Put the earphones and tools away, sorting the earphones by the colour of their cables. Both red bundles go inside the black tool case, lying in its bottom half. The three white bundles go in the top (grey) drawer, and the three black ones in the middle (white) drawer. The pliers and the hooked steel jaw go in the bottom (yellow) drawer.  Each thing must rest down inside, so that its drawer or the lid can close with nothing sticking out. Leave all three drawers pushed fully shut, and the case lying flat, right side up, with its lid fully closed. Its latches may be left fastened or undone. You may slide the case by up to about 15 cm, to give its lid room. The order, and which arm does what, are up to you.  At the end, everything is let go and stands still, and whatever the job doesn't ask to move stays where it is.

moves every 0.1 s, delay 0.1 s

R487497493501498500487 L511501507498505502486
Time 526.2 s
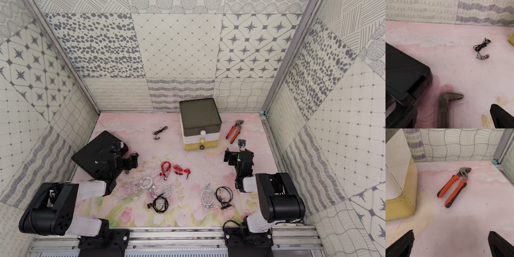C552 R560702375506540591600498494094 L414704368510546588599488495093

R474495486503496500487 L521501515495510504486
R466491482504496500493 L528501521494513506493
R462485485506496501486 L534498524494516507486
R464480490508497502486 L535501521493517508486
R467482491508498502492 L533505518491517508493
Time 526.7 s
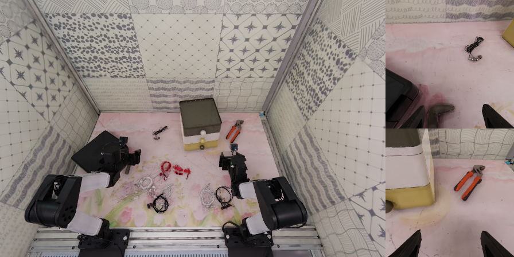C552 R546701369498539592600497504068 L423704376518551584598493483066

R467483496508499502500 L532506519491517508486
R465482502508499502500 L531507519490518508486
R466481506508499502500 L529506519491517508492
R466481516508499502500 L528506519490518508491
R465480523508499503500 L526506520490519508491
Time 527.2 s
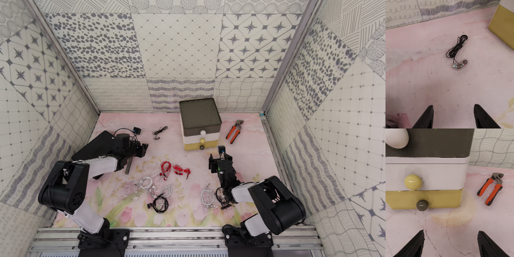C552 R530699367490535593599496512068 L433704386528561574594499466048

R466480526508499503500 L525507520490518508500
R468482530507499503500 L523508523489520508500
R470485533507499503500 L523509526488521509500
R477489529506499502500 L519509520489519507500
R484493527505499502500 L515509520489519507500
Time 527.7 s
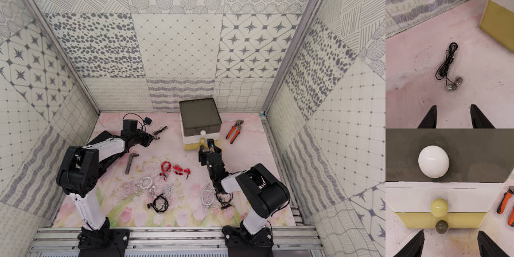C552 R518696378487529595599497515068 L440704402535570562585504448044

R489495526504500501500 L512511520487520508500
R491495525503500501500 L511510520489518507500
R493493518503500501500 L508511518488518507500
R497492510503500501500 L505513510487517507500
R498494506 L503512511488516506500
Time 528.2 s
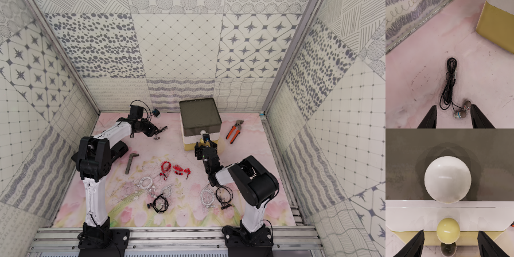C552 R515696384486528595599498515068 L445705415539578549573506432044

R498495505 L502513505488514505500
R498495505 L501517496488511504500
R498495505 L501518492488508502500
R498495505 L501519489489506501500
R499495504 L501517492490505501500
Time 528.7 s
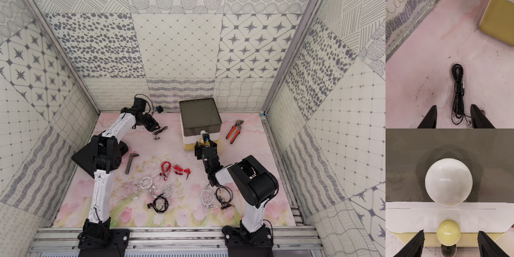C552 R515696384486527595599498515068 L445709420540584538565504424044

R500497502 L501515494492504500500
L501513496493503500500
L501513495492503500500
L501510495494503499500
L501508493494502499500
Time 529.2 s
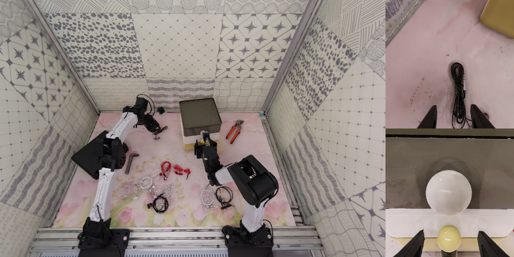C552 R515695385486526596599498515068 L446712422539586534563502422044

L500507490494502499500
L501506492495502499500
L501505494497502498500
L501505495497502498500
L501505495497501499500
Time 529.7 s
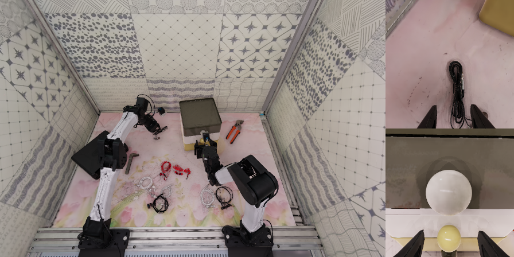C552 R515695385486526596599498515068 L446712420539587531562500422044

L500504496
L500503498
hold
L500498502
L500497502
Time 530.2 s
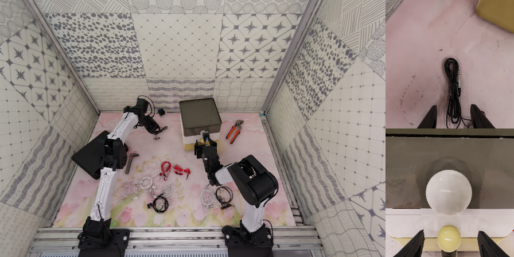C552 R515695385486526596599498515068 L446714419540587528562497421044

L500498502
hold
hold
hold
hold
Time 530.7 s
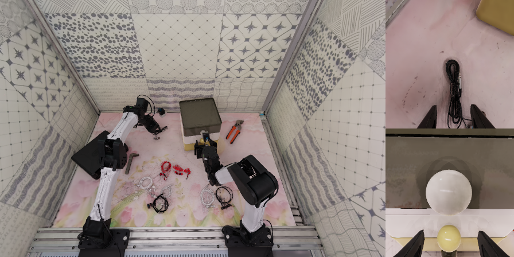C552 R515695385486526596599498515068 L446713419540587529562498421044

R498500501500500500495 L501507499500503500500
R497500502500500500495 L503513499500506500500
R497500501500500500492 L503519499500506500500
R497498502500500501492 L503522499500504500500
R498496502500500501492 L502519500
R498496502500500501492 L501516501
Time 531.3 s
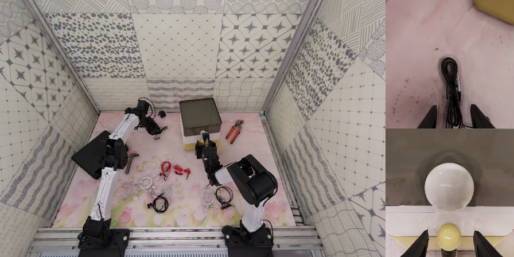C552 R515696385486527595599498515055 L446720418541588525558496419044

R497497501500500501492 L502509503
R498497501500500500492 L501507503
R499498501500500500492 L501507500
R500499500500500500492 L500507498
R502499489500500500492 L500507496499500500495
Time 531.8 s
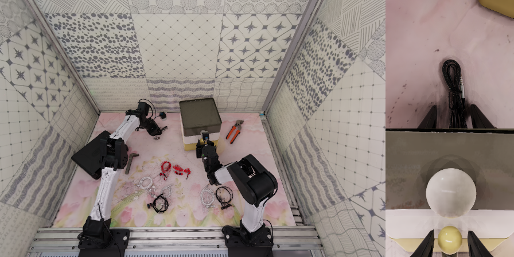C552 R514695386486527595599498515040 L447721420542586528557498418044

R503498479501500500492 L499507495498500500495
R506499465501500501492 L499507494498500501492
R506495456502500501492 L500507492497500501492
R507491456503501502492 L500507492497500501492
R508489457504502503492 L499506492496500501492
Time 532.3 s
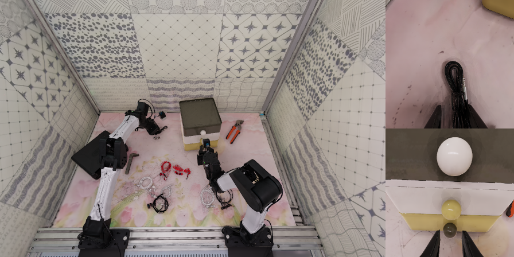C552 R515697373485529594598496517026 L446721422543585531558500418031

R509490457504503503492 L500506491496500502492
R510493458503503502492 L500506491496500502492
R511494457502503502492 L499506492496500501492
R512495457502504502492 L499506493496500501492
R513498457501504501494 L500506494497500501492
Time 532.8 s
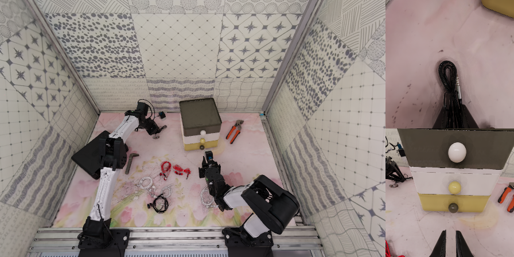C552 R517694356483526595598498518011 L446721421543585530558500418019

R514503464500504499495 L500494494497500501492
R515505472499504499495 L500483494497500501495
R513507483499505498495 L500471495499500501506
R511507490498504498500 L501462503505500499500
R509507495499503498500 L502457513512500497500
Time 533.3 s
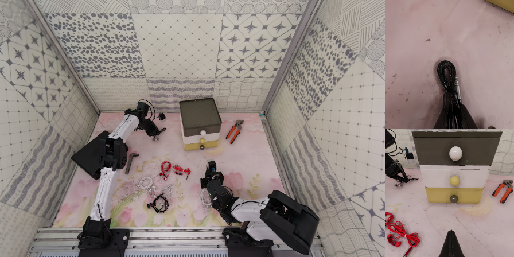C552 R518693346484524596599499517000 L445721415541589521557493418018

R508506496499502498540 L502457519514499497500
R507505496499502499540 L502457521514500497500
R506505496499502499534 L503458525516500496500
R505504497500501499509 L504457527517500496500
R503502498500501499505 L504458528517499496500
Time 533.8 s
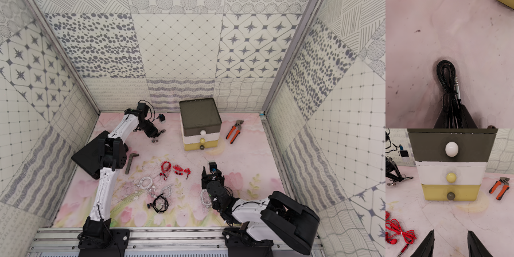C552 R520694346486526596599498515047 L445721412540590518557490419018

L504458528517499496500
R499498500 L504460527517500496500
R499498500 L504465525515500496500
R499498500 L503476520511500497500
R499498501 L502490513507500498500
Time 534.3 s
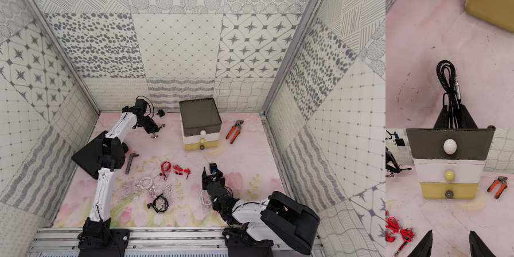C552 R521695345487526596599497514047 L446710418542586529557500418014

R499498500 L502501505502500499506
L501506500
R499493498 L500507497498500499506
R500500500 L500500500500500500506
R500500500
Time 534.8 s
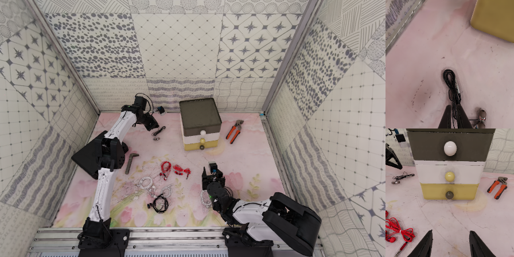C552 R521693345486525596599498515047 L446709420543584532557502418008

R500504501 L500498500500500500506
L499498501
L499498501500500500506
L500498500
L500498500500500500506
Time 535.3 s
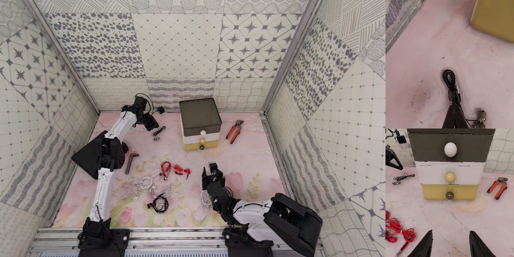C552 R520694345486525596599498515047 L446709420543584533557503418002

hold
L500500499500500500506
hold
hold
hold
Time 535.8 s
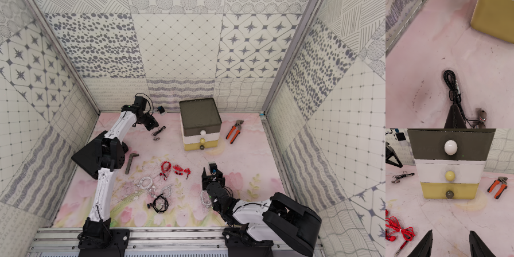C552 R521694345487526596599497515047 L446708420543584533557503418000

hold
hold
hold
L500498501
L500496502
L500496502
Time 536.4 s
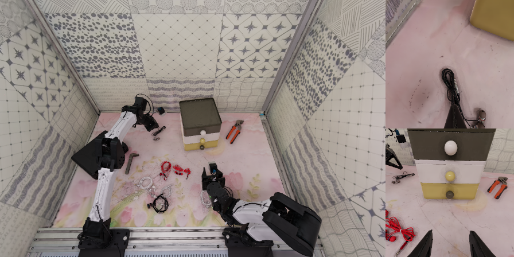C552 R520694345486526596599497515047 L446710420543585532557502418000

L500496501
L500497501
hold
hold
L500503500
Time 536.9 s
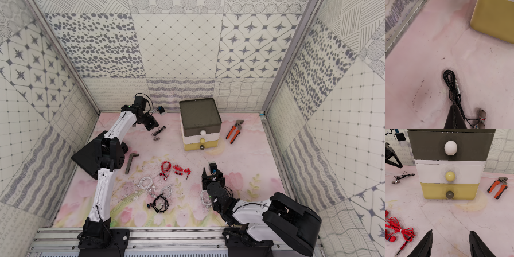C552 R520694345486526596599497515047 L446708420543584533557503418000

L500503500
R498499515500500500510 L501511501496496501540
R496498530500500500510 L503520502492491501540
R494497535500499501506 L502525503490488502536
R489495537501496501507 L500533499489490503515
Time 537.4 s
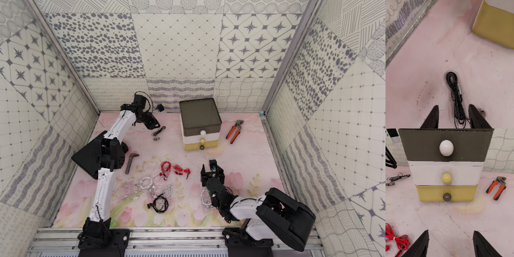C552 R521694352491527596599498510057 L447704423543582537562504421046

R486494537501494501507 L499540492488494504508
R487496535501495500500 L497536490489496504500
R487496536501495499500 L497529494492497503500
R487497536501495499500 L497526496494498503500
R489498535500495499500 L498526496495498503500
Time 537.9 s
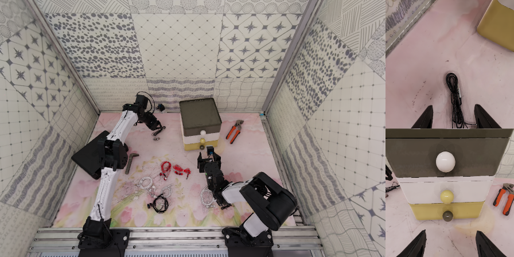C552 R518693368489526596599499511063 L447708422541585534565499424053

R490500531500495499500 L498524496495499503500
R491503525500495498500 L499518497496499502500
R492506520499496498500 L500509499
R494506515499496498500
R495504512499497498500 L501493501
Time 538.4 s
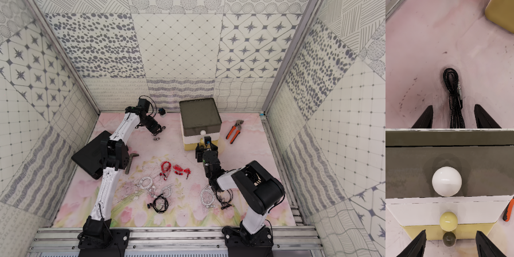C552 R515693380488525596599500513063 L446716420538588529566496425053

R496504510499497498500 L501492502
R496505509499497498500 L501492502
R496507508499497498500 L501492502
R497508508499497498500 L500492502
R496507508499497498500 L500494501
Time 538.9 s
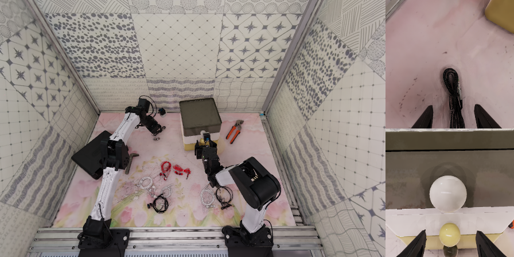C552 R515694384487525596599500513063 L446715421538588530566497425053

R497504507 L500495500
R497502504 L500495500
R498502501 L500496500
R498503500 L500496500
R499503500 L500496500
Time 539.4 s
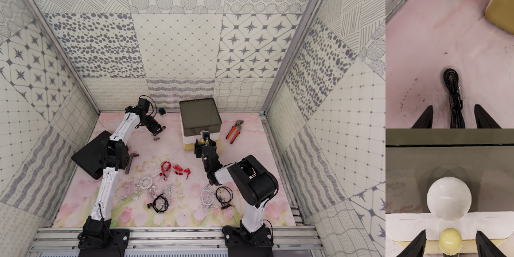C552 R514694385486525596599500514063 L446716421538588529566496425053

R499503500 L500495501
R499502500 L500495501
L500496501
hold
hold
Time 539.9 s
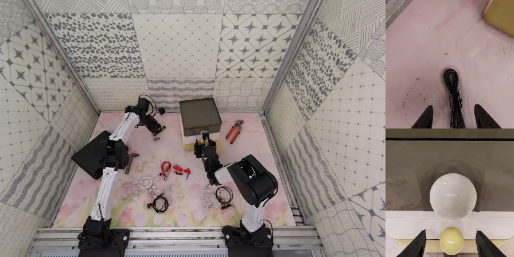C552 R514694385485526595599499516063 L446714421538587530566497425053

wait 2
R500503501500501500495
R500504501500501500495
R500504501500501500492
R500500501500501500492
R500497501501501501492
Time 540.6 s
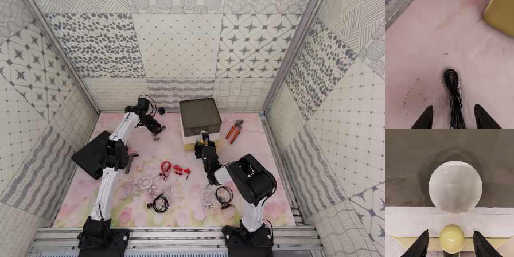C552 R514696385485527595599498516053 L446714421538587530566497425053

R501497501501501501492
R501498500501501501492
R501498500501501501492
R501499500501501500492
R501500500500501500492
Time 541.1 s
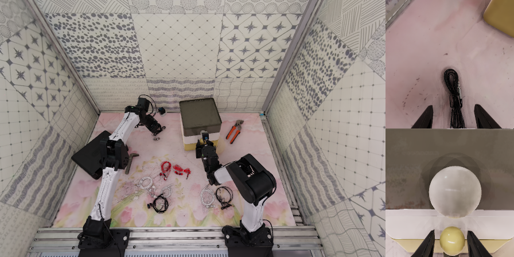C552 R514695386485526596599498516039 L446714421538587530566497425053

R501500500500500500492
R501501500500500500492
R500501499500500500492
R499501499500499500492
R499501499499499500492
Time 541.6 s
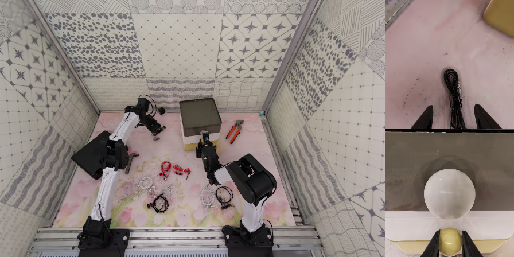C552 R514695386487525596599498514028 L446714421538587530566497425053

R499501499499499500495
R499501499499499500495
R499501499500499500506
hold
hold
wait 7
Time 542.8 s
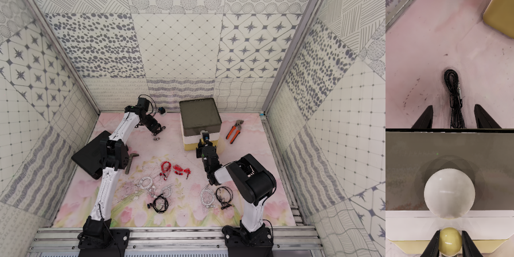C552 R514695386486525596599498514028 L447714421538587530566497425053

hold
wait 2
R501501490 L502507497500497500495
R503501479 L503513495500494500495
R506501466 L503514496500494500492
R507501457 L504502505505496500495
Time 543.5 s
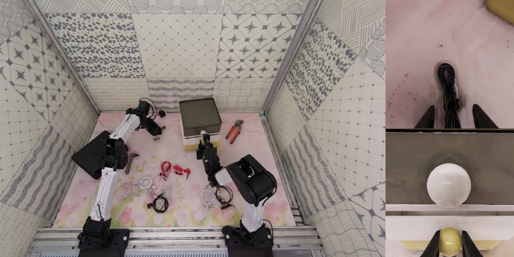C552 R515695381485524596599499516028 L446721417538589526568493427047

R506501456 L503497510507497501500
R506500456 L501500506505498501500
R506500456 L499502504503498502500
R506500457 L499504502502498502500
R506500457 L499506500
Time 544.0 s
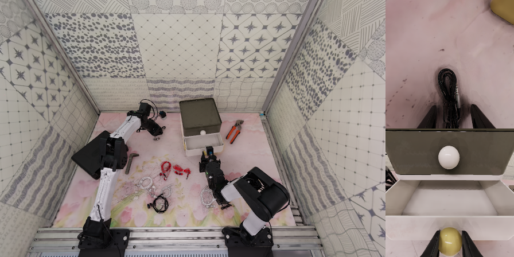C552 R518695363485524596599499515028 L448721420539587531569496427044

R506500457 L498507499
R506499458 L498508498
R505499465 L498508496499499503495
R504499473 L498508496498499503495
R502499485 L498508495498499503490
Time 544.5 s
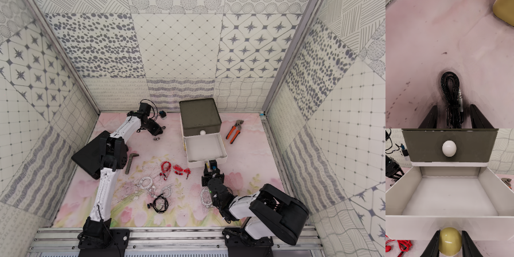C552 R520695348485524596599499515028 L448721421539586534569497428040

R501499493 L498507495498499503490
R500499497499501499520 L498508495498499503490
R500499498499501499520 L498507495498499502490
R500498498499501499513 L498507495498499502490
R501498499 L499507494497499502490
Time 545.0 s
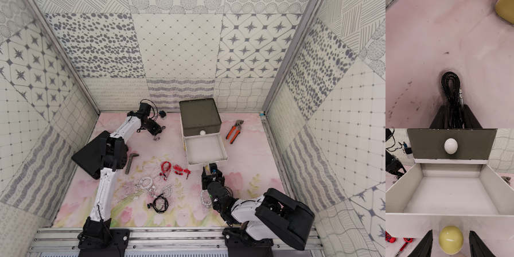C552 R520696346485526595599498516047 L447721421538586535569499428021

R501497500 L499507493497499501490
R501497501 L500507493497500501491
R501497502 L500506493497500501492
R500496502 L501506494497500501492
R500497502 L501506494497500501495
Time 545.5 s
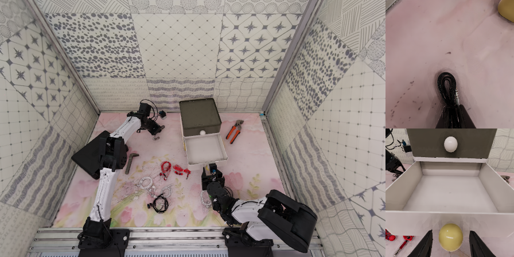C552 R520696345486526595599497515047 L447721421537586536570500428014

R500498501 L501506494497500500505
L500506494497500500500
L500505494497500500500
L500506494497500500500
L501505495497501500500
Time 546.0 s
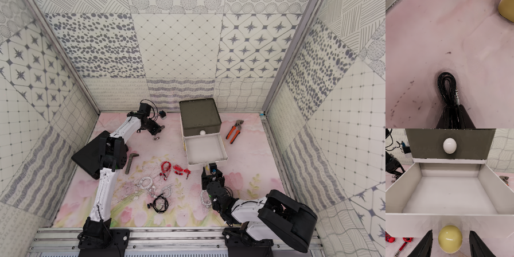C552 R520695346486526596599497515047 L447721421537586536570500429014

R500485494 L500505495497501501500
R501473488 L500505495497501501500
R502472487 L500505495497501501500
R505492492498501497500 L500505496
R506515496494501491500 L500505497
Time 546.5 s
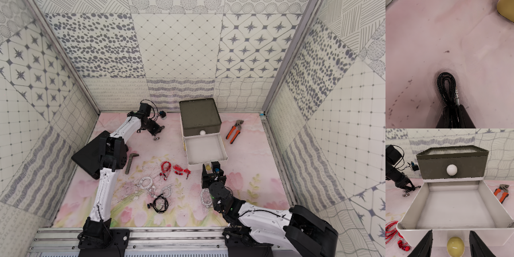C552 R520682343484518597599506516047 L447721420536587534570499429014

R504520497494501491500 L499505499
R503515498496500494500 L499504500
R502508498498500497500 L500494500
R501507499498500497500 L499486500
R501507499498500497500 L500483501
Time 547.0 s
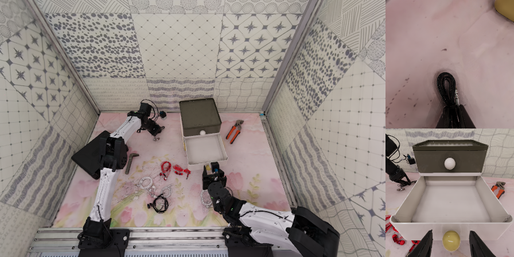C552 R520686343486524596599499515047 L447721418536588530570496428014

R501506499 L500479505
R500503499 L500475511506500498500
L500472516508499498500
L500470520510499497500
L500467523512499497500
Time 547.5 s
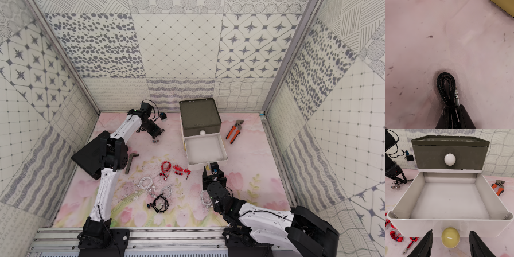C552 R521687342486525596599497515047 L447720413534591521569491429014

L501465527514499497500
L501463530515499496500
L502461533517499496500
L501464533517499496500
L501467532517499496500
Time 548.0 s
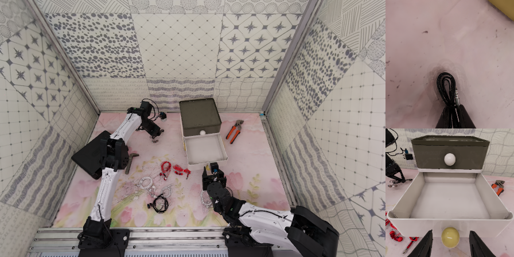C552 R521687342486525596599497515047 L447718412534592519569489429014

L501469532517499496500
L501470533517499496500
L501470534517499496500
L502469534518499496500
L501472532517499496500
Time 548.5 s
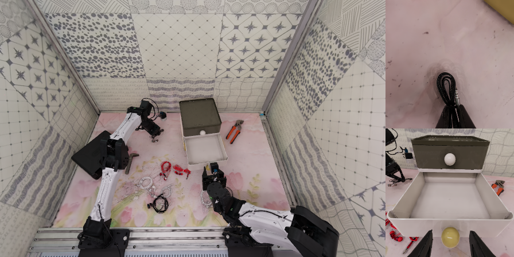C552 R521687342486525596599497515047 L447716413534592521569491429014

L501478526514499497500
L502480522512499497500
L501481518510499497500
L501483514508500498500
L500485510506500498500
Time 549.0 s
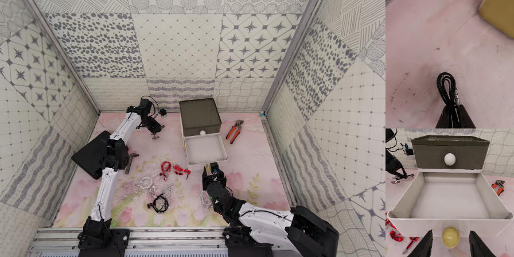C552 R521687342486525596599497515047 L448714418536589528569495428014

L500486507505500499500
L500487504504500499500
L500491502
hold
L500507497
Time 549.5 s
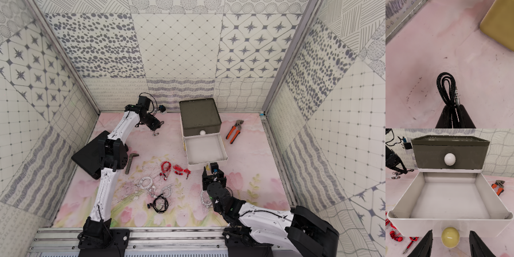C552 R521687342486525596599497515047 L448708421537586535570499428014

L500511496497500500500
L500510497497500500500
L500506499
L500504499
L500504499
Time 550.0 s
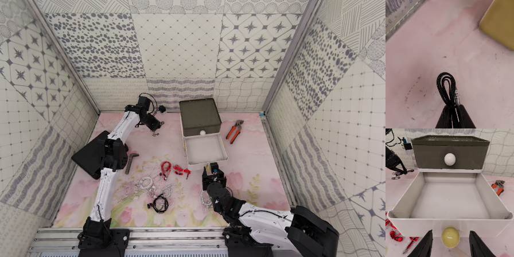C552 R521687342486525596599497515047 L448710420537587533569498428014

L500504499
L500504499
L500504499
R501501491496499499500 L506496488499501501500
R502501483491498498500 L511488476499502501500
R504500476487497498500 L516480466500503501500
R506501483489499497500 L515469479505503500500
R511512482486499494505 L520457484509503499500
R515519481484499491505 L519458483509503499500
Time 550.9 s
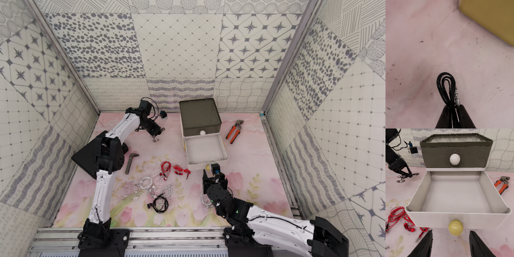C552 R520685336482533593598501519049 L451708409537589528567495426014

R515517478483498492500 L518465471505503500500
R511510483487498495500 L514473479504501500500
R513511485486497495500 L515472478505501501500
R515514486484497495500 L515472476505501501500
R517513486483496495500 L515470468504501501500
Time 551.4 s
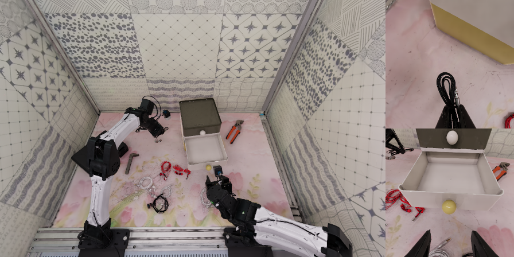C552 R525689331483549585598497521052 L457700399539588527563496423014

R513510489487497497500 L513472478504501501500
R514511490486496496500 L513470478505500501500
R516513490485495496500 L512473474504500501500
R520512491483495496500 L512473466503501502500
R512509491487494497500 L511476474503501501500
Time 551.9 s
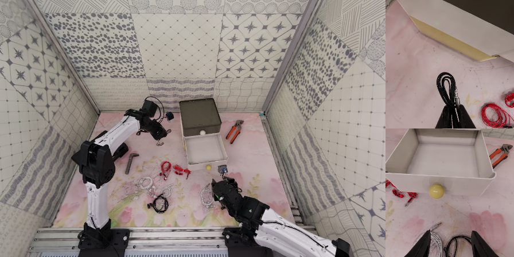C552 R532692329485563577598498520052 L463691389540587527560497420014

R510509490487492497500 L511474474503500501500
R512511491486491496500 L510477471502500502500
R518511493484492496500 L511477463
R511507493488492498500 L509480470501500502500
R505507492487489498500 L509479470501500502500
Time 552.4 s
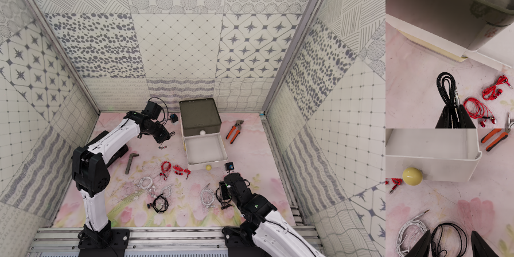C552 R541695329488574566598497520052 L470682378542586528556499417014

R505509491486488498500 L508479469501500502500
R510509493484490498500 L510478464501500503500
R506506494489491499500 L508482470
R504510493491490500500 L513482473501501502500
R506515493493491501500 L517484476501500502500
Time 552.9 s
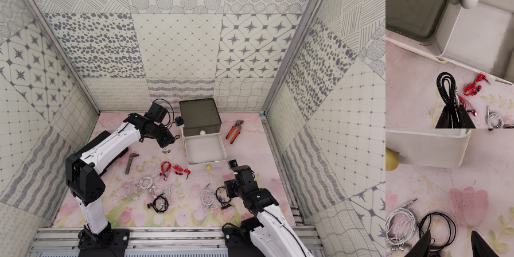C552 R545699328488584553596497527052 L477674368543586527552500415014

R512521494493493500500 L523482475501501502500
R507528493494493500500 L534479482503501501500
R499531493496493501500 L539482490504501500500
R494529496499493502500 L540491499503500501500
R494518500501495502500 L525505501501499503500
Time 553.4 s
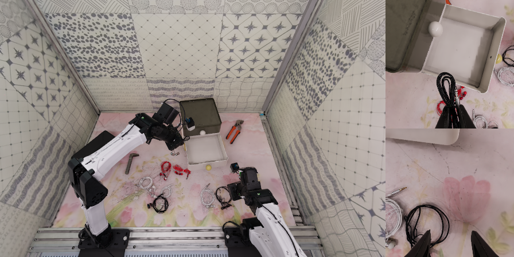C552 R550708326488588547596498529052 L491665362547584528547503412014

R495508502502496502500 L525511505500499503500
R496502503502497502500 L528510508501499503500
R496502501501498502500 L539506513503500501500
R497503499500498502500 L530507507
R497504497499498502500 L525517506500501503500
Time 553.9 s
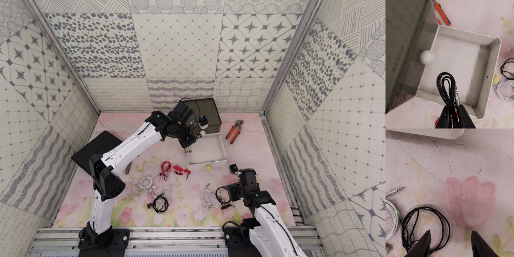C552 R549709327487586549595498530052 L505667366548583527544504410014

R498504497 L521523508499501505500
R498503497 L524524512500501504500
L520525508499501505500
L511526502498501506500
L504522500498500506500
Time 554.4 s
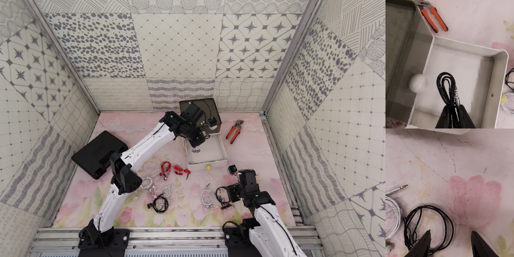C552 R548711326484587547595499533052 L513674370547585525543503410014

L500521499498500506500
L501518500499500506500
L502518501499501505500
L502518501499501505500
L501518500499501505500
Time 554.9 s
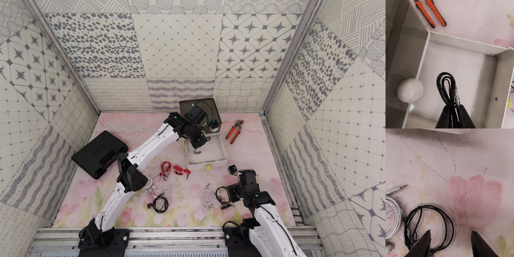C552 R548711326484587547595499532052 L513679370544587522542502409014

L501517500499501505500
L501516500499500505500
L500513500500500504500
L499511499500500504500
L499510499500500504500
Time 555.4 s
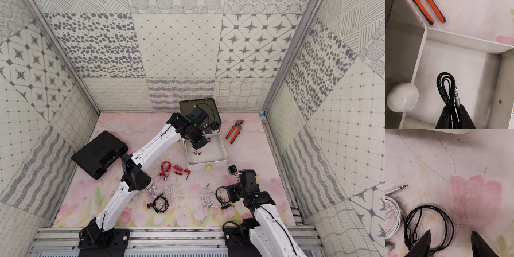C552 R548711326484587547595499532052 L513683370541589520542501409014

L500503500
L500503501
L500507500
L500508500
L501507500
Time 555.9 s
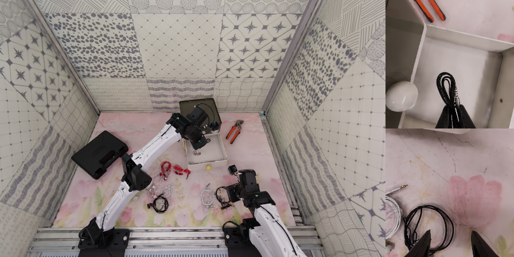C552 R548711326484587547595499532052 L513683371540589521542502409014

L501503499
hold
L500498500
L500497500
L500497500
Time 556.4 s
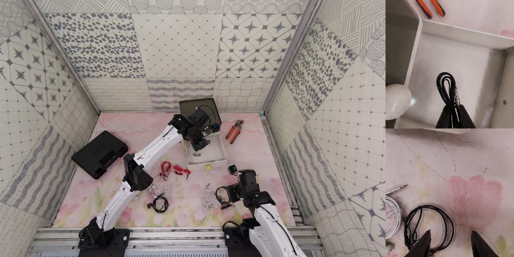C552 R548711326484587547595499532052 L513685370539590521541503409014

L500497500
L500495501
L501489502502500497500
L501487502502500497500
L501489501502500497500
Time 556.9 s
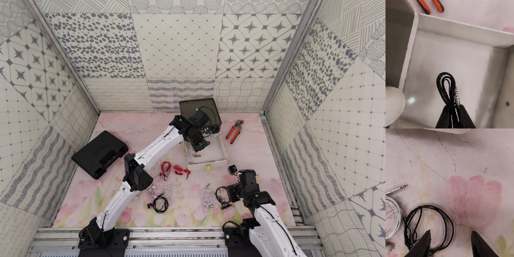C552 R548711326484587547595499532052 L513687370538590520541503409014

L500490500
L500492500
L501495501
L500502500
L500505500
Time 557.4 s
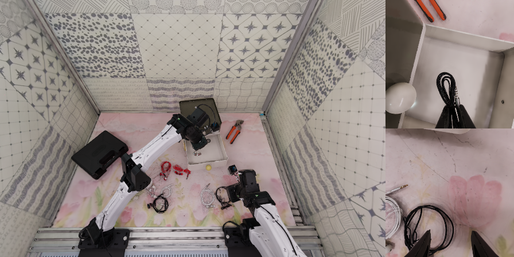C552 R548711326484587547595499532052 L513683370540589522542504409014

L500506499
R499507500 L497517497497500504500
R499514499 L495529495494500506500
R499520500 L492535491492500508500
R499520503 L491534489492500509500
R498514507503500501500 L491532489493500508500
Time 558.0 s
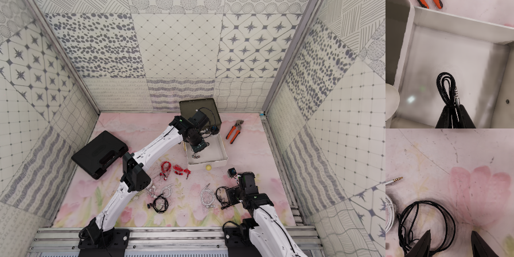C552 R549717324485588544595500532052 L511690368535592517541501409014

R498509510504500501500 L491531488493500507500
R497504511505500501500 L493525490495500506500
R498502510505500501500 L497509495498500502500
R498500508504500501495 L502496499501500499514
R498498507503500501495 L500496498501500500513
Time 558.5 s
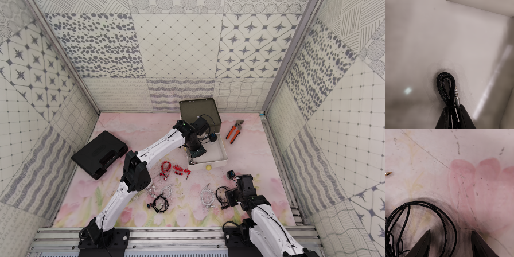C552 R548721324485588545595500532050 L509699366529595511541498409018

R498498506503500500490 L499496497500500500509
R498498505502500500490 L499497497
R499498505502500500490 L499497497
R498498504502500501490 L500498497
R498498504502500501490 L500499498
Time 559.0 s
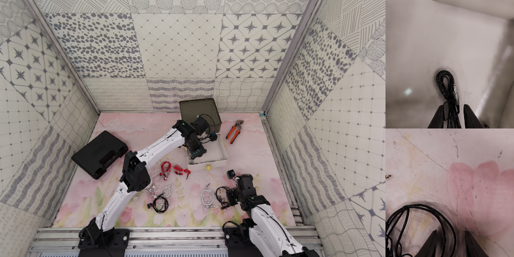C552 R548721325485587546595500532033 L509698366529595511541498409027

R499498503501500500490
R499499501501500500490
R499500500500500500490
R500499500500500500490
R501500500500500500491
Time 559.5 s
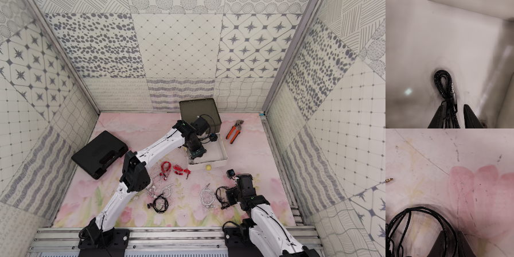C552 R548721326484587547595500532016 L509698365529595511541498409027

R501500500500500500492
R501500500500500500492
R500500499500500500495 L500502501
R500500500500500500505 L499503500
L499503500
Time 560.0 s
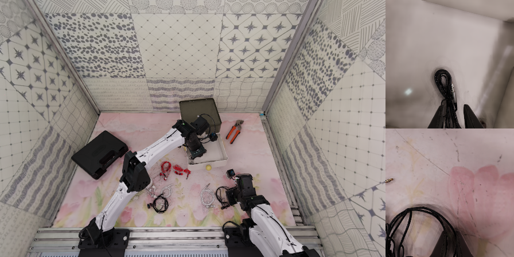C552 R548721326484587547595500532014 L509697365530595511541498409027

L499503500
L500492501
L500480501
L503468505503499497500
L502473505504500496500
L497494499
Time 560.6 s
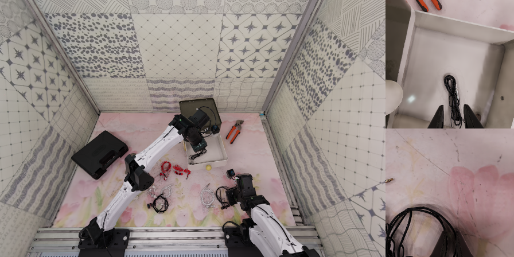C552 R548721326484587547595500532014 L512682368538591519541502409027

L501493504501500498500
L506483509505500494500
L508479511506500493500
L508481509506500493500
L506485507504500495500
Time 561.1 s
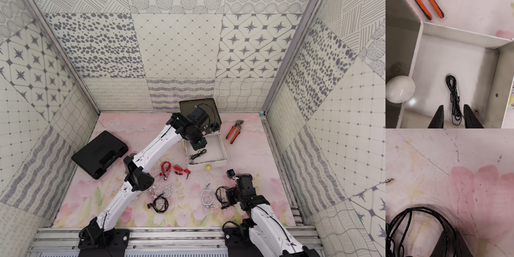C552 R548721326484587547595500532014 L512680369540589521541503409027

L504486506503500496500
L503486505503500496500
L503487504503500496500
L503487504503500497500
R500489500 L503488503502500497500
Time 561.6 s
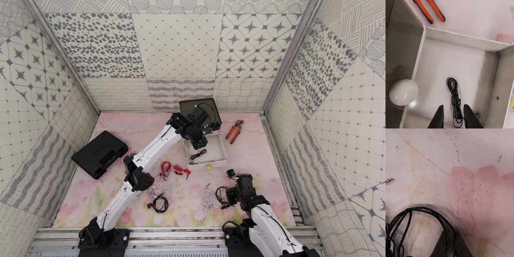C552 R548721326484587547595500532014 L513679370541588523541504409027

R500481500 L502491502
R500480499 L501496501
R500477501
R500480499 L500503500
R501482499 L500503500
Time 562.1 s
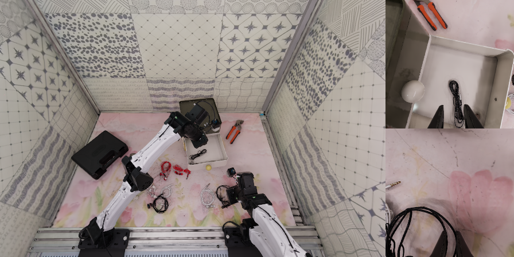C552 R548716326484587547595500532014 L514676370543587525541505409027

R500483499 L500503500
R500484500 L500503500
R500485500 L500503500
R500484501 L500503501
R500484502 L500503501
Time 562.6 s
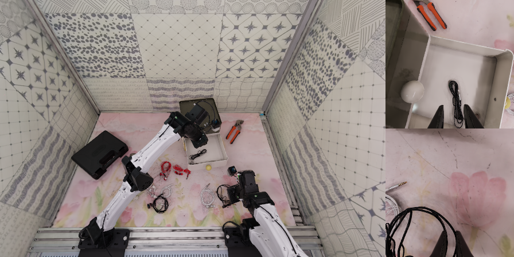C552 R548712325484588546595500532014 L514676370544586525541505409027

R500486502 L499503501
R500489502 L500503501
R500492502 L500502500
R500492503 L500502500
R499492504 L500503500
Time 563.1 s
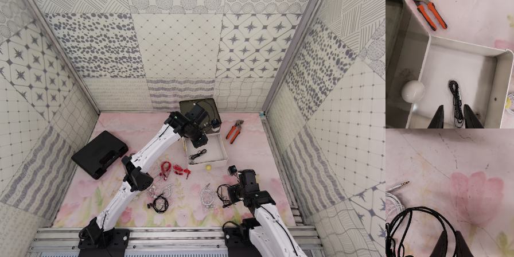C552 R548710325484588545595500532014 L514676370544586525541505409027

R499493503 L500502500
R500496502 L500502500
hold
hold
hold
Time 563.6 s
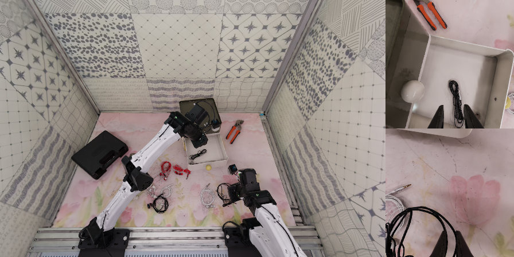C552 R548708326484587546595500532014 L514676370544587524541505409027

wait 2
R497485506502498500500 L490501498500495502517
R497485506 L489501498501495500517
R496474511503496500500 L479499496504491499509
R495471511503495499500 L475483499510488495500
R495478507501495499500 L491462513517489488500
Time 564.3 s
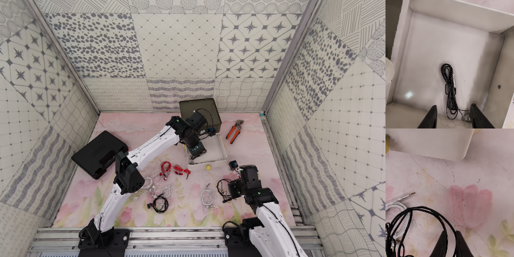C552 R547700330484585551594498533014 L505686363533593518546501411043

R494475508501494499500 L492462518518487488518
R492474507501493499500 L484476514515485492518
R490467510502492499500 L474488508512483496509
R491475508502493500500 L481486509510486496500
R490479511501493500500 L481482510511486495517
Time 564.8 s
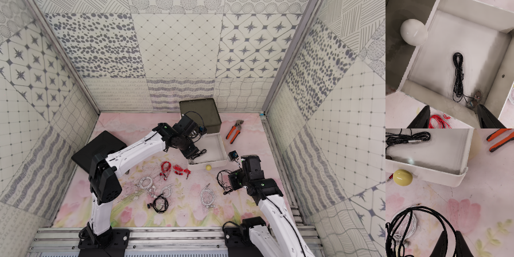C552 R546686335482582555592495538014 L497681363535587534558508419061

R488480514500492500500 L478481509512485495517
R484473521502491500500 L470486505511483496509
R486478516503492500500 L477484507510486497500
R484486520503492500500 L478483509511485496515
R483489525504491500500 L476486508511484496515
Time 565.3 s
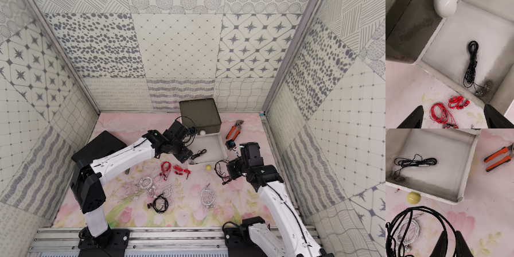C552 R542677342479581555590493544014 L489680362531583546570513429084

R479487535505490501500 L468491503511482497508
R482488529505492501500 L476487505510486497500
R481490531507492502500 L477486507511485497500
R479493535507492501500 L475487508511484497500
R476496543507491501500 L468493504511482497500
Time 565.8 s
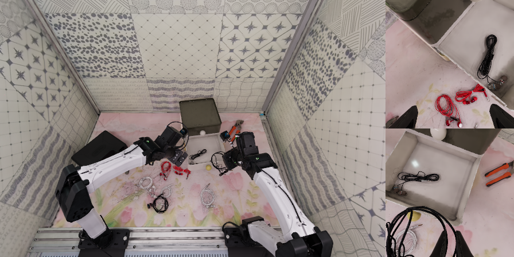C552 R537675353476580556586491550014 L479681359524580555580516442092

R479497534506493501500 L475491505510485498500
R480495534507493502500 L475490506511485497500
R478493536508492502500 L474490507511484497500
R475494544508491502500 L468494503511482497500
R479496534507492502500 L475491505510485498500
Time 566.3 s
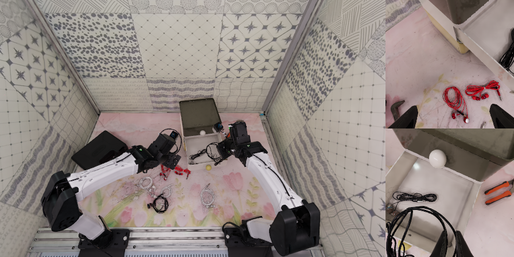C552 R531675367473577557583489555014 L468683357514576563588519457092

R480504531507493502500 L471492505511483498500
R480510531507493502500 L464495504512480497500
R481510528506493501500 L466497502511482498500
R484506520505494501500 L462496502512480498500
R488498511505496502500 L462494503513478498500
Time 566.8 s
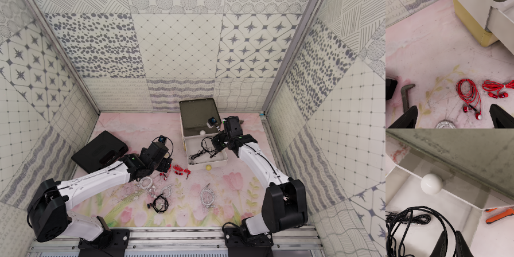C552 R527680377470576558580487558014 L457686354503572570594521474092

R490493507505496502500 L466495502512481498500
R491495505504497502500 L462496502512479498500
R492496504503497502500 L459496501513478498500
R492497503502497502500 L464496501512480498500
R493498502502497501500 L462496500512479499500
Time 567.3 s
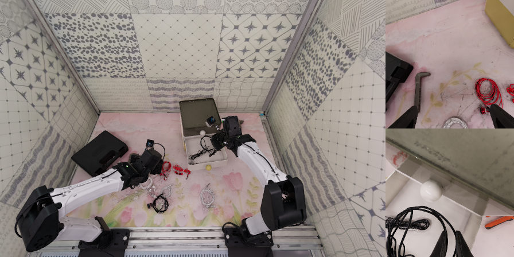C552 R526678378468573560579486559014 L443690352488566574598521497092

R495499502 L460497499513478499500
R497501501 L464497499511481499500
L460498498512479499500
R501502500 L458497498513478499500
R501502500 L463497498512481500500
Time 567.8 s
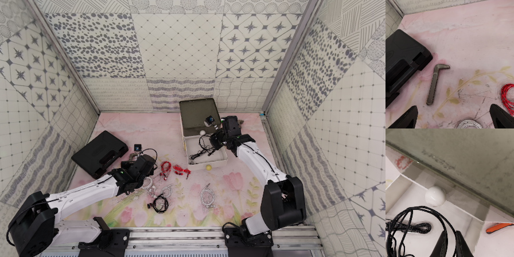C552 R524678379467572561578485561014 L431693349473560575596519520092

L461497497512480500500
L459497497512479500500
L464497497511481500500
L461498495511480501500
L459499495512479501500
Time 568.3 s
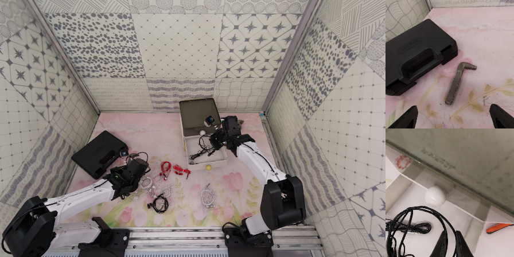C552 R524678379467572560578485561014 L418696346458554572590515541092

L463498495511482501500
L462498494511481501500
L461498494512480501500
L465497495511482502500
L462499494511481502500
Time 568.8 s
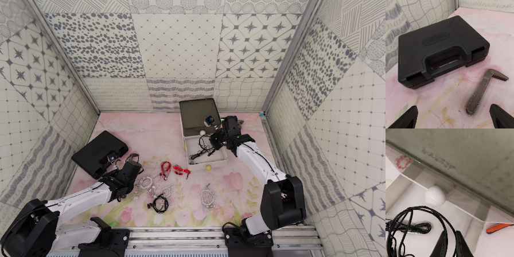C552 R524678379467572560578485561014 L404700343442550565578510562092

L461499494511480502500
L465499494510482503500
L468500496509484503500
L472501498508485503500
L472501498507485503500
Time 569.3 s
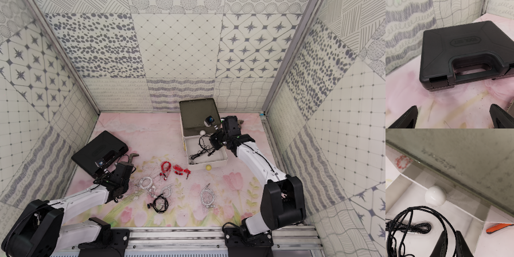C552 R524678379467572560578485561014 L392703341431545556564503576092

L477499499506488503500
L481498501505492504500
L483498502504495504500
L486499503502497505500
L488499504501498504500
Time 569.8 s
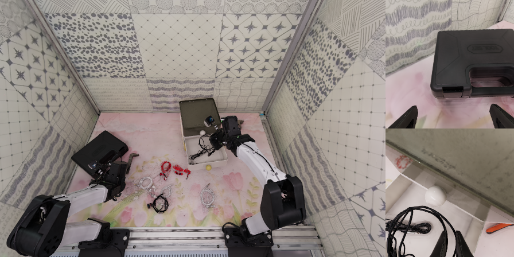C552 R524678379467572560578485561014 L385705340426543551556498583092

L491499505500499504500
L491500505499500503500
L492502504499501503500
L494501503499501503500
L497500502499501503500
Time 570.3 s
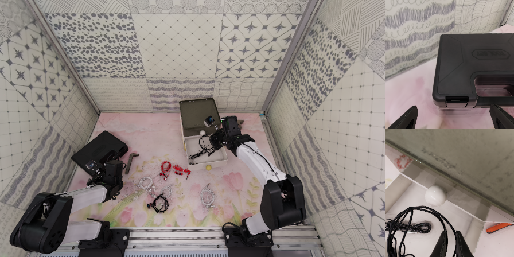C552 R524678379467573560578485561014 L382705342425541551556498583092

L499499502
L498499501498500503500
L498500500498499502500
L498500499498499502500
L498499499
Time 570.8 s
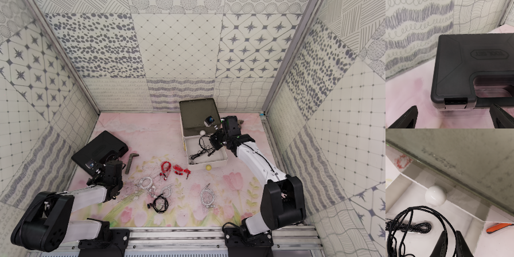C552 R524678379467573560578485561014 L382706342425541552556498583092

L498498500
L498498500
L498498500
L499498500
L499497500
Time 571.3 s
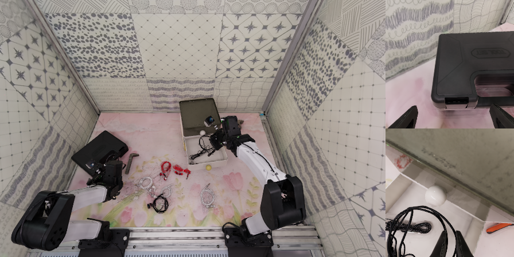C552 R524678379467573560578485561014 L382706342425541551556500583092

L499498501
hold
hold
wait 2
R495503497497507501500 L495503504
R491505494494513502500 L490506507
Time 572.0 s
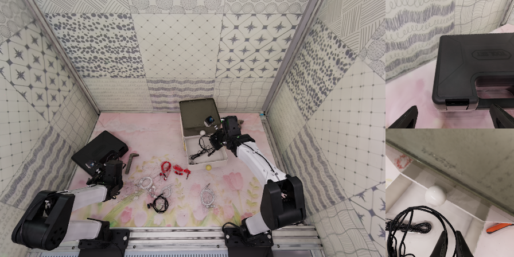C552 R524678379468573560579485560014 L381705342424541550555501583092

R486508492492519504500 L487508511
R486509491490522504500 L489507515502503499500
R489510492490525504500 L494507512501504499500
R491510492490526504500 L499504508501504499500
R493520493493521503500 L503501505501504499495
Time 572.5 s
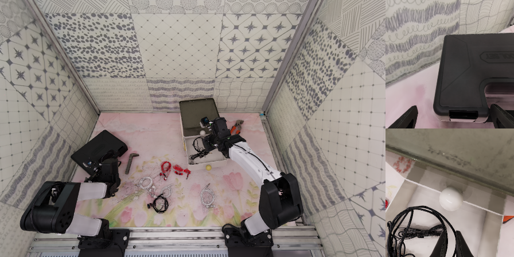C552 R517681375477578558590494544014 L376708345422540548553502585092

R494529493495514502500 L504501504501504498495
R494533493497509501500 L504502503501504498492
R492534491499506500500 L504502502501503498492
R492522495500504500500 L503502501501503498492
R495510499502503501500 L502502499500502499492
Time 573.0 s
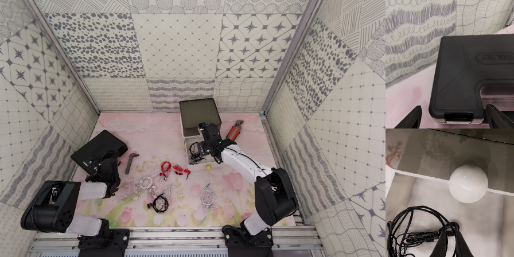C552 R514691371482581556594497535014 L377708346423540550555501583079

R499503502502503501514 L501502499500501499492
R501503501502502500513 L500501498499500500492
R501505499501502500509 L499501497499499500492
R501505499 L499501497499499500495
R501505498 L499501497499499500495
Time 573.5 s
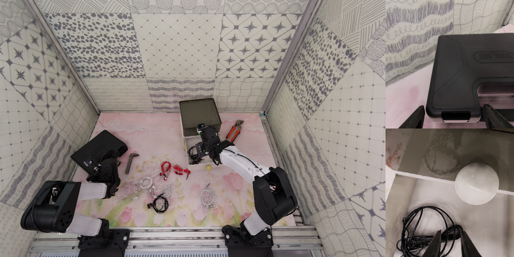C552 R514691372483580558595497532026 L377708346424540552556500583074

R500502498 L500501498499500500506
L500501498
L499501498
R501485500
R502472501
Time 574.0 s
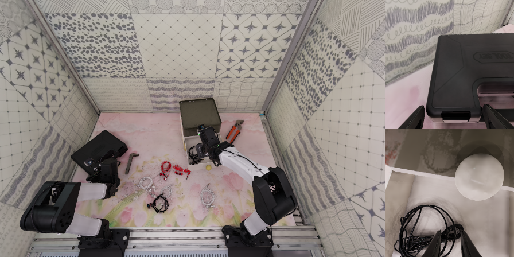C552 R514692372483580558595497532026 L377708346425540552556500583074

R507458504
R512448509
R515451507
R514468501
R508484495497497499500
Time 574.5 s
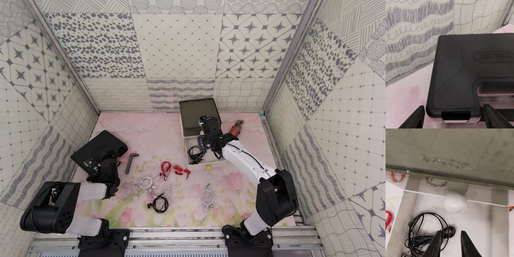C552 R516678376484578560596497529026 L377708346425540552556500583074

R504494493497497499500
R502493496498497500500
R501491498 L503493503
R501490499 L505485507
R501490500 L508474514
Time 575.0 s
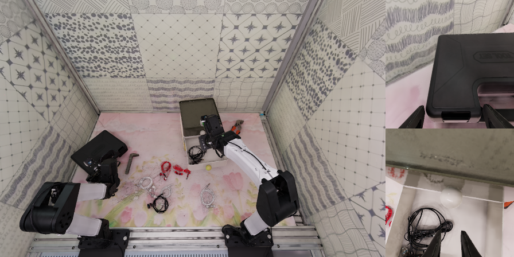C552 R517678374484581557595497532026 L377707346425542551556500583074

R501492501 L510465521
R501494500 L511457528
R500497500 L512450533503500503500
L510457528505500502500
L508456529506500502500
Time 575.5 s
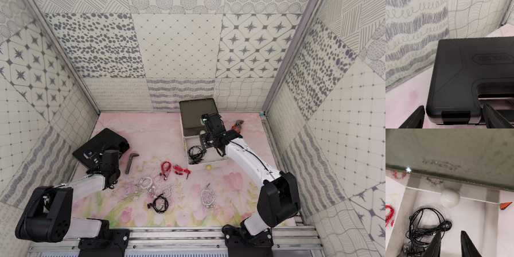C552 R517676374483580557594497533026 L380698352425545549556503583074

L507454531506500503500
L506458529507500503500
L505454535508500503500
L503455538507500502500
L503461534506500502500
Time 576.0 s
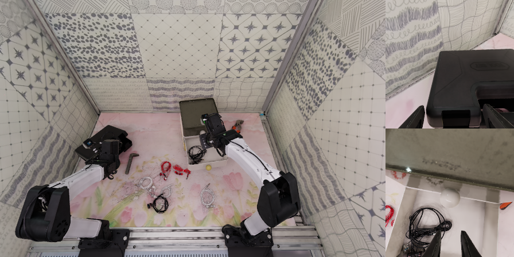C552 R517676374483580557594497533026 L380689359425545548555505583075

L497459533504500498500
L492460531501501494500
L484460532497501488500
L481463531495501484500
L480471528492502481500
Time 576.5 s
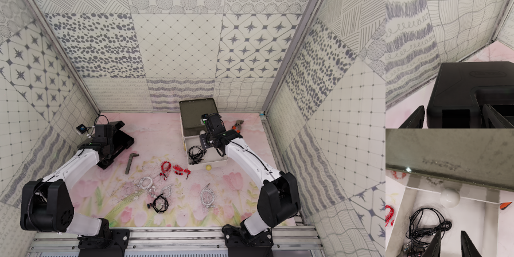C552 R517676374483580557594497533026 L373677368428554543553503585074

L480477525490503479500
L478482523489503479500
L476486521489504478500
L475489520488504479500
L474491519488505480500
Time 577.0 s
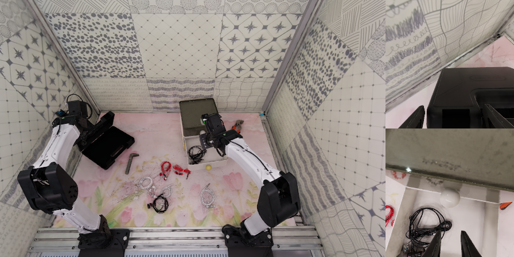C552 R517676374483580557594497533026 L360669375446578532552500586074

L478494516489505482500
L481496513490504484500
L491499507493504489500
L499500502496503493500
L504501499498503497519
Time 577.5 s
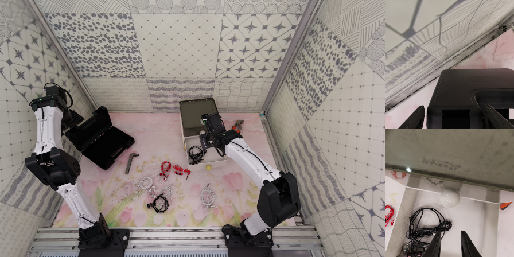C552 R517676374483580557594497533026 L351667381461589524553500585074

L504500501499502498519
L503499503500502498512
L503497508502502499500
L502499509502502499500
L501503507
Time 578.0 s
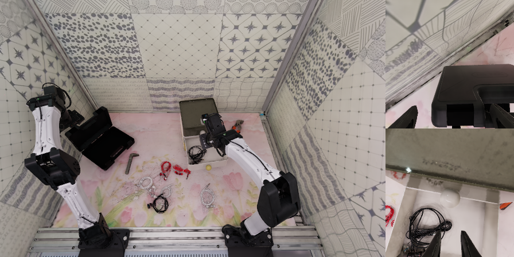C552 R517676374483580557594497533026 L352666379463590523554500584092

L501505505
L501503504
L501500503
L500499502
L499490502504500502500
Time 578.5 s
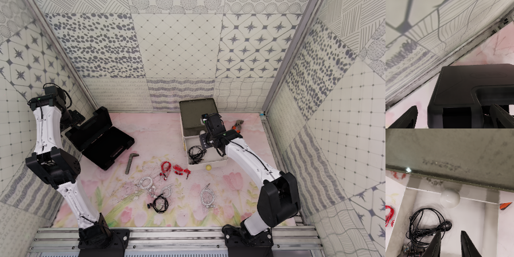C552 R517676374483580557594497533026 L352668380465591523555500584092

L499484502505500503500
L499480502506500503500
L499480500506500503500
L499477500506500504500
L500476499506500504500
L500474498507499504500
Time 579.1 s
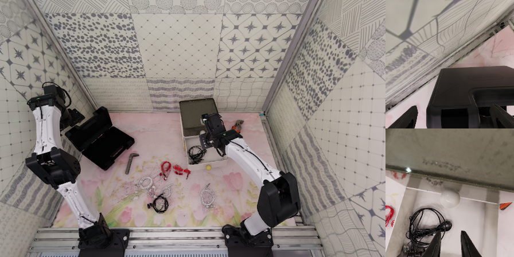C552 R517676374483580557594497533026 L351666381464590525555499584092

L500472498507499504500
L500470497507499504500
L500468497508499504500
L501473495506499504500
L502478494504499503500
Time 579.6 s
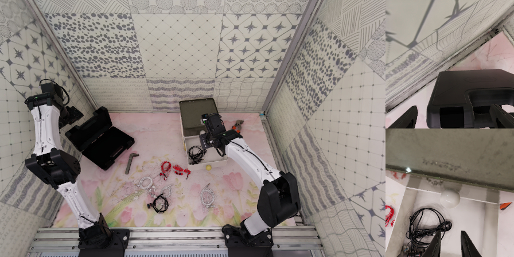C552 R517676374483580557594497533026 L351663382462588528555497584092

L502479494504499503500
L502479494504499503500
L502481494504499503500
L502482494504499503500
L501483494503499503500
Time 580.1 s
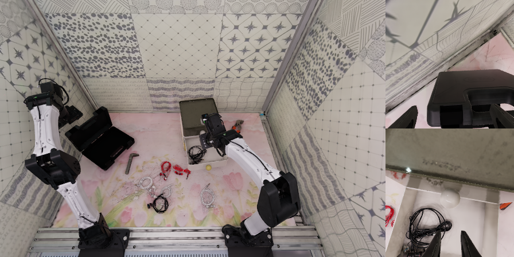C552 R517676374483580557594497533026 L351660382461587530555495583092

L500490496
L498499498
L498505500
L499505501
L500505501
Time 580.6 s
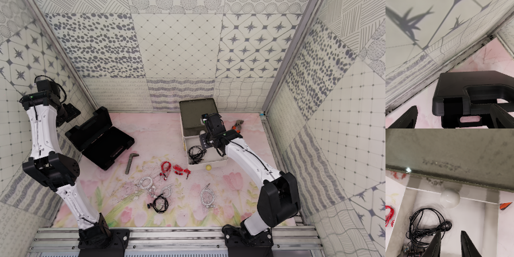C552 R517676374483580557594497533026 L351656380459585532555495583092

L500505501
L500505501
L500504501
L500503502
L500502502
L500502502
R490502489498498498500 L500502502
R480504478495496497500 L499502501
R472506468493495495500 L499502501
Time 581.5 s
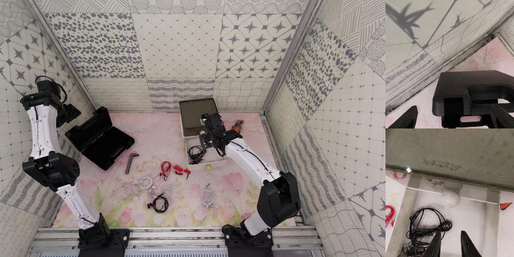C552 R515676373482580557594497534026 L352657380459586532555495584092

R479506471493497495500 L499502501
R483508471492498494500 L499502501
R485510469491499493500 L499502501
R479512464490497493500 L499502501
R484513470491498493500
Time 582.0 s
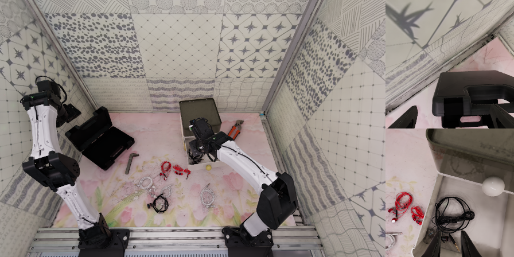C552 R502676361480585549590497543026 L351657380459586532555495584092

R486514470491498493500
R486514470490499492500
R480513464490497492500
R485512471492498492500
R488515470491498492500
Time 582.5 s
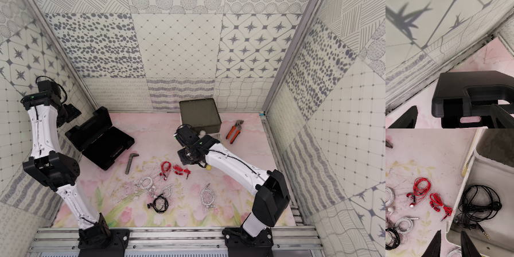C552 R491679350480590540587497550026 L351657380459586532555495584092

R488517470491499491500
R482518465490497491500
R487516471492498492500
R489518471492498491500
R489520471491498491500
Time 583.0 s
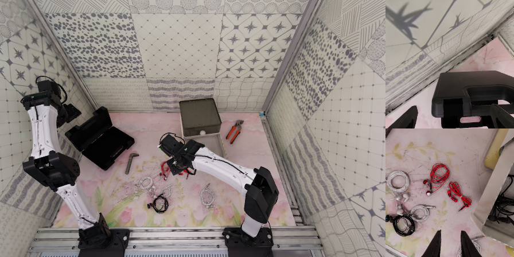C552 R483683340483594531584497555026 L351657380459586532555495584092

R483523466490496491500
R488521471492497492500
R489522471491497492500
R488523470491497492500
R483526467490496492500
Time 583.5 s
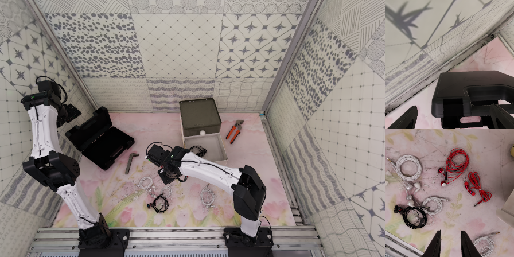C552 R474689331487597523580497560026 L351657380459586531555495584092

R489523471491496492500
R490523471491496492500
R489523470491496491500
R484526466491495491500
R490523470492496491500
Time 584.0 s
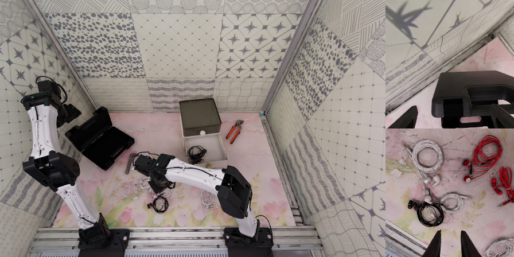C552 R464697321490599514575499566026 L351658380459586531555495584092

R493525470491496491500
R494523472491497491500
R491523472491497491500
R494523472492496491500
R500518477493497491500
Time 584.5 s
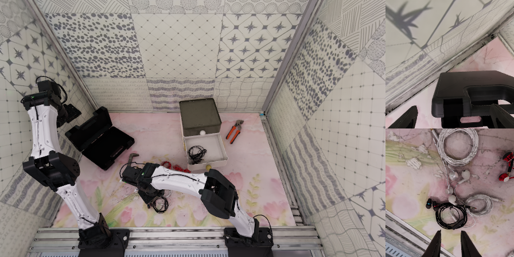C552 R455704312493600505571501570026 L351658380459586531555495584092

R506517483495498492500
R508517488496499492500
R509519489497500493500
R508520489497500493500
R508519490497499493500
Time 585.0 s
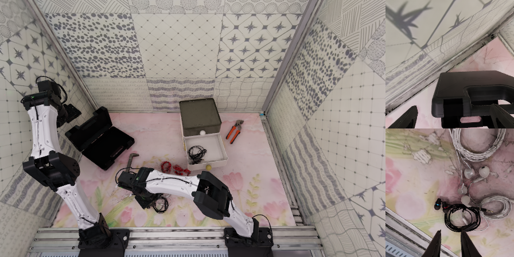C552 R454708309495600502570502571026 L351658380459586531555495584092

R509520490497499493500
R509520490497499493500
R509519490498499493500
R510517490498499493500
R512515491498499493500
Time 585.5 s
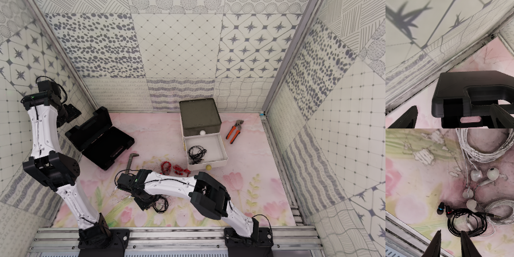C552 R452710308495600501570503572026 L351658380459586531555495584092

R513513492498500493500
R514513493498500493500
R514513493498500493500
R514513492498500493500
R513511493498500493500
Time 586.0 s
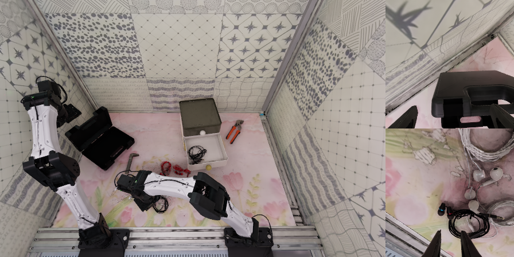C552 R453712308496600501570502572026 L351658380459586531555495584092

R510507495499500495500
R507504497499500496500
R504501499
hold
hold
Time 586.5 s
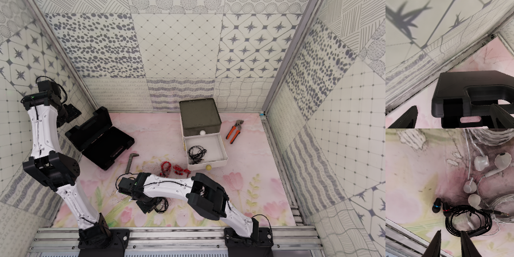C552 R456714306502600499570499572026 L351658380459586531555495584092

R498498501
R498497501
R497497501
R497497501
R497497501
R498499501
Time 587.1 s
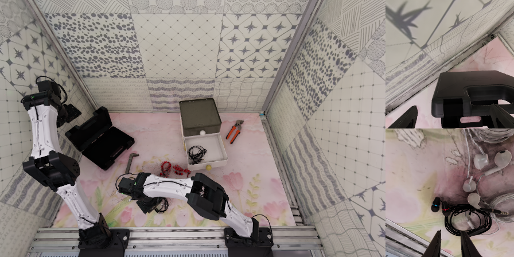C552 R456714306502600499570499572026 L351658380459586531555495584092

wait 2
R502505496500498501500
R504511491500496501500
R505518491500496500500
R503518493500496501500
R498513498501497503500
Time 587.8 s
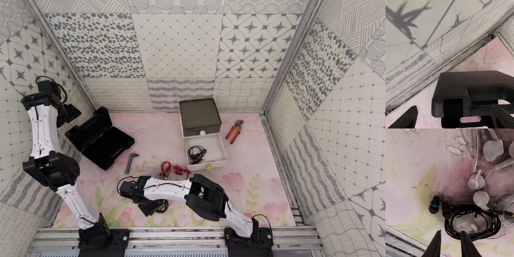C552 R458719303504600499568498573026 L351658380459586531555495584092

R498513500501498503500
R499511500
R499510500
R500507500
R501506500
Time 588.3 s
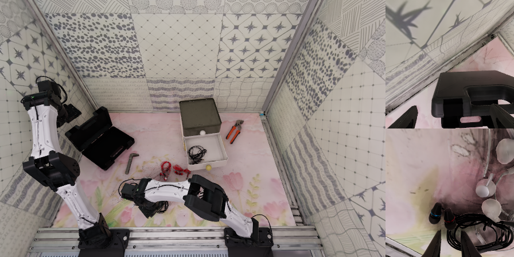C552 R457722304501600500568500573026 L351658380459586531555495584092

R502506500500499500495
R503505499500499500495
R503505499500498499490
R503504499500499499490
R500501500500499500490
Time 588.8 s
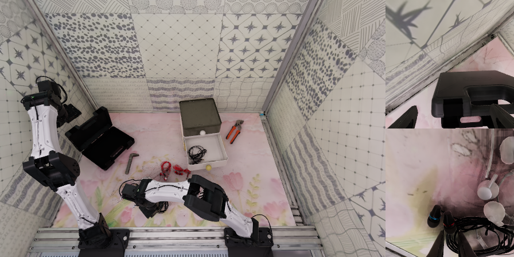C552 R457723304501600500568500574014 L351658380459586531555495584092

R500501500500499500493
R500501499500499500494
R500501499500500500495
R500501499499500500495
R500490499499500501505
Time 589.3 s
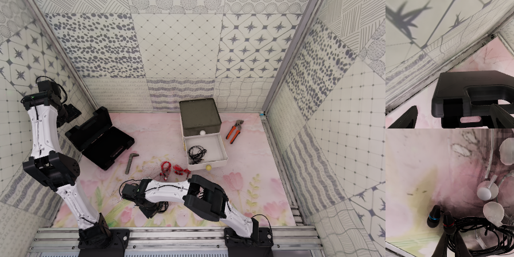C552 R457723304501600500567499574011 L351658380459586531555495584092

R500479499
R500464500
R500450500
R498453501
R500463501
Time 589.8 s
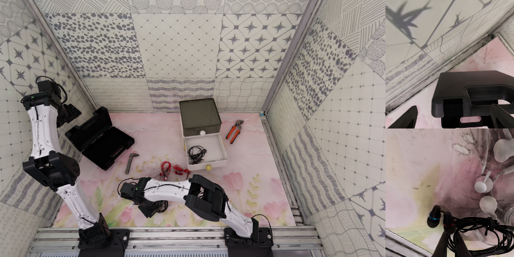C552 R456717304502600499567500574011 L351658380459586531555495584092

R503473500
R502479500
R500479500
R498479501
R497481501501500503500
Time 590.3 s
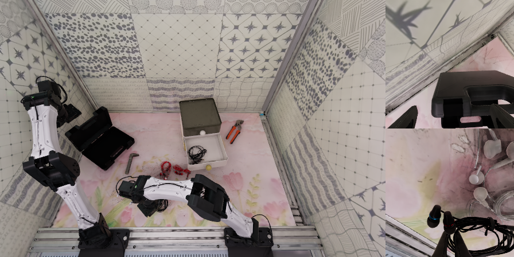C552 R458714303503600498567499574011 L351658380459586531555495584092

R497485501
R499493500
hold
R501503500
R501503500
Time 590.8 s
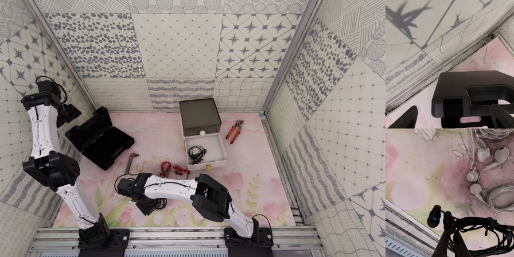C552 R457709303501600499567500574011 L351658380459586531555495584092

R500503500
R500503500
R500503500
R500503500
R500503501
R500503501
R500503501
R511484510502494500500
R522466519503487500500
R532448528505482501500
R539436534506479502500
R544438538506476501500
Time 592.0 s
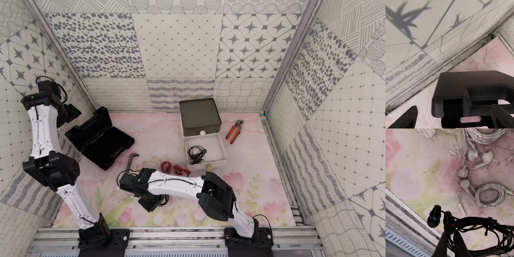C552 R462698309498600502556499583011 L351658380459586531555495584092

R548446538506474500500
R545462536505475498500
R543473533504476497500
R540481529503478496500
R529490519502483496500
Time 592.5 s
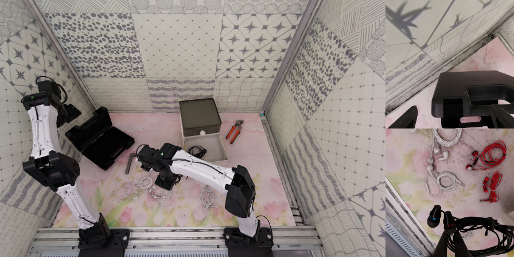C552 R477682324496600507534494594011 L351658380459586531555495584092

R530494519501484496500
R533497522501484497500
R538497526501483497500
R530496521501487499500
R528495521502486499500
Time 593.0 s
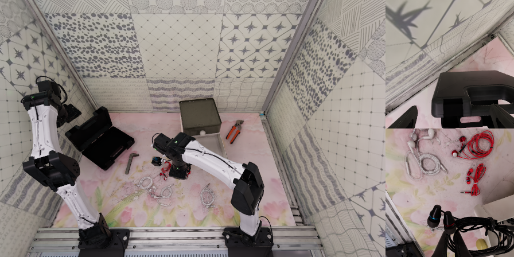C552 R490682334499600508519492598011 L351658380459586531555495584092

R528497522502484499500
R533498526502483499500
R527498522502487500500
R526497522502486500500
R526497523502485500500
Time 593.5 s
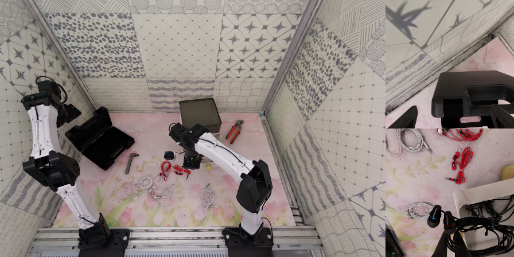C552 R501681342501600509504491599011 L351658380459586531555495584092

R531497527502483500500
R526498521502487500500
R525498520502486501500
R526498521502484500500
R531497526502483500500
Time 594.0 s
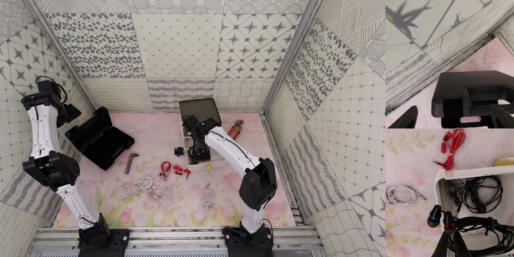C552 R511681351501599511488489599011 L351658380459586531555495584092

R525497521502487501500
R522502521502486501500
R521508523502485501500
R518509520501487501500
R514522516500491501500
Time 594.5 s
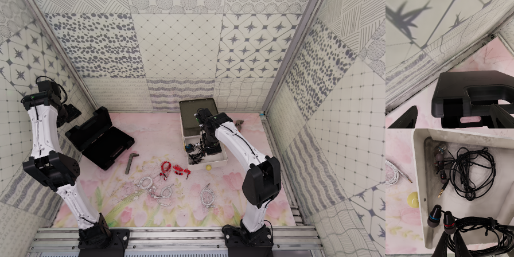C552 R523681361501599514475486596011 L351658380459586531555495584092

R506534510498493501500
R504539512498495501500
R505535519499497502500
R506529523
R507527522
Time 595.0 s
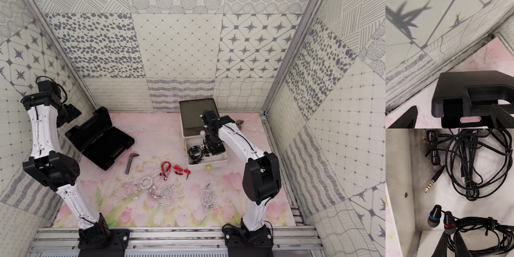C552 R526692366501599514470487594011 L351658380459586531555495584092

R503520513
R501515506
R499510502498499502520
R500509500497500502520
R500509499497500501513
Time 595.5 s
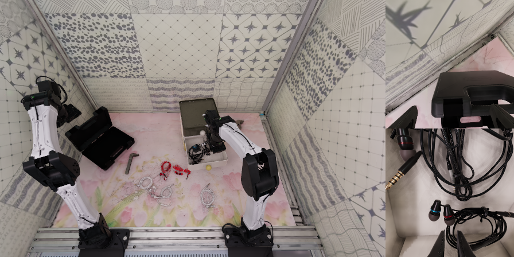C552 R527695369500599516469485594030 L351658380459586531555495584092

R500509499497500501500
R500508499
R501505499
R501493498
R500481498
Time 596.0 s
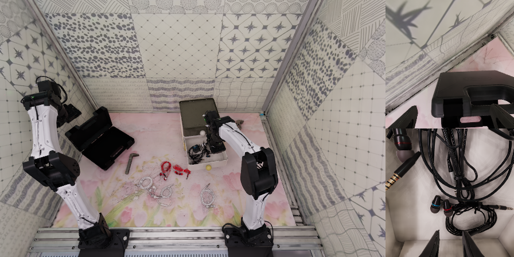C552 R527696369499599513469487594030 L351658380459586531555495584092

R497468492
R494458488
R492455479
R489451471
R491459475
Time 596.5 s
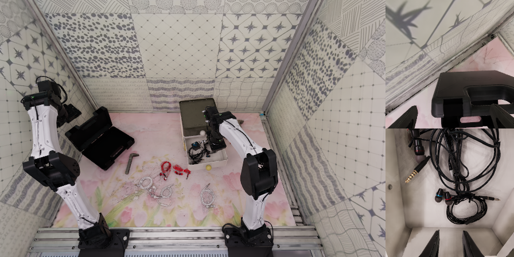C552 R525687366499599512468489594030 L351658380459586531555495584092

R497469483
R502481490
R502486494
R501486496
R501486497502502500500
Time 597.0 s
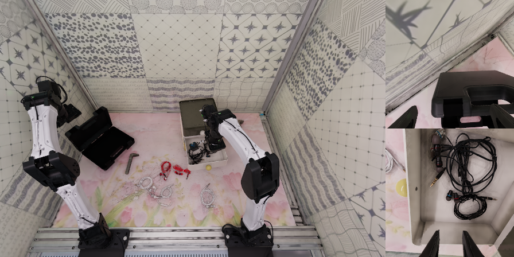C552 R524682363500599510468490594030 L351658380459586531555495584092

R500487498503501501500
R500489499503501501500
R500493499
R500498500
hold
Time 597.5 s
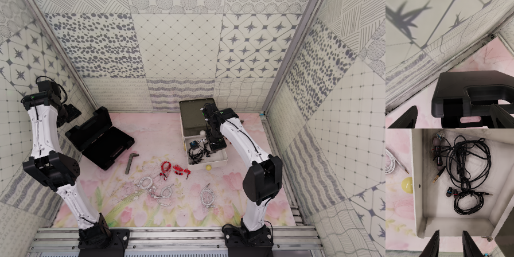C552 R524679362499599513470487594030 L351658380459586531555495584092

R499502501
R499502501
R499502501
R500502501
R500502501
R500502501
R500502501
R500502501
R499502496502506504505
R497502490504512508505
R497501484505518512508
R494495484508520515505
R491493487509522517508
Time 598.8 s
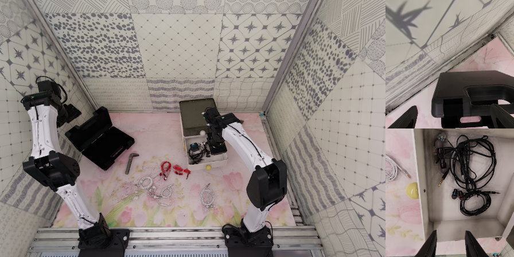C552 R525680357495598517483483597039 L351658380459586531555495584092

R490496488509522517505
R489498489508522518507
R490499490508522518505
R490498492508523518508
R490498493509523518505
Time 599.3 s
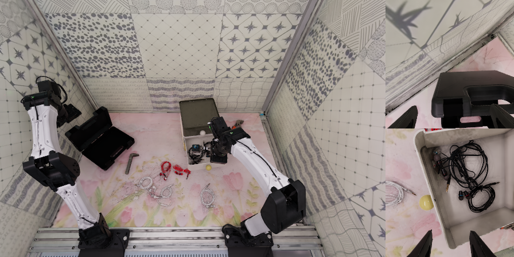C552 R524680350485595528513473596050 L351658380459586531555495584092

R490498494509523518507
R490499495509523519505
R491498497509523518508
R492498498510523518506
R493499498510524518505
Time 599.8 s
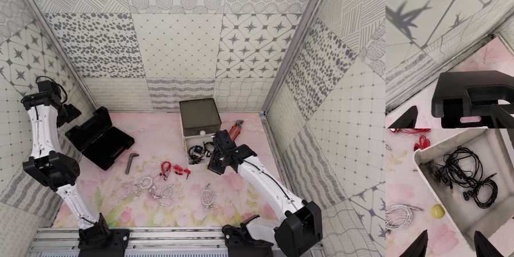C552 R522681345477588541542471586062 L351658380459586531555495584092

R495500497510524518500
R495501497510525518500
R495502498511525517500
R496503500511526517500
R497504502511526518500
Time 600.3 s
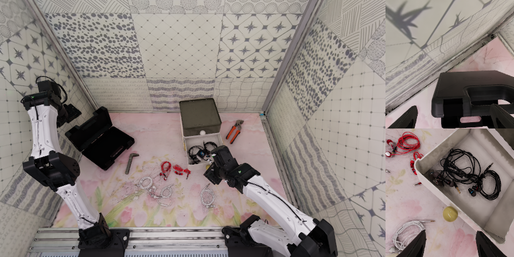C552 R521685339475580554567474570064 L351658380459586531555495584092

R499504504511527518500
R499504505512527519500
R499504506512527519500
R500504507513528519500
R500503509513528519500
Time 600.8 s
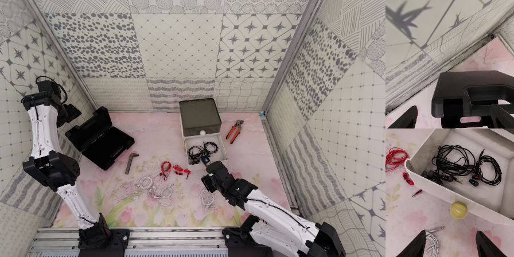C552 R520691336479572567586482547064 L351658380459586531555495584092

R501501510513528520500
R501501514513527519500
R501503516512526518500
R501502519510519514500
R500498520508513510500
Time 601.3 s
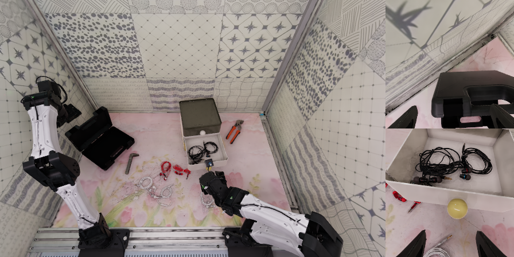C552 R520696337488563577597493522064 L351658380459586531555495584092

R500494520507508508500
R500494518506506506500
R500495516505504505500
R498497515505502503500
R497498514504501503500
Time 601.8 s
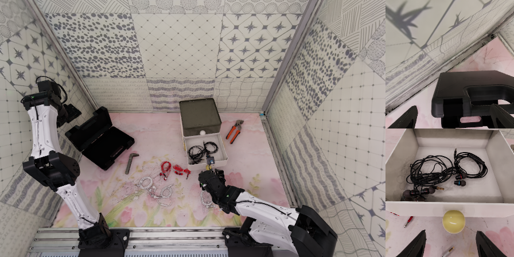C552 R520696342490559580599497515064 L351658380459586531555495584092

R497498511503501502500
R498497508503500502500
R498496507503500502500
R498495506503500502500
R499496506503500502500
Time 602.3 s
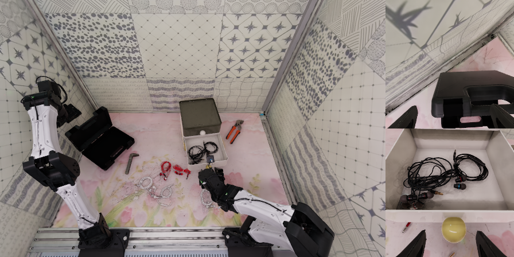C552 R520697344489559580599497515064 L351658380459586531555495584092

R499496505503501502500
R499497504503501502500
R500499502
hold
R502502500
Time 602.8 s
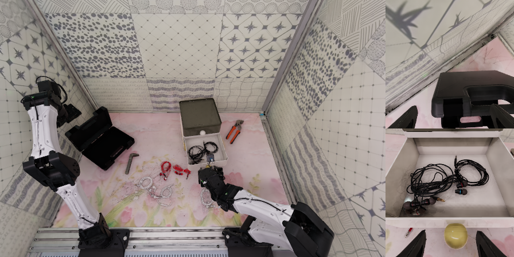C552 R519696345488556582599500515064 L351658380459586531555495584092

R502502499
R502501500
R502501500
R502501500
hold
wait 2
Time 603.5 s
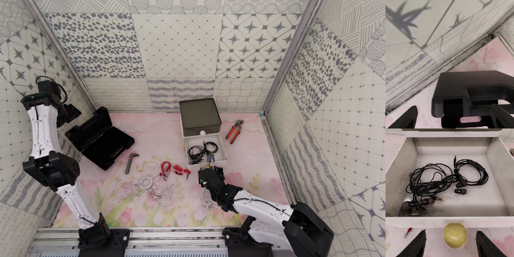C552 R519696345489556582599499514064 L351658380459586531555495584092

hold
R500500509
R499500518
R496499524502499500500
R489492526506497503500
R484485529510496505500
R483482531512496507500
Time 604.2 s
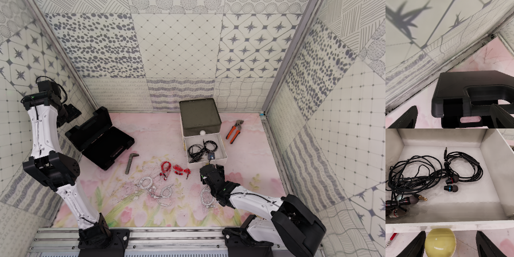C552 R522701351494558582599494512064 L351658380459586531555495584092

R483481533514496507500
R483481535515496507500
R483480536516496507500
R483480536517496507500
R483478536518496507500
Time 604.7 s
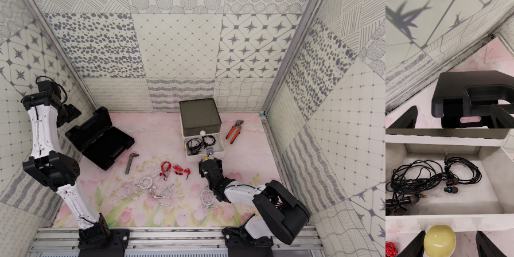C552 R520701361493548587599494512064 L351658380459586531555495584092

R483476537518496507500
R483474538519496507500
R482473539519496507500
R483473538517496507500
R483473535514496507500
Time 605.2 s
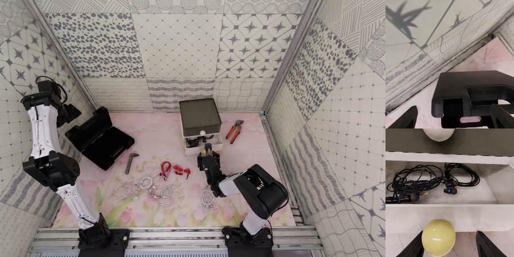C552 R519702373492536593599494511064 L351658380459586531555495584092

R484473531511496506500
R485477527509496506500
R487482522507496505500
R489487515505496504500
R489489513504497503500
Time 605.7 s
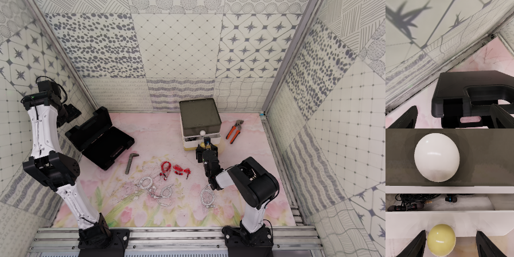C552 R517699381490529595599497512064 L351658380459586531555495584092

R489489513504497503500
R489489515504497503500
R490489515504497503500
R491489514503497502500
R491490511503497502500
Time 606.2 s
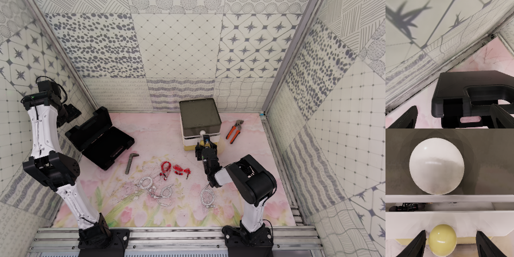C552 R516698384490528595599497512064 L351658380459586531555495584092

R491490509503497502500
R491493506502497502500
R492494505502497502500
R492494505502497502500
R492493505502497502500
R493493505502497502500
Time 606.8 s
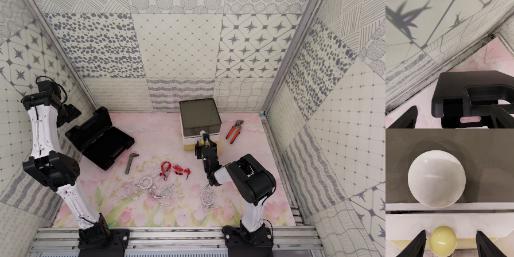C552 R515697385489528595599497513064 L351658380459586531555495584092

R495494503502498502500
R497497502
R499498501
hold
hold
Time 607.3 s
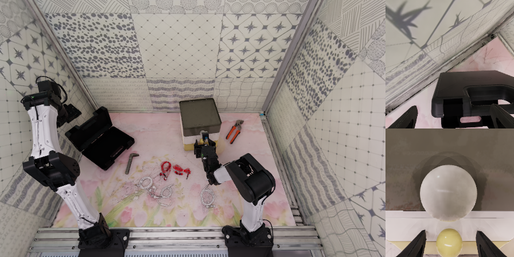C552 R514696386486526596599499515064 L351658380459586531555495584092

hold
R504500485 L511500498500506500500
R507500471 L521500496499512501500
R511500461 L528497494499516501500
R523495466501505500500 L532485496502519502495
R533490476502510501500 L533480497504520503495
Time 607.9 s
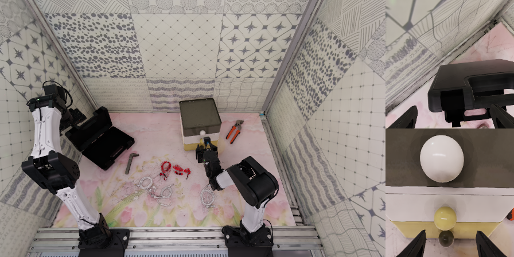C552 R517698378487528595599497515064 L358662378464588530564499577091

R539492483502513501500 L530483496504519503494
R545496486501515501500 L531488496503520503493
R550498488501516501500 L531490497502520503495
R549499489500515501500 L530490497502520502500
R548498488500515501500 L531490497502520502500
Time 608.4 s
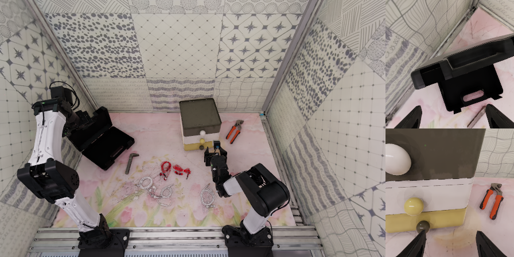C552 R533696374502526596600497499064 L370660376471588537580501560082

R548497488501515501500 L532492496502521502500
R546499487500514501500 L531493495502520502500
R547501486500514501500 L531494496502520502495
R547501486500514501500 L531495496502520502495
R545501486500514501500 L530496496502520502495
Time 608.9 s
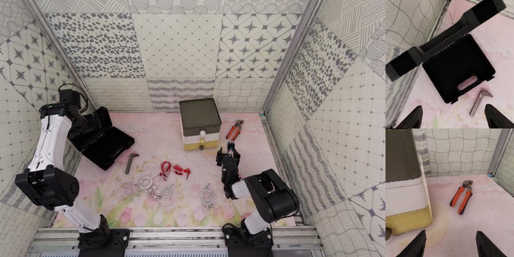C552 R551695371519525595598498481064 L381661374479589541591503540077

R545501487500514501500 L531498495502521502500
R545500486500514501500 L531498495502521502500
R544501486500513500500 L530498496502520502500
R543501485499513500500 L530499496503520501500
R542502486499513501500 L530502496502520501500
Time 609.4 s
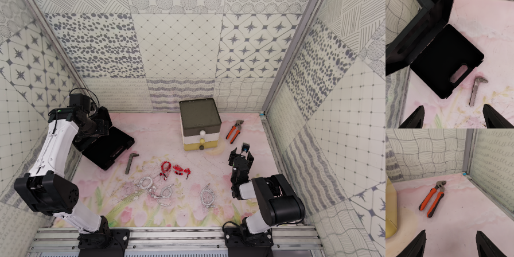C552 R569695369537525590593498463064 L392664372487590542598506518075

R540502486499512501500 L529502495502520501500
R525505488498507501500 L533504496502522501500
R510506491498503501500 L538507494502525501500
R500506493 L542510493502528501500
R498506493 L543510493502529501500
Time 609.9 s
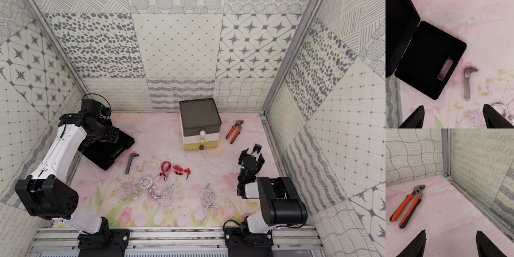C552 R580694367547524585588499452064 L405670369497591541599507490075

R498506493 L543509494502529501500
R498506493 L543509494502529501500
R498504494 L543510493502529500500
R498502497 L543510492501529500500
R498501498 L543510492501529500500
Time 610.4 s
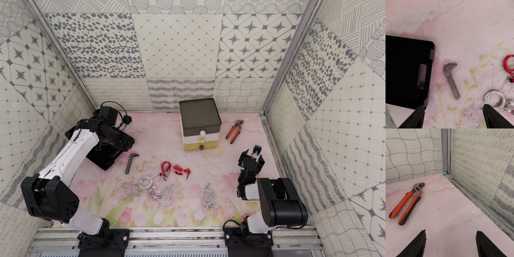C552 R580695366546525585588499452064 L420678366509593536590508457075

R499502499 L543511493501529500500
R499502499 L543515492500529500500
L543519491499529500500
L544522492497529500500
L544523491497529500500
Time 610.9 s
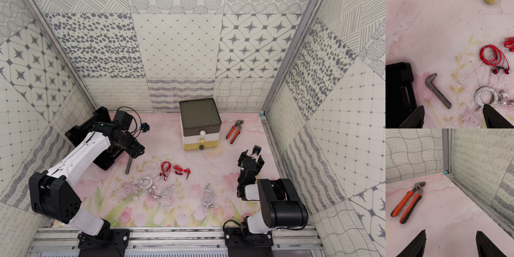C552 R579695365546526585588499453064 L436683363519594530569509428075

L544522491497529500500
L544521490497529500500
L544520490497529500500
L544520491497529500500
L545516492498529499500
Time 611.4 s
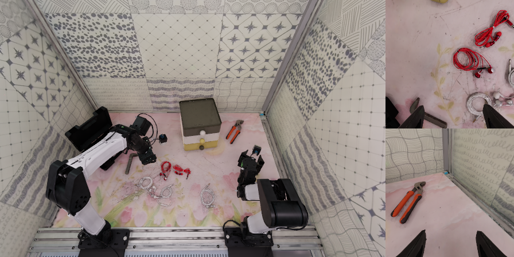C552 R579695365546526585588499453064 L452693359523596515540505408075

L545514493498529498500
L545514493498529498500
L545515491497529498500
L544516489496529499500
L542516487495528499500
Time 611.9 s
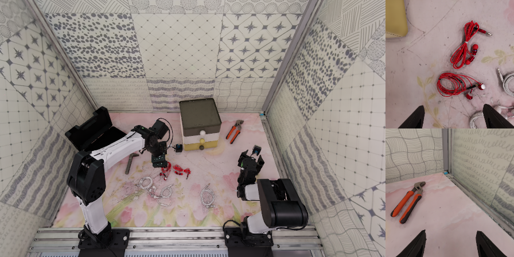C552 R579695365546526585588499453064 L469701357526597505506503400075

L529510488496521499500
L524510488495519499500
L520509488495518500500
L521510490495518500500
L517509488495515500500
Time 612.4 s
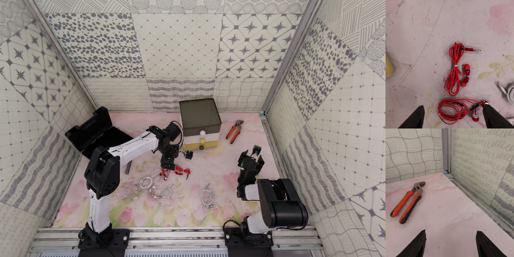C552 R580695365546526585588499453064 L480706356525597497482502402075

L511510488495510500500
L507509490495507499500
L506509492496505499500
L507510492496504498500
L507511492496503498500
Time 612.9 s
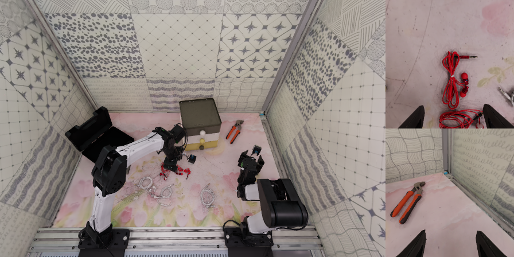C552 R580695365546526585588499453064 L482709355523597494475500403075

L507512492496503498500
L507515491496503499500
L505514490495503499500
L504511490495503499500
L503508491495503499500
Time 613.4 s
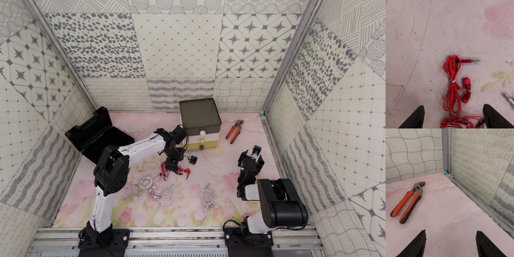C552 R580695365546526585588499453064 L483711355524597494474501403075

L503507491495502499500
L502507491495502500500
L502506491496502499500
L502505492496502499500
L502502494
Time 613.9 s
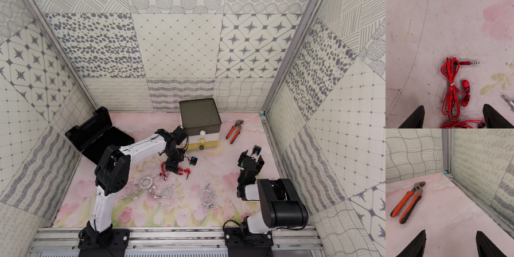C552 R580695365546526585588499453064 L484712354524597492473499404075

L501501496
L500501498
hold
hold
hold
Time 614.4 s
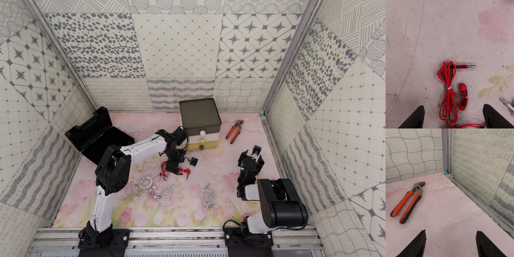C552 R580695365546526585588499453064 L484713353525596490472497404075

hold
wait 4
L499506500
L499512499
L499519499
L500522500
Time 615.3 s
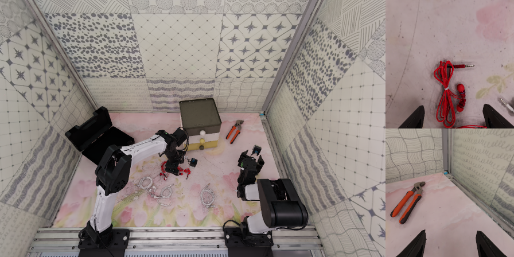C552 R580695365546526585588499453064 L483715352524596488472496404075

L502520503
L503516504
L503511505503500499500
L503508505503500499500
L502505504502500499495
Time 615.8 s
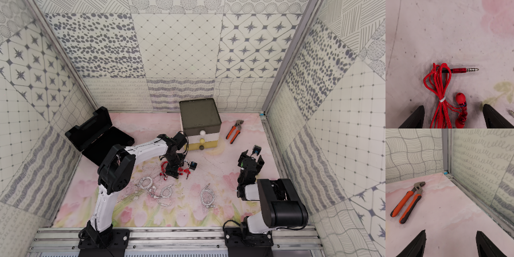C552 R580695365546526585588499453064 L483721352524596488472495404075

L501505503502500499495
L501505502502500500490
L500505501501500500490
L499505500501500501490
L498505499500500501490
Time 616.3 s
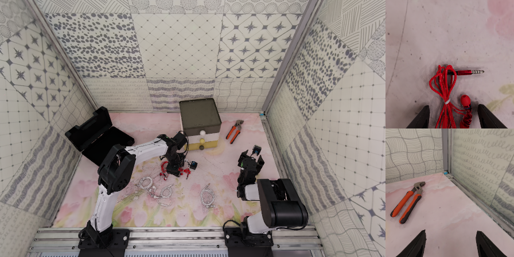C552 R580695365546526585588499453064 L484721353526596490472498404059

L498504499500500501490
L497504498499500501490
L496504497499500502490
L496504496498500502490
L495504495498499502490
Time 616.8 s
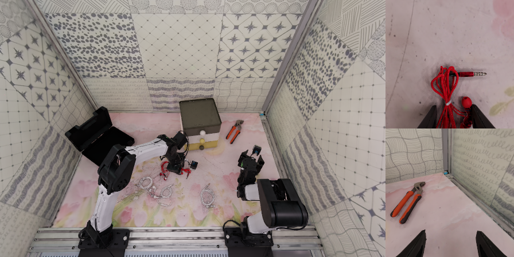C552 R580695365546525585588499453064 L485721354527596492471500404043

L495504495498499502490
L495503495498499502490
L495503496498499502495
L495504496498500502495
L496492496498500502495
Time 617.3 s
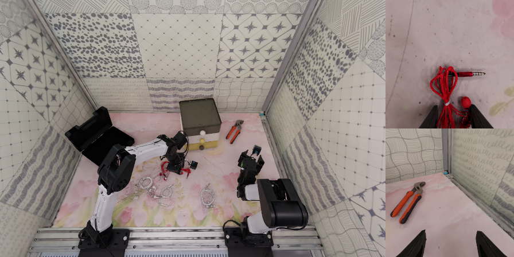C552 R580695365546525585588499453064 L485721354527596492471500404041

L495481496498499502505
L495467496498499502500
L497453498
L502454504
L505461507504499497500
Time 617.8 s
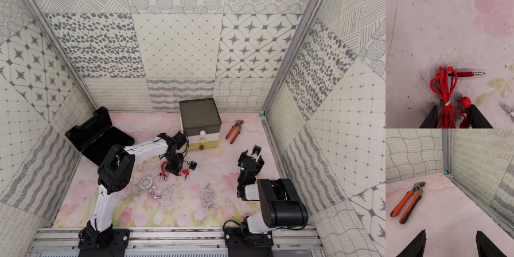C552 R580695365546525585588499453064 L483717351522597486471492405041

L504470506505499497500
L505472507505499496500
L507472510506499495500
L507472511507499495500
L507474511507499495500
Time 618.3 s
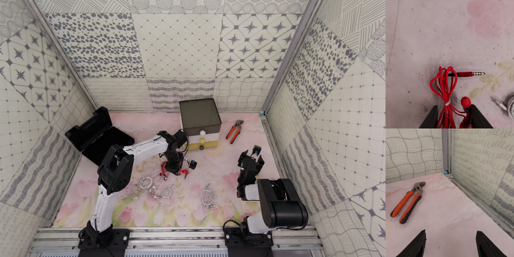C552 R580695365546525585588499453064 L483714350521597485471492405041

L505481508505499496500
L503492505503499498500
L501501502
L500505500
L500505500
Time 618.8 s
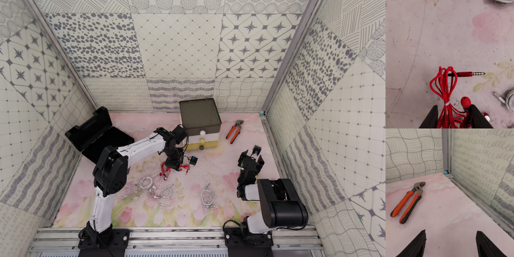C552 R580695365546525585588499453064 L484708353525596490472498404041

L500505500
L500505500
L500505500
L499504499
L499504498
L499504498
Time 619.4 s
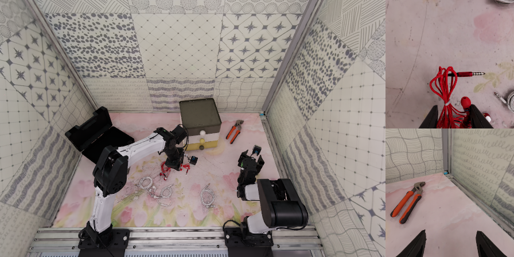C552 R580695365546525585588499453064 L484709353525596491472499404041

L499504499
L499503499
L499503499
L499502499
hold
hold
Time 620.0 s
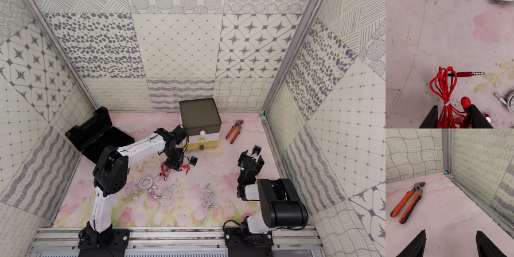C552 R580695365546525585588499453064 L484709353525596491472498404041

R486495499498496500500 L487499504501495501500
R472489498497492500500 L474497507502489501500
R462484497496490500500 L464494510503485501500
R462483496495491501500 L459483517507482499500
R463487496493492501500 L461475522510481497500
R465488496492492501500 L463476521510481497500
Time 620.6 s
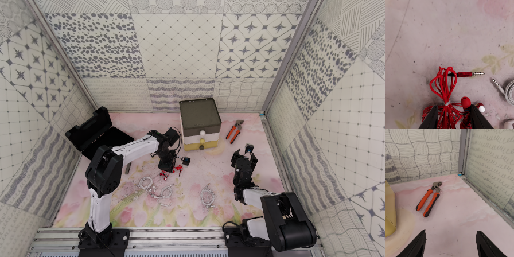C552 R564689365533527591594498466064 L470711353522597494487497401041

R465488496492492500500 L464480520509482498500
R465488495491492500500 L463483519508481499500
R464487495492492500500 L462484518508482499500
R464486495492492500500 L461483518509481499500
R464485496493492500500 L461482518509481499500
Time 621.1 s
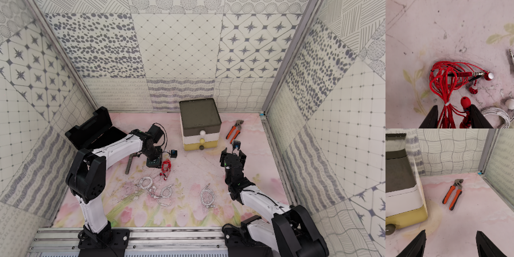C552 R547684364518534592598497482064 L455708357521598505510503401041

R465485497493492500500 L461482518509482499500
R465484500493492500500 L461482518509482499500
R464485504493491501500 L460483518509482499500
R464487507493491500500 L460483517509482499500
R465493514493490500500 L460483518509482500500
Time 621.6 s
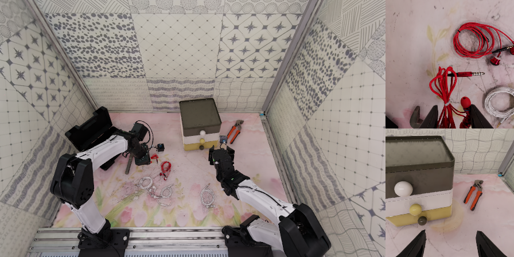C552 R531677365505540592600497496064 L438705361518597515533509406041

R465496520493489501500 L460483517509481500500
R466497524493488501500 L460483517509482500500
R469497528495489501500 L458483517509481500500
R474497530496490501500 L456482518510481500500
R479497529497491501500 L459482517509482501500
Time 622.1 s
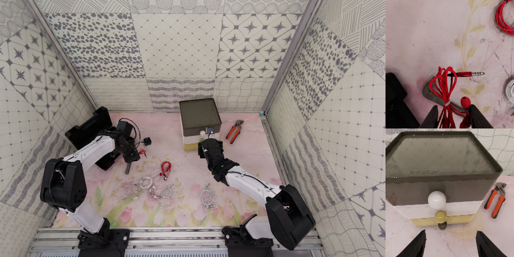C552 R517678374493547588600497509064 L422703366512596524554514417041

R486497528498494501500 L458482516509482501500
R490496528500496501500 L458482517510481501500
R493496526501497501500 L459481517510482501500
R496494518 L457480518510481501500
R498491511 L456480518510481501500
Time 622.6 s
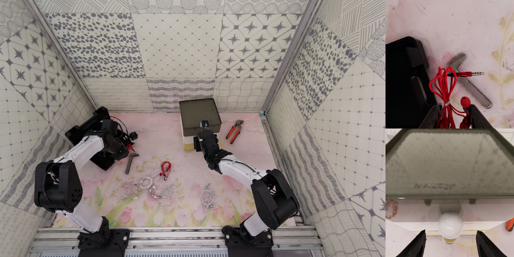C552 R514682383490550586599498514064 L406702369504595530571518432041

R498487507502499502500 L458479519511482501500
R499487507 L456478521511481502500
R500487507 L455477524512480502500
R500490506 L458477524512482502500
R501493504 L456482524511479503500
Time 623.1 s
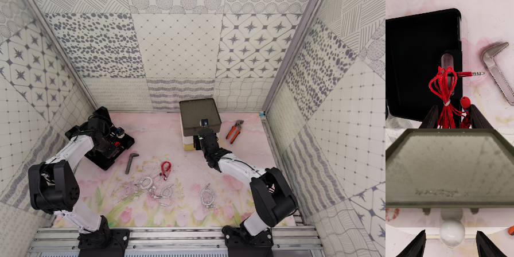C552 R513679385488549586599499514064 L391698372495593537585523452041

R501497502 L455488523510477503500
L455498524510477503500
L457503524510479502500
L461504523510482502500
L468502522509486503500
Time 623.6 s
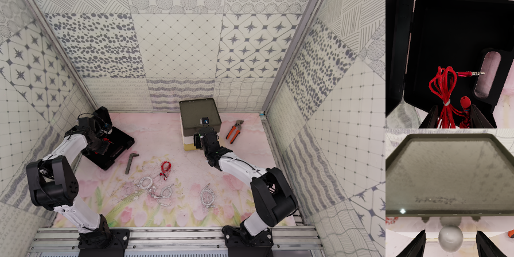C552 R513679385488549587599499514064 L377702376485591538593526475041

L475501520509489503500
L481501518508492503500
L485501516507493503500
L486502512506494502500
L487504510505495502500
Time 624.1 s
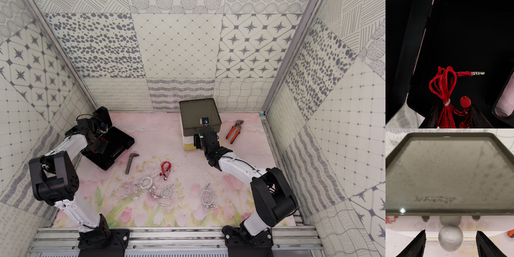C552 R513679385488549586599499515064 L373705379481589541595528484041

L488505508504495502500
L488506507504495502500
L489506507504495502500
L489503506504496502500
L490501506504496502500
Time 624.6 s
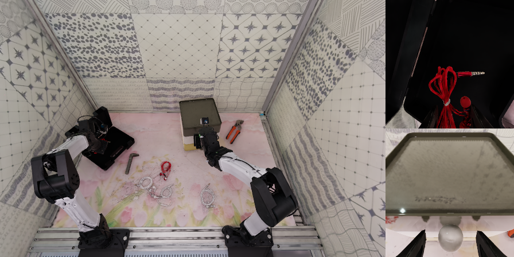C552 R513679385488549586599499515064 L372708380479589541595528487041

L490498506503497502500
L491498505503497502500
L491498505503498502500
L491497505503498502500
L493497504502498501500
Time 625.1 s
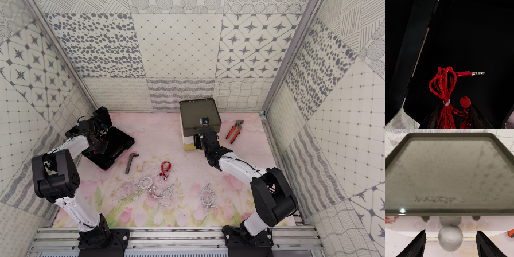C552 R513679385488549586599499515064 L370708381478588542595529489041

L495499503
L498499502
L499497503
L499496503
L499496503
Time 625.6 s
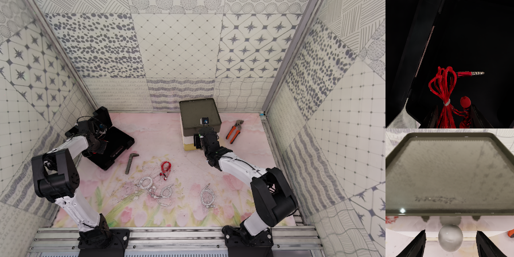C552 R513679385488549586599499515064 L369709381477588542595530490041

L499496502
L500497502
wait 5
R500500500500500500495 L499509499
R500500500501500500495 L498518499
R500500500501500500490 L493523497
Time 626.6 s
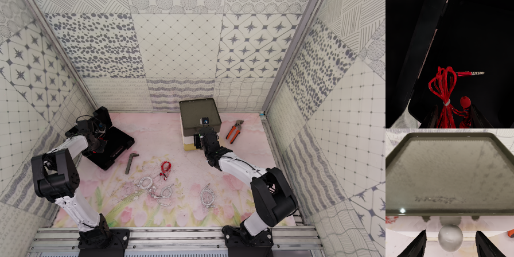C552 R513679385488549586599499515060 L369708382477587544595530491041

R500500500500500500490 L489527493
R500500500500500500490 L488526491
R500500499500500500490 L489522492
R500500499500500499490 L496516495
R500500499500500499490 L501512497500504500500
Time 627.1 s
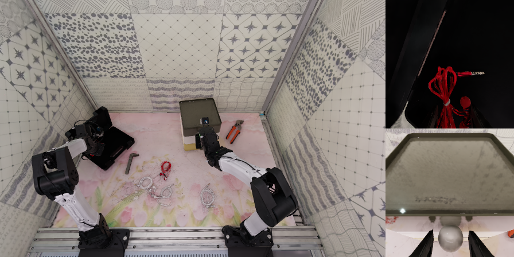C552 R513679385488549586599499515041 L363715380474587542595531494041

R500500499500500500490 L504509498500504500514
R500500500500500500490 L505509497499503499513
R500500500500500500490 L506509496499503499509
R499500499500500500490 L506509495498503499500
R499500499500500500490 L505508496498503499500
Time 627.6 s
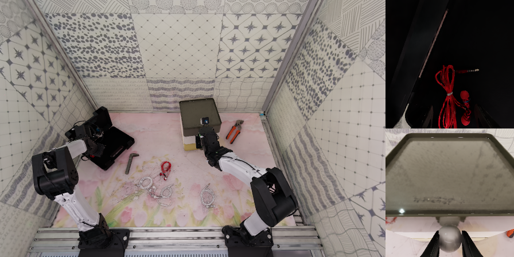C552 R514679385488549587599499514028 L363716380475586543595531493054

R500500500500500500495 L504505498
R500500500500500500495 L503503499
R500500500500500500495 L502502499
R500500500500500500505
L501487501
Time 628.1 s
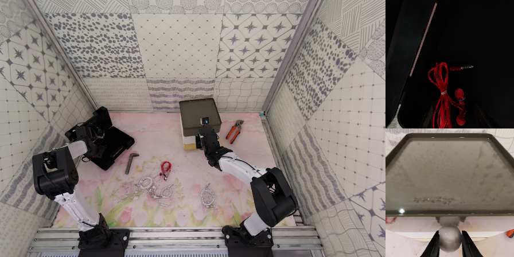C552 R514679385488549587599499514028 L364717379476587543595531491054

L502473501
L509460503
L514448507
L517445508503499501500
L511456504503498501500
L503472499501497501500
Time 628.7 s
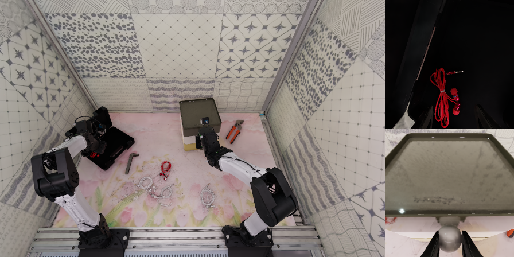C552 R514679385488549587599499514028 L369707382479587544595530487054

L498482496500496501500
L497484497501496501500
R501500489 L496482500502496501500
R503500479 L496482501503496502500
R506501465 L496483502503497502500
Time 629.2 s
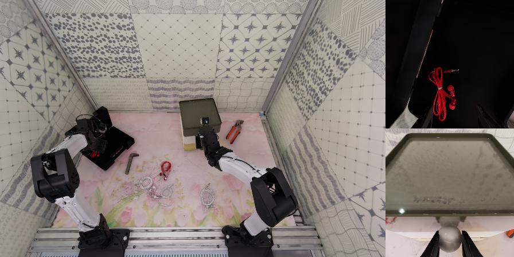C552 R514679384488549587599499514028 L370706381479589541595529488054

R507500455 L497486501503498502500
R507500454 L498491501
R507500454 L499497500
R506500454
R506500454
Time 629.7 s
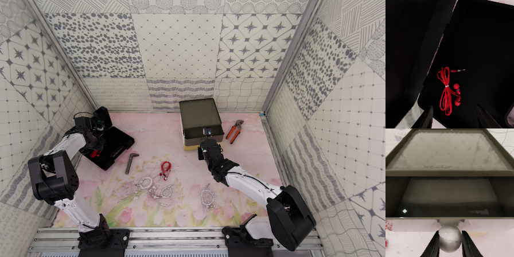C552 R517679367488548587599499514028 L369702381476587543595531491054

R506499454
R507499454
R507499456
R505499471
R503499478
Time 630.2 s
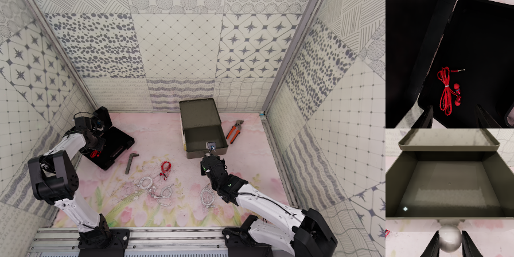C552 R519679350488549587599499514028 L369702381476587543595531491054

R502498481
R502499485
R502499490
R501498496501500500520
R501498497501500500520
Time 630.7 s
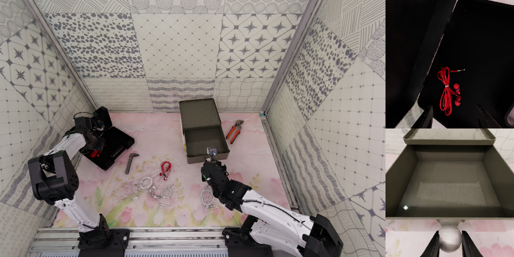C552 R519678346488549586599499514034 L369702381476587543595531491054

R501499498501500500513
R502500498
R502501498
R501502498
R501503499
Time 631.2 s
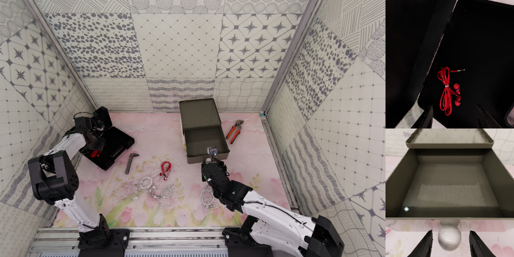C552 R519677345488547587599499514047 L369702381476587543595531491054

R501504499
R501504500
R501503500
R501495497
R501490495
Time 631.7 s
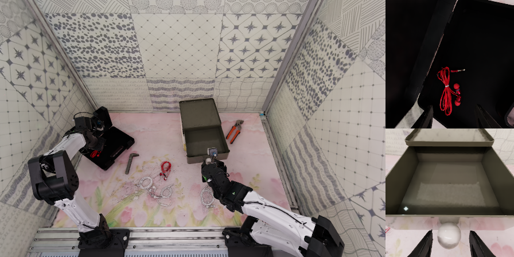C552 R520678345488548587599499514047 L369702381476587543595531491054

R501486494
R500482495
R500481497
R500482497
R501484496
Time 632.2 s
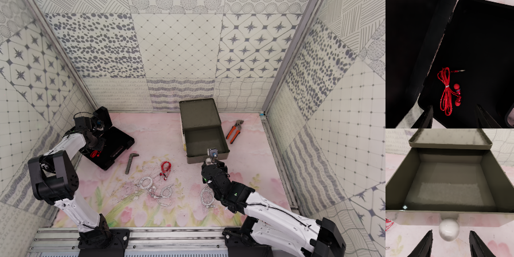C552 R520675343488548587599497515047 L369702381476587543595531491054

R500484496
R500484497
R500487499
R501489500
R500491500
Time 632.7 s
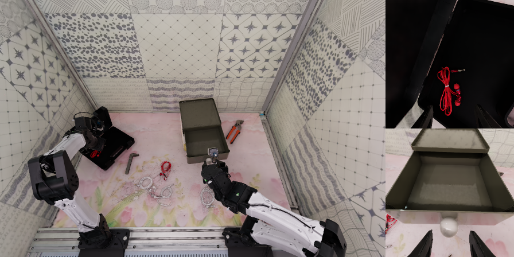C552 R520673342489549587599496515047 L369702381476587543595531491054

R500491500
R499490501
R499490501
R499491501
R499495500
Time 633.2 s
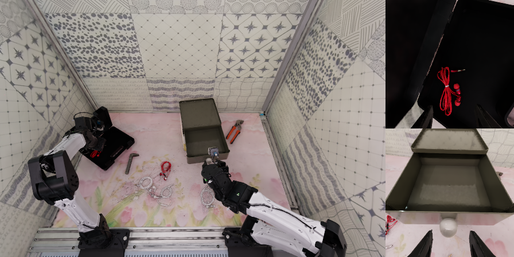C552 R520671342488548587599498514047 L369702381476587543595531491054

hold
hold
hold
hold
R500511493495500499528 L515501496498497498509
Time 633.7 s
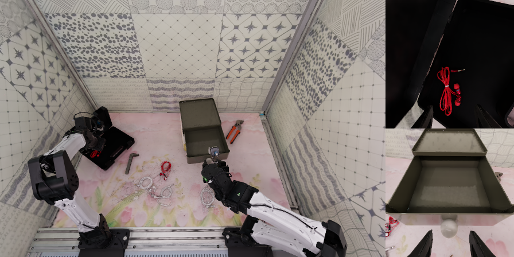C552 R520671342488548587599498514047 L369702381476587543595531491054

R499523485490501499528 L529503493497494496509
R499533478486502498516 L541504488495491494505
R501530482487502498500 L533502487495491495500
R504531482487503498518 L530499485495489495510
R504533480486503498518 L531498483496487495510
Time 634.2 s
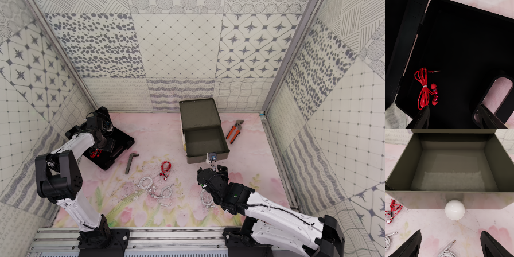C552 R520678336490558581599499513083 L382705380479590538596525492067

R501539476483502498510 L536497482495485495505
R502534480486501497500 L530496485497488496500
R503537478485502497500 L529496484496487496510
R503540475484502497500 L529495484496486496510
R504548471481502497500 L534495482495484496506
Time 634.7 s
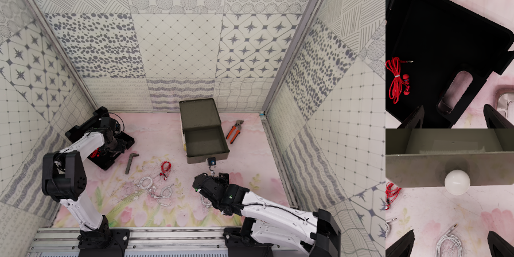C552 R518687330491569572599500511092 L395707376481593531598519502081

R506542476484502496500 L528493487497488497500
R507543479483502496500 L528493488497487496510
R506545481483501497500 L529494488496486496509
R506551481481501496500 L535495487495485496505
R506542484485501497500 L529496490496488497500
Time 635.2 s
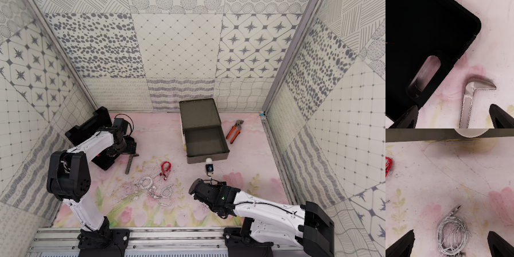C552 R519701323495581559599499510092 L410706372484595525598514512091

R504536489489501498500 L529501487494487497500
R503534493492501500500 L529505485493486496500
R505538494493501499500 L536506484492485496500
R505532495494500499500 L530504486493488496500
R504521496496500500500 L531503486493488496500
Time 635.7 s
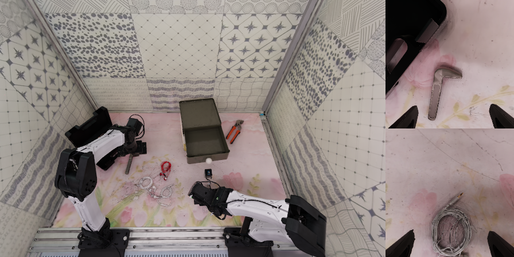C552 R519712321497586551600498509092 L425707369486597520597510521091

R503512497 L532503485492487495500
R504510497 L538504484492486495500
R507511495497500498500 L531504485492489496500
R508511495496500497500 L531504483492488496500
R508510495497500497500 L532504483491487496500
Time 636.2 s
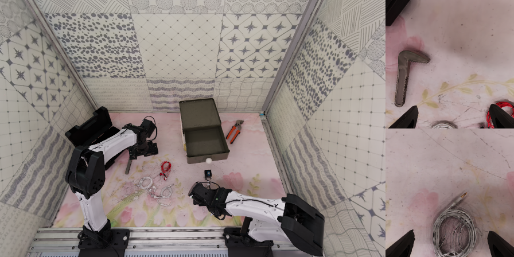C552 R519713321495586551600501509092 L438708366491599514595504531091

R505506497498499498500 L538504483491486496500
R503504497 L530504484492489497500
L530505483491488497500
L527504483491487497500
L528504485492487497500
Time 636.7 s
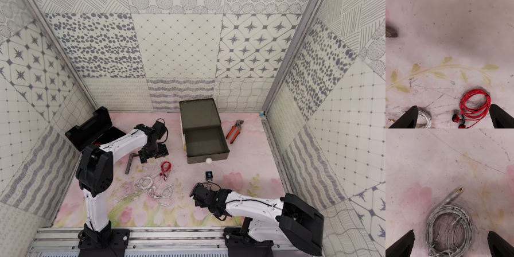C552 R520715320497587549600499509092 L452709363496600509591500542091

L526505484492489498500
L519504485492491499500
L512507488493493500500
L506510490494494501500
L504511491494495501500
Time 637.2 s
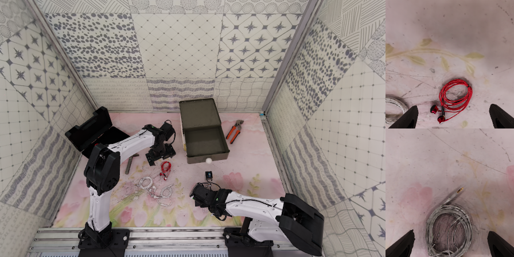C552 R520715320496587549600499509092 L460711360500600505587498549091

L504512492495496502500
L504512492495497502500
L504512492496497501500
L504512493496497501500
L502511493496497502500
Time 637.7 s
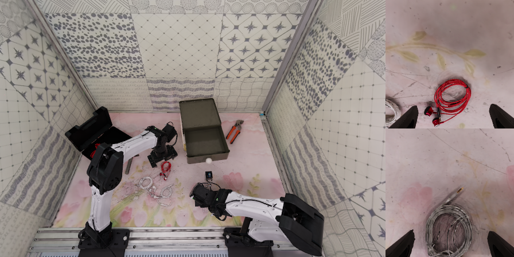C552 R520715320496587549600499509092 L463713360501600504586497551091

L500511492495498502500
L499509491495498503500
L498507491495498503500
L497507491496498503500
L497507492496499503500
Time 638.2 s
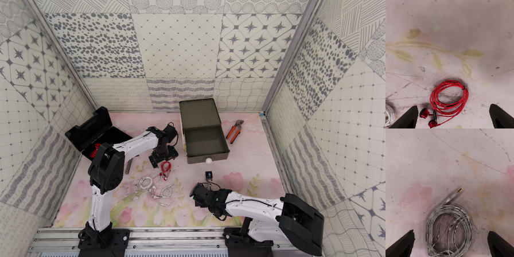C552 R520715320496587549600499509092 L464714360501600504586497552091

L497506492496499503500
L496504493496499502500
L497501495497499502500
L498499497
hold
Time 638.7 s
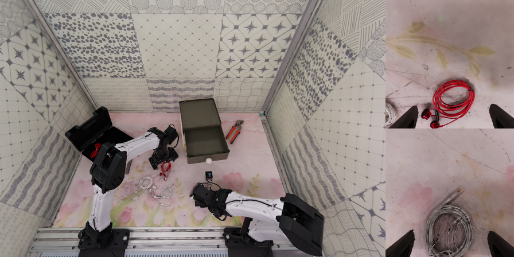C552 R520715320496587549600499509092 L463716358499600500585501553091

hold
L501499502
L501498502
L501499502
L501499502
L501499502
L501499502
L501499502
hold
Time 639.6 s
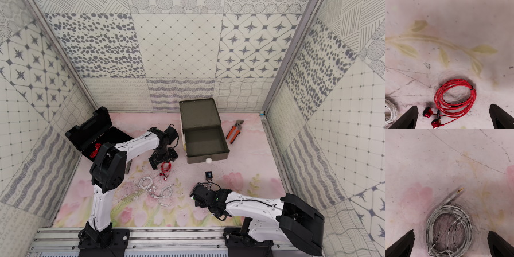C552 R520715320496587549600499509092 L463716358499600500585501553091

hold
hold
hold
R498508500 L501508498500497500500
R497516499 L503516496500494500500
R497519499 L503519496500495500500
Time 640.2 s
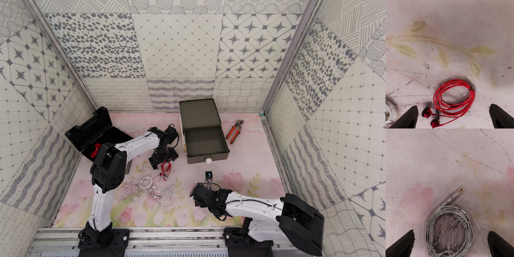C552 R520716320496587549600499509092 L463716358499600500584501554091

R498518499 L502521496500497500500
R495511501 L501517498
R495508502 L500513500
R496505501 L500509500501499499495
R498503500 L500507499500499500495
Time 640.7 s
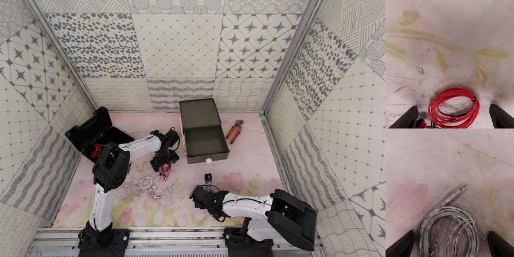C552 R520721320496587549600499509092 L464721357499600500583501556089

R499502500 L499506498500499500490
R499503499 L499505498500499500490
R500503499 L499504498500499500490
R500503499 L498504497499499500490
R501502499 L498504497499499501490
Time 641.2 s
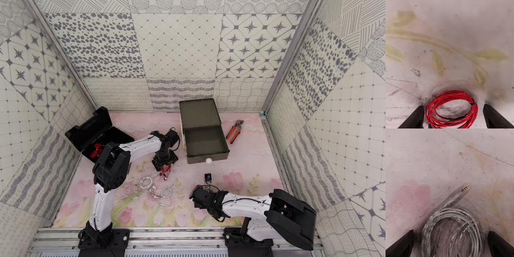C552 R519721320496587550600499509092 L464722358499600501583500557072

L498504497499500501490
L498504497499500501490
L498504497499500501490
L498503497499500500490
L498503497499500500490
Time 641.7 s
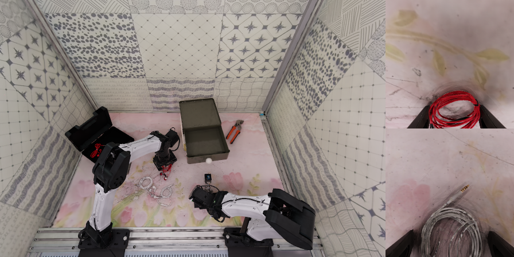C552 R519721320496587550600499509092 L464722358499600501582500557060

L498504497499500500495
L499503497499500501495
R500501499499500499495 L498504497499500501495
R500501499499500499495 L498504497499500501505
R500501499499500499490 L498504497
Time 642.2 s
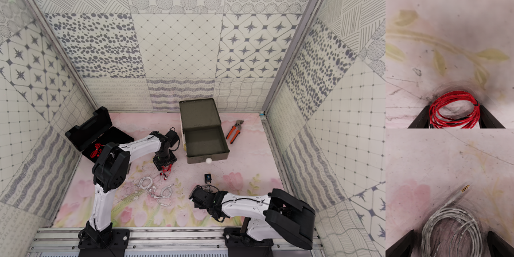C552 R519721320496587550600500509088 L464722358499600501582500557059

R501500499499500499490 L498503497
R501500499499500499490 L498503497
R502500499499500499490 L498504497
R502500499499500499490 L498503497
R501500499499500499490 L498504497
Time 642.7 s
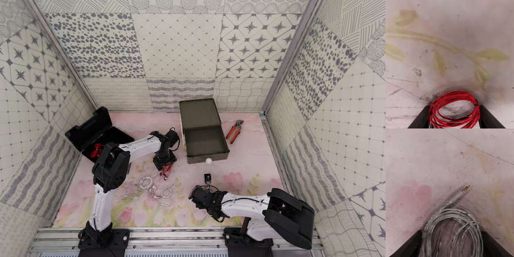C552 R519721320496587550600500508070 L464722358499600501582500557059

R501500499499500499490 L498503497
R501500500500500500490 L498504497
R501500500500500500495 L498503497
R500501500500500500495 L498503497
R500500500500500500495 L498504497
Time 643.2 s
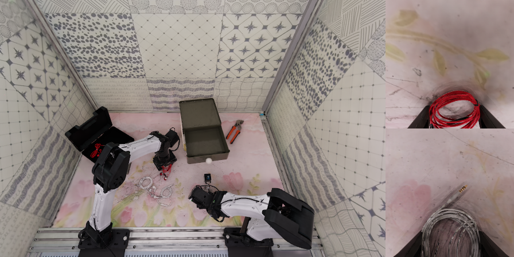C552 R519721320497587550600499508067 L464722358499600501582500557059

R500501500500500500505 L498504497
R500501500 L498503497
L498504497
R501500500 L498504497
R500500500 L498504497
L498504497
L498503497
L498503497
L498504497
L498504497
L498504497
L498504497
L498503497
R500489500 L498503497
R500478500 L498503497
R500464500 L498492497
R496452502 L498481497
R494462503502500503500 L498476497
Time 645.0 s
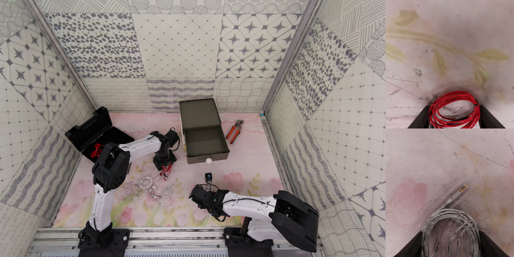C552 R520714320498587548600497508067 L464722357499600501582501557059

R497478501 L499471499
R500492499 L502469503
R498494500 L504469505502501498500
R494493503502500503500 L503470504503501498500
R493492504502500504500 L503470504503501498500
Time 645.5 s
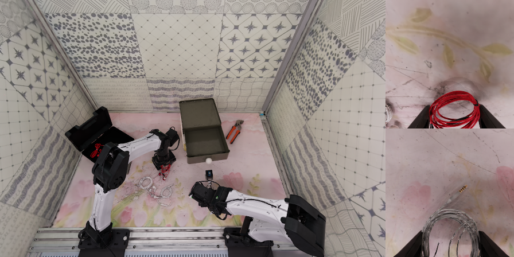C552 R521711319500588547599495509067 L463718356497600497582504557059

R493492504502500504500 L503469504503501498500
R493493504502500504500 L504466505504500497500
R495496503 L505469506504501497500
R497499502 L504472505504501497500
R498500501 L504473505504500497500
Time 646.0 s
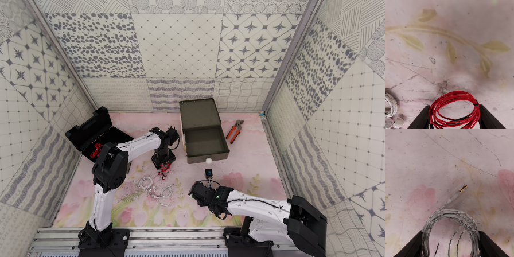C552 R519709320497587549600498509067 L463716356496600496582506557059

L504474505504500497500
L505475506505501497500
L505475506505501496500
L505478506505500497500
L502485503503500498500
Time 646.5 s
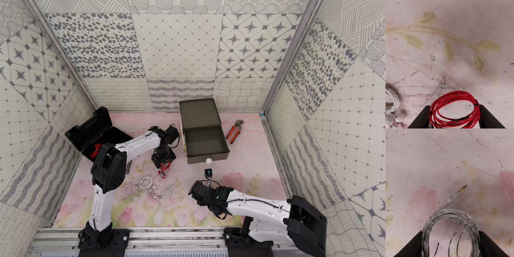C552 R519709320497587549600499509067 L464711357498600499582502557059

L501494501
L499502499
L499503499
L500503500
L500503500
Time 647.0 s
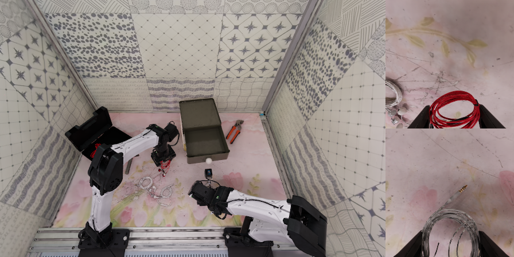C552 R519709320496587549600499509067 L464709357499600500582501557059

L500503500
L500503500
L500503500
L500503500
L500503500
L500503500
R501486497501502501500 L487500506500505502500
R501471495501503502500 L473497512499510504500
R501457494502504503500 L462495517499515506500
R502451495503505503500 L453492520500517508500
R507453493503506501500 L452491521500519509500
R511457492502507499500 L453491518500520509500
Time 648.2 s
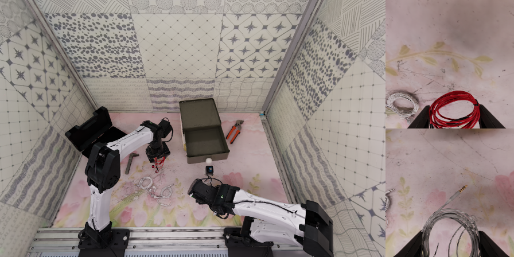C552 R516694318491585552600507506067 L453707362495600500589505546059

R512457492502507498500 L454490518499521509500
R512456494503508498500 L453491519499521509500
R512455494503508499500 L453490519499521509500
R513455498503508499500 L453491519499521509500
R513456501503509499500 L452492518499521510500
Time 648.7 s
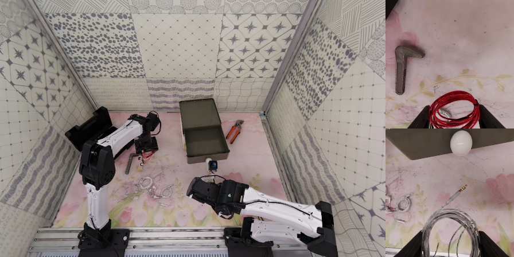C552 R517675316490583554599512500067 L437703370488599502596511527059

R513457504504509498500 L453493518498521510500
R513467515500508493500 L453493519498521510500
R513475527496507489500 L452493520498521510500
R513482534493506487500 L453495519498521510500
R509491536492502488500 L453495519498521510500
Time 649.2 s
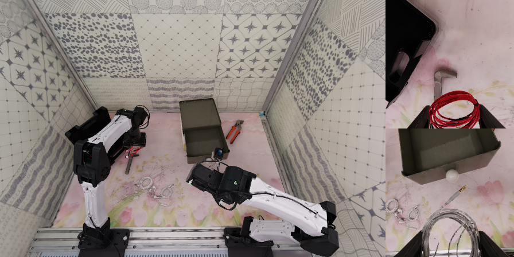C552 R519660324499583555599509487067 L420699377481598506598519506059

R506497536492499490500 L453495519498521510500
R504501538493499491500 L454494521498521510500
R501502540495499494500 L454494522499521510500
R498503542497499497500 L455495523499521509500
R497502543498500499500 L457495523499521509500
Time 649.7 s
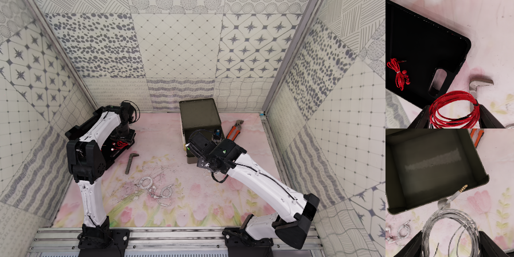C552 R522660340510587549598499481067 L404696383474596509595527484059

R495502546499500500500 L460497524500520509500
R493502547500500500500 L462499525500520509500
R494503547500501500500 L464501525500520509500
R494505547500501500500 L465508531501520509500
R495506548500502501500 L466514535501519509500
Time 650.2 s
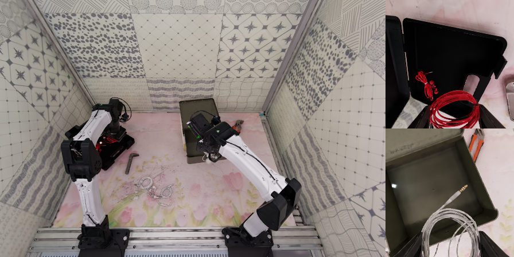C552 R521662358513587547597498476067 L391696389469594513587534463059

R496507547500502501500 L467519538502519509500
R496517535 L472527536502517508500
R496527524 L477533533503515507500
R496535515 L484524525503510505500
R496539514 L489516517503506504500
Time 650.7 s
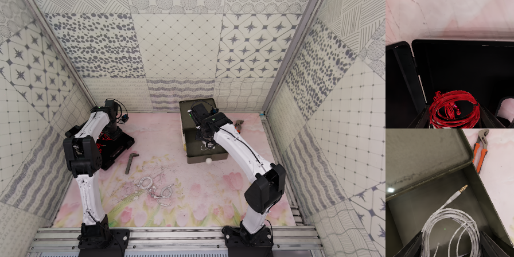C552 R521669370515587546596498474067 L383705399466592519576539447059

R495535517 L492508510502503503500
R495531521 L493505507502502502500
R494527523 L493505505
R495526524 L493506504
R496519518 L493505503
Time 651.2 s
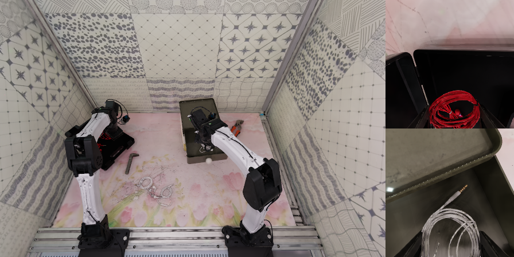C552 R520679375514587547596499474067 L382706401466591522573541446059

R498513511 L495505501
R498508506500499500514 L497504501
R499507504499499500513 L500503500
R499507503499500500509
R500508502
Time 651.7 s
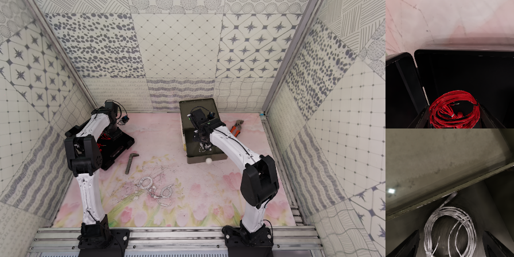C552 R519680377513587548597500474080 L381708402465591522573541446059

R500507502
R500506501
R500505500
R500502499
R501490499
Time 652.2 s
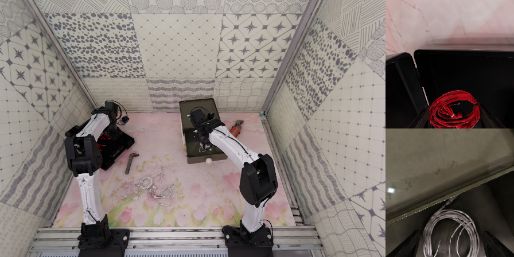C552 R519682378513587547597499474080 L381708402465591522573541446059

R501477498
R501465494
R501459490
R503464486
R505476486
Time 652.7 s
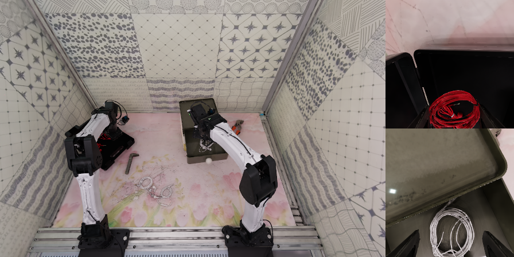C552 R520673378513587547597500474080 L381708402465591522573541446059

R504476485
R502475486
R501471487
R500471488
R501473489
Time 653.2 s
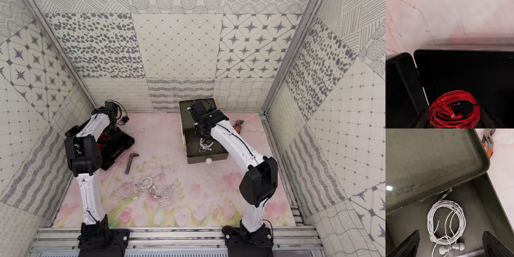C552 R520670375514588545597497474080 L381708402465591522573541446059

R501474489
R501473489503501501500
R501472490504500501500
R502474490504501501500
R502477491504501501500
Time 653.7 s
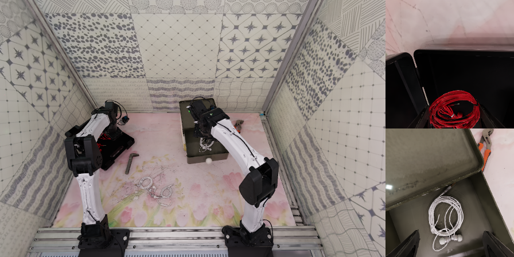C552 R520667373514589544597497475080 L381708402465591522573541446059

R502478493504501501500
R502479494504501501500
R501479495505501501500
R501480495505501501500
R501481495505501501500
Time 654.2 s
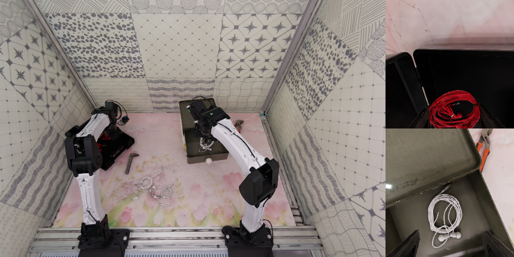C552 R520666372515589544597496475080 L381708401465591522573541446059

R502482496504501501500
R503487498503501501500
R502495499
R501502500
R500504500
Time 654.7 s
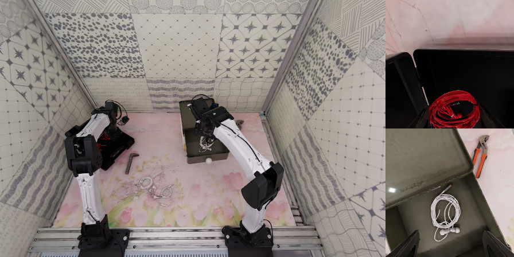C552 R521660371514587547597499474080 L381708401465591522573541446059

R500504500
R500504500
R500504500
R500504500
R500504500
R500504501
R499503501
R499502501
R499502501
R485502495500497501495 L499505501
R471502489500495502495 L498510502
R459502484500493503500 L498515504
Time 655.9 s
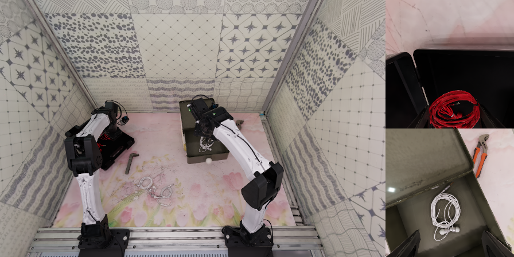C552 R518660370512587547597499476075 L381708402465591522573541446060

R467502488500495502500 L498516503
R468502489500496503495 L497520503
R467501490500496503495 L496523502
R459499487500494504494 L495525502
R466497490501495504500 L495523501
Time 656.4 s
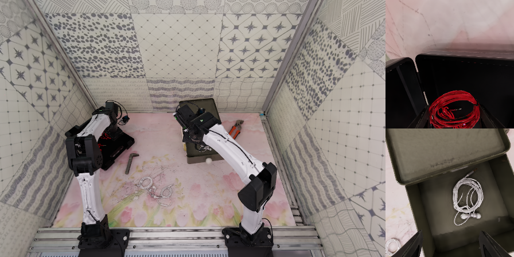C552 R503662364505587548599502486070 L380710404465591523573542446060

R467498489500496504491 L495519500
R465498488500496504493 L497514499
R457498485500494504500 L497512499
R466500487500495503500 L498511498
R468500487500495503495 L498511498498500500514
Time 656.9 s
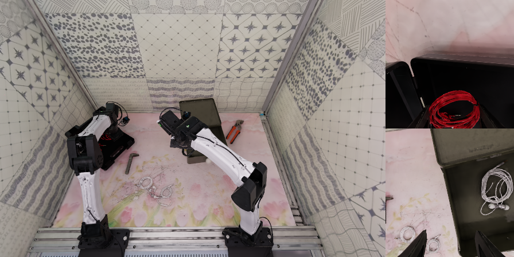C552 R489661358498587549600505495061 L380712404465591523573542446060

R466500487500496503495 L498511497498500500513
R458499485500494504495 L499510497498500500508
R465500487500495503500 L499506498
R469507488499495503492
R469512488498494503493
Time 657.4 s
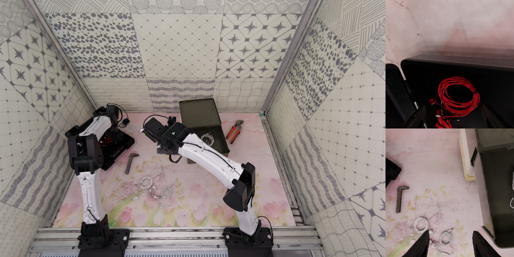C552 R476662353492587549600508502052 L379715403465591522573541446072

R461515486498492504500
R465514488499493503500
R467521490497493501500 L500492500
R470526491495493500500 L500485500
R469533491493492498500 L501478500
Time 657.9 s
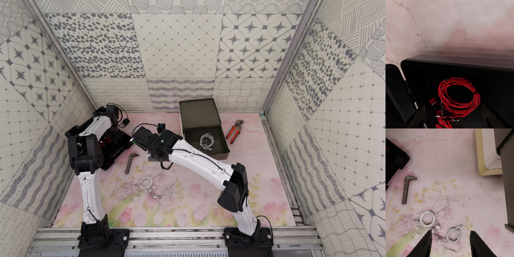C552 R466669348489588546599508509049 L379715403465591521573541445072

R474526492494493499500 L500477500
R476527492495492499500 L502473498
R478528492495491499500 L504469493
R477536491494490498500 L506461492
R481535491494492497500 L506462494
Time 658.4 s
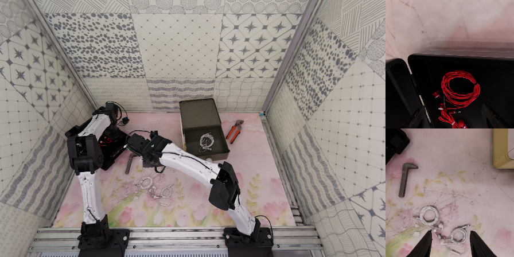C552 R459680346488591540598505517049 L379711402465592519573539444072

R482541490494491496500 L505464497503500500500
R481541490494491497500 L504468499504499500500
R479544489493490497500 L504470500505499500500
R482537491494491497500 L503472501505499500500
R483539490493491497500 L503473501505499500500
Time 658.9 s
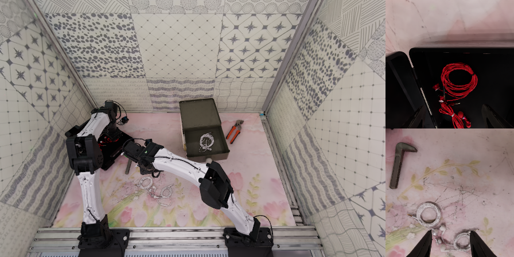C552 R454696343491594532597501525049 L379708401465592517573538444072

R483536491494491497500 L503475502505499500500
R483535491494491497500 L503482502504500500500
R483533491494492497500 L503492501
R485522492495493499500 L502502500
R487515494497495501500 L500506499
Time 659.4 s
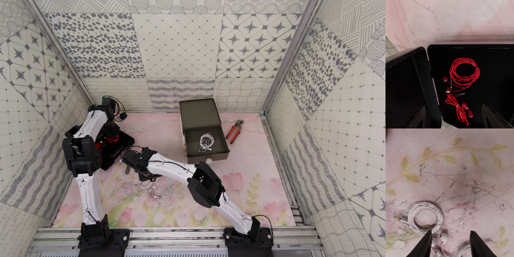C552 R450709341495596526595497532049 L380700402465591522573542446072

R490512495498496502500 L499506500
R491513496498497502500 L499506500
R493516495498497500500 L500505500
R495518494497497499500 L499505500
R496519494497497499500 L499505500
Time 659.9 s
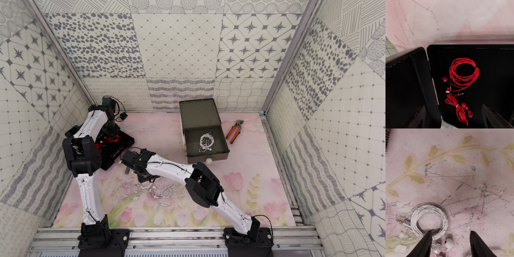C552 R448711342492596526594499533049 L380700402465591522573542446072

R497520493497497499500 L500505500
R497518493497497499500 L500505500
R496515494498498499500 L499505500
R496512494498498499500 L500505500
R497510494498498499500 L500505500
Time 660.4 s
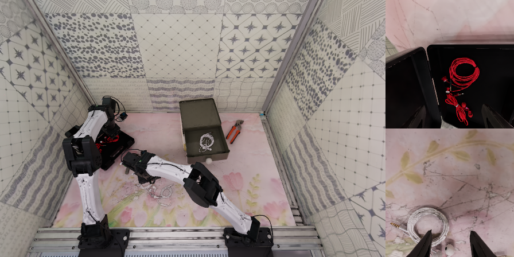C552 R448714341492596525594499534049 L380700402465591522573542446072

R498509495498498499500 L500504500
R498509495498498499500 L500503500
R499509495498498499500
R499508495498498499500
R499506496
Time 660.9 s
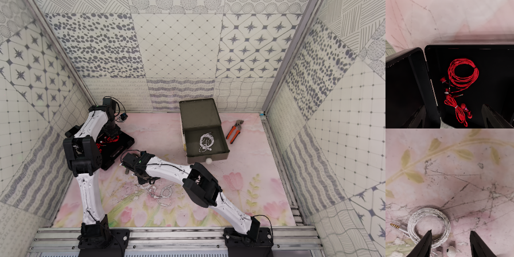C552 R447716340492597525594499534049 L380702402465591521573541446072

R499503497
hold
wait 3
R500500499500503500500 L503487493501499501500
R500502497500507500500 L507475486503499502500
R500503496500510500500 L511463479504499503500
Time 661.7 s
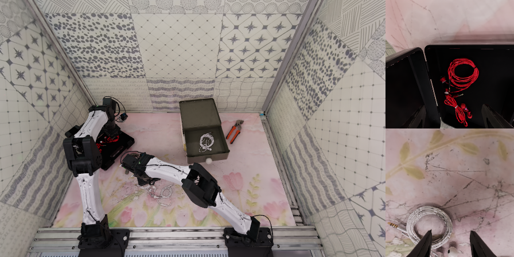C552 R447717339492597523594499535049 L381702401465591521573541446072

R500506497500509500500 L511448477506498504500
R500506499501508500500 L508436481510497505500
R500506501501507500500 L504435482510496505500
R501507502502505500500 L498440483508496505500
R502508503502504499500 L495444485507496505500
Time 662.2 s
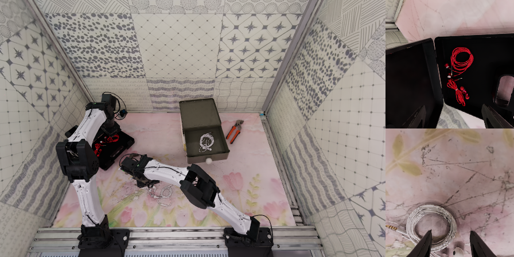C552 R446719337494597522596500528049 L385685395461588527572547449072

R502509503502503499500 L493442489508497505500
R501507503502503499500 L485441492509497506500
R502506503502503500500 L478439494510497506500
R502505503502503499500 L473442495510497506500
R502503503502502499495 L462454495507497505500
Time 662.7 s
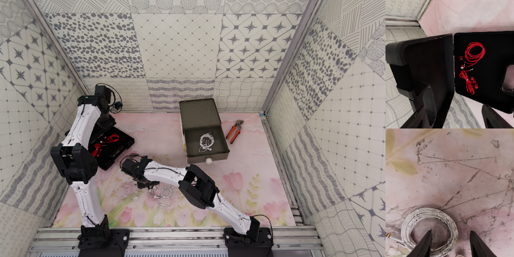C552 R446722337494597523596500527049 L381669396456583534570555455072

R502501504502502499495 L455468495503497505500
R502501504502502499490 L452478497500498505500
R502501504502502499490 L466499500497500503500
R503501503502502499490 L481518501494501502500
R502501503501502499490 L493527501493502500500
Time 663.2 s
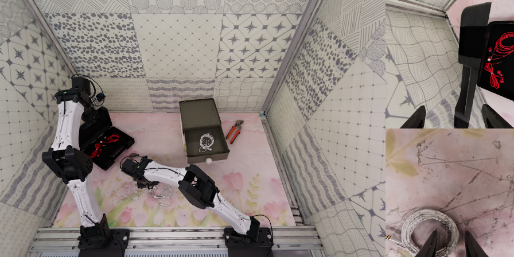C552 R446722338494597524596500527033 L364660395451580534570560461072

R502501502501502499490 L497528504495502499500
R502501501500501499490 L496526507498502499500
R502501501500500499490 L496526508499501499500
R502501500500500499490 L496517507
R502501500500500499491 L495507506
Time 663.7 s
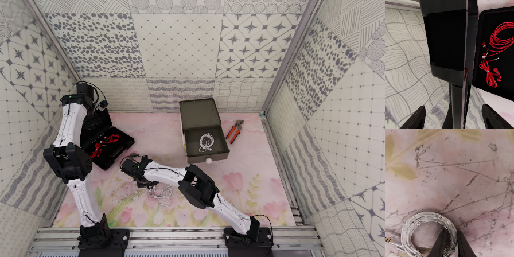C552 R446722338494597525597500526015 L364671395452583529570556455072

R502501500499500499492 L496502505
R502501499499500500494 L497502503
R501501499499500500495 L498502501
R501501499499500500495 L498503501
R501501499499500500495 L498502501
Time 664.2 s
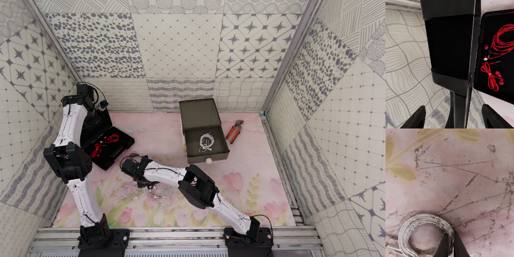C552 R446722338494597525597499525009 L364672396452583530570556456072

R501501499499500500505 L499499501
R501501499 L500497501
R501501499 L500497500
R501491499 L500498499
R501482499 L500498499
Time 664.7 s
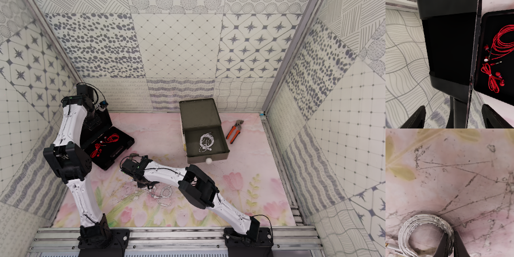C552 R446722338494597525597499525009 L363672397452583530570556456072

R501479499 L500498499
R499474500 L500497499
R495471502 L500498499
R493471503502500503500 L500498499
R493472504502500504500 L500498499
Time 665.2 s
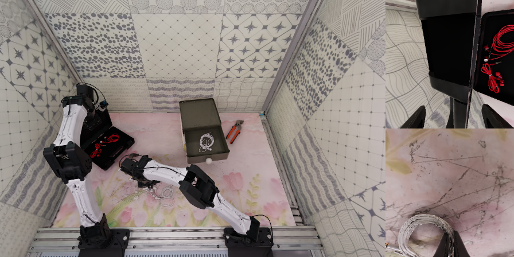C552 R448718337498597523597496526009 L363672397452583530570556456072

R493473504502500504500 L500498499
R494476503502500504500 L500498499
R494475503502500504500 L500498499
R493475504502500505500 L500497499
R492476504502500505500 L500497499
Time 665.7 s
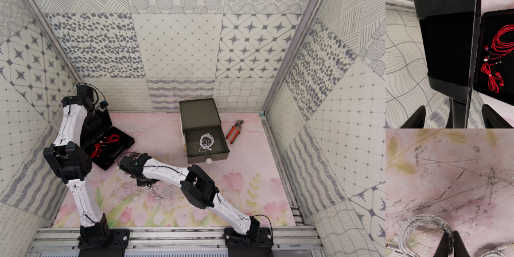C552 R449715337499597522597495526009 L363672397453583530570556456072

R492478504503500505500 L500497499
R492481504503500505500 L500497499
R492483504502500505500 L500497500
R492483504503500505500 L500497500
R492483504503500505500 L500497500
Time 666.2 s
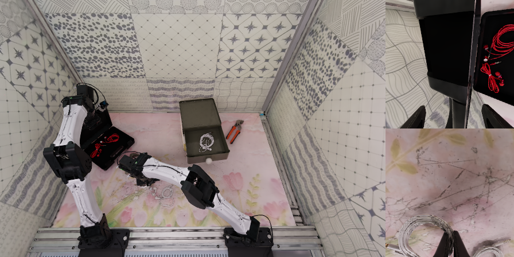C552 R448714337499597522597495526009 L363672397453583530570556456072

R492484504502500505500 L500497500
R493485504502500504500 L500497500
R495488503502500504500 L500498500
R498492501 L500498500
R500496500
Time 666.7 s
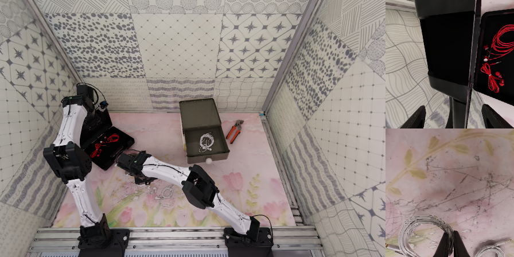C552 R446711338495597524597498526009 L363672397452583530570556456072

R501496500
R501498500
hold
hold
hold
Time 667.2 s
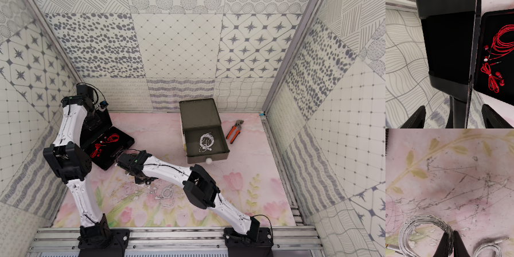C552 R447710338495597524597499526009 L363672397452583530570556456072

hold
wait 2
R507486499501503501500 L500500500500500500495
R513473498502505503500 L500500500500500500495
R517460498503508504500 L500500500500500500490
R518452500505509506500 L500500500500500500490
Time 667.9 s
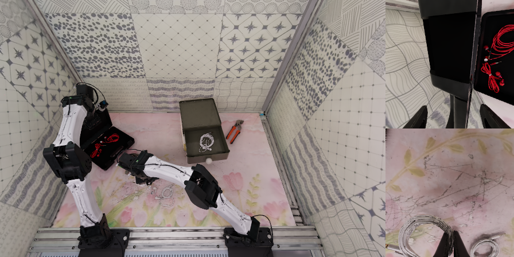C552 R449705337493597525597501523009 L363672397452583530570556456064

R519453501505510505500 L500500500500500500490
R523460499504511503500 L500500500500500500490
R523463499504511502500 L500500500500500500490
R525465498503511502500 L500500500500500500490
R525464499503511502500 L500500500500500500490
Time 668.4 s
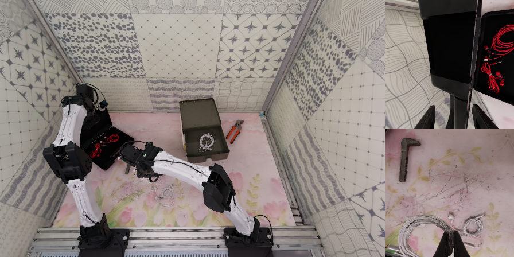C552 R456685337487594532599509512009 L363672397452583530570556456045

R526463500504511502500 L508504494501500502490
R527463501504511502500 L516507489502500504490
R527462502504512502500 L522511485503500506491
R531465507504512502500 L526511490506500507495
R534468513504513502500 L525515494508499508500
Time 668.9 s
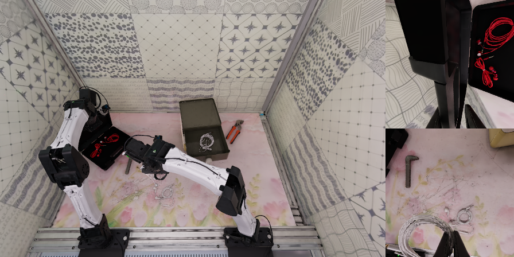C552 R465670335486592537599514501009 L369674390450581531567559455028

R537470518503513502500 L522517494508498508500
R540478522502513500500 L519519495508498508500
R540487524501512498500 L518520495508497508500
R539492525500511496500 L517520495508497508500
R539497526500510496500 L516521495509497508500
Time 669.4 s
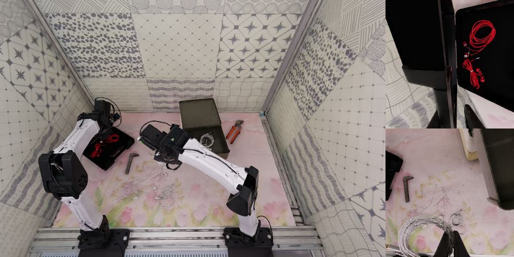C552 R480660344490591541597517486009 L379681385444575535561566457028

R539500527500509496500 L515522495509497508500
R539501527500508496500 L515523494509497508500
R538501527500507496500 L513523496509497509500
R536502527500506496500 L511524496509497509500
R536503527499506496500 L510524497510497509500
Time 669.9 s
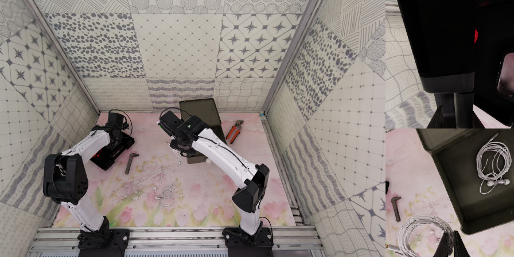C552 R496660355498591541595515472009 L386691380439569539555573459028

R535503527499506497500 L508523497510497508500
R535502527499506497500 L507523498509497507500
R534502527499505498500 L506523499508497506500
R531510525496505497500 L505526499506497505500
R528517525493504496500 L505531498504497504500
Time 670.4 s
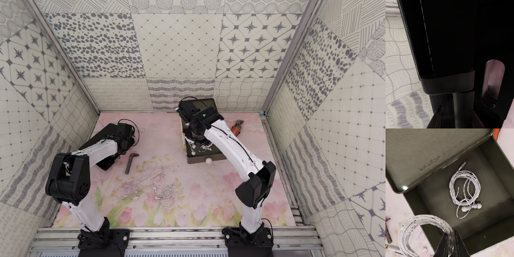C552 R512660366506591540591511460009 L390699378435562544551579465028

R516517518494502496500 L503528498502497503500
R504517511494499497500 L504530497501498503500
R497514504495498498500 L505530496501498502500
R495510502496498499500 L508528493501498503500
R495510502497498499500 L511525490500498503500
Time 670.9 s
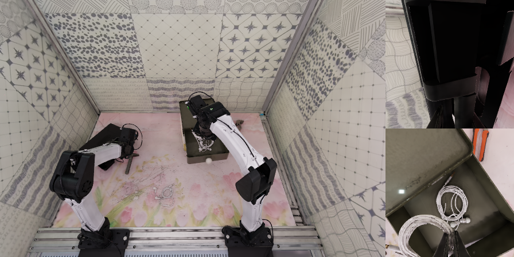C552 R517662370510592538590509456009 L392706378434561545551579467028

R495510503497498499500 L514515487500498503500
R496509503497498499500 L514508485500498503500
R496506502 L512497483499497503500
R498502501 L510489482498497503500
L506485484498497503500
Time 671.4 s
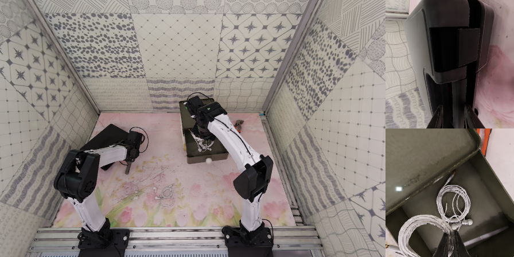C552 R516665371510593535590506458009 L399706375435561545551579467028

R500498500 L504481489500497503500
L502484491499497503500
R500498500 L501488491498498504500
L501490491498498504500
L501492492499499504500
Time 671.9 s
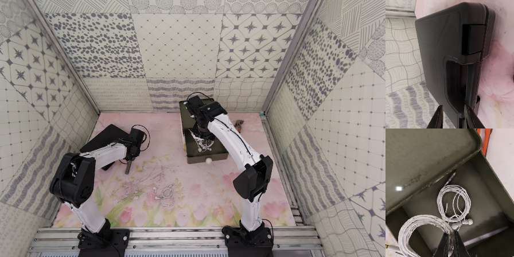C552 R516664371510593535591506458009 L401699373434560544551580468028

L501492493499499503500
L501492494499499503500
L501491495499499503500
L502492496500499503500
L501496496500499503500
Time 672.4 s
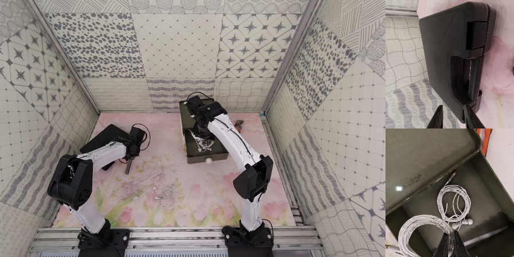C552 R516664371510593535591506458009 L402695372434561544551580468028

L500499496500499503500
L499500497499499503500
L499500497500499503500
L499500497500499503500
hold
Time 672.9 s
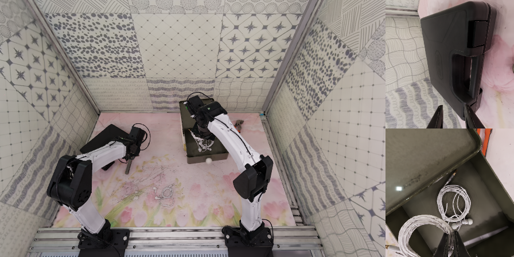C552 R516664371510593535591506458009 L402695372433560544551580468028

L499501498
L499502498
L499503499
L500503499
L500503499
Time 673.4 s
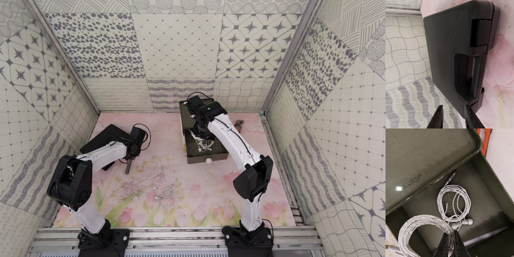C552 R516664371510593535591506458009 L402694371432558544549581469028

L500504499
L500504499
R501507499500508501500 L503507498500498493506
R501513499500515502500 L505511497502496485506
R498521503500517502500 L508514496503495479510
R496527508500515501500 L510515495504494474507
R492528515500511500500 L509513495504493472511
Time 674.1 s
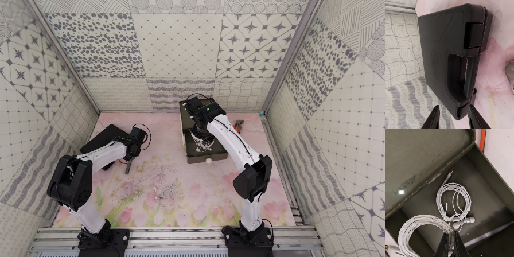C552 R515667371511594534585509448009 L403697371438566543561575473040

R491527519500507499500 L509512494505493471507
R490521522501504498500 L511512494505493471510
R490513524502502499500 L512513495505494471507
R493505518503502500500 L515513497506494470505
R498502510 L516513498507494470500
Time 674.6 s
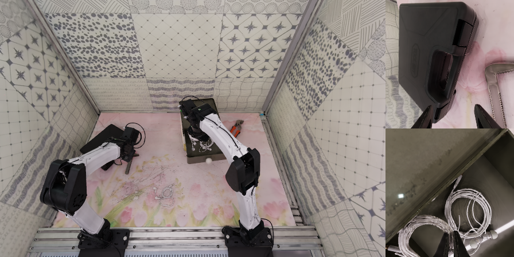C552 R511675378512594532582508444009 L405702368455580541582554484054

R502502504501502499520 L517512499507494469500
R502501503501502499520 L518511501508494469500
R502502503501501498513 L517509502508494469500
R502502503 L518508503509494470500
R502492502502501500500 L518507504509494470500
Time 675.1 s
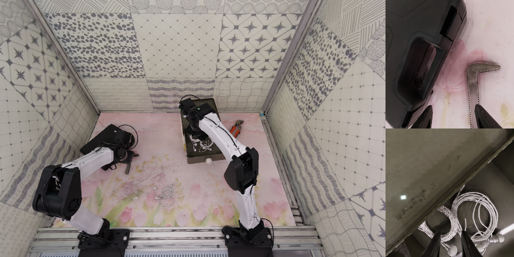C552 R511675378513593533582509443028 L407708364477588542596527496055

R502481500504501501500 L517506506510494470500
R505471494506500502500 L516510507509497476500
R509469487505500502500 L514512508508499482500
R511468482505500502500 L514512509507501488500
R512469480504500502500 L510507510506501491500
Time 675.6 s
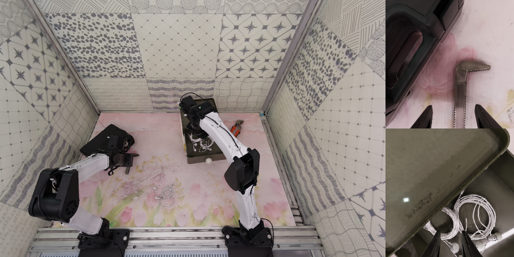C552 R512669378512592538581513443028 L410714363494589546600505504055

R511474481503500502500 L507503510505501494500
R509481483 L505502508503501495500
R508487484501499500500 L504502506502501496500
R507488485 L504503504501502496500
R507487486 L504504504501502496500
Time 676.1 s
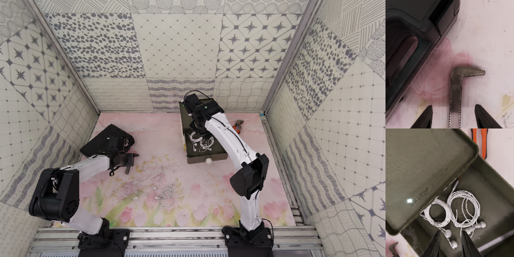C552 R515663374511591539581515443028 L411714364496587549600502505055

R507485487 L503503503501502497500
R507485487502499501500 L502502501
R506486488
R505488489
R504491491
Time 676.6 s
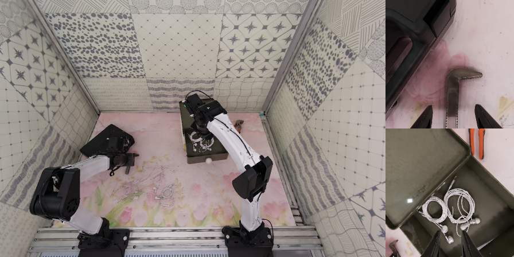C552 R516661372510591541581516444028 L412715365499587550600498504055

R504493492
R504493492
R503493492
R503493494
R502495496
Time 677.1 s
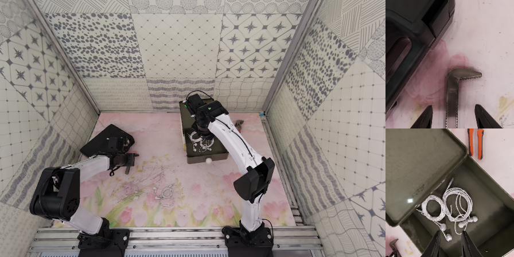C552 R516659371510591541581517444028 L412715365499587550600499503055

hold
R500502500
R499502500
R499502501
R499502501
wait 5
R489503490500499501523 L499503499500501500500
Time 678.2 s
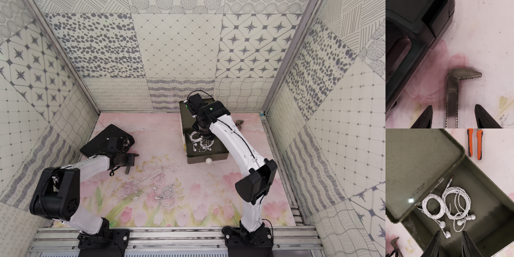C552 R517658370510590542581517444028 L412715365499587550600499503055

R478504480499498503523 L498507498500503500500
R469504471499497505513 L497509498500505500500
R476497477501499506500 L499507501500505500500
R478493477502501508524 L501506503501504500500
R476494476502501509524 L503506504501503500500
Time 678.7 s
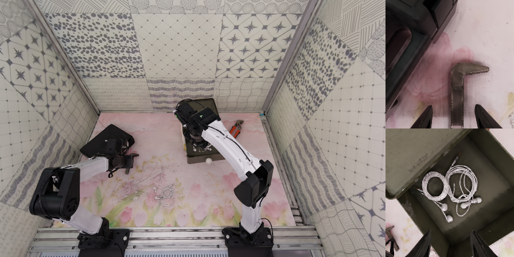C552 R507662362507592539585515449061 L411718364500588548600500501055

R470498471501500509513 L503508503
R475498477500501508500 L503507503
R475499478500501508517 L503506503
R475501476499501508517 L503504504
R470504470498500508510 L502504504
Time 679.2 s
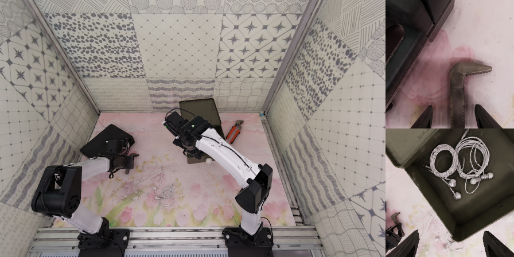C552 R497664352502592539586519452090 L411720364500587548600500500055

R475502475498500508500 L502504503
R476503477496501507500 L502503502501501499491
R476505476494501506500 L502502502501501499491
R471509471492500504500 L502502502501501499482
R475509476493500503500 L502501502501501499482
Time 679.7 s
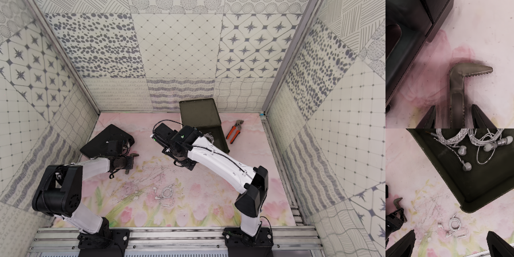C552 R487666341495593536587521455090 L411721364501587549600499499040

R475515477491500502500 L502501502501501499482
R476519477490500501500 L501501501500500500482
R472522473489499501500 L501501500500500500483
R476518477491500501500 L500500500500500500487
R480523479490500501500 L500500500500500500487
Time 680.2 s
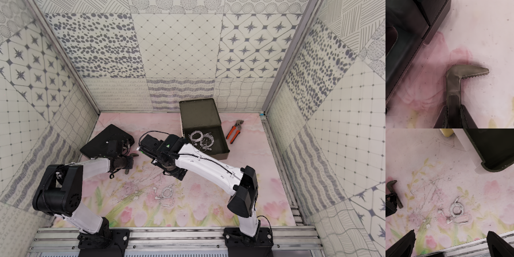C552 R477673331495596527589516457090 L411721364502587550600499499017

R481527482490500501500 L500500500500500501492
R480534481489499501500 L500500500500500501492
R483532483490499500500 L500500500500500500492
R487538487490499499500
R490540492490499499500
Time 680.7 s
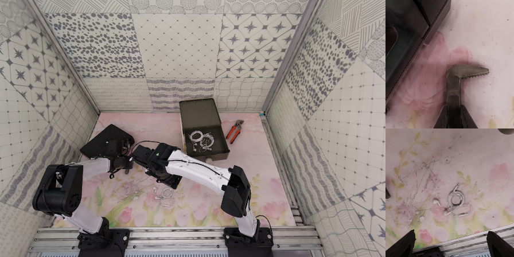C552 R471683326495598518590512459090 L411721364502587550600499498017

R492547493489498498500
R493539495490498498500
R495540497491498498500
R496541498491498499500
R498547499490497498500
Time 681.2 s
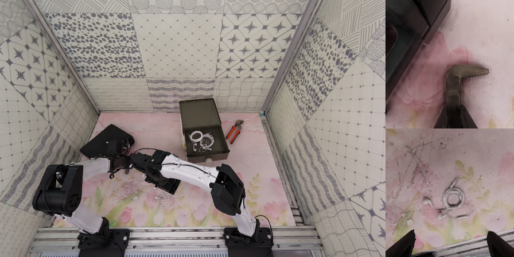C552 R470697323499600508592504461090 L411721364502587550600499498017

R499540500491498498500
R498540500493499499500
R498538500495500501500
R498530500496500501500
R499521501496501501500
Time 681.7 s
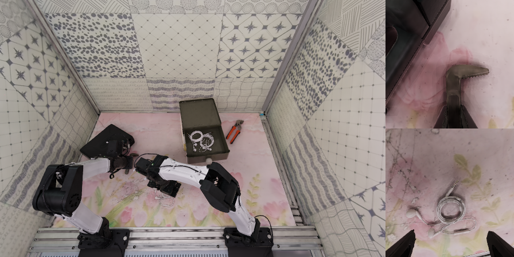C552 R470712323502600502593499463090 L411721364502587550600499498017

R498510502497501501500
R500506501497501501500
R501506500497501500500
R502506499497501500500
R503506499497501499500
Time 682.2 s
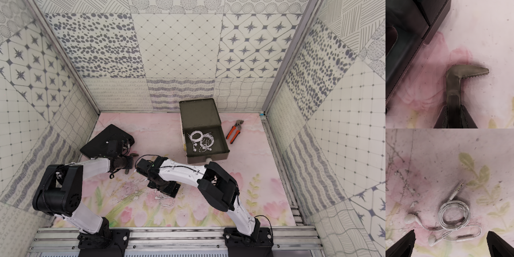C552 R469713323499600502593501463090 L411721364502587550600499498017

R503505498
R502503498
L500490500
L500482500
L500479500
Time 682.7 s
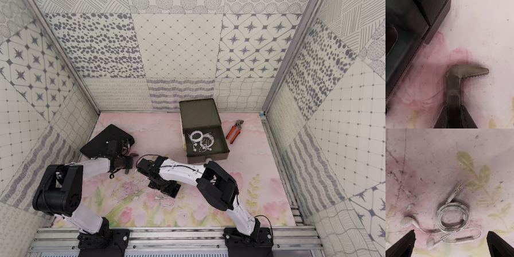C552 R469715323500600500593500463090 L411721364502587549600499498017

L500474500
L500471504
L500468508504500500490
L500467510505500500490
L500469510505500500490
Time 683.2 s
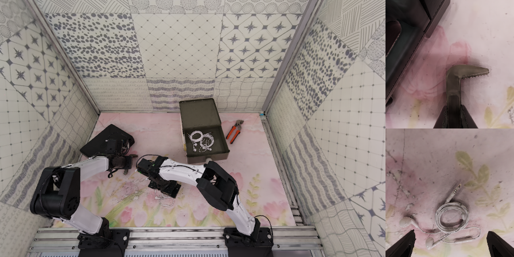C552 R469715323500600499593499463090 L411718362502589545600499498017

L501470509505500500490
L501470509505500500490
L501470509506500500490
L500472510506499500490
L500475510506499500490
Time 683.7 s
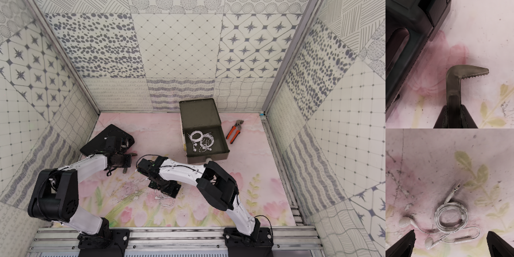C552 R470715323501600499593499463090 L411714362502590544600499498017

L500477510506499500490
L500478510506499500490
L500478511507499500490
L500480510506499500490
L500487507504500500490
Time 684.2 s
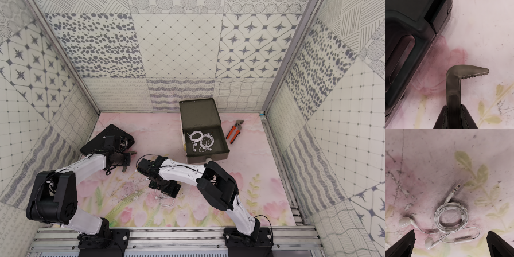C552 R470715323501600499593499463090 L411710364502588548600499498017

L500495503
hold
L500502498
hold
hold
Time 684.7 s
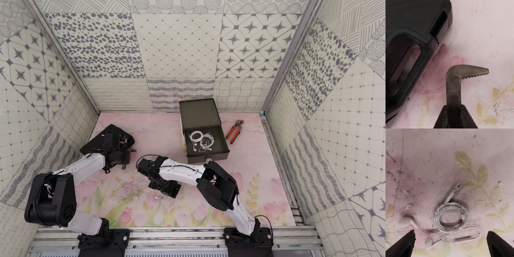C552 R470715323501600499593499463090 L411708365502587549600499499017

hold
R500503501500494500495
R501506502500488500495
R501513502500489500491
R501519502500492500494
R499520503501496501500
R497520503
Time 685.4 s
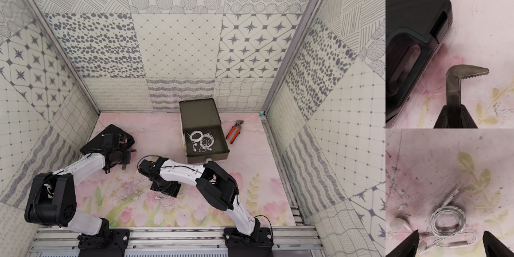C552 R471718322502600499596498472081 L411708365502587549600499499017

R496516503
R495513504
R495509504501500501495
R496507503501500501495
R497506503501500501490
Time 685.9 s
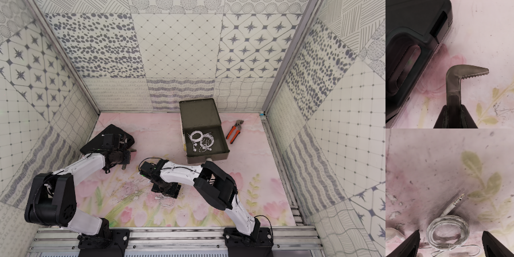C552 R471721323501600499596499472076 L411708365502587549600499499017

R497505503501500501490
R498505502500500500490
R498504502500500500490
R499504502500500500490
R498502502501500501490
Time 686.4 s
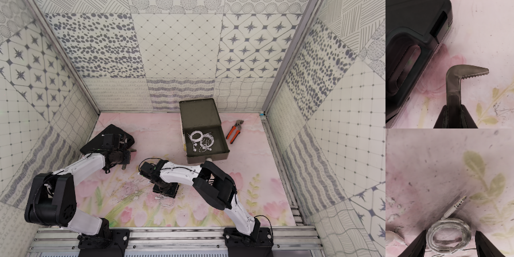C552 R470723323501600499596498472058 L411708365502587549600499499017

R498500502501500501490
R499500501500500500490
R500500500500500500490
R500499500500500500490
R500500500500500500495
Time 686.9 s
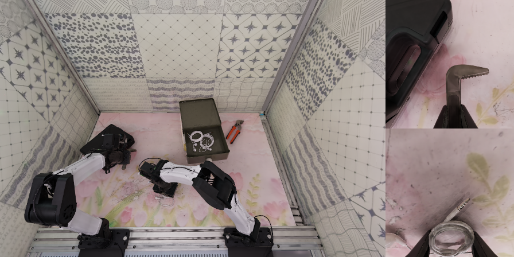C552 R470723323501600499596499472050 L411708365502587549600499499017

R500500500500500500495
R500488500500500500495
R500477500500500500505
R500463500
R499451500
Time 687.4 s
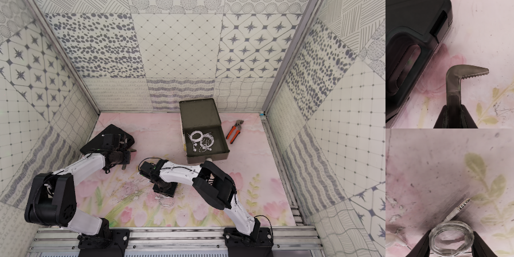C552 R470720323501600499596498472050 L411709364502587549600499499017

R501458500
R503468498
R505478497
R503482498
R501483499
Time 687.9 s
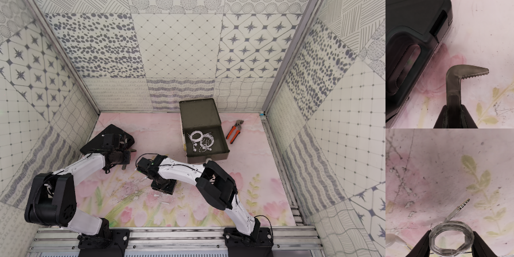C552 R470714323503600498596497472050 L411709364502587549600499499017

R499483500
R498484500501500503500
R498487501
R498494500
hold
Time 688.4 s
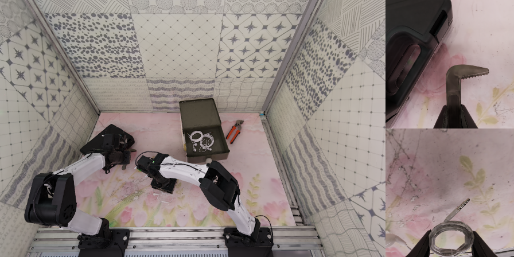C552 R470709324500600500596500472050 L411709364502587549600499499017

R500502499
R500502499
R500502499
R500502499
R500502499
R500502499
R500502499
R500502499
R500502500
R500478500503495502500
R499454500507490503500
R501431503510485505500
R501416505514483507500
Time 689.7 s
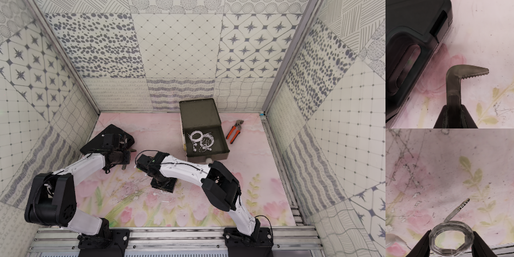C552 R469701324498600502597503478050 L411709364502587549600499499017

R512417510515481506500
R522426514515480503500
R533439524516481499500
R540445533517481498500
R546452543518482497500
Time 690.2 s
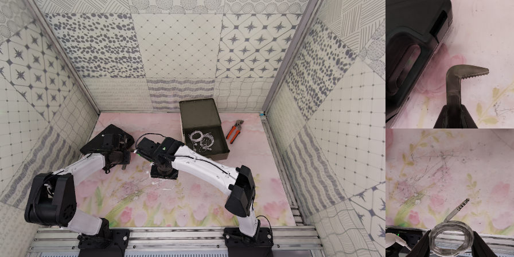C552 R475672330486597518599514501050 L411709364502587549600499499017

R547454546518481498500
R541461542517482499500
R534468537515483499500
R528474533514484499500
R517482525511487499500
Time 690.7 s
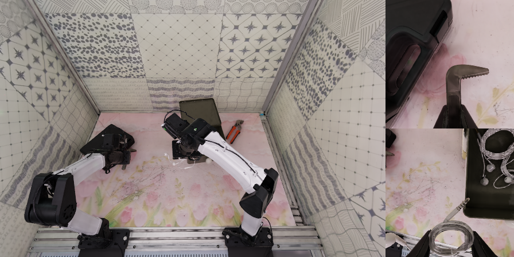C552 R493658346484594531598511519050 L411709364502587549600499499017

R516484526510487499500
R519484529509487498500
R523482534509487498500
R517482528508489500500
R516487526507488499500
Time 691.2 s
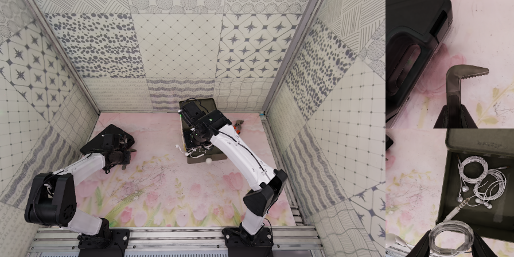C552 R504653357484592537595505530050 L411709364502587549600499499017

R518493527507487497500
R522493532507485496500
R516493528507488498500
R512502528504487497500
R509514525500486496500
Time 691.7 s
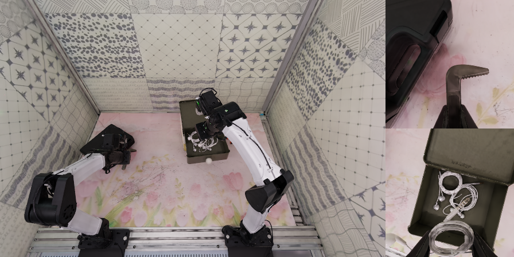C552 R514651365485591539591498541050 L411709364502587549600499499017

R508519526498486496500
R505516522498489497500
R499514514498491498500
R494513508498493499500
R493514505497494499500
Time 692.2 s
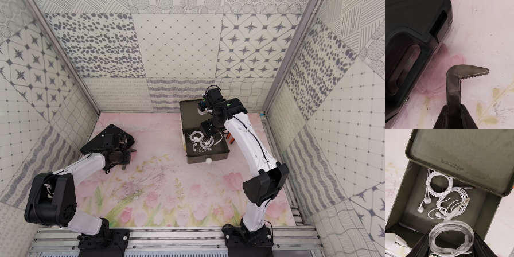C552 R518657370486593533586495551050 L411709364502587549600499499017

R494517505496496499500
R494518505496497499500
R495518505496497499500
R495518504496498499500
R495519504495498499500
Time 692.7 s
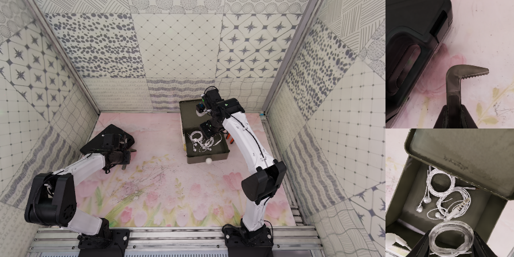C552 R518660370487594530584495554050 L411709364502587549600499499017

R495519503495498499500
R496516503496498500500
R495512503
R495510503
R495509503
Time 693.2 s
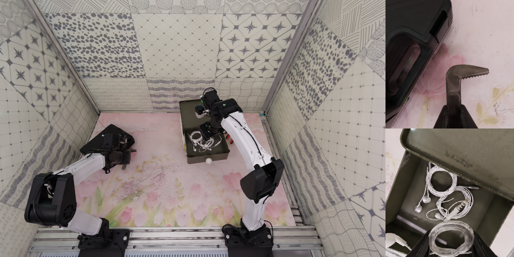C552 R517663370487595528583495555050 L411709364502587549600499499017

R495509503
R496509503
R496508504
R497506504
R497502503
R499499502
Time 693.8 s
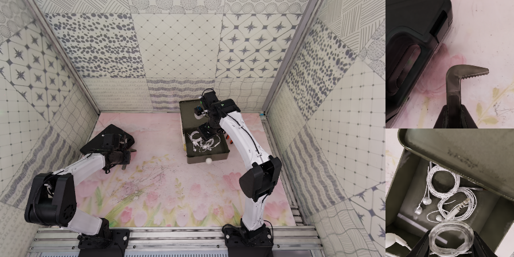C552 R516665371487596525583497556050 L411709364502587549600499499017

hold
hold
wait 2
R501509500497500498500
R502519500494500497500
R507525501491501495500
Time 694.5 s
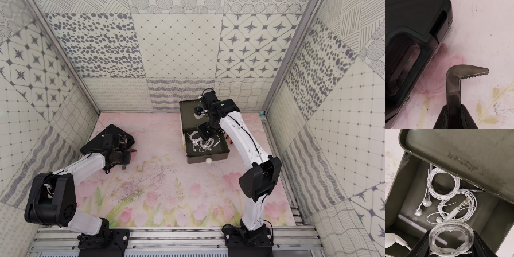C552 R516666371487596525583497556050 L411709364502587549600499499017

R511529502489500495500
R514525502490501495500
R514519501491500496500
R509510499494500497500
R504504498496499498500
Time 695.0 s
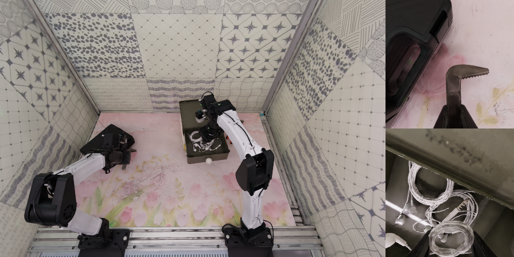C552 R520676373492599514583499555050 L411709364502587549600499499017

R502499498498499499514
R502496499499500500513
R501496499500500500509
R501497499
R501498499
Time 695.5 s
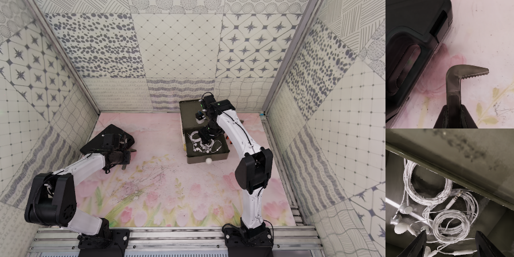C552 R520677373493599513583499556062 L411709364502587549600499499017

R501498499
R500484499506500502500
R499470500512500505500
R491452497516500507500
R484436493519500509500
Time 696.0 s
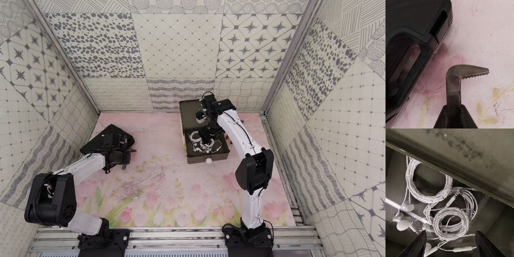C552 R520672373491598517583498556062 L411709364502587549600499499017

R486449495515501507500
R489468496510501505500
R496488496504501502500
R499496497
R499496498
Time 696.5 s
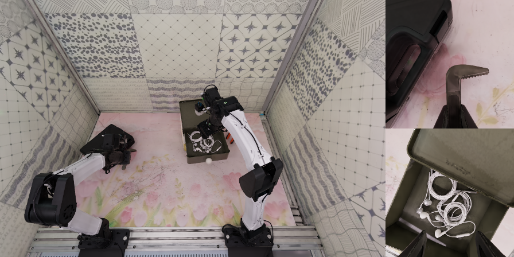C552 R517660372485595529583496556062 L411709364502587549600499499017

R499496498
R499496498
R499496498
R499496499
R500497501
R500499502
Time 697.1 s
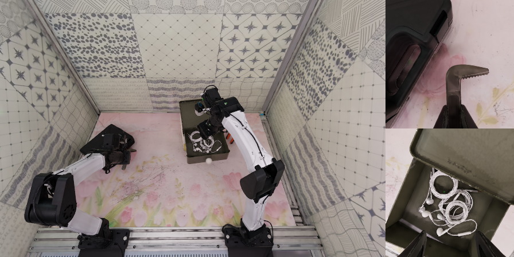C552 R516659371484594530583496556062 L411709364502587549600499499017

hold
hold
hold
hold
R501505486505504502500
R502508472510508504500
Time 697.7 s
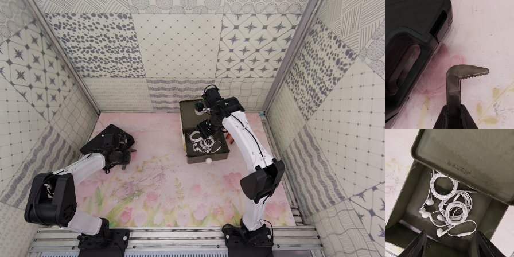C552 R516660371484594531583496555062 L411709364502587549600499499017

R501504473511508505500
R498491479518511508500
R497492486522514510500
R500504475520515508500
R500502472520515509500
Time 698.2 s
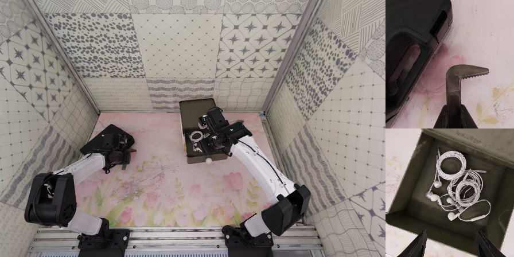C552 R518665352483588545589494546062 L411709364502587549600499499017

R500495483518514508500
R501496484519516509500
R502500482520517509500
R503502487515514507500
R505505491517516508500
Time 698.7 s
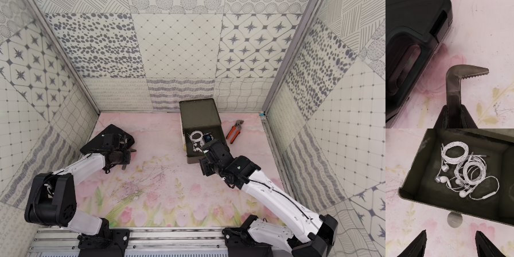C552 R518668338481576562593493536062 L411709364502587549600499499017

R504508496519518509500
R503511496515515506500
R503509508514514507500
R502504520514514508500
R502509520513512507500
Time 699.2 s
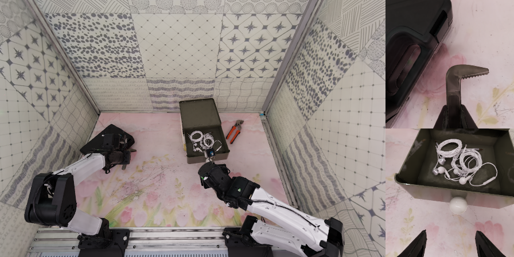C552 R519675335486564575597495522062 L411709364502587549600499499017

R501504517510509505500
R499497518508507505500
R498494519506505504500
R499498518504504502500
R499501516503503500500
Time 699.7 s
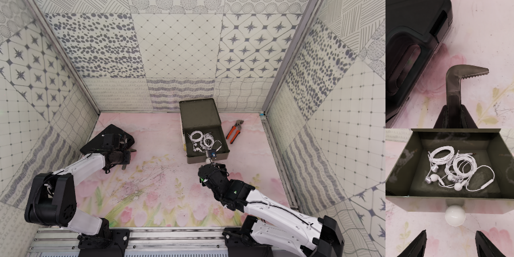C552 R519677340488558580599500515062 L411709364502587549600499499017

R498503514
R498503513
R498503513
R498503510
R498502507
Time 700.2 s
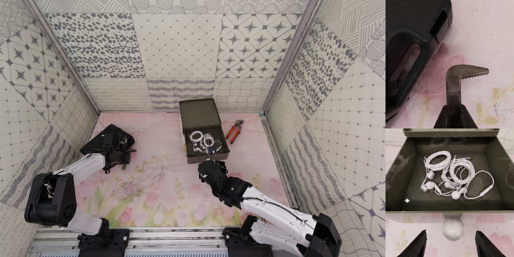C552 R519678344489557581599499513062 L411709364502587549600499499017

R498502505
R499502504
R500502504
R500503503
R500502503
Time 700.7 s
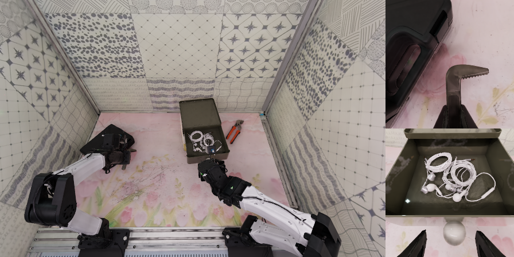C552 R518678345489557582599499514062 L411709364502587549600499499017

R500501502
hold
hold
hold
hold
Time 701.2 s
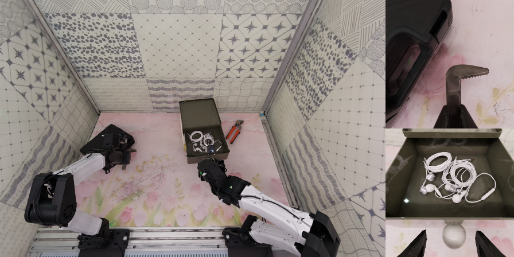C552 R518678345489557582599499514062 L411709364502587549600499499017

R499500508
R499500517
R497499531501500500500
R492495540504499501500
R489488535506498503500
R486482538509497505500
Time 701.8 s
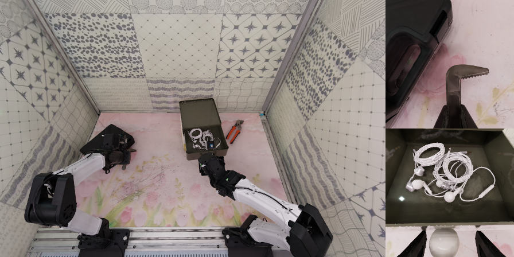C552 R520683355494560580599495512062 L411709364502587549600499499017

R486479542510497505500
R487480541509498505500
R486480544510498505500
R486480543510498505500
R487480541510498505500
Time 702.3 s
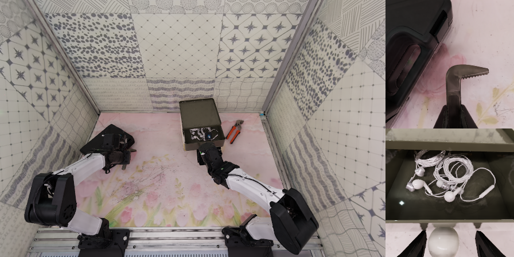C552 R517683368492555583599496512062 L411709364502587549600499499017

R488479538509498504500
R489480532507498504500
R489480529506498504500
R490482525506499504500
R491484521505499503500
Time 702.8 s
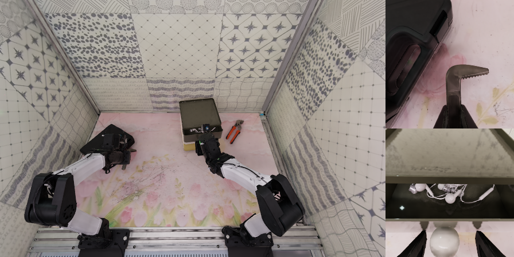C552 R515682379490552585599497513062 L411709364502587549600499499017

R493486515504499503500
R494486514504499503500
R494486514504499503500
R494486516504500502500
R494487516504500502500
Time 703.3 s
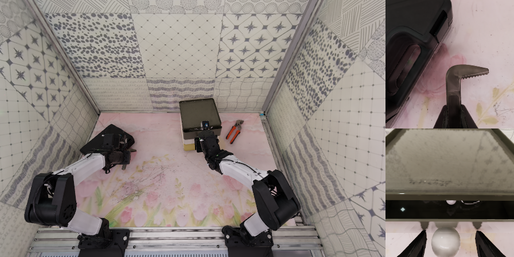C552 R515682382490551585599497513062 L411709364502587549600499499017

R494487515504500502500
R495487512503499502500
R495487509503499502500
R495487507503499503500
R495489506503500502500
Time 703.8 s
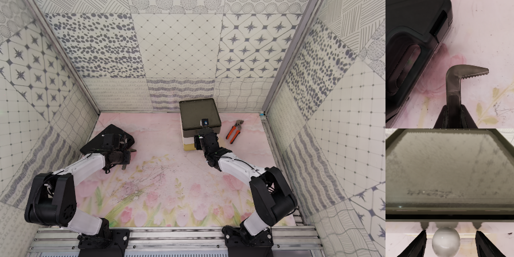C552 R514681385490551586599497514062 L411709364502587549600499499017

R496489506503500502500
R496489506503500502500
R496490505503500502500
R497493504
R498497502
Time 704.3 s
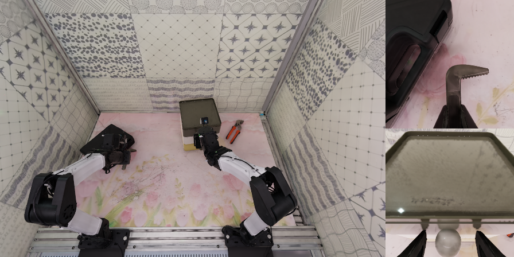C552 R513679386489549587599498514062 L411709364502587549600499499017

hold
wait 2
R502503486
R504506471
R507509459
R506520466504501501500
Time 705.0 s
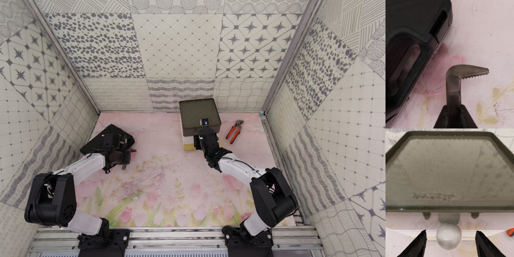C552 R514681381488549586599498515062 L411709364502587549600499499017

R505528482508502502500
R505540493510502502500
R503530497508502501500
R501526500509501501500
R499521502512501502500
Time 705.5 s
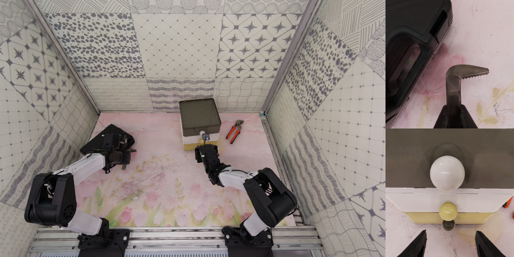C552 R515694376488544589599498514062 L411709364502587549600499499017

R500533501513501502500
R502528498509501501500
R501520502510500501500
R499508507512500503500
R500513508511501502500
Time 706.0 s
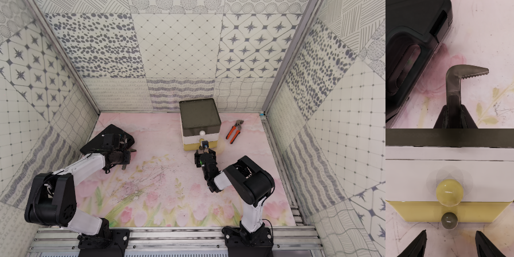C552 R514707378487534593599499514062 L411709364502587549600499499017

R502517505508501501500
R502506504507501501500
R501497508506501501500
R501494510504501501500
R503498510
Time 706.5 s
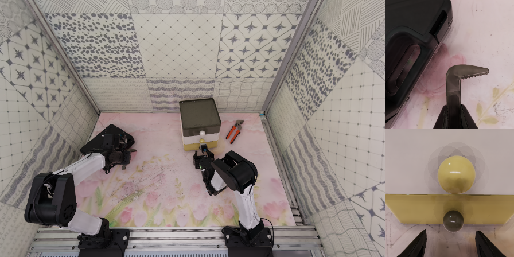C552 R513712381487527595599500514062 L411709364502587549600499499017

R504506507
R503510505
R502511505498499498500
R501510505498499498500
R502510502498499497500
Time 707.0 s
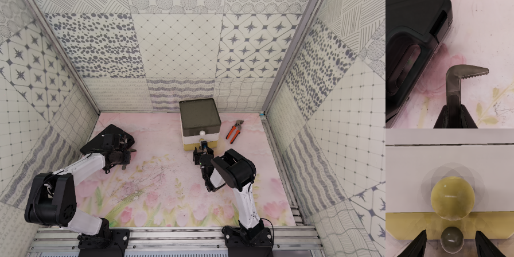C552 R513712385487525596599500513062 L411709364502587549600499499017

R502508499498500497500
R502508497498500498500
R503507497498500498500
R503507497498500498500
R503507496497500498500
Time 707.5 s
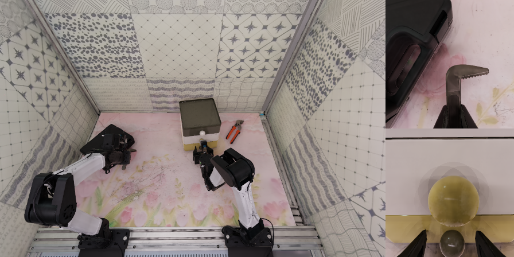C552 R513712386487525596599500513062 L411709364502587549600499499017

R503506496498500498500
R503506496498500498500
R503506496
R502505497
R502504498
R501503499
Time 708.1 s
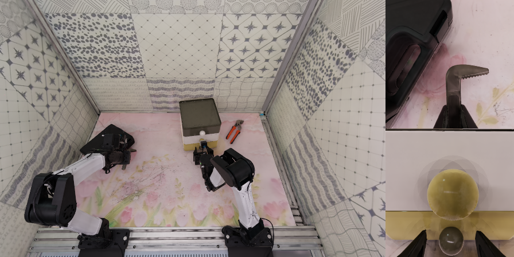C552 R513713385487526596599499514062 L411709364502587549600499499017

R501503499
hold
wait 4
R500500500500500500495
R500499500500500500495
R500499500500500500490
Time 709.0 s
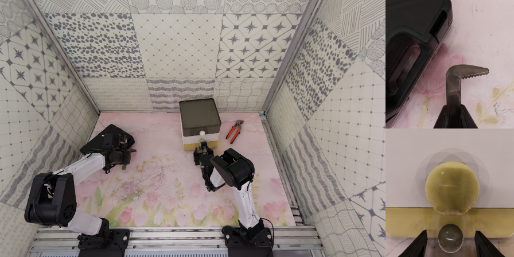C552 R513714385487527595599498514058 L411709364502587549600499499017

R500500500500500500490
R500499500500500500490
R500499500500500500490
R500499500500500500490
R500498501500500501490
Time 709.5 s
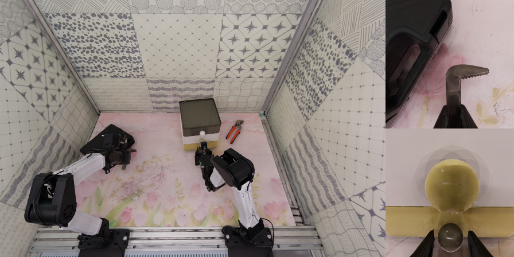C552 R513714385487528595599498514039 L411709364502587549600499499017

R500498501500500501490
R500498501500500501490
R499497500501500501490
R499497500501500501490
R499497501501500501495
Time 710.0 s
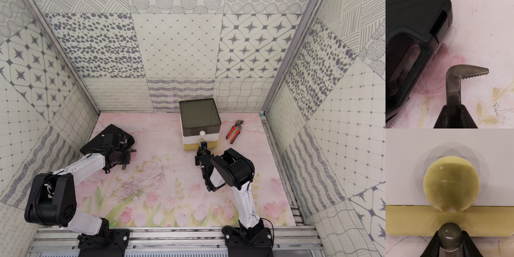C552 R513715385487528595599498514028 L411709364502587549600499499017

R499497501501500500495
R501497490500500500495
R502497479500500500505
R506498466498501500500
R507497459497501500500
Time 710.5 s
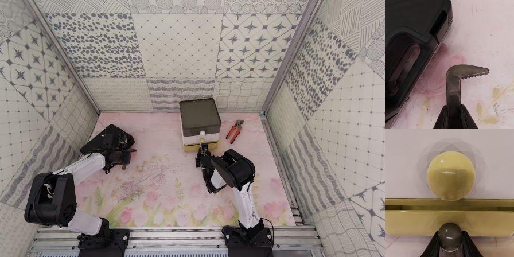C552 R514715379487529595599498514028 L411709364502587549600499499017

R507497459497501500500
R507497459497502500500
R507497459497502500500
R506497459497502499500
R507497459496502499500
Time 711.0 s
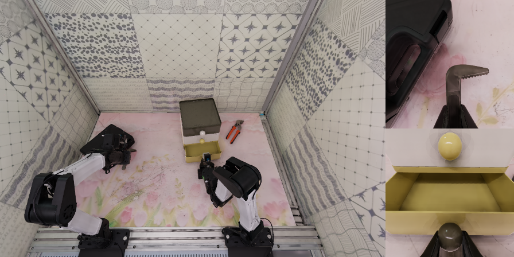C552 R517715362487535593599499515028 L411709364502587549600499499017

R507497459496502499500
R507497460497502499500
R505497475
R504496482
R503496485
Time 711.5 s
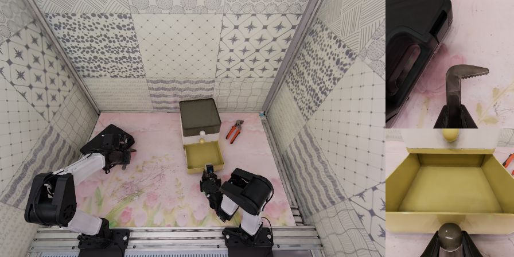C552 R519715348487540591599499515028 L411709364502587549600499499017

R503496488
R502496494
R502496499501502500520
R502496500501502500520
R501496500501501500514
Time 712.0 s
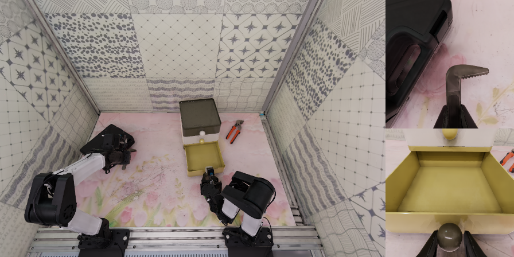C552 R520714345488539591599499514047 L411709364502587549600499499017

hold
hold
hold
R501485493
R502470486
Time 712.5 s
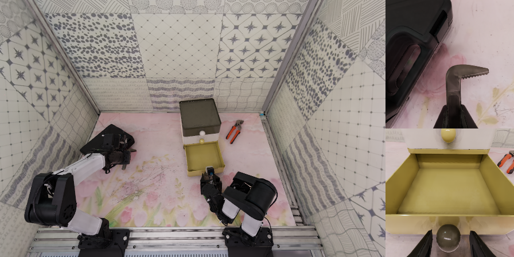C552 R520713345488539591599498514048 L411709364502587549600499499017

R502473487
R506494491497501496500
R509519495493502491500
R506520496494501492500
R502508499497501497500
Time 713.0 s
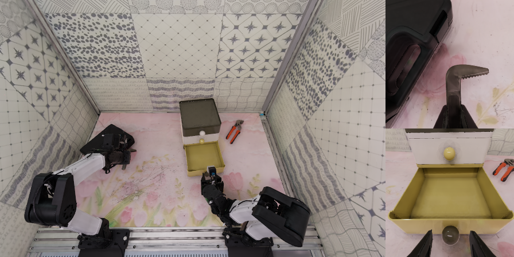C552 R520705341488537592599499514048 L411709364502587549600499499017

R500504500
R500503500
R498500501
R497498502
R497497502
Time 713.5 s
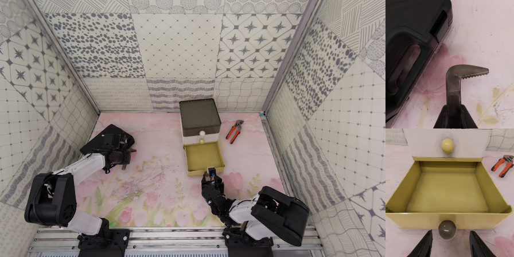C552 R521707341489539591599498513048 L411709364502587549600499499017

R498498501
hold
hold
R488481502497504501528
R477462504493508502528
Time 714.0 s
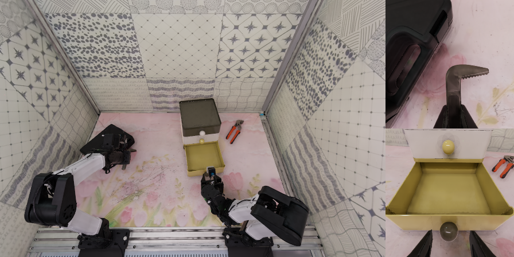C552 R520706341489540591599498513060 L411709364502587549600499499017

R490453514488512504528
R518465520483516501513
R547500518479515494507
R553520514479510492500
R547522511481506495500
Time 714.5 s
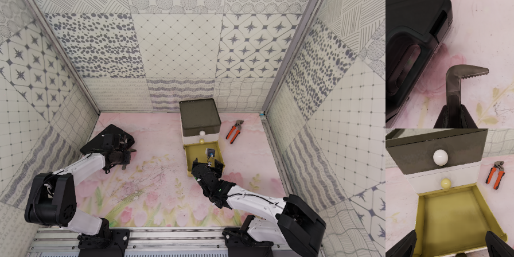C552 R521688352503549587600506493087 L411709364502587549600499499017

R540513514485503499500
R534504518488502502500
R531500520491501503500
R529500520491500503500
R529502520491500502500
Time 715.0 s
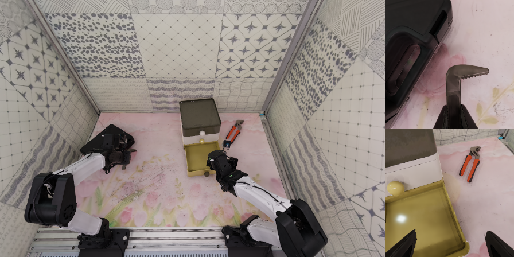C552 R540691361513560579598506480087 L411709364502587549600499499017

R529504521490500502500
R530504521490500502500
R531503522491500503500
R530503521491500503500
R530503522491501503500
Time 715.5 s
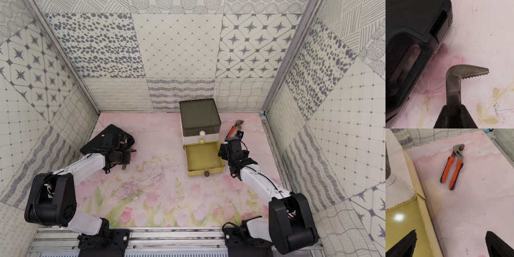C552 R555691371518569571595506470087 L411709364502587549600499499017

R530504522491501503500
R531504522491501503500
R528506524490502503500
R525508527490502503500
R522510530489503504500
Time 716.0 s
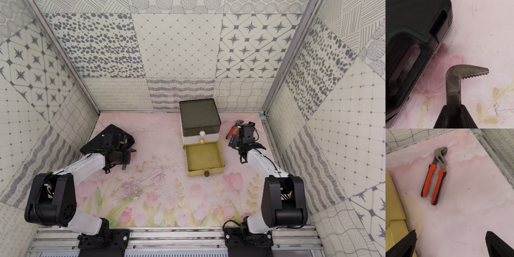C552 R569692382522576562592505462087 L411709364502587549600499499017

R516515531489504504500
R510518532489505504500
R505521532489506504500
R500523531489507504500
R497523530489508504500
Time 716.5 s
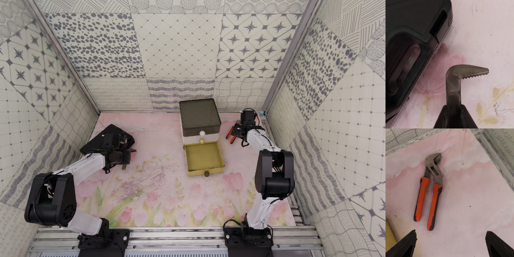C552 R573698399523582552589504455087 L411709364502587549600499499017

R494524529489508503500
R491525527489508503500
R491525522489507503500
R493523516489507502500
R496521509490506502500
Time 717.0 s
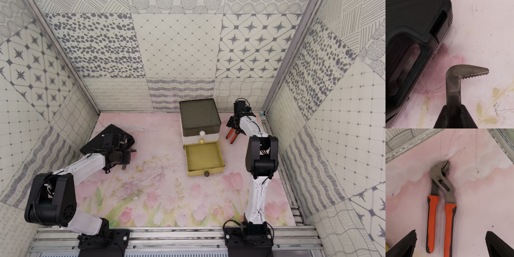C552 R570705415524587543585503447087 L411709364502587549600499499017

R497517503491505501500
R499518497492503501500
R499519495493502500500
R499519495494501500500
R499518497495501500500
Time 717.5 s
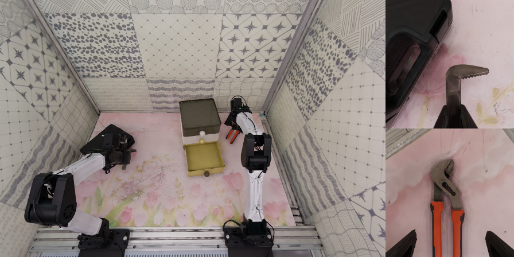C552 R569709418525589537582500443087 L411709364502587549600499499017

R499516499496501500500
R500515500497501500500
R500515500
R500513499
R500510499
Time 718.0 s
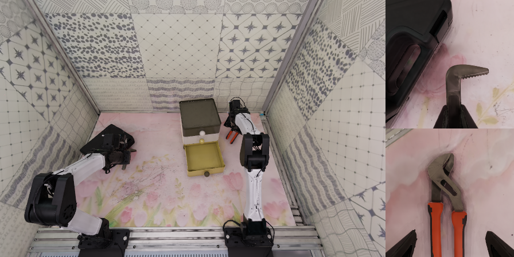C552 R569713418526590535582499443087 L411709364502587549600499499017

R500507500
R500506500
R499506500
R499506499
R500506499
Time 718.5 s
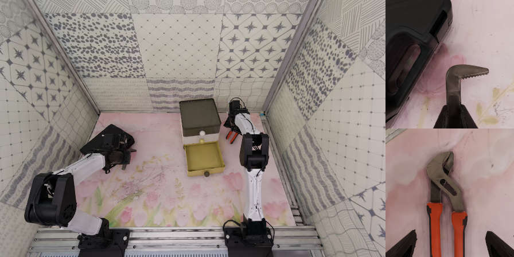C552 R569714418526590535582499442087 L411709364502587549600499499017

R500503499
hold
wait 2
R497507500
R494514500
R494518499
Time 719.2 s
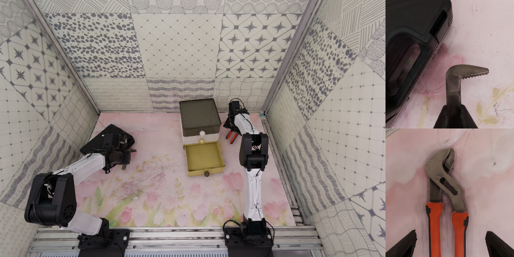C552 R568716418526590535582499442087 L411709364502587549600499499017

R495520498
R499518497
R501516497
R501512497499500500491
R501509496499500500491
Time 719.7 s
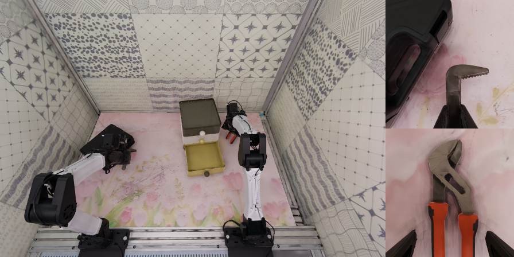C552 R567720419525590535582499443084 L411709364502587549600499499017

R501508496499500500482
R501508496498500500482
R501507495498500500482
R500507496499500501482
R498506497499500502482
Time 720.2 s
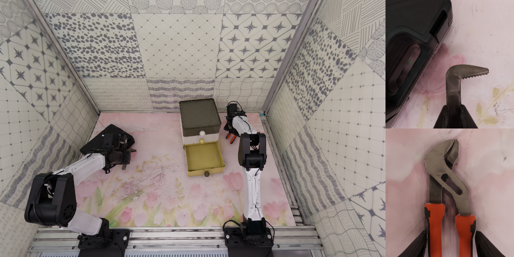C552 R568720419527590535582498442061 L411709364502587549600499499017

R498506497499500502491
R498506497499500502491
R498495497499500502491
R498485497
R499471497
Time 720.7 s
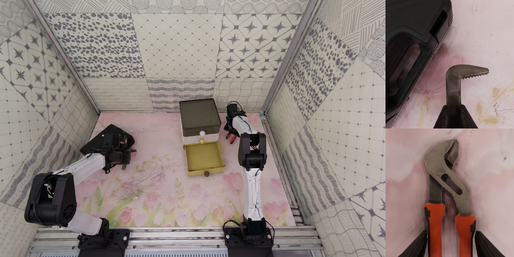C552 R568720419527590535582498442061 L411709364502587549600499499017

R499456498
R500458499
R502463504
R502474503503501499490
R502477502
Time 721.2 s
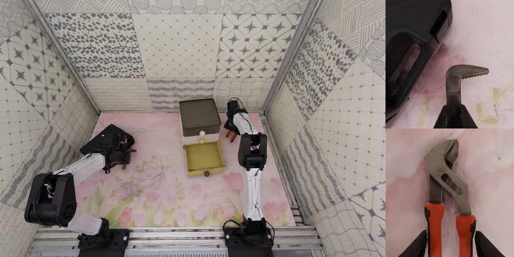C552 R566715417524592531582497443061 L411709364502587549600499499017

R503476506504501499490
R503476508505500499490
R502480507505500499490
R502487504503500499490
R503490501
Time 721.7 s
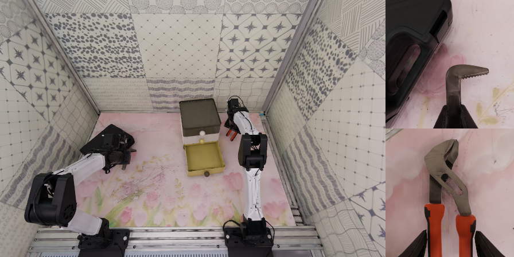C552 R566712418524592532582498443061 L411709364502587549600499499017

R503490501
R502490502
R502491502
R501492502
R501494501
R501496501
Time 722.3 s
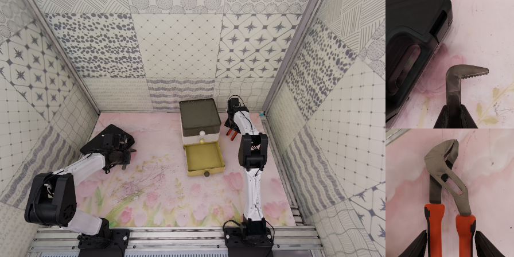C552 R567710418525591533582498443061 L411709364502587549600499499017

hold
hold
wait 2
R503494488
R507487475
R510482463
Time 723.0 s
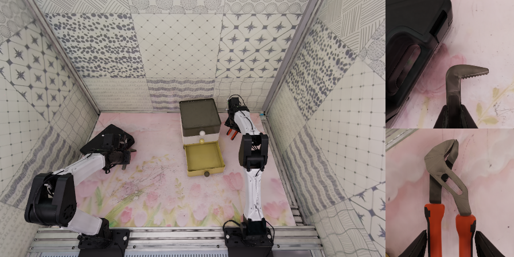C552 R567708415525591533582498443061 L411709364502587549600499499017

R509480461500495499490
R506484463500489499490
R502495474499489499490
R496502473497485499490
R492505470496481499490
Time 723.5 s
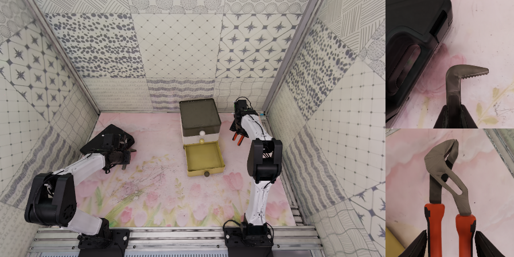C552 R570697401525590536587495450061 L411709364502587549600499499017

R492508472495483500490
R491503469496482500490
R490500469497481500490
R490504468496482500490
R489503466495481500490
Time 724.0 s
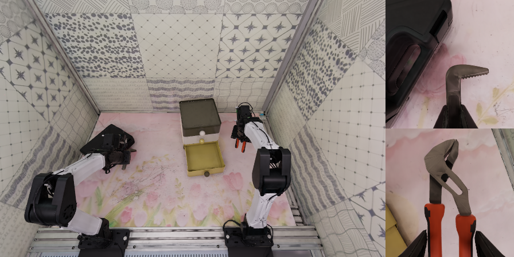C552 R568694387521591537595490470061 L411709364502587549600499499017

R488504465494480500490
R488508466494482501490
R488507463493480500490
R487507460492479500490
R487509463492481500490
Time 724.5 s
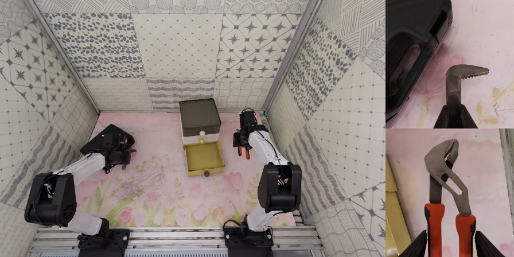C552 R566689374516591539599486491061 L411709364502587549600499499017

R486508460492480500490
R486508458491479500490
R487511461491481501490
R485510459490480501490
R483510457489478500490
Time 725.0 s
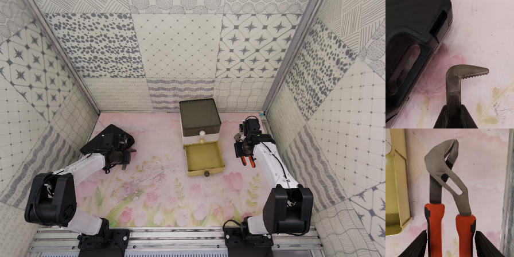C552 R564685361512591539598482512061 L411709364502587549600499499017

R483512463489481501490
R478511465489479500490
R473510467489477500490
R466510470487474500490
R462508474487473499490
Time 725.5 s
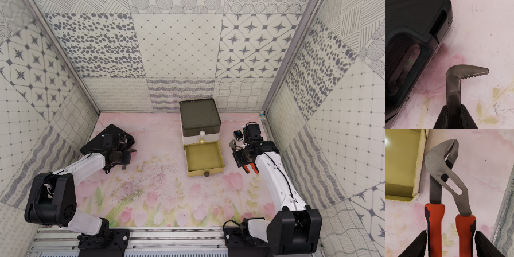C552 R558681350507592537591478536061 L411709364502587549600499499017

R457507485487473499490
R453503495488473499490
R465504500490481500490
R465509504489482499490
R463512505488481498490
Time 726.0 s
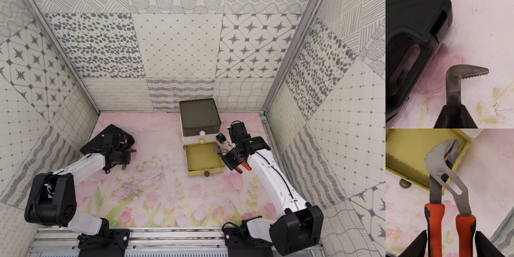C552 R544678348500595533575478562061 L411709364502587549600499499017

R467512505489484499490
R468514507489482499490
R470516506489481498490
R469529511489484498490
R470541514490489499490
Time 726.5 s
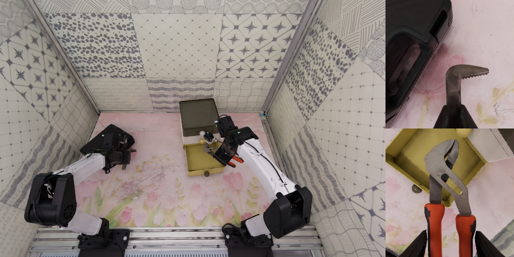C552 R532677353498596528559479578061 L411709364502587549600499499017

R476548514491494500490
R481553513493497501490
R483558511494498501490
R488550504494498501490
R487549503494498501490
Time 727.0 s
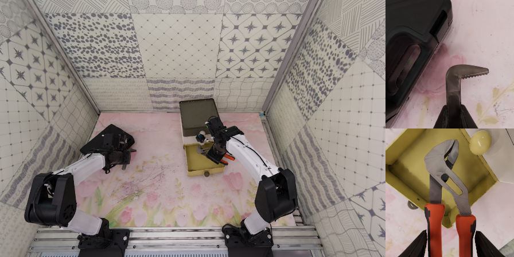C552 R528690359498597525556480581061 L411709364502587549600499499017

R486547502494498502490
R487541500494498502490
R485538501493499501490
R483533503493499501490
R481530505493499501490
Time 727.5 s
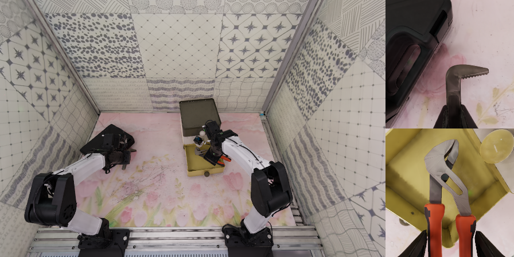C552 R525698362498597526555480581061 L411709364502587549600499499017

R481527507493500502490
R483523507494500502490
R487520503495500502490
R488521500494500502490
R488522498493500501490
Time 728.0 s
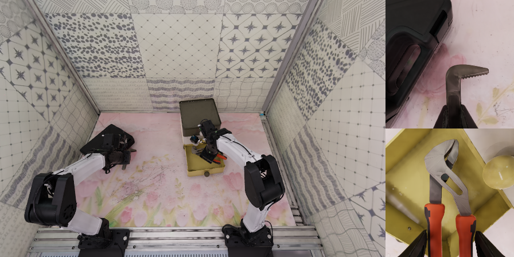C552 R521700366497597526554480581061 L411709364502587549600499499017

R487523500493500501490
R487524500493500501490
R488524499493500501490
R490522497493500501490
R491521496494500501490
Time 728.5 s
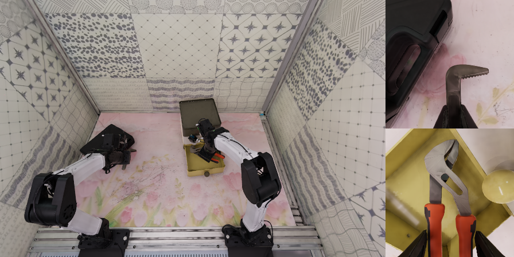C552 R519701368497597525554480582061 L411709364502587549600499499017

R492520495494500501490
R493520494494500501490
R493520494493500501490
R493520494493500501490
R494518494494500501490
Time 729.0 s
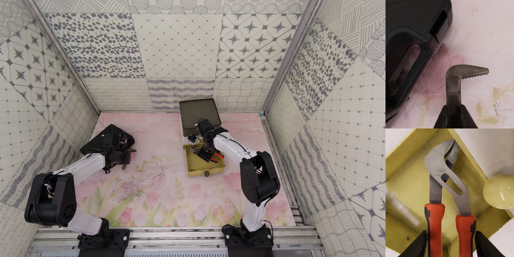C552 R518703368498597524554481582061 L411709364502587549600499499017

R496511495496500501490
R497504497
R499502497
R500502498
R501502498
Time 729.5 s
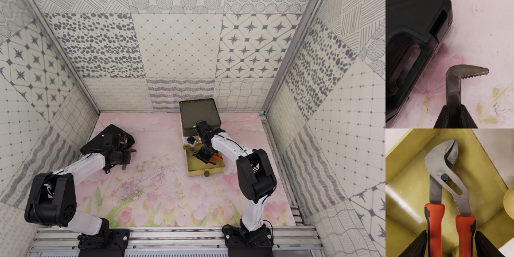C552 R517706367496598521555484582061 L411709364502587549600499499017

R501502498
R501502498
R502502498
R502502498
R501502498
R501502498
R501501499
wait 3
R500507501502500503490
R499513503504500507490
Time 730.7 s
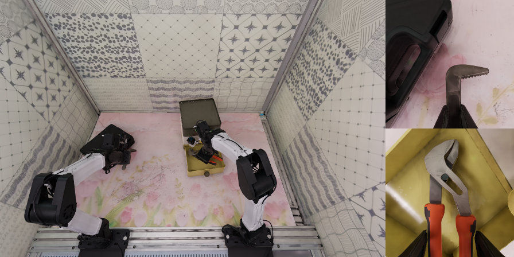C552 R517707367496598521555485582061 L411709364502587549600499499017

R498517504506500511490
R495513510508501514490
R494513511509500516490
R493514510508500516490
R493507507506499512490
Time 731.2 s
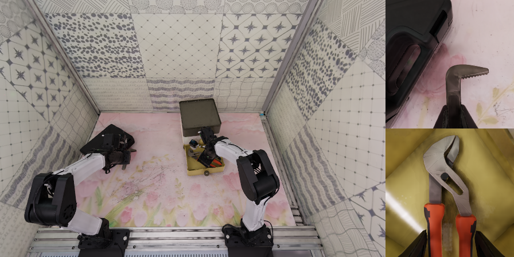C552 R518716368484595527558487580061 L411709364502587549600499499017

R493500505504498508490
R495497503503499504514
R496497502502499503514
R497497501502499503511
R498498498
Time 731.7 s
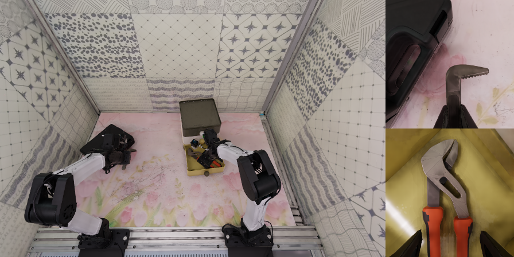C552 R516716369479593530559487580074 L411709364502587549600499499017

R500498498
R501497498
R501486497
R502476496
R502463494
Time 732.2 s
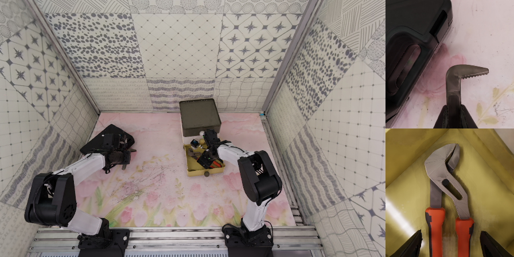C552 R516714368477593530559488580074 L411709364502587549600499499017

R501454495
R500448495
R500447492
R501465490497500498500
R502483491496500498500
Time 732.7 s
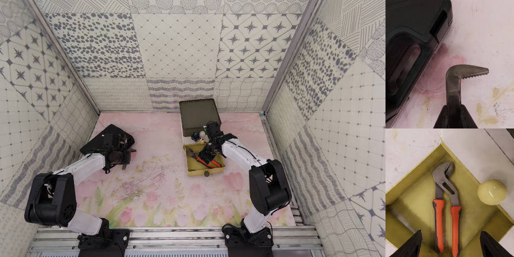C552 R516695367476591534558486580074 L411709364502587549600499499017

R502498493496500498500
R501501495497500498500
R500500499
hold
R499499501
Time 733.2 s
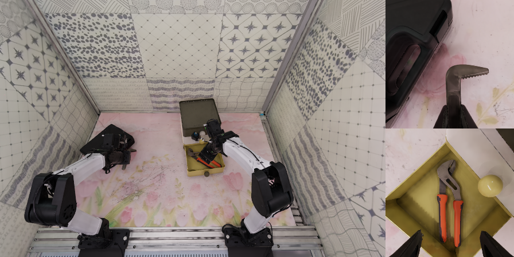C552 R517695365477593530558488581074 L411709364502587549600499499017

R499498502
R499499503
R500500502
R501501502
R501503501
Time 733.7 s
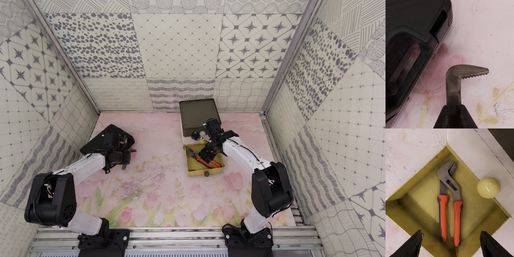C552 R516694365477592531558488581074 L411709364502587549600499499017

R501503501
R500502500
R500502500
hold
hold
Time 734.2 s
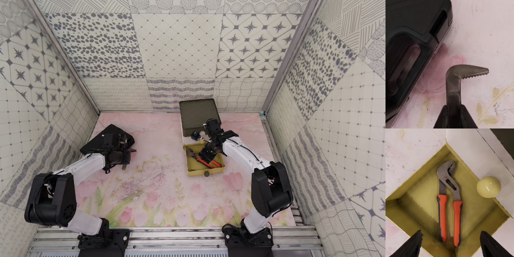C552 R517694365477593530558488581074 L411709364502587549600499499017

R510501490500504500500 L514498496501502500490
R521500480500508500500 L528496491501504500490
R530500471500511500500 L539494487502506500490
R536495470501513501500 L542491484502506500490
R539493474502515501500 L538489484502505501490
R540496475502515501500 L536490484502504501490
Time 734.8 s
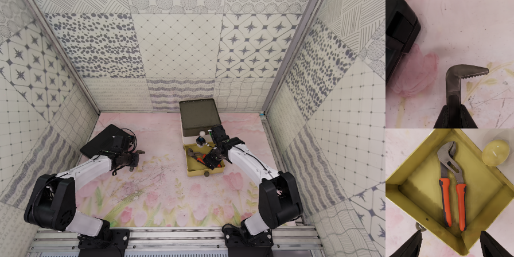C552 R526695356481593532566488574074 L427707361508586550599499487017

R542499477500515500500 L535492483502503502490
R544501480500514500500 L534492483502503502490
R544501483500514500500 L533491484502503502490
R545502486499513500500 L533490485502503502490
R544501490499513500500 L534488487502503502490
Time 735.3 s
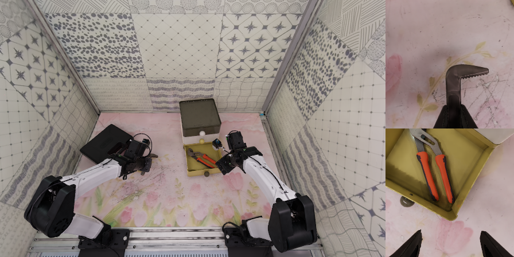C552 R543694351488592537580487559074 L443706354512586549597500476017

R544502493499512500500 L535485490503503501490
R542503495499510500500 L536485492504502501490
R541503496499509501500 L536488491503502502490
R539502498500508501500 L536492490502503503490
R524502498500504501500 L536494489501503503490
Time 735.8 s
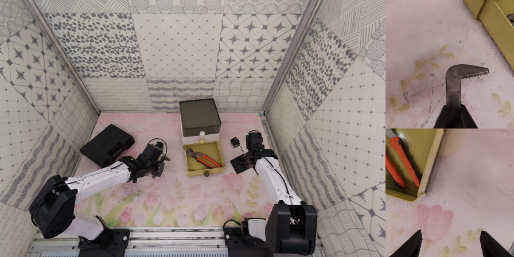C552 R562694351496592538590487541074 L461701349518584551594501466017

R509502498 L535493490502503503490
R499501499500497501500 L535492490502503503490
R498500499500497501500 L536492493503503503490
R498500499 L537492496503504503490
L537494499503504503490
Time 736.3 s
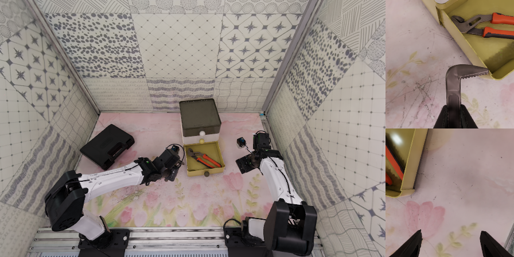C552 R565694351496593538591487540074 L478698344522584550590503456017

L537495506503504503490
L537495512503505503490
L536495516503506503490
L533496522503507504490
L532498526503508504490
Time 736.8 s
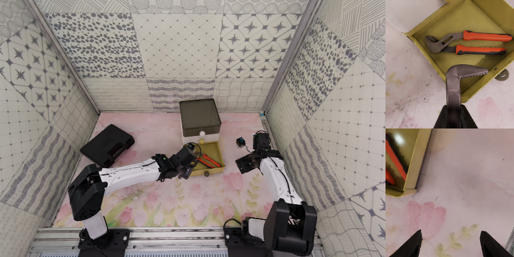C552 R564694351495593538590488542074 L495697349526583550586504450017

L531500528503509504490
L529502530502509504490
L525502530501509504490
L521502528501508504490
L516502523501507503490
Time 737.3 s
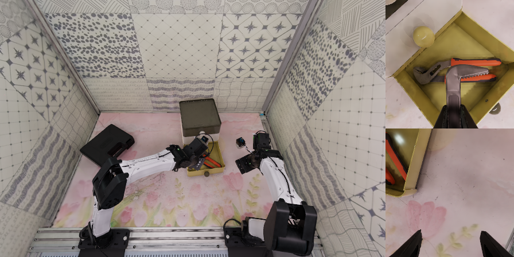C552 R564694351495593537590488542074 L508696361529581550581507442017

L509503513500506503490
L507507509499505503490
L506509509499504503490
L507510510500503502490
L505509510500503502490
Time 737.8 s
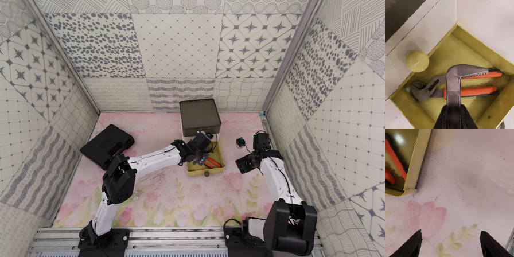C552 R564694351495593537590488542074 L512698365531582549577508437017

L504508509
L506505510
L506505510501502501490
L506505510
L504505508
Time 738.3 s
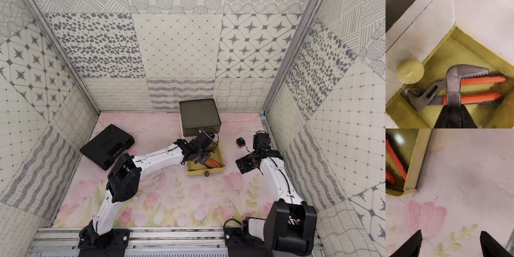C552 R564694351495593537590488542074 L514700367531582548576509436017

L502504506
L500502504
L500502504
L500502504
L500502504
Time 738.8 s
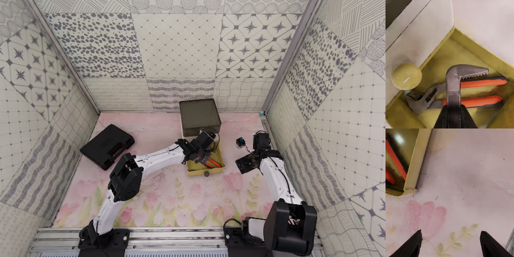C552 R564694351495593537590488542074 L515701368531582548576509435017

L499502504
L499502502
hold
hold
hold
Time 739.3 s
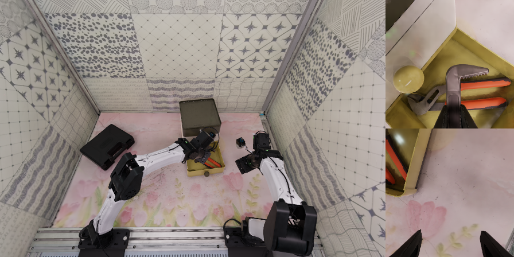C552 R564694351495593537590488542074 L514702369530582548576510435017

hold
L502512501
L502524502
L503531503
L503534503
L501525503
L501513503
L500504502501500498514
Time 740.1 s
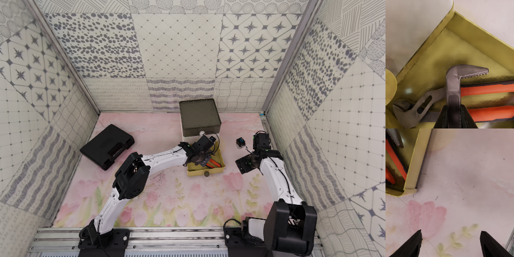C552 R564694351495593537590488542074 L515711370530583547575510435017

L500501502501500498513
L499502500501500499510
L497504498
L496505497
L496503497
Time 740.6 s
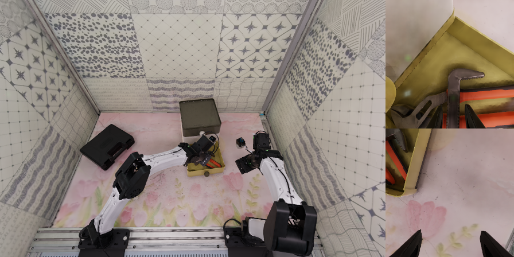C552 R564694351495593537590488542074 L516712370531582548575510435029

L497484498
L498467499
L492449495
L486431491501499498500
L473440485501497498512
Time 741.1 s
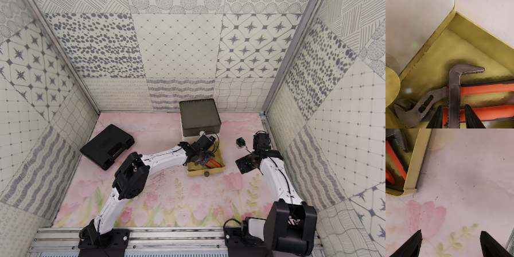C552 R564694351495593537590488542074 L514706369530583547575510435029

L464457481501496498512
L456481477500495500507
L467497484499495501500
L470497488500494500510
L471491490502494498510
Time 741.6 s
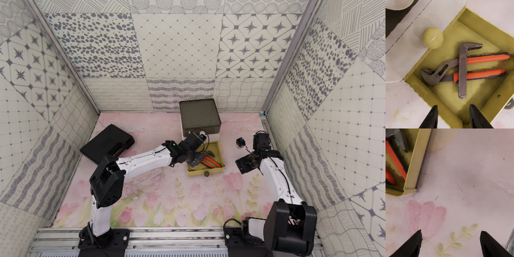C552 R564694351495593537590488542074 L501697361529583547576510436046

L462488485502493498506
L472483492503493497500
L473483493504493497509
L470487491504493497508
L460493484502493499500
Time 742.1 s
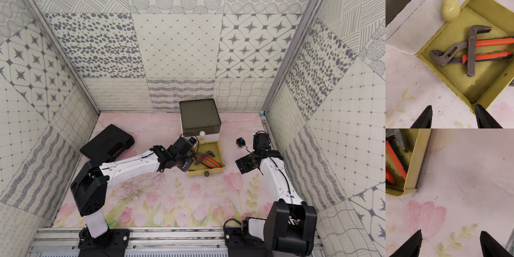C552 R564694351495593537590488542074 L488695354527583549579509440059

L470491490502493499500
L472488492503493498500
L469490490503493498500
L459495483501493500500
L469493489501494499500
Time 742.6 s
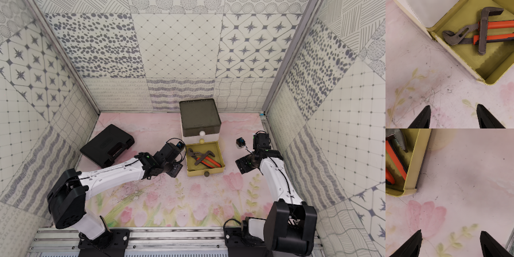C552 R564694351495593537590488542074 L474694347525583550582509444059

L470492489502494499500
L466495486501493500500
L460498482500493501500
L467496487500493501500
L471496489500494501500
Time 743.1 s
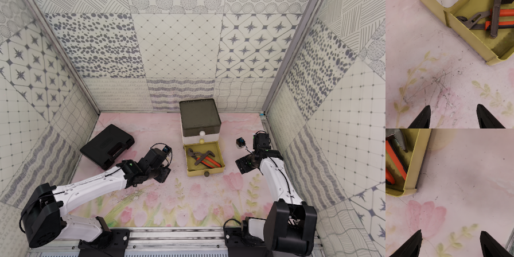C552 R564694351495593537590488542074 L463691342524581553585508449059

L474500490499495502500
L474502489499495503500
L477501490499496502500
L481501491499496502500
L483501492499496502500
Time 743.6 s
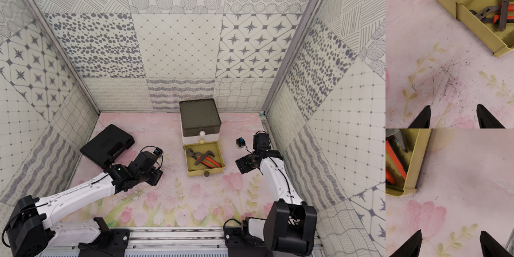C552 R564694351495593537590488542074 L456691339523581555587508452059

L485501493499497502500
L485501493499497502500
L485501494499497502500
L486501493499497502500
L488502495499497502500
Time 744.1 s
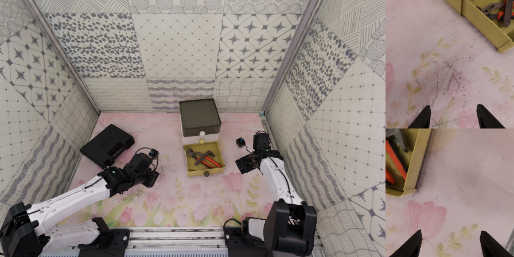C552 R564694351495593537590488542074 L452691337522581555588508453059

L491502495499498503500
L493502497499498502500
L494502498499498502500
L494501498499498502500
L494501498499498502500
L494501498
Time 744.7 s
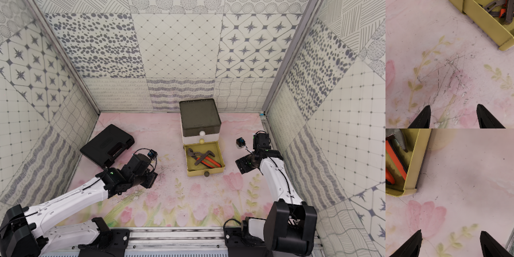C552 R564694351495593537590488542074 L451691336521581554588509453059

L496500499
L498499500
hold
hold
hold
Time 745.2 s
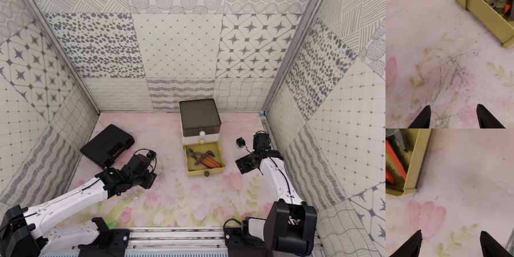C552 R564694351495593537590488542074 L450691336519582554589510455059

hold
R488500491504502502500
R476500482507503504500
R468499476510505505500
R465495479512506506495
R467495482513509507495
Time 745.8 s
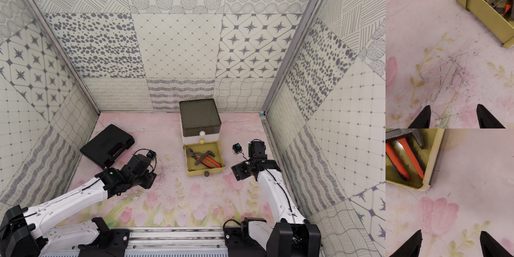C552 R555695342492589544591487541072 L450691336519582554589510455059

R469497483512510507500
R469499484513512508500
R468500486514513508500
R470501488514514508500
R471504495515516509494
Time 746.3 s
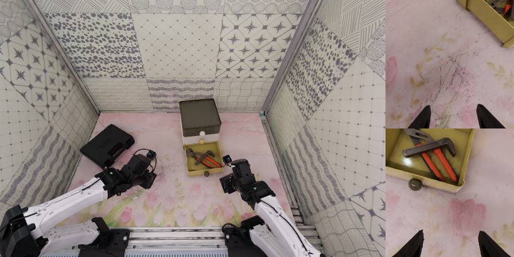C552 R539696331486581557592490538070 L450691336519582554589510455059

R472508502516518509494
R474509506516518509500
R476512515517518510500
R476514523518518511500
R475515527519516512500
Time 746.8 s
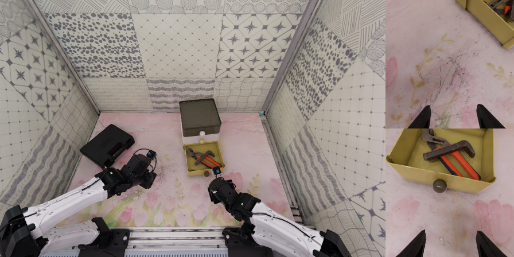C552 R528706328489573567596490527064 L450691336519582555589510455059

R474510531519513513500
R475502533519511514500
R476494533518509515500
R477491529516507514500
R483489522513505511500
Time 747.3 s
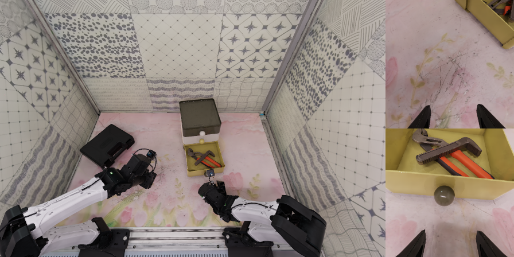C552 R522715335492564576598492517064 L450691336519582555589510455059

R488489520510504508500
R493491518507504506500
R496494517505503504500
R496495517504502502500
R493495516504501502500
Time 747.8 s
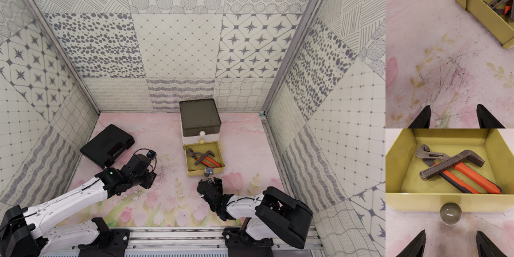C552 R521715339491559580599497513064 L450691336519582555589510455059

R491495516503500502500
R490494516503500503500
R490493514504500503500
R491493511504499503500
R492493508503499502500
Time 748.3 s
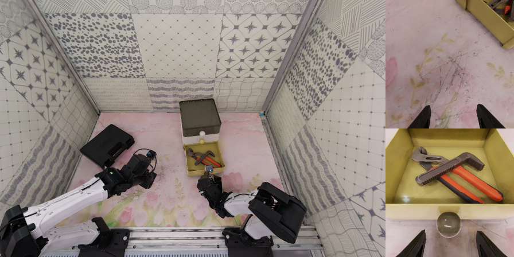C552 R520716342491559580599497513064 L450691336519582555589510455059

R493493508503500502500
R494494507502500502500
R494494507502500502500
R495494506502500502500
R496496504
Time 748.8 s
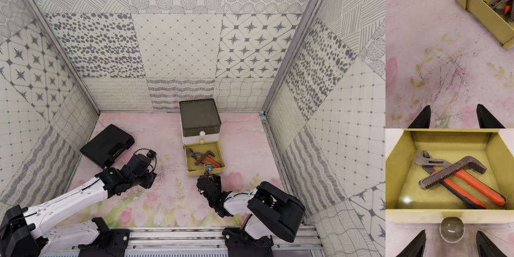C552 R518714344490557581599498514064 L450691336519582555589510455059

R499499502
hold
hold
hold
hold
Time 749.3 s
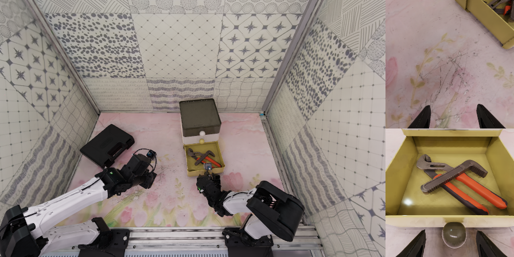C552 R518714344490557582599499514064 L450691336519582555589510455059

R500500509
R499500518
R498500524502500500500
R494498524505499501500
R494496524508498502500
R493494525509498502500
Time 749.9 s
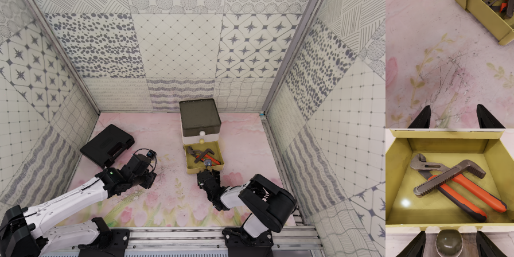C552 R519716351492557582599497512064 L450691336519582555589510455059

R492491528511499503500
R490489531513499504500
R490488533514499504500
R491487533515499504500
R491486533516499504500
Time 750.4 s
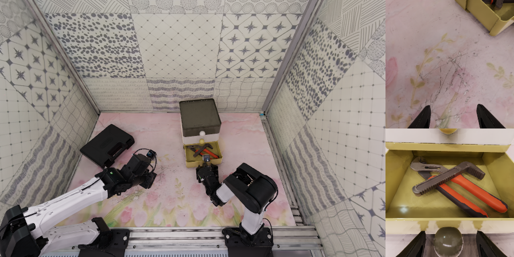C552 R517717362491548587599496512064 L450691336519582555589510455059

R492486533516498505500
R492485533516498505500
R492485532516498504500
R492485531513499504500
R492486529510499503500
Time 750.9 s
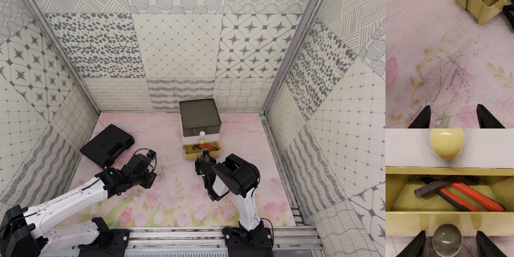C552 R516717374490535593599497512064 L450691336519582555589510455059

R493487525508499503500
R495491520505499502500
R497497514503498501500
R498500508
R498501506
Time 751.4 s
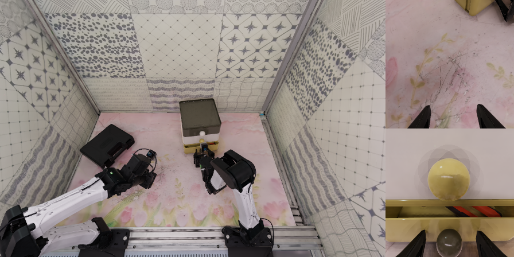C552 R514713382489528595599498512064 L450691336519582555589510455059

R497501506
R497501508
R498502509
R499504508
R499506504
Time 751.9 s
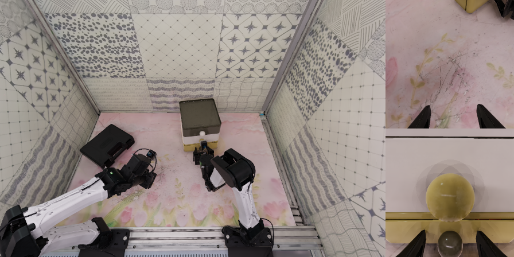C552 R513712385488526596599499513064 L450691336519582555589510455059

R499507501
R500506500
R500506500
R500505500
R500505500
R500503500
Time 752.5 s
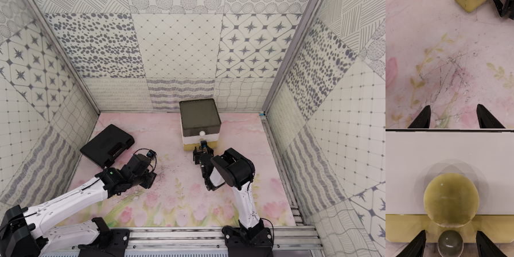C552 R513713386487527595599499514064 L450691336519582555589510455059

R501502500
hold
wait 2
R503499485
R504499470
R505498461
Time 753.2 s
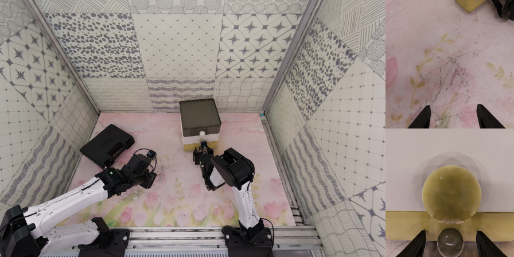C552 R515716383488530595599497513064 L450691336519582555589510455059

R503485458
R501469461506501504500
R502464465507502505500
R504465465506503505500
R505468465505503505500
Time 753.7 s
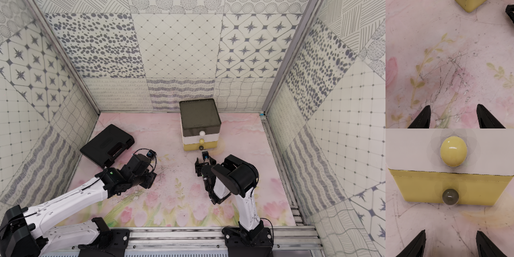C552 R516713367487531594599495515064 L450691336519582555589510455059

R506472465503503504500
R506481475502503503500
R507487479501503502500
R507493480
R506492478
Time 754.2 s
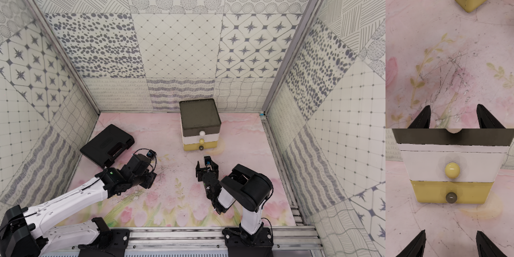C552 R517705357487527595599497514064 L450691336519582555589510455059

R505490481
R506492484
R506495485
R506496486
R505495486
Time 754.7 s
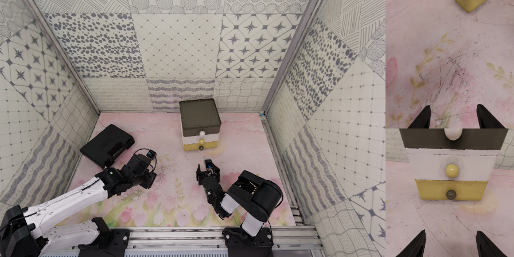C552 R517702353487527595599497514064 L450691336519582555589510455059

R505495486
R505497488
R505499490
R505499493
R504499494
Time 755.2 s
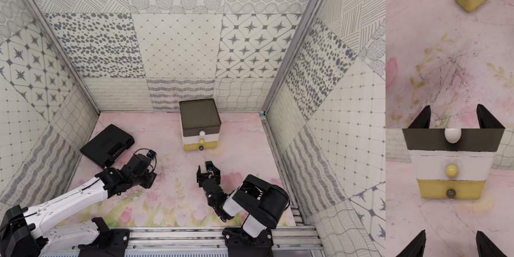C552 R517701350488527596599497513064 L450691336519582555589510455059

R504498494
R503498494
R503498496
R501499498
hold
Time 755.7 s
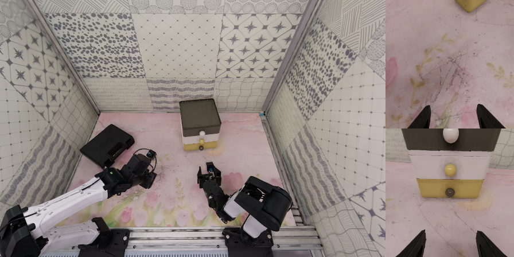C552 R518701349488527596599498513064 L450691336519582555589510455059

hold
hold
hold
hold
hold
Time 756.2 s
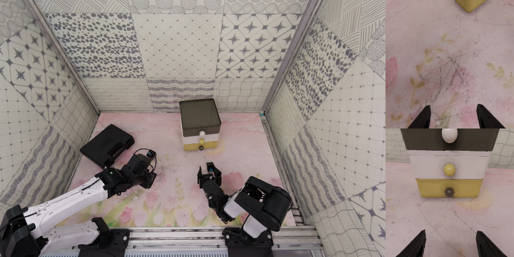C552 R518701349488527596599498512064 L450691336519582555589510455059

hold
hold
hold
hold
hold
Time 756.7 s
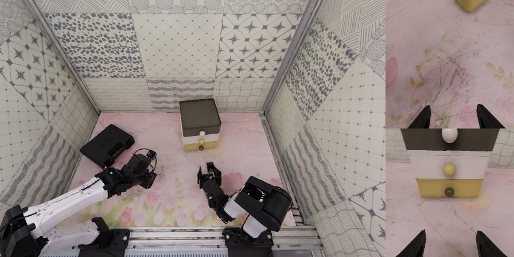C552 R518701349488527596599498513064 L450691336519582555589510455059

hold
hold
hold
hold
hold
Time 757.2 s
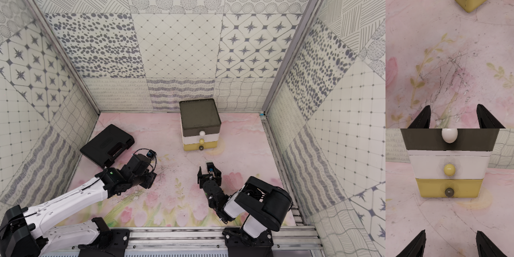C552 R518701349488527596599498513064 L450691336519582555589510455059

done
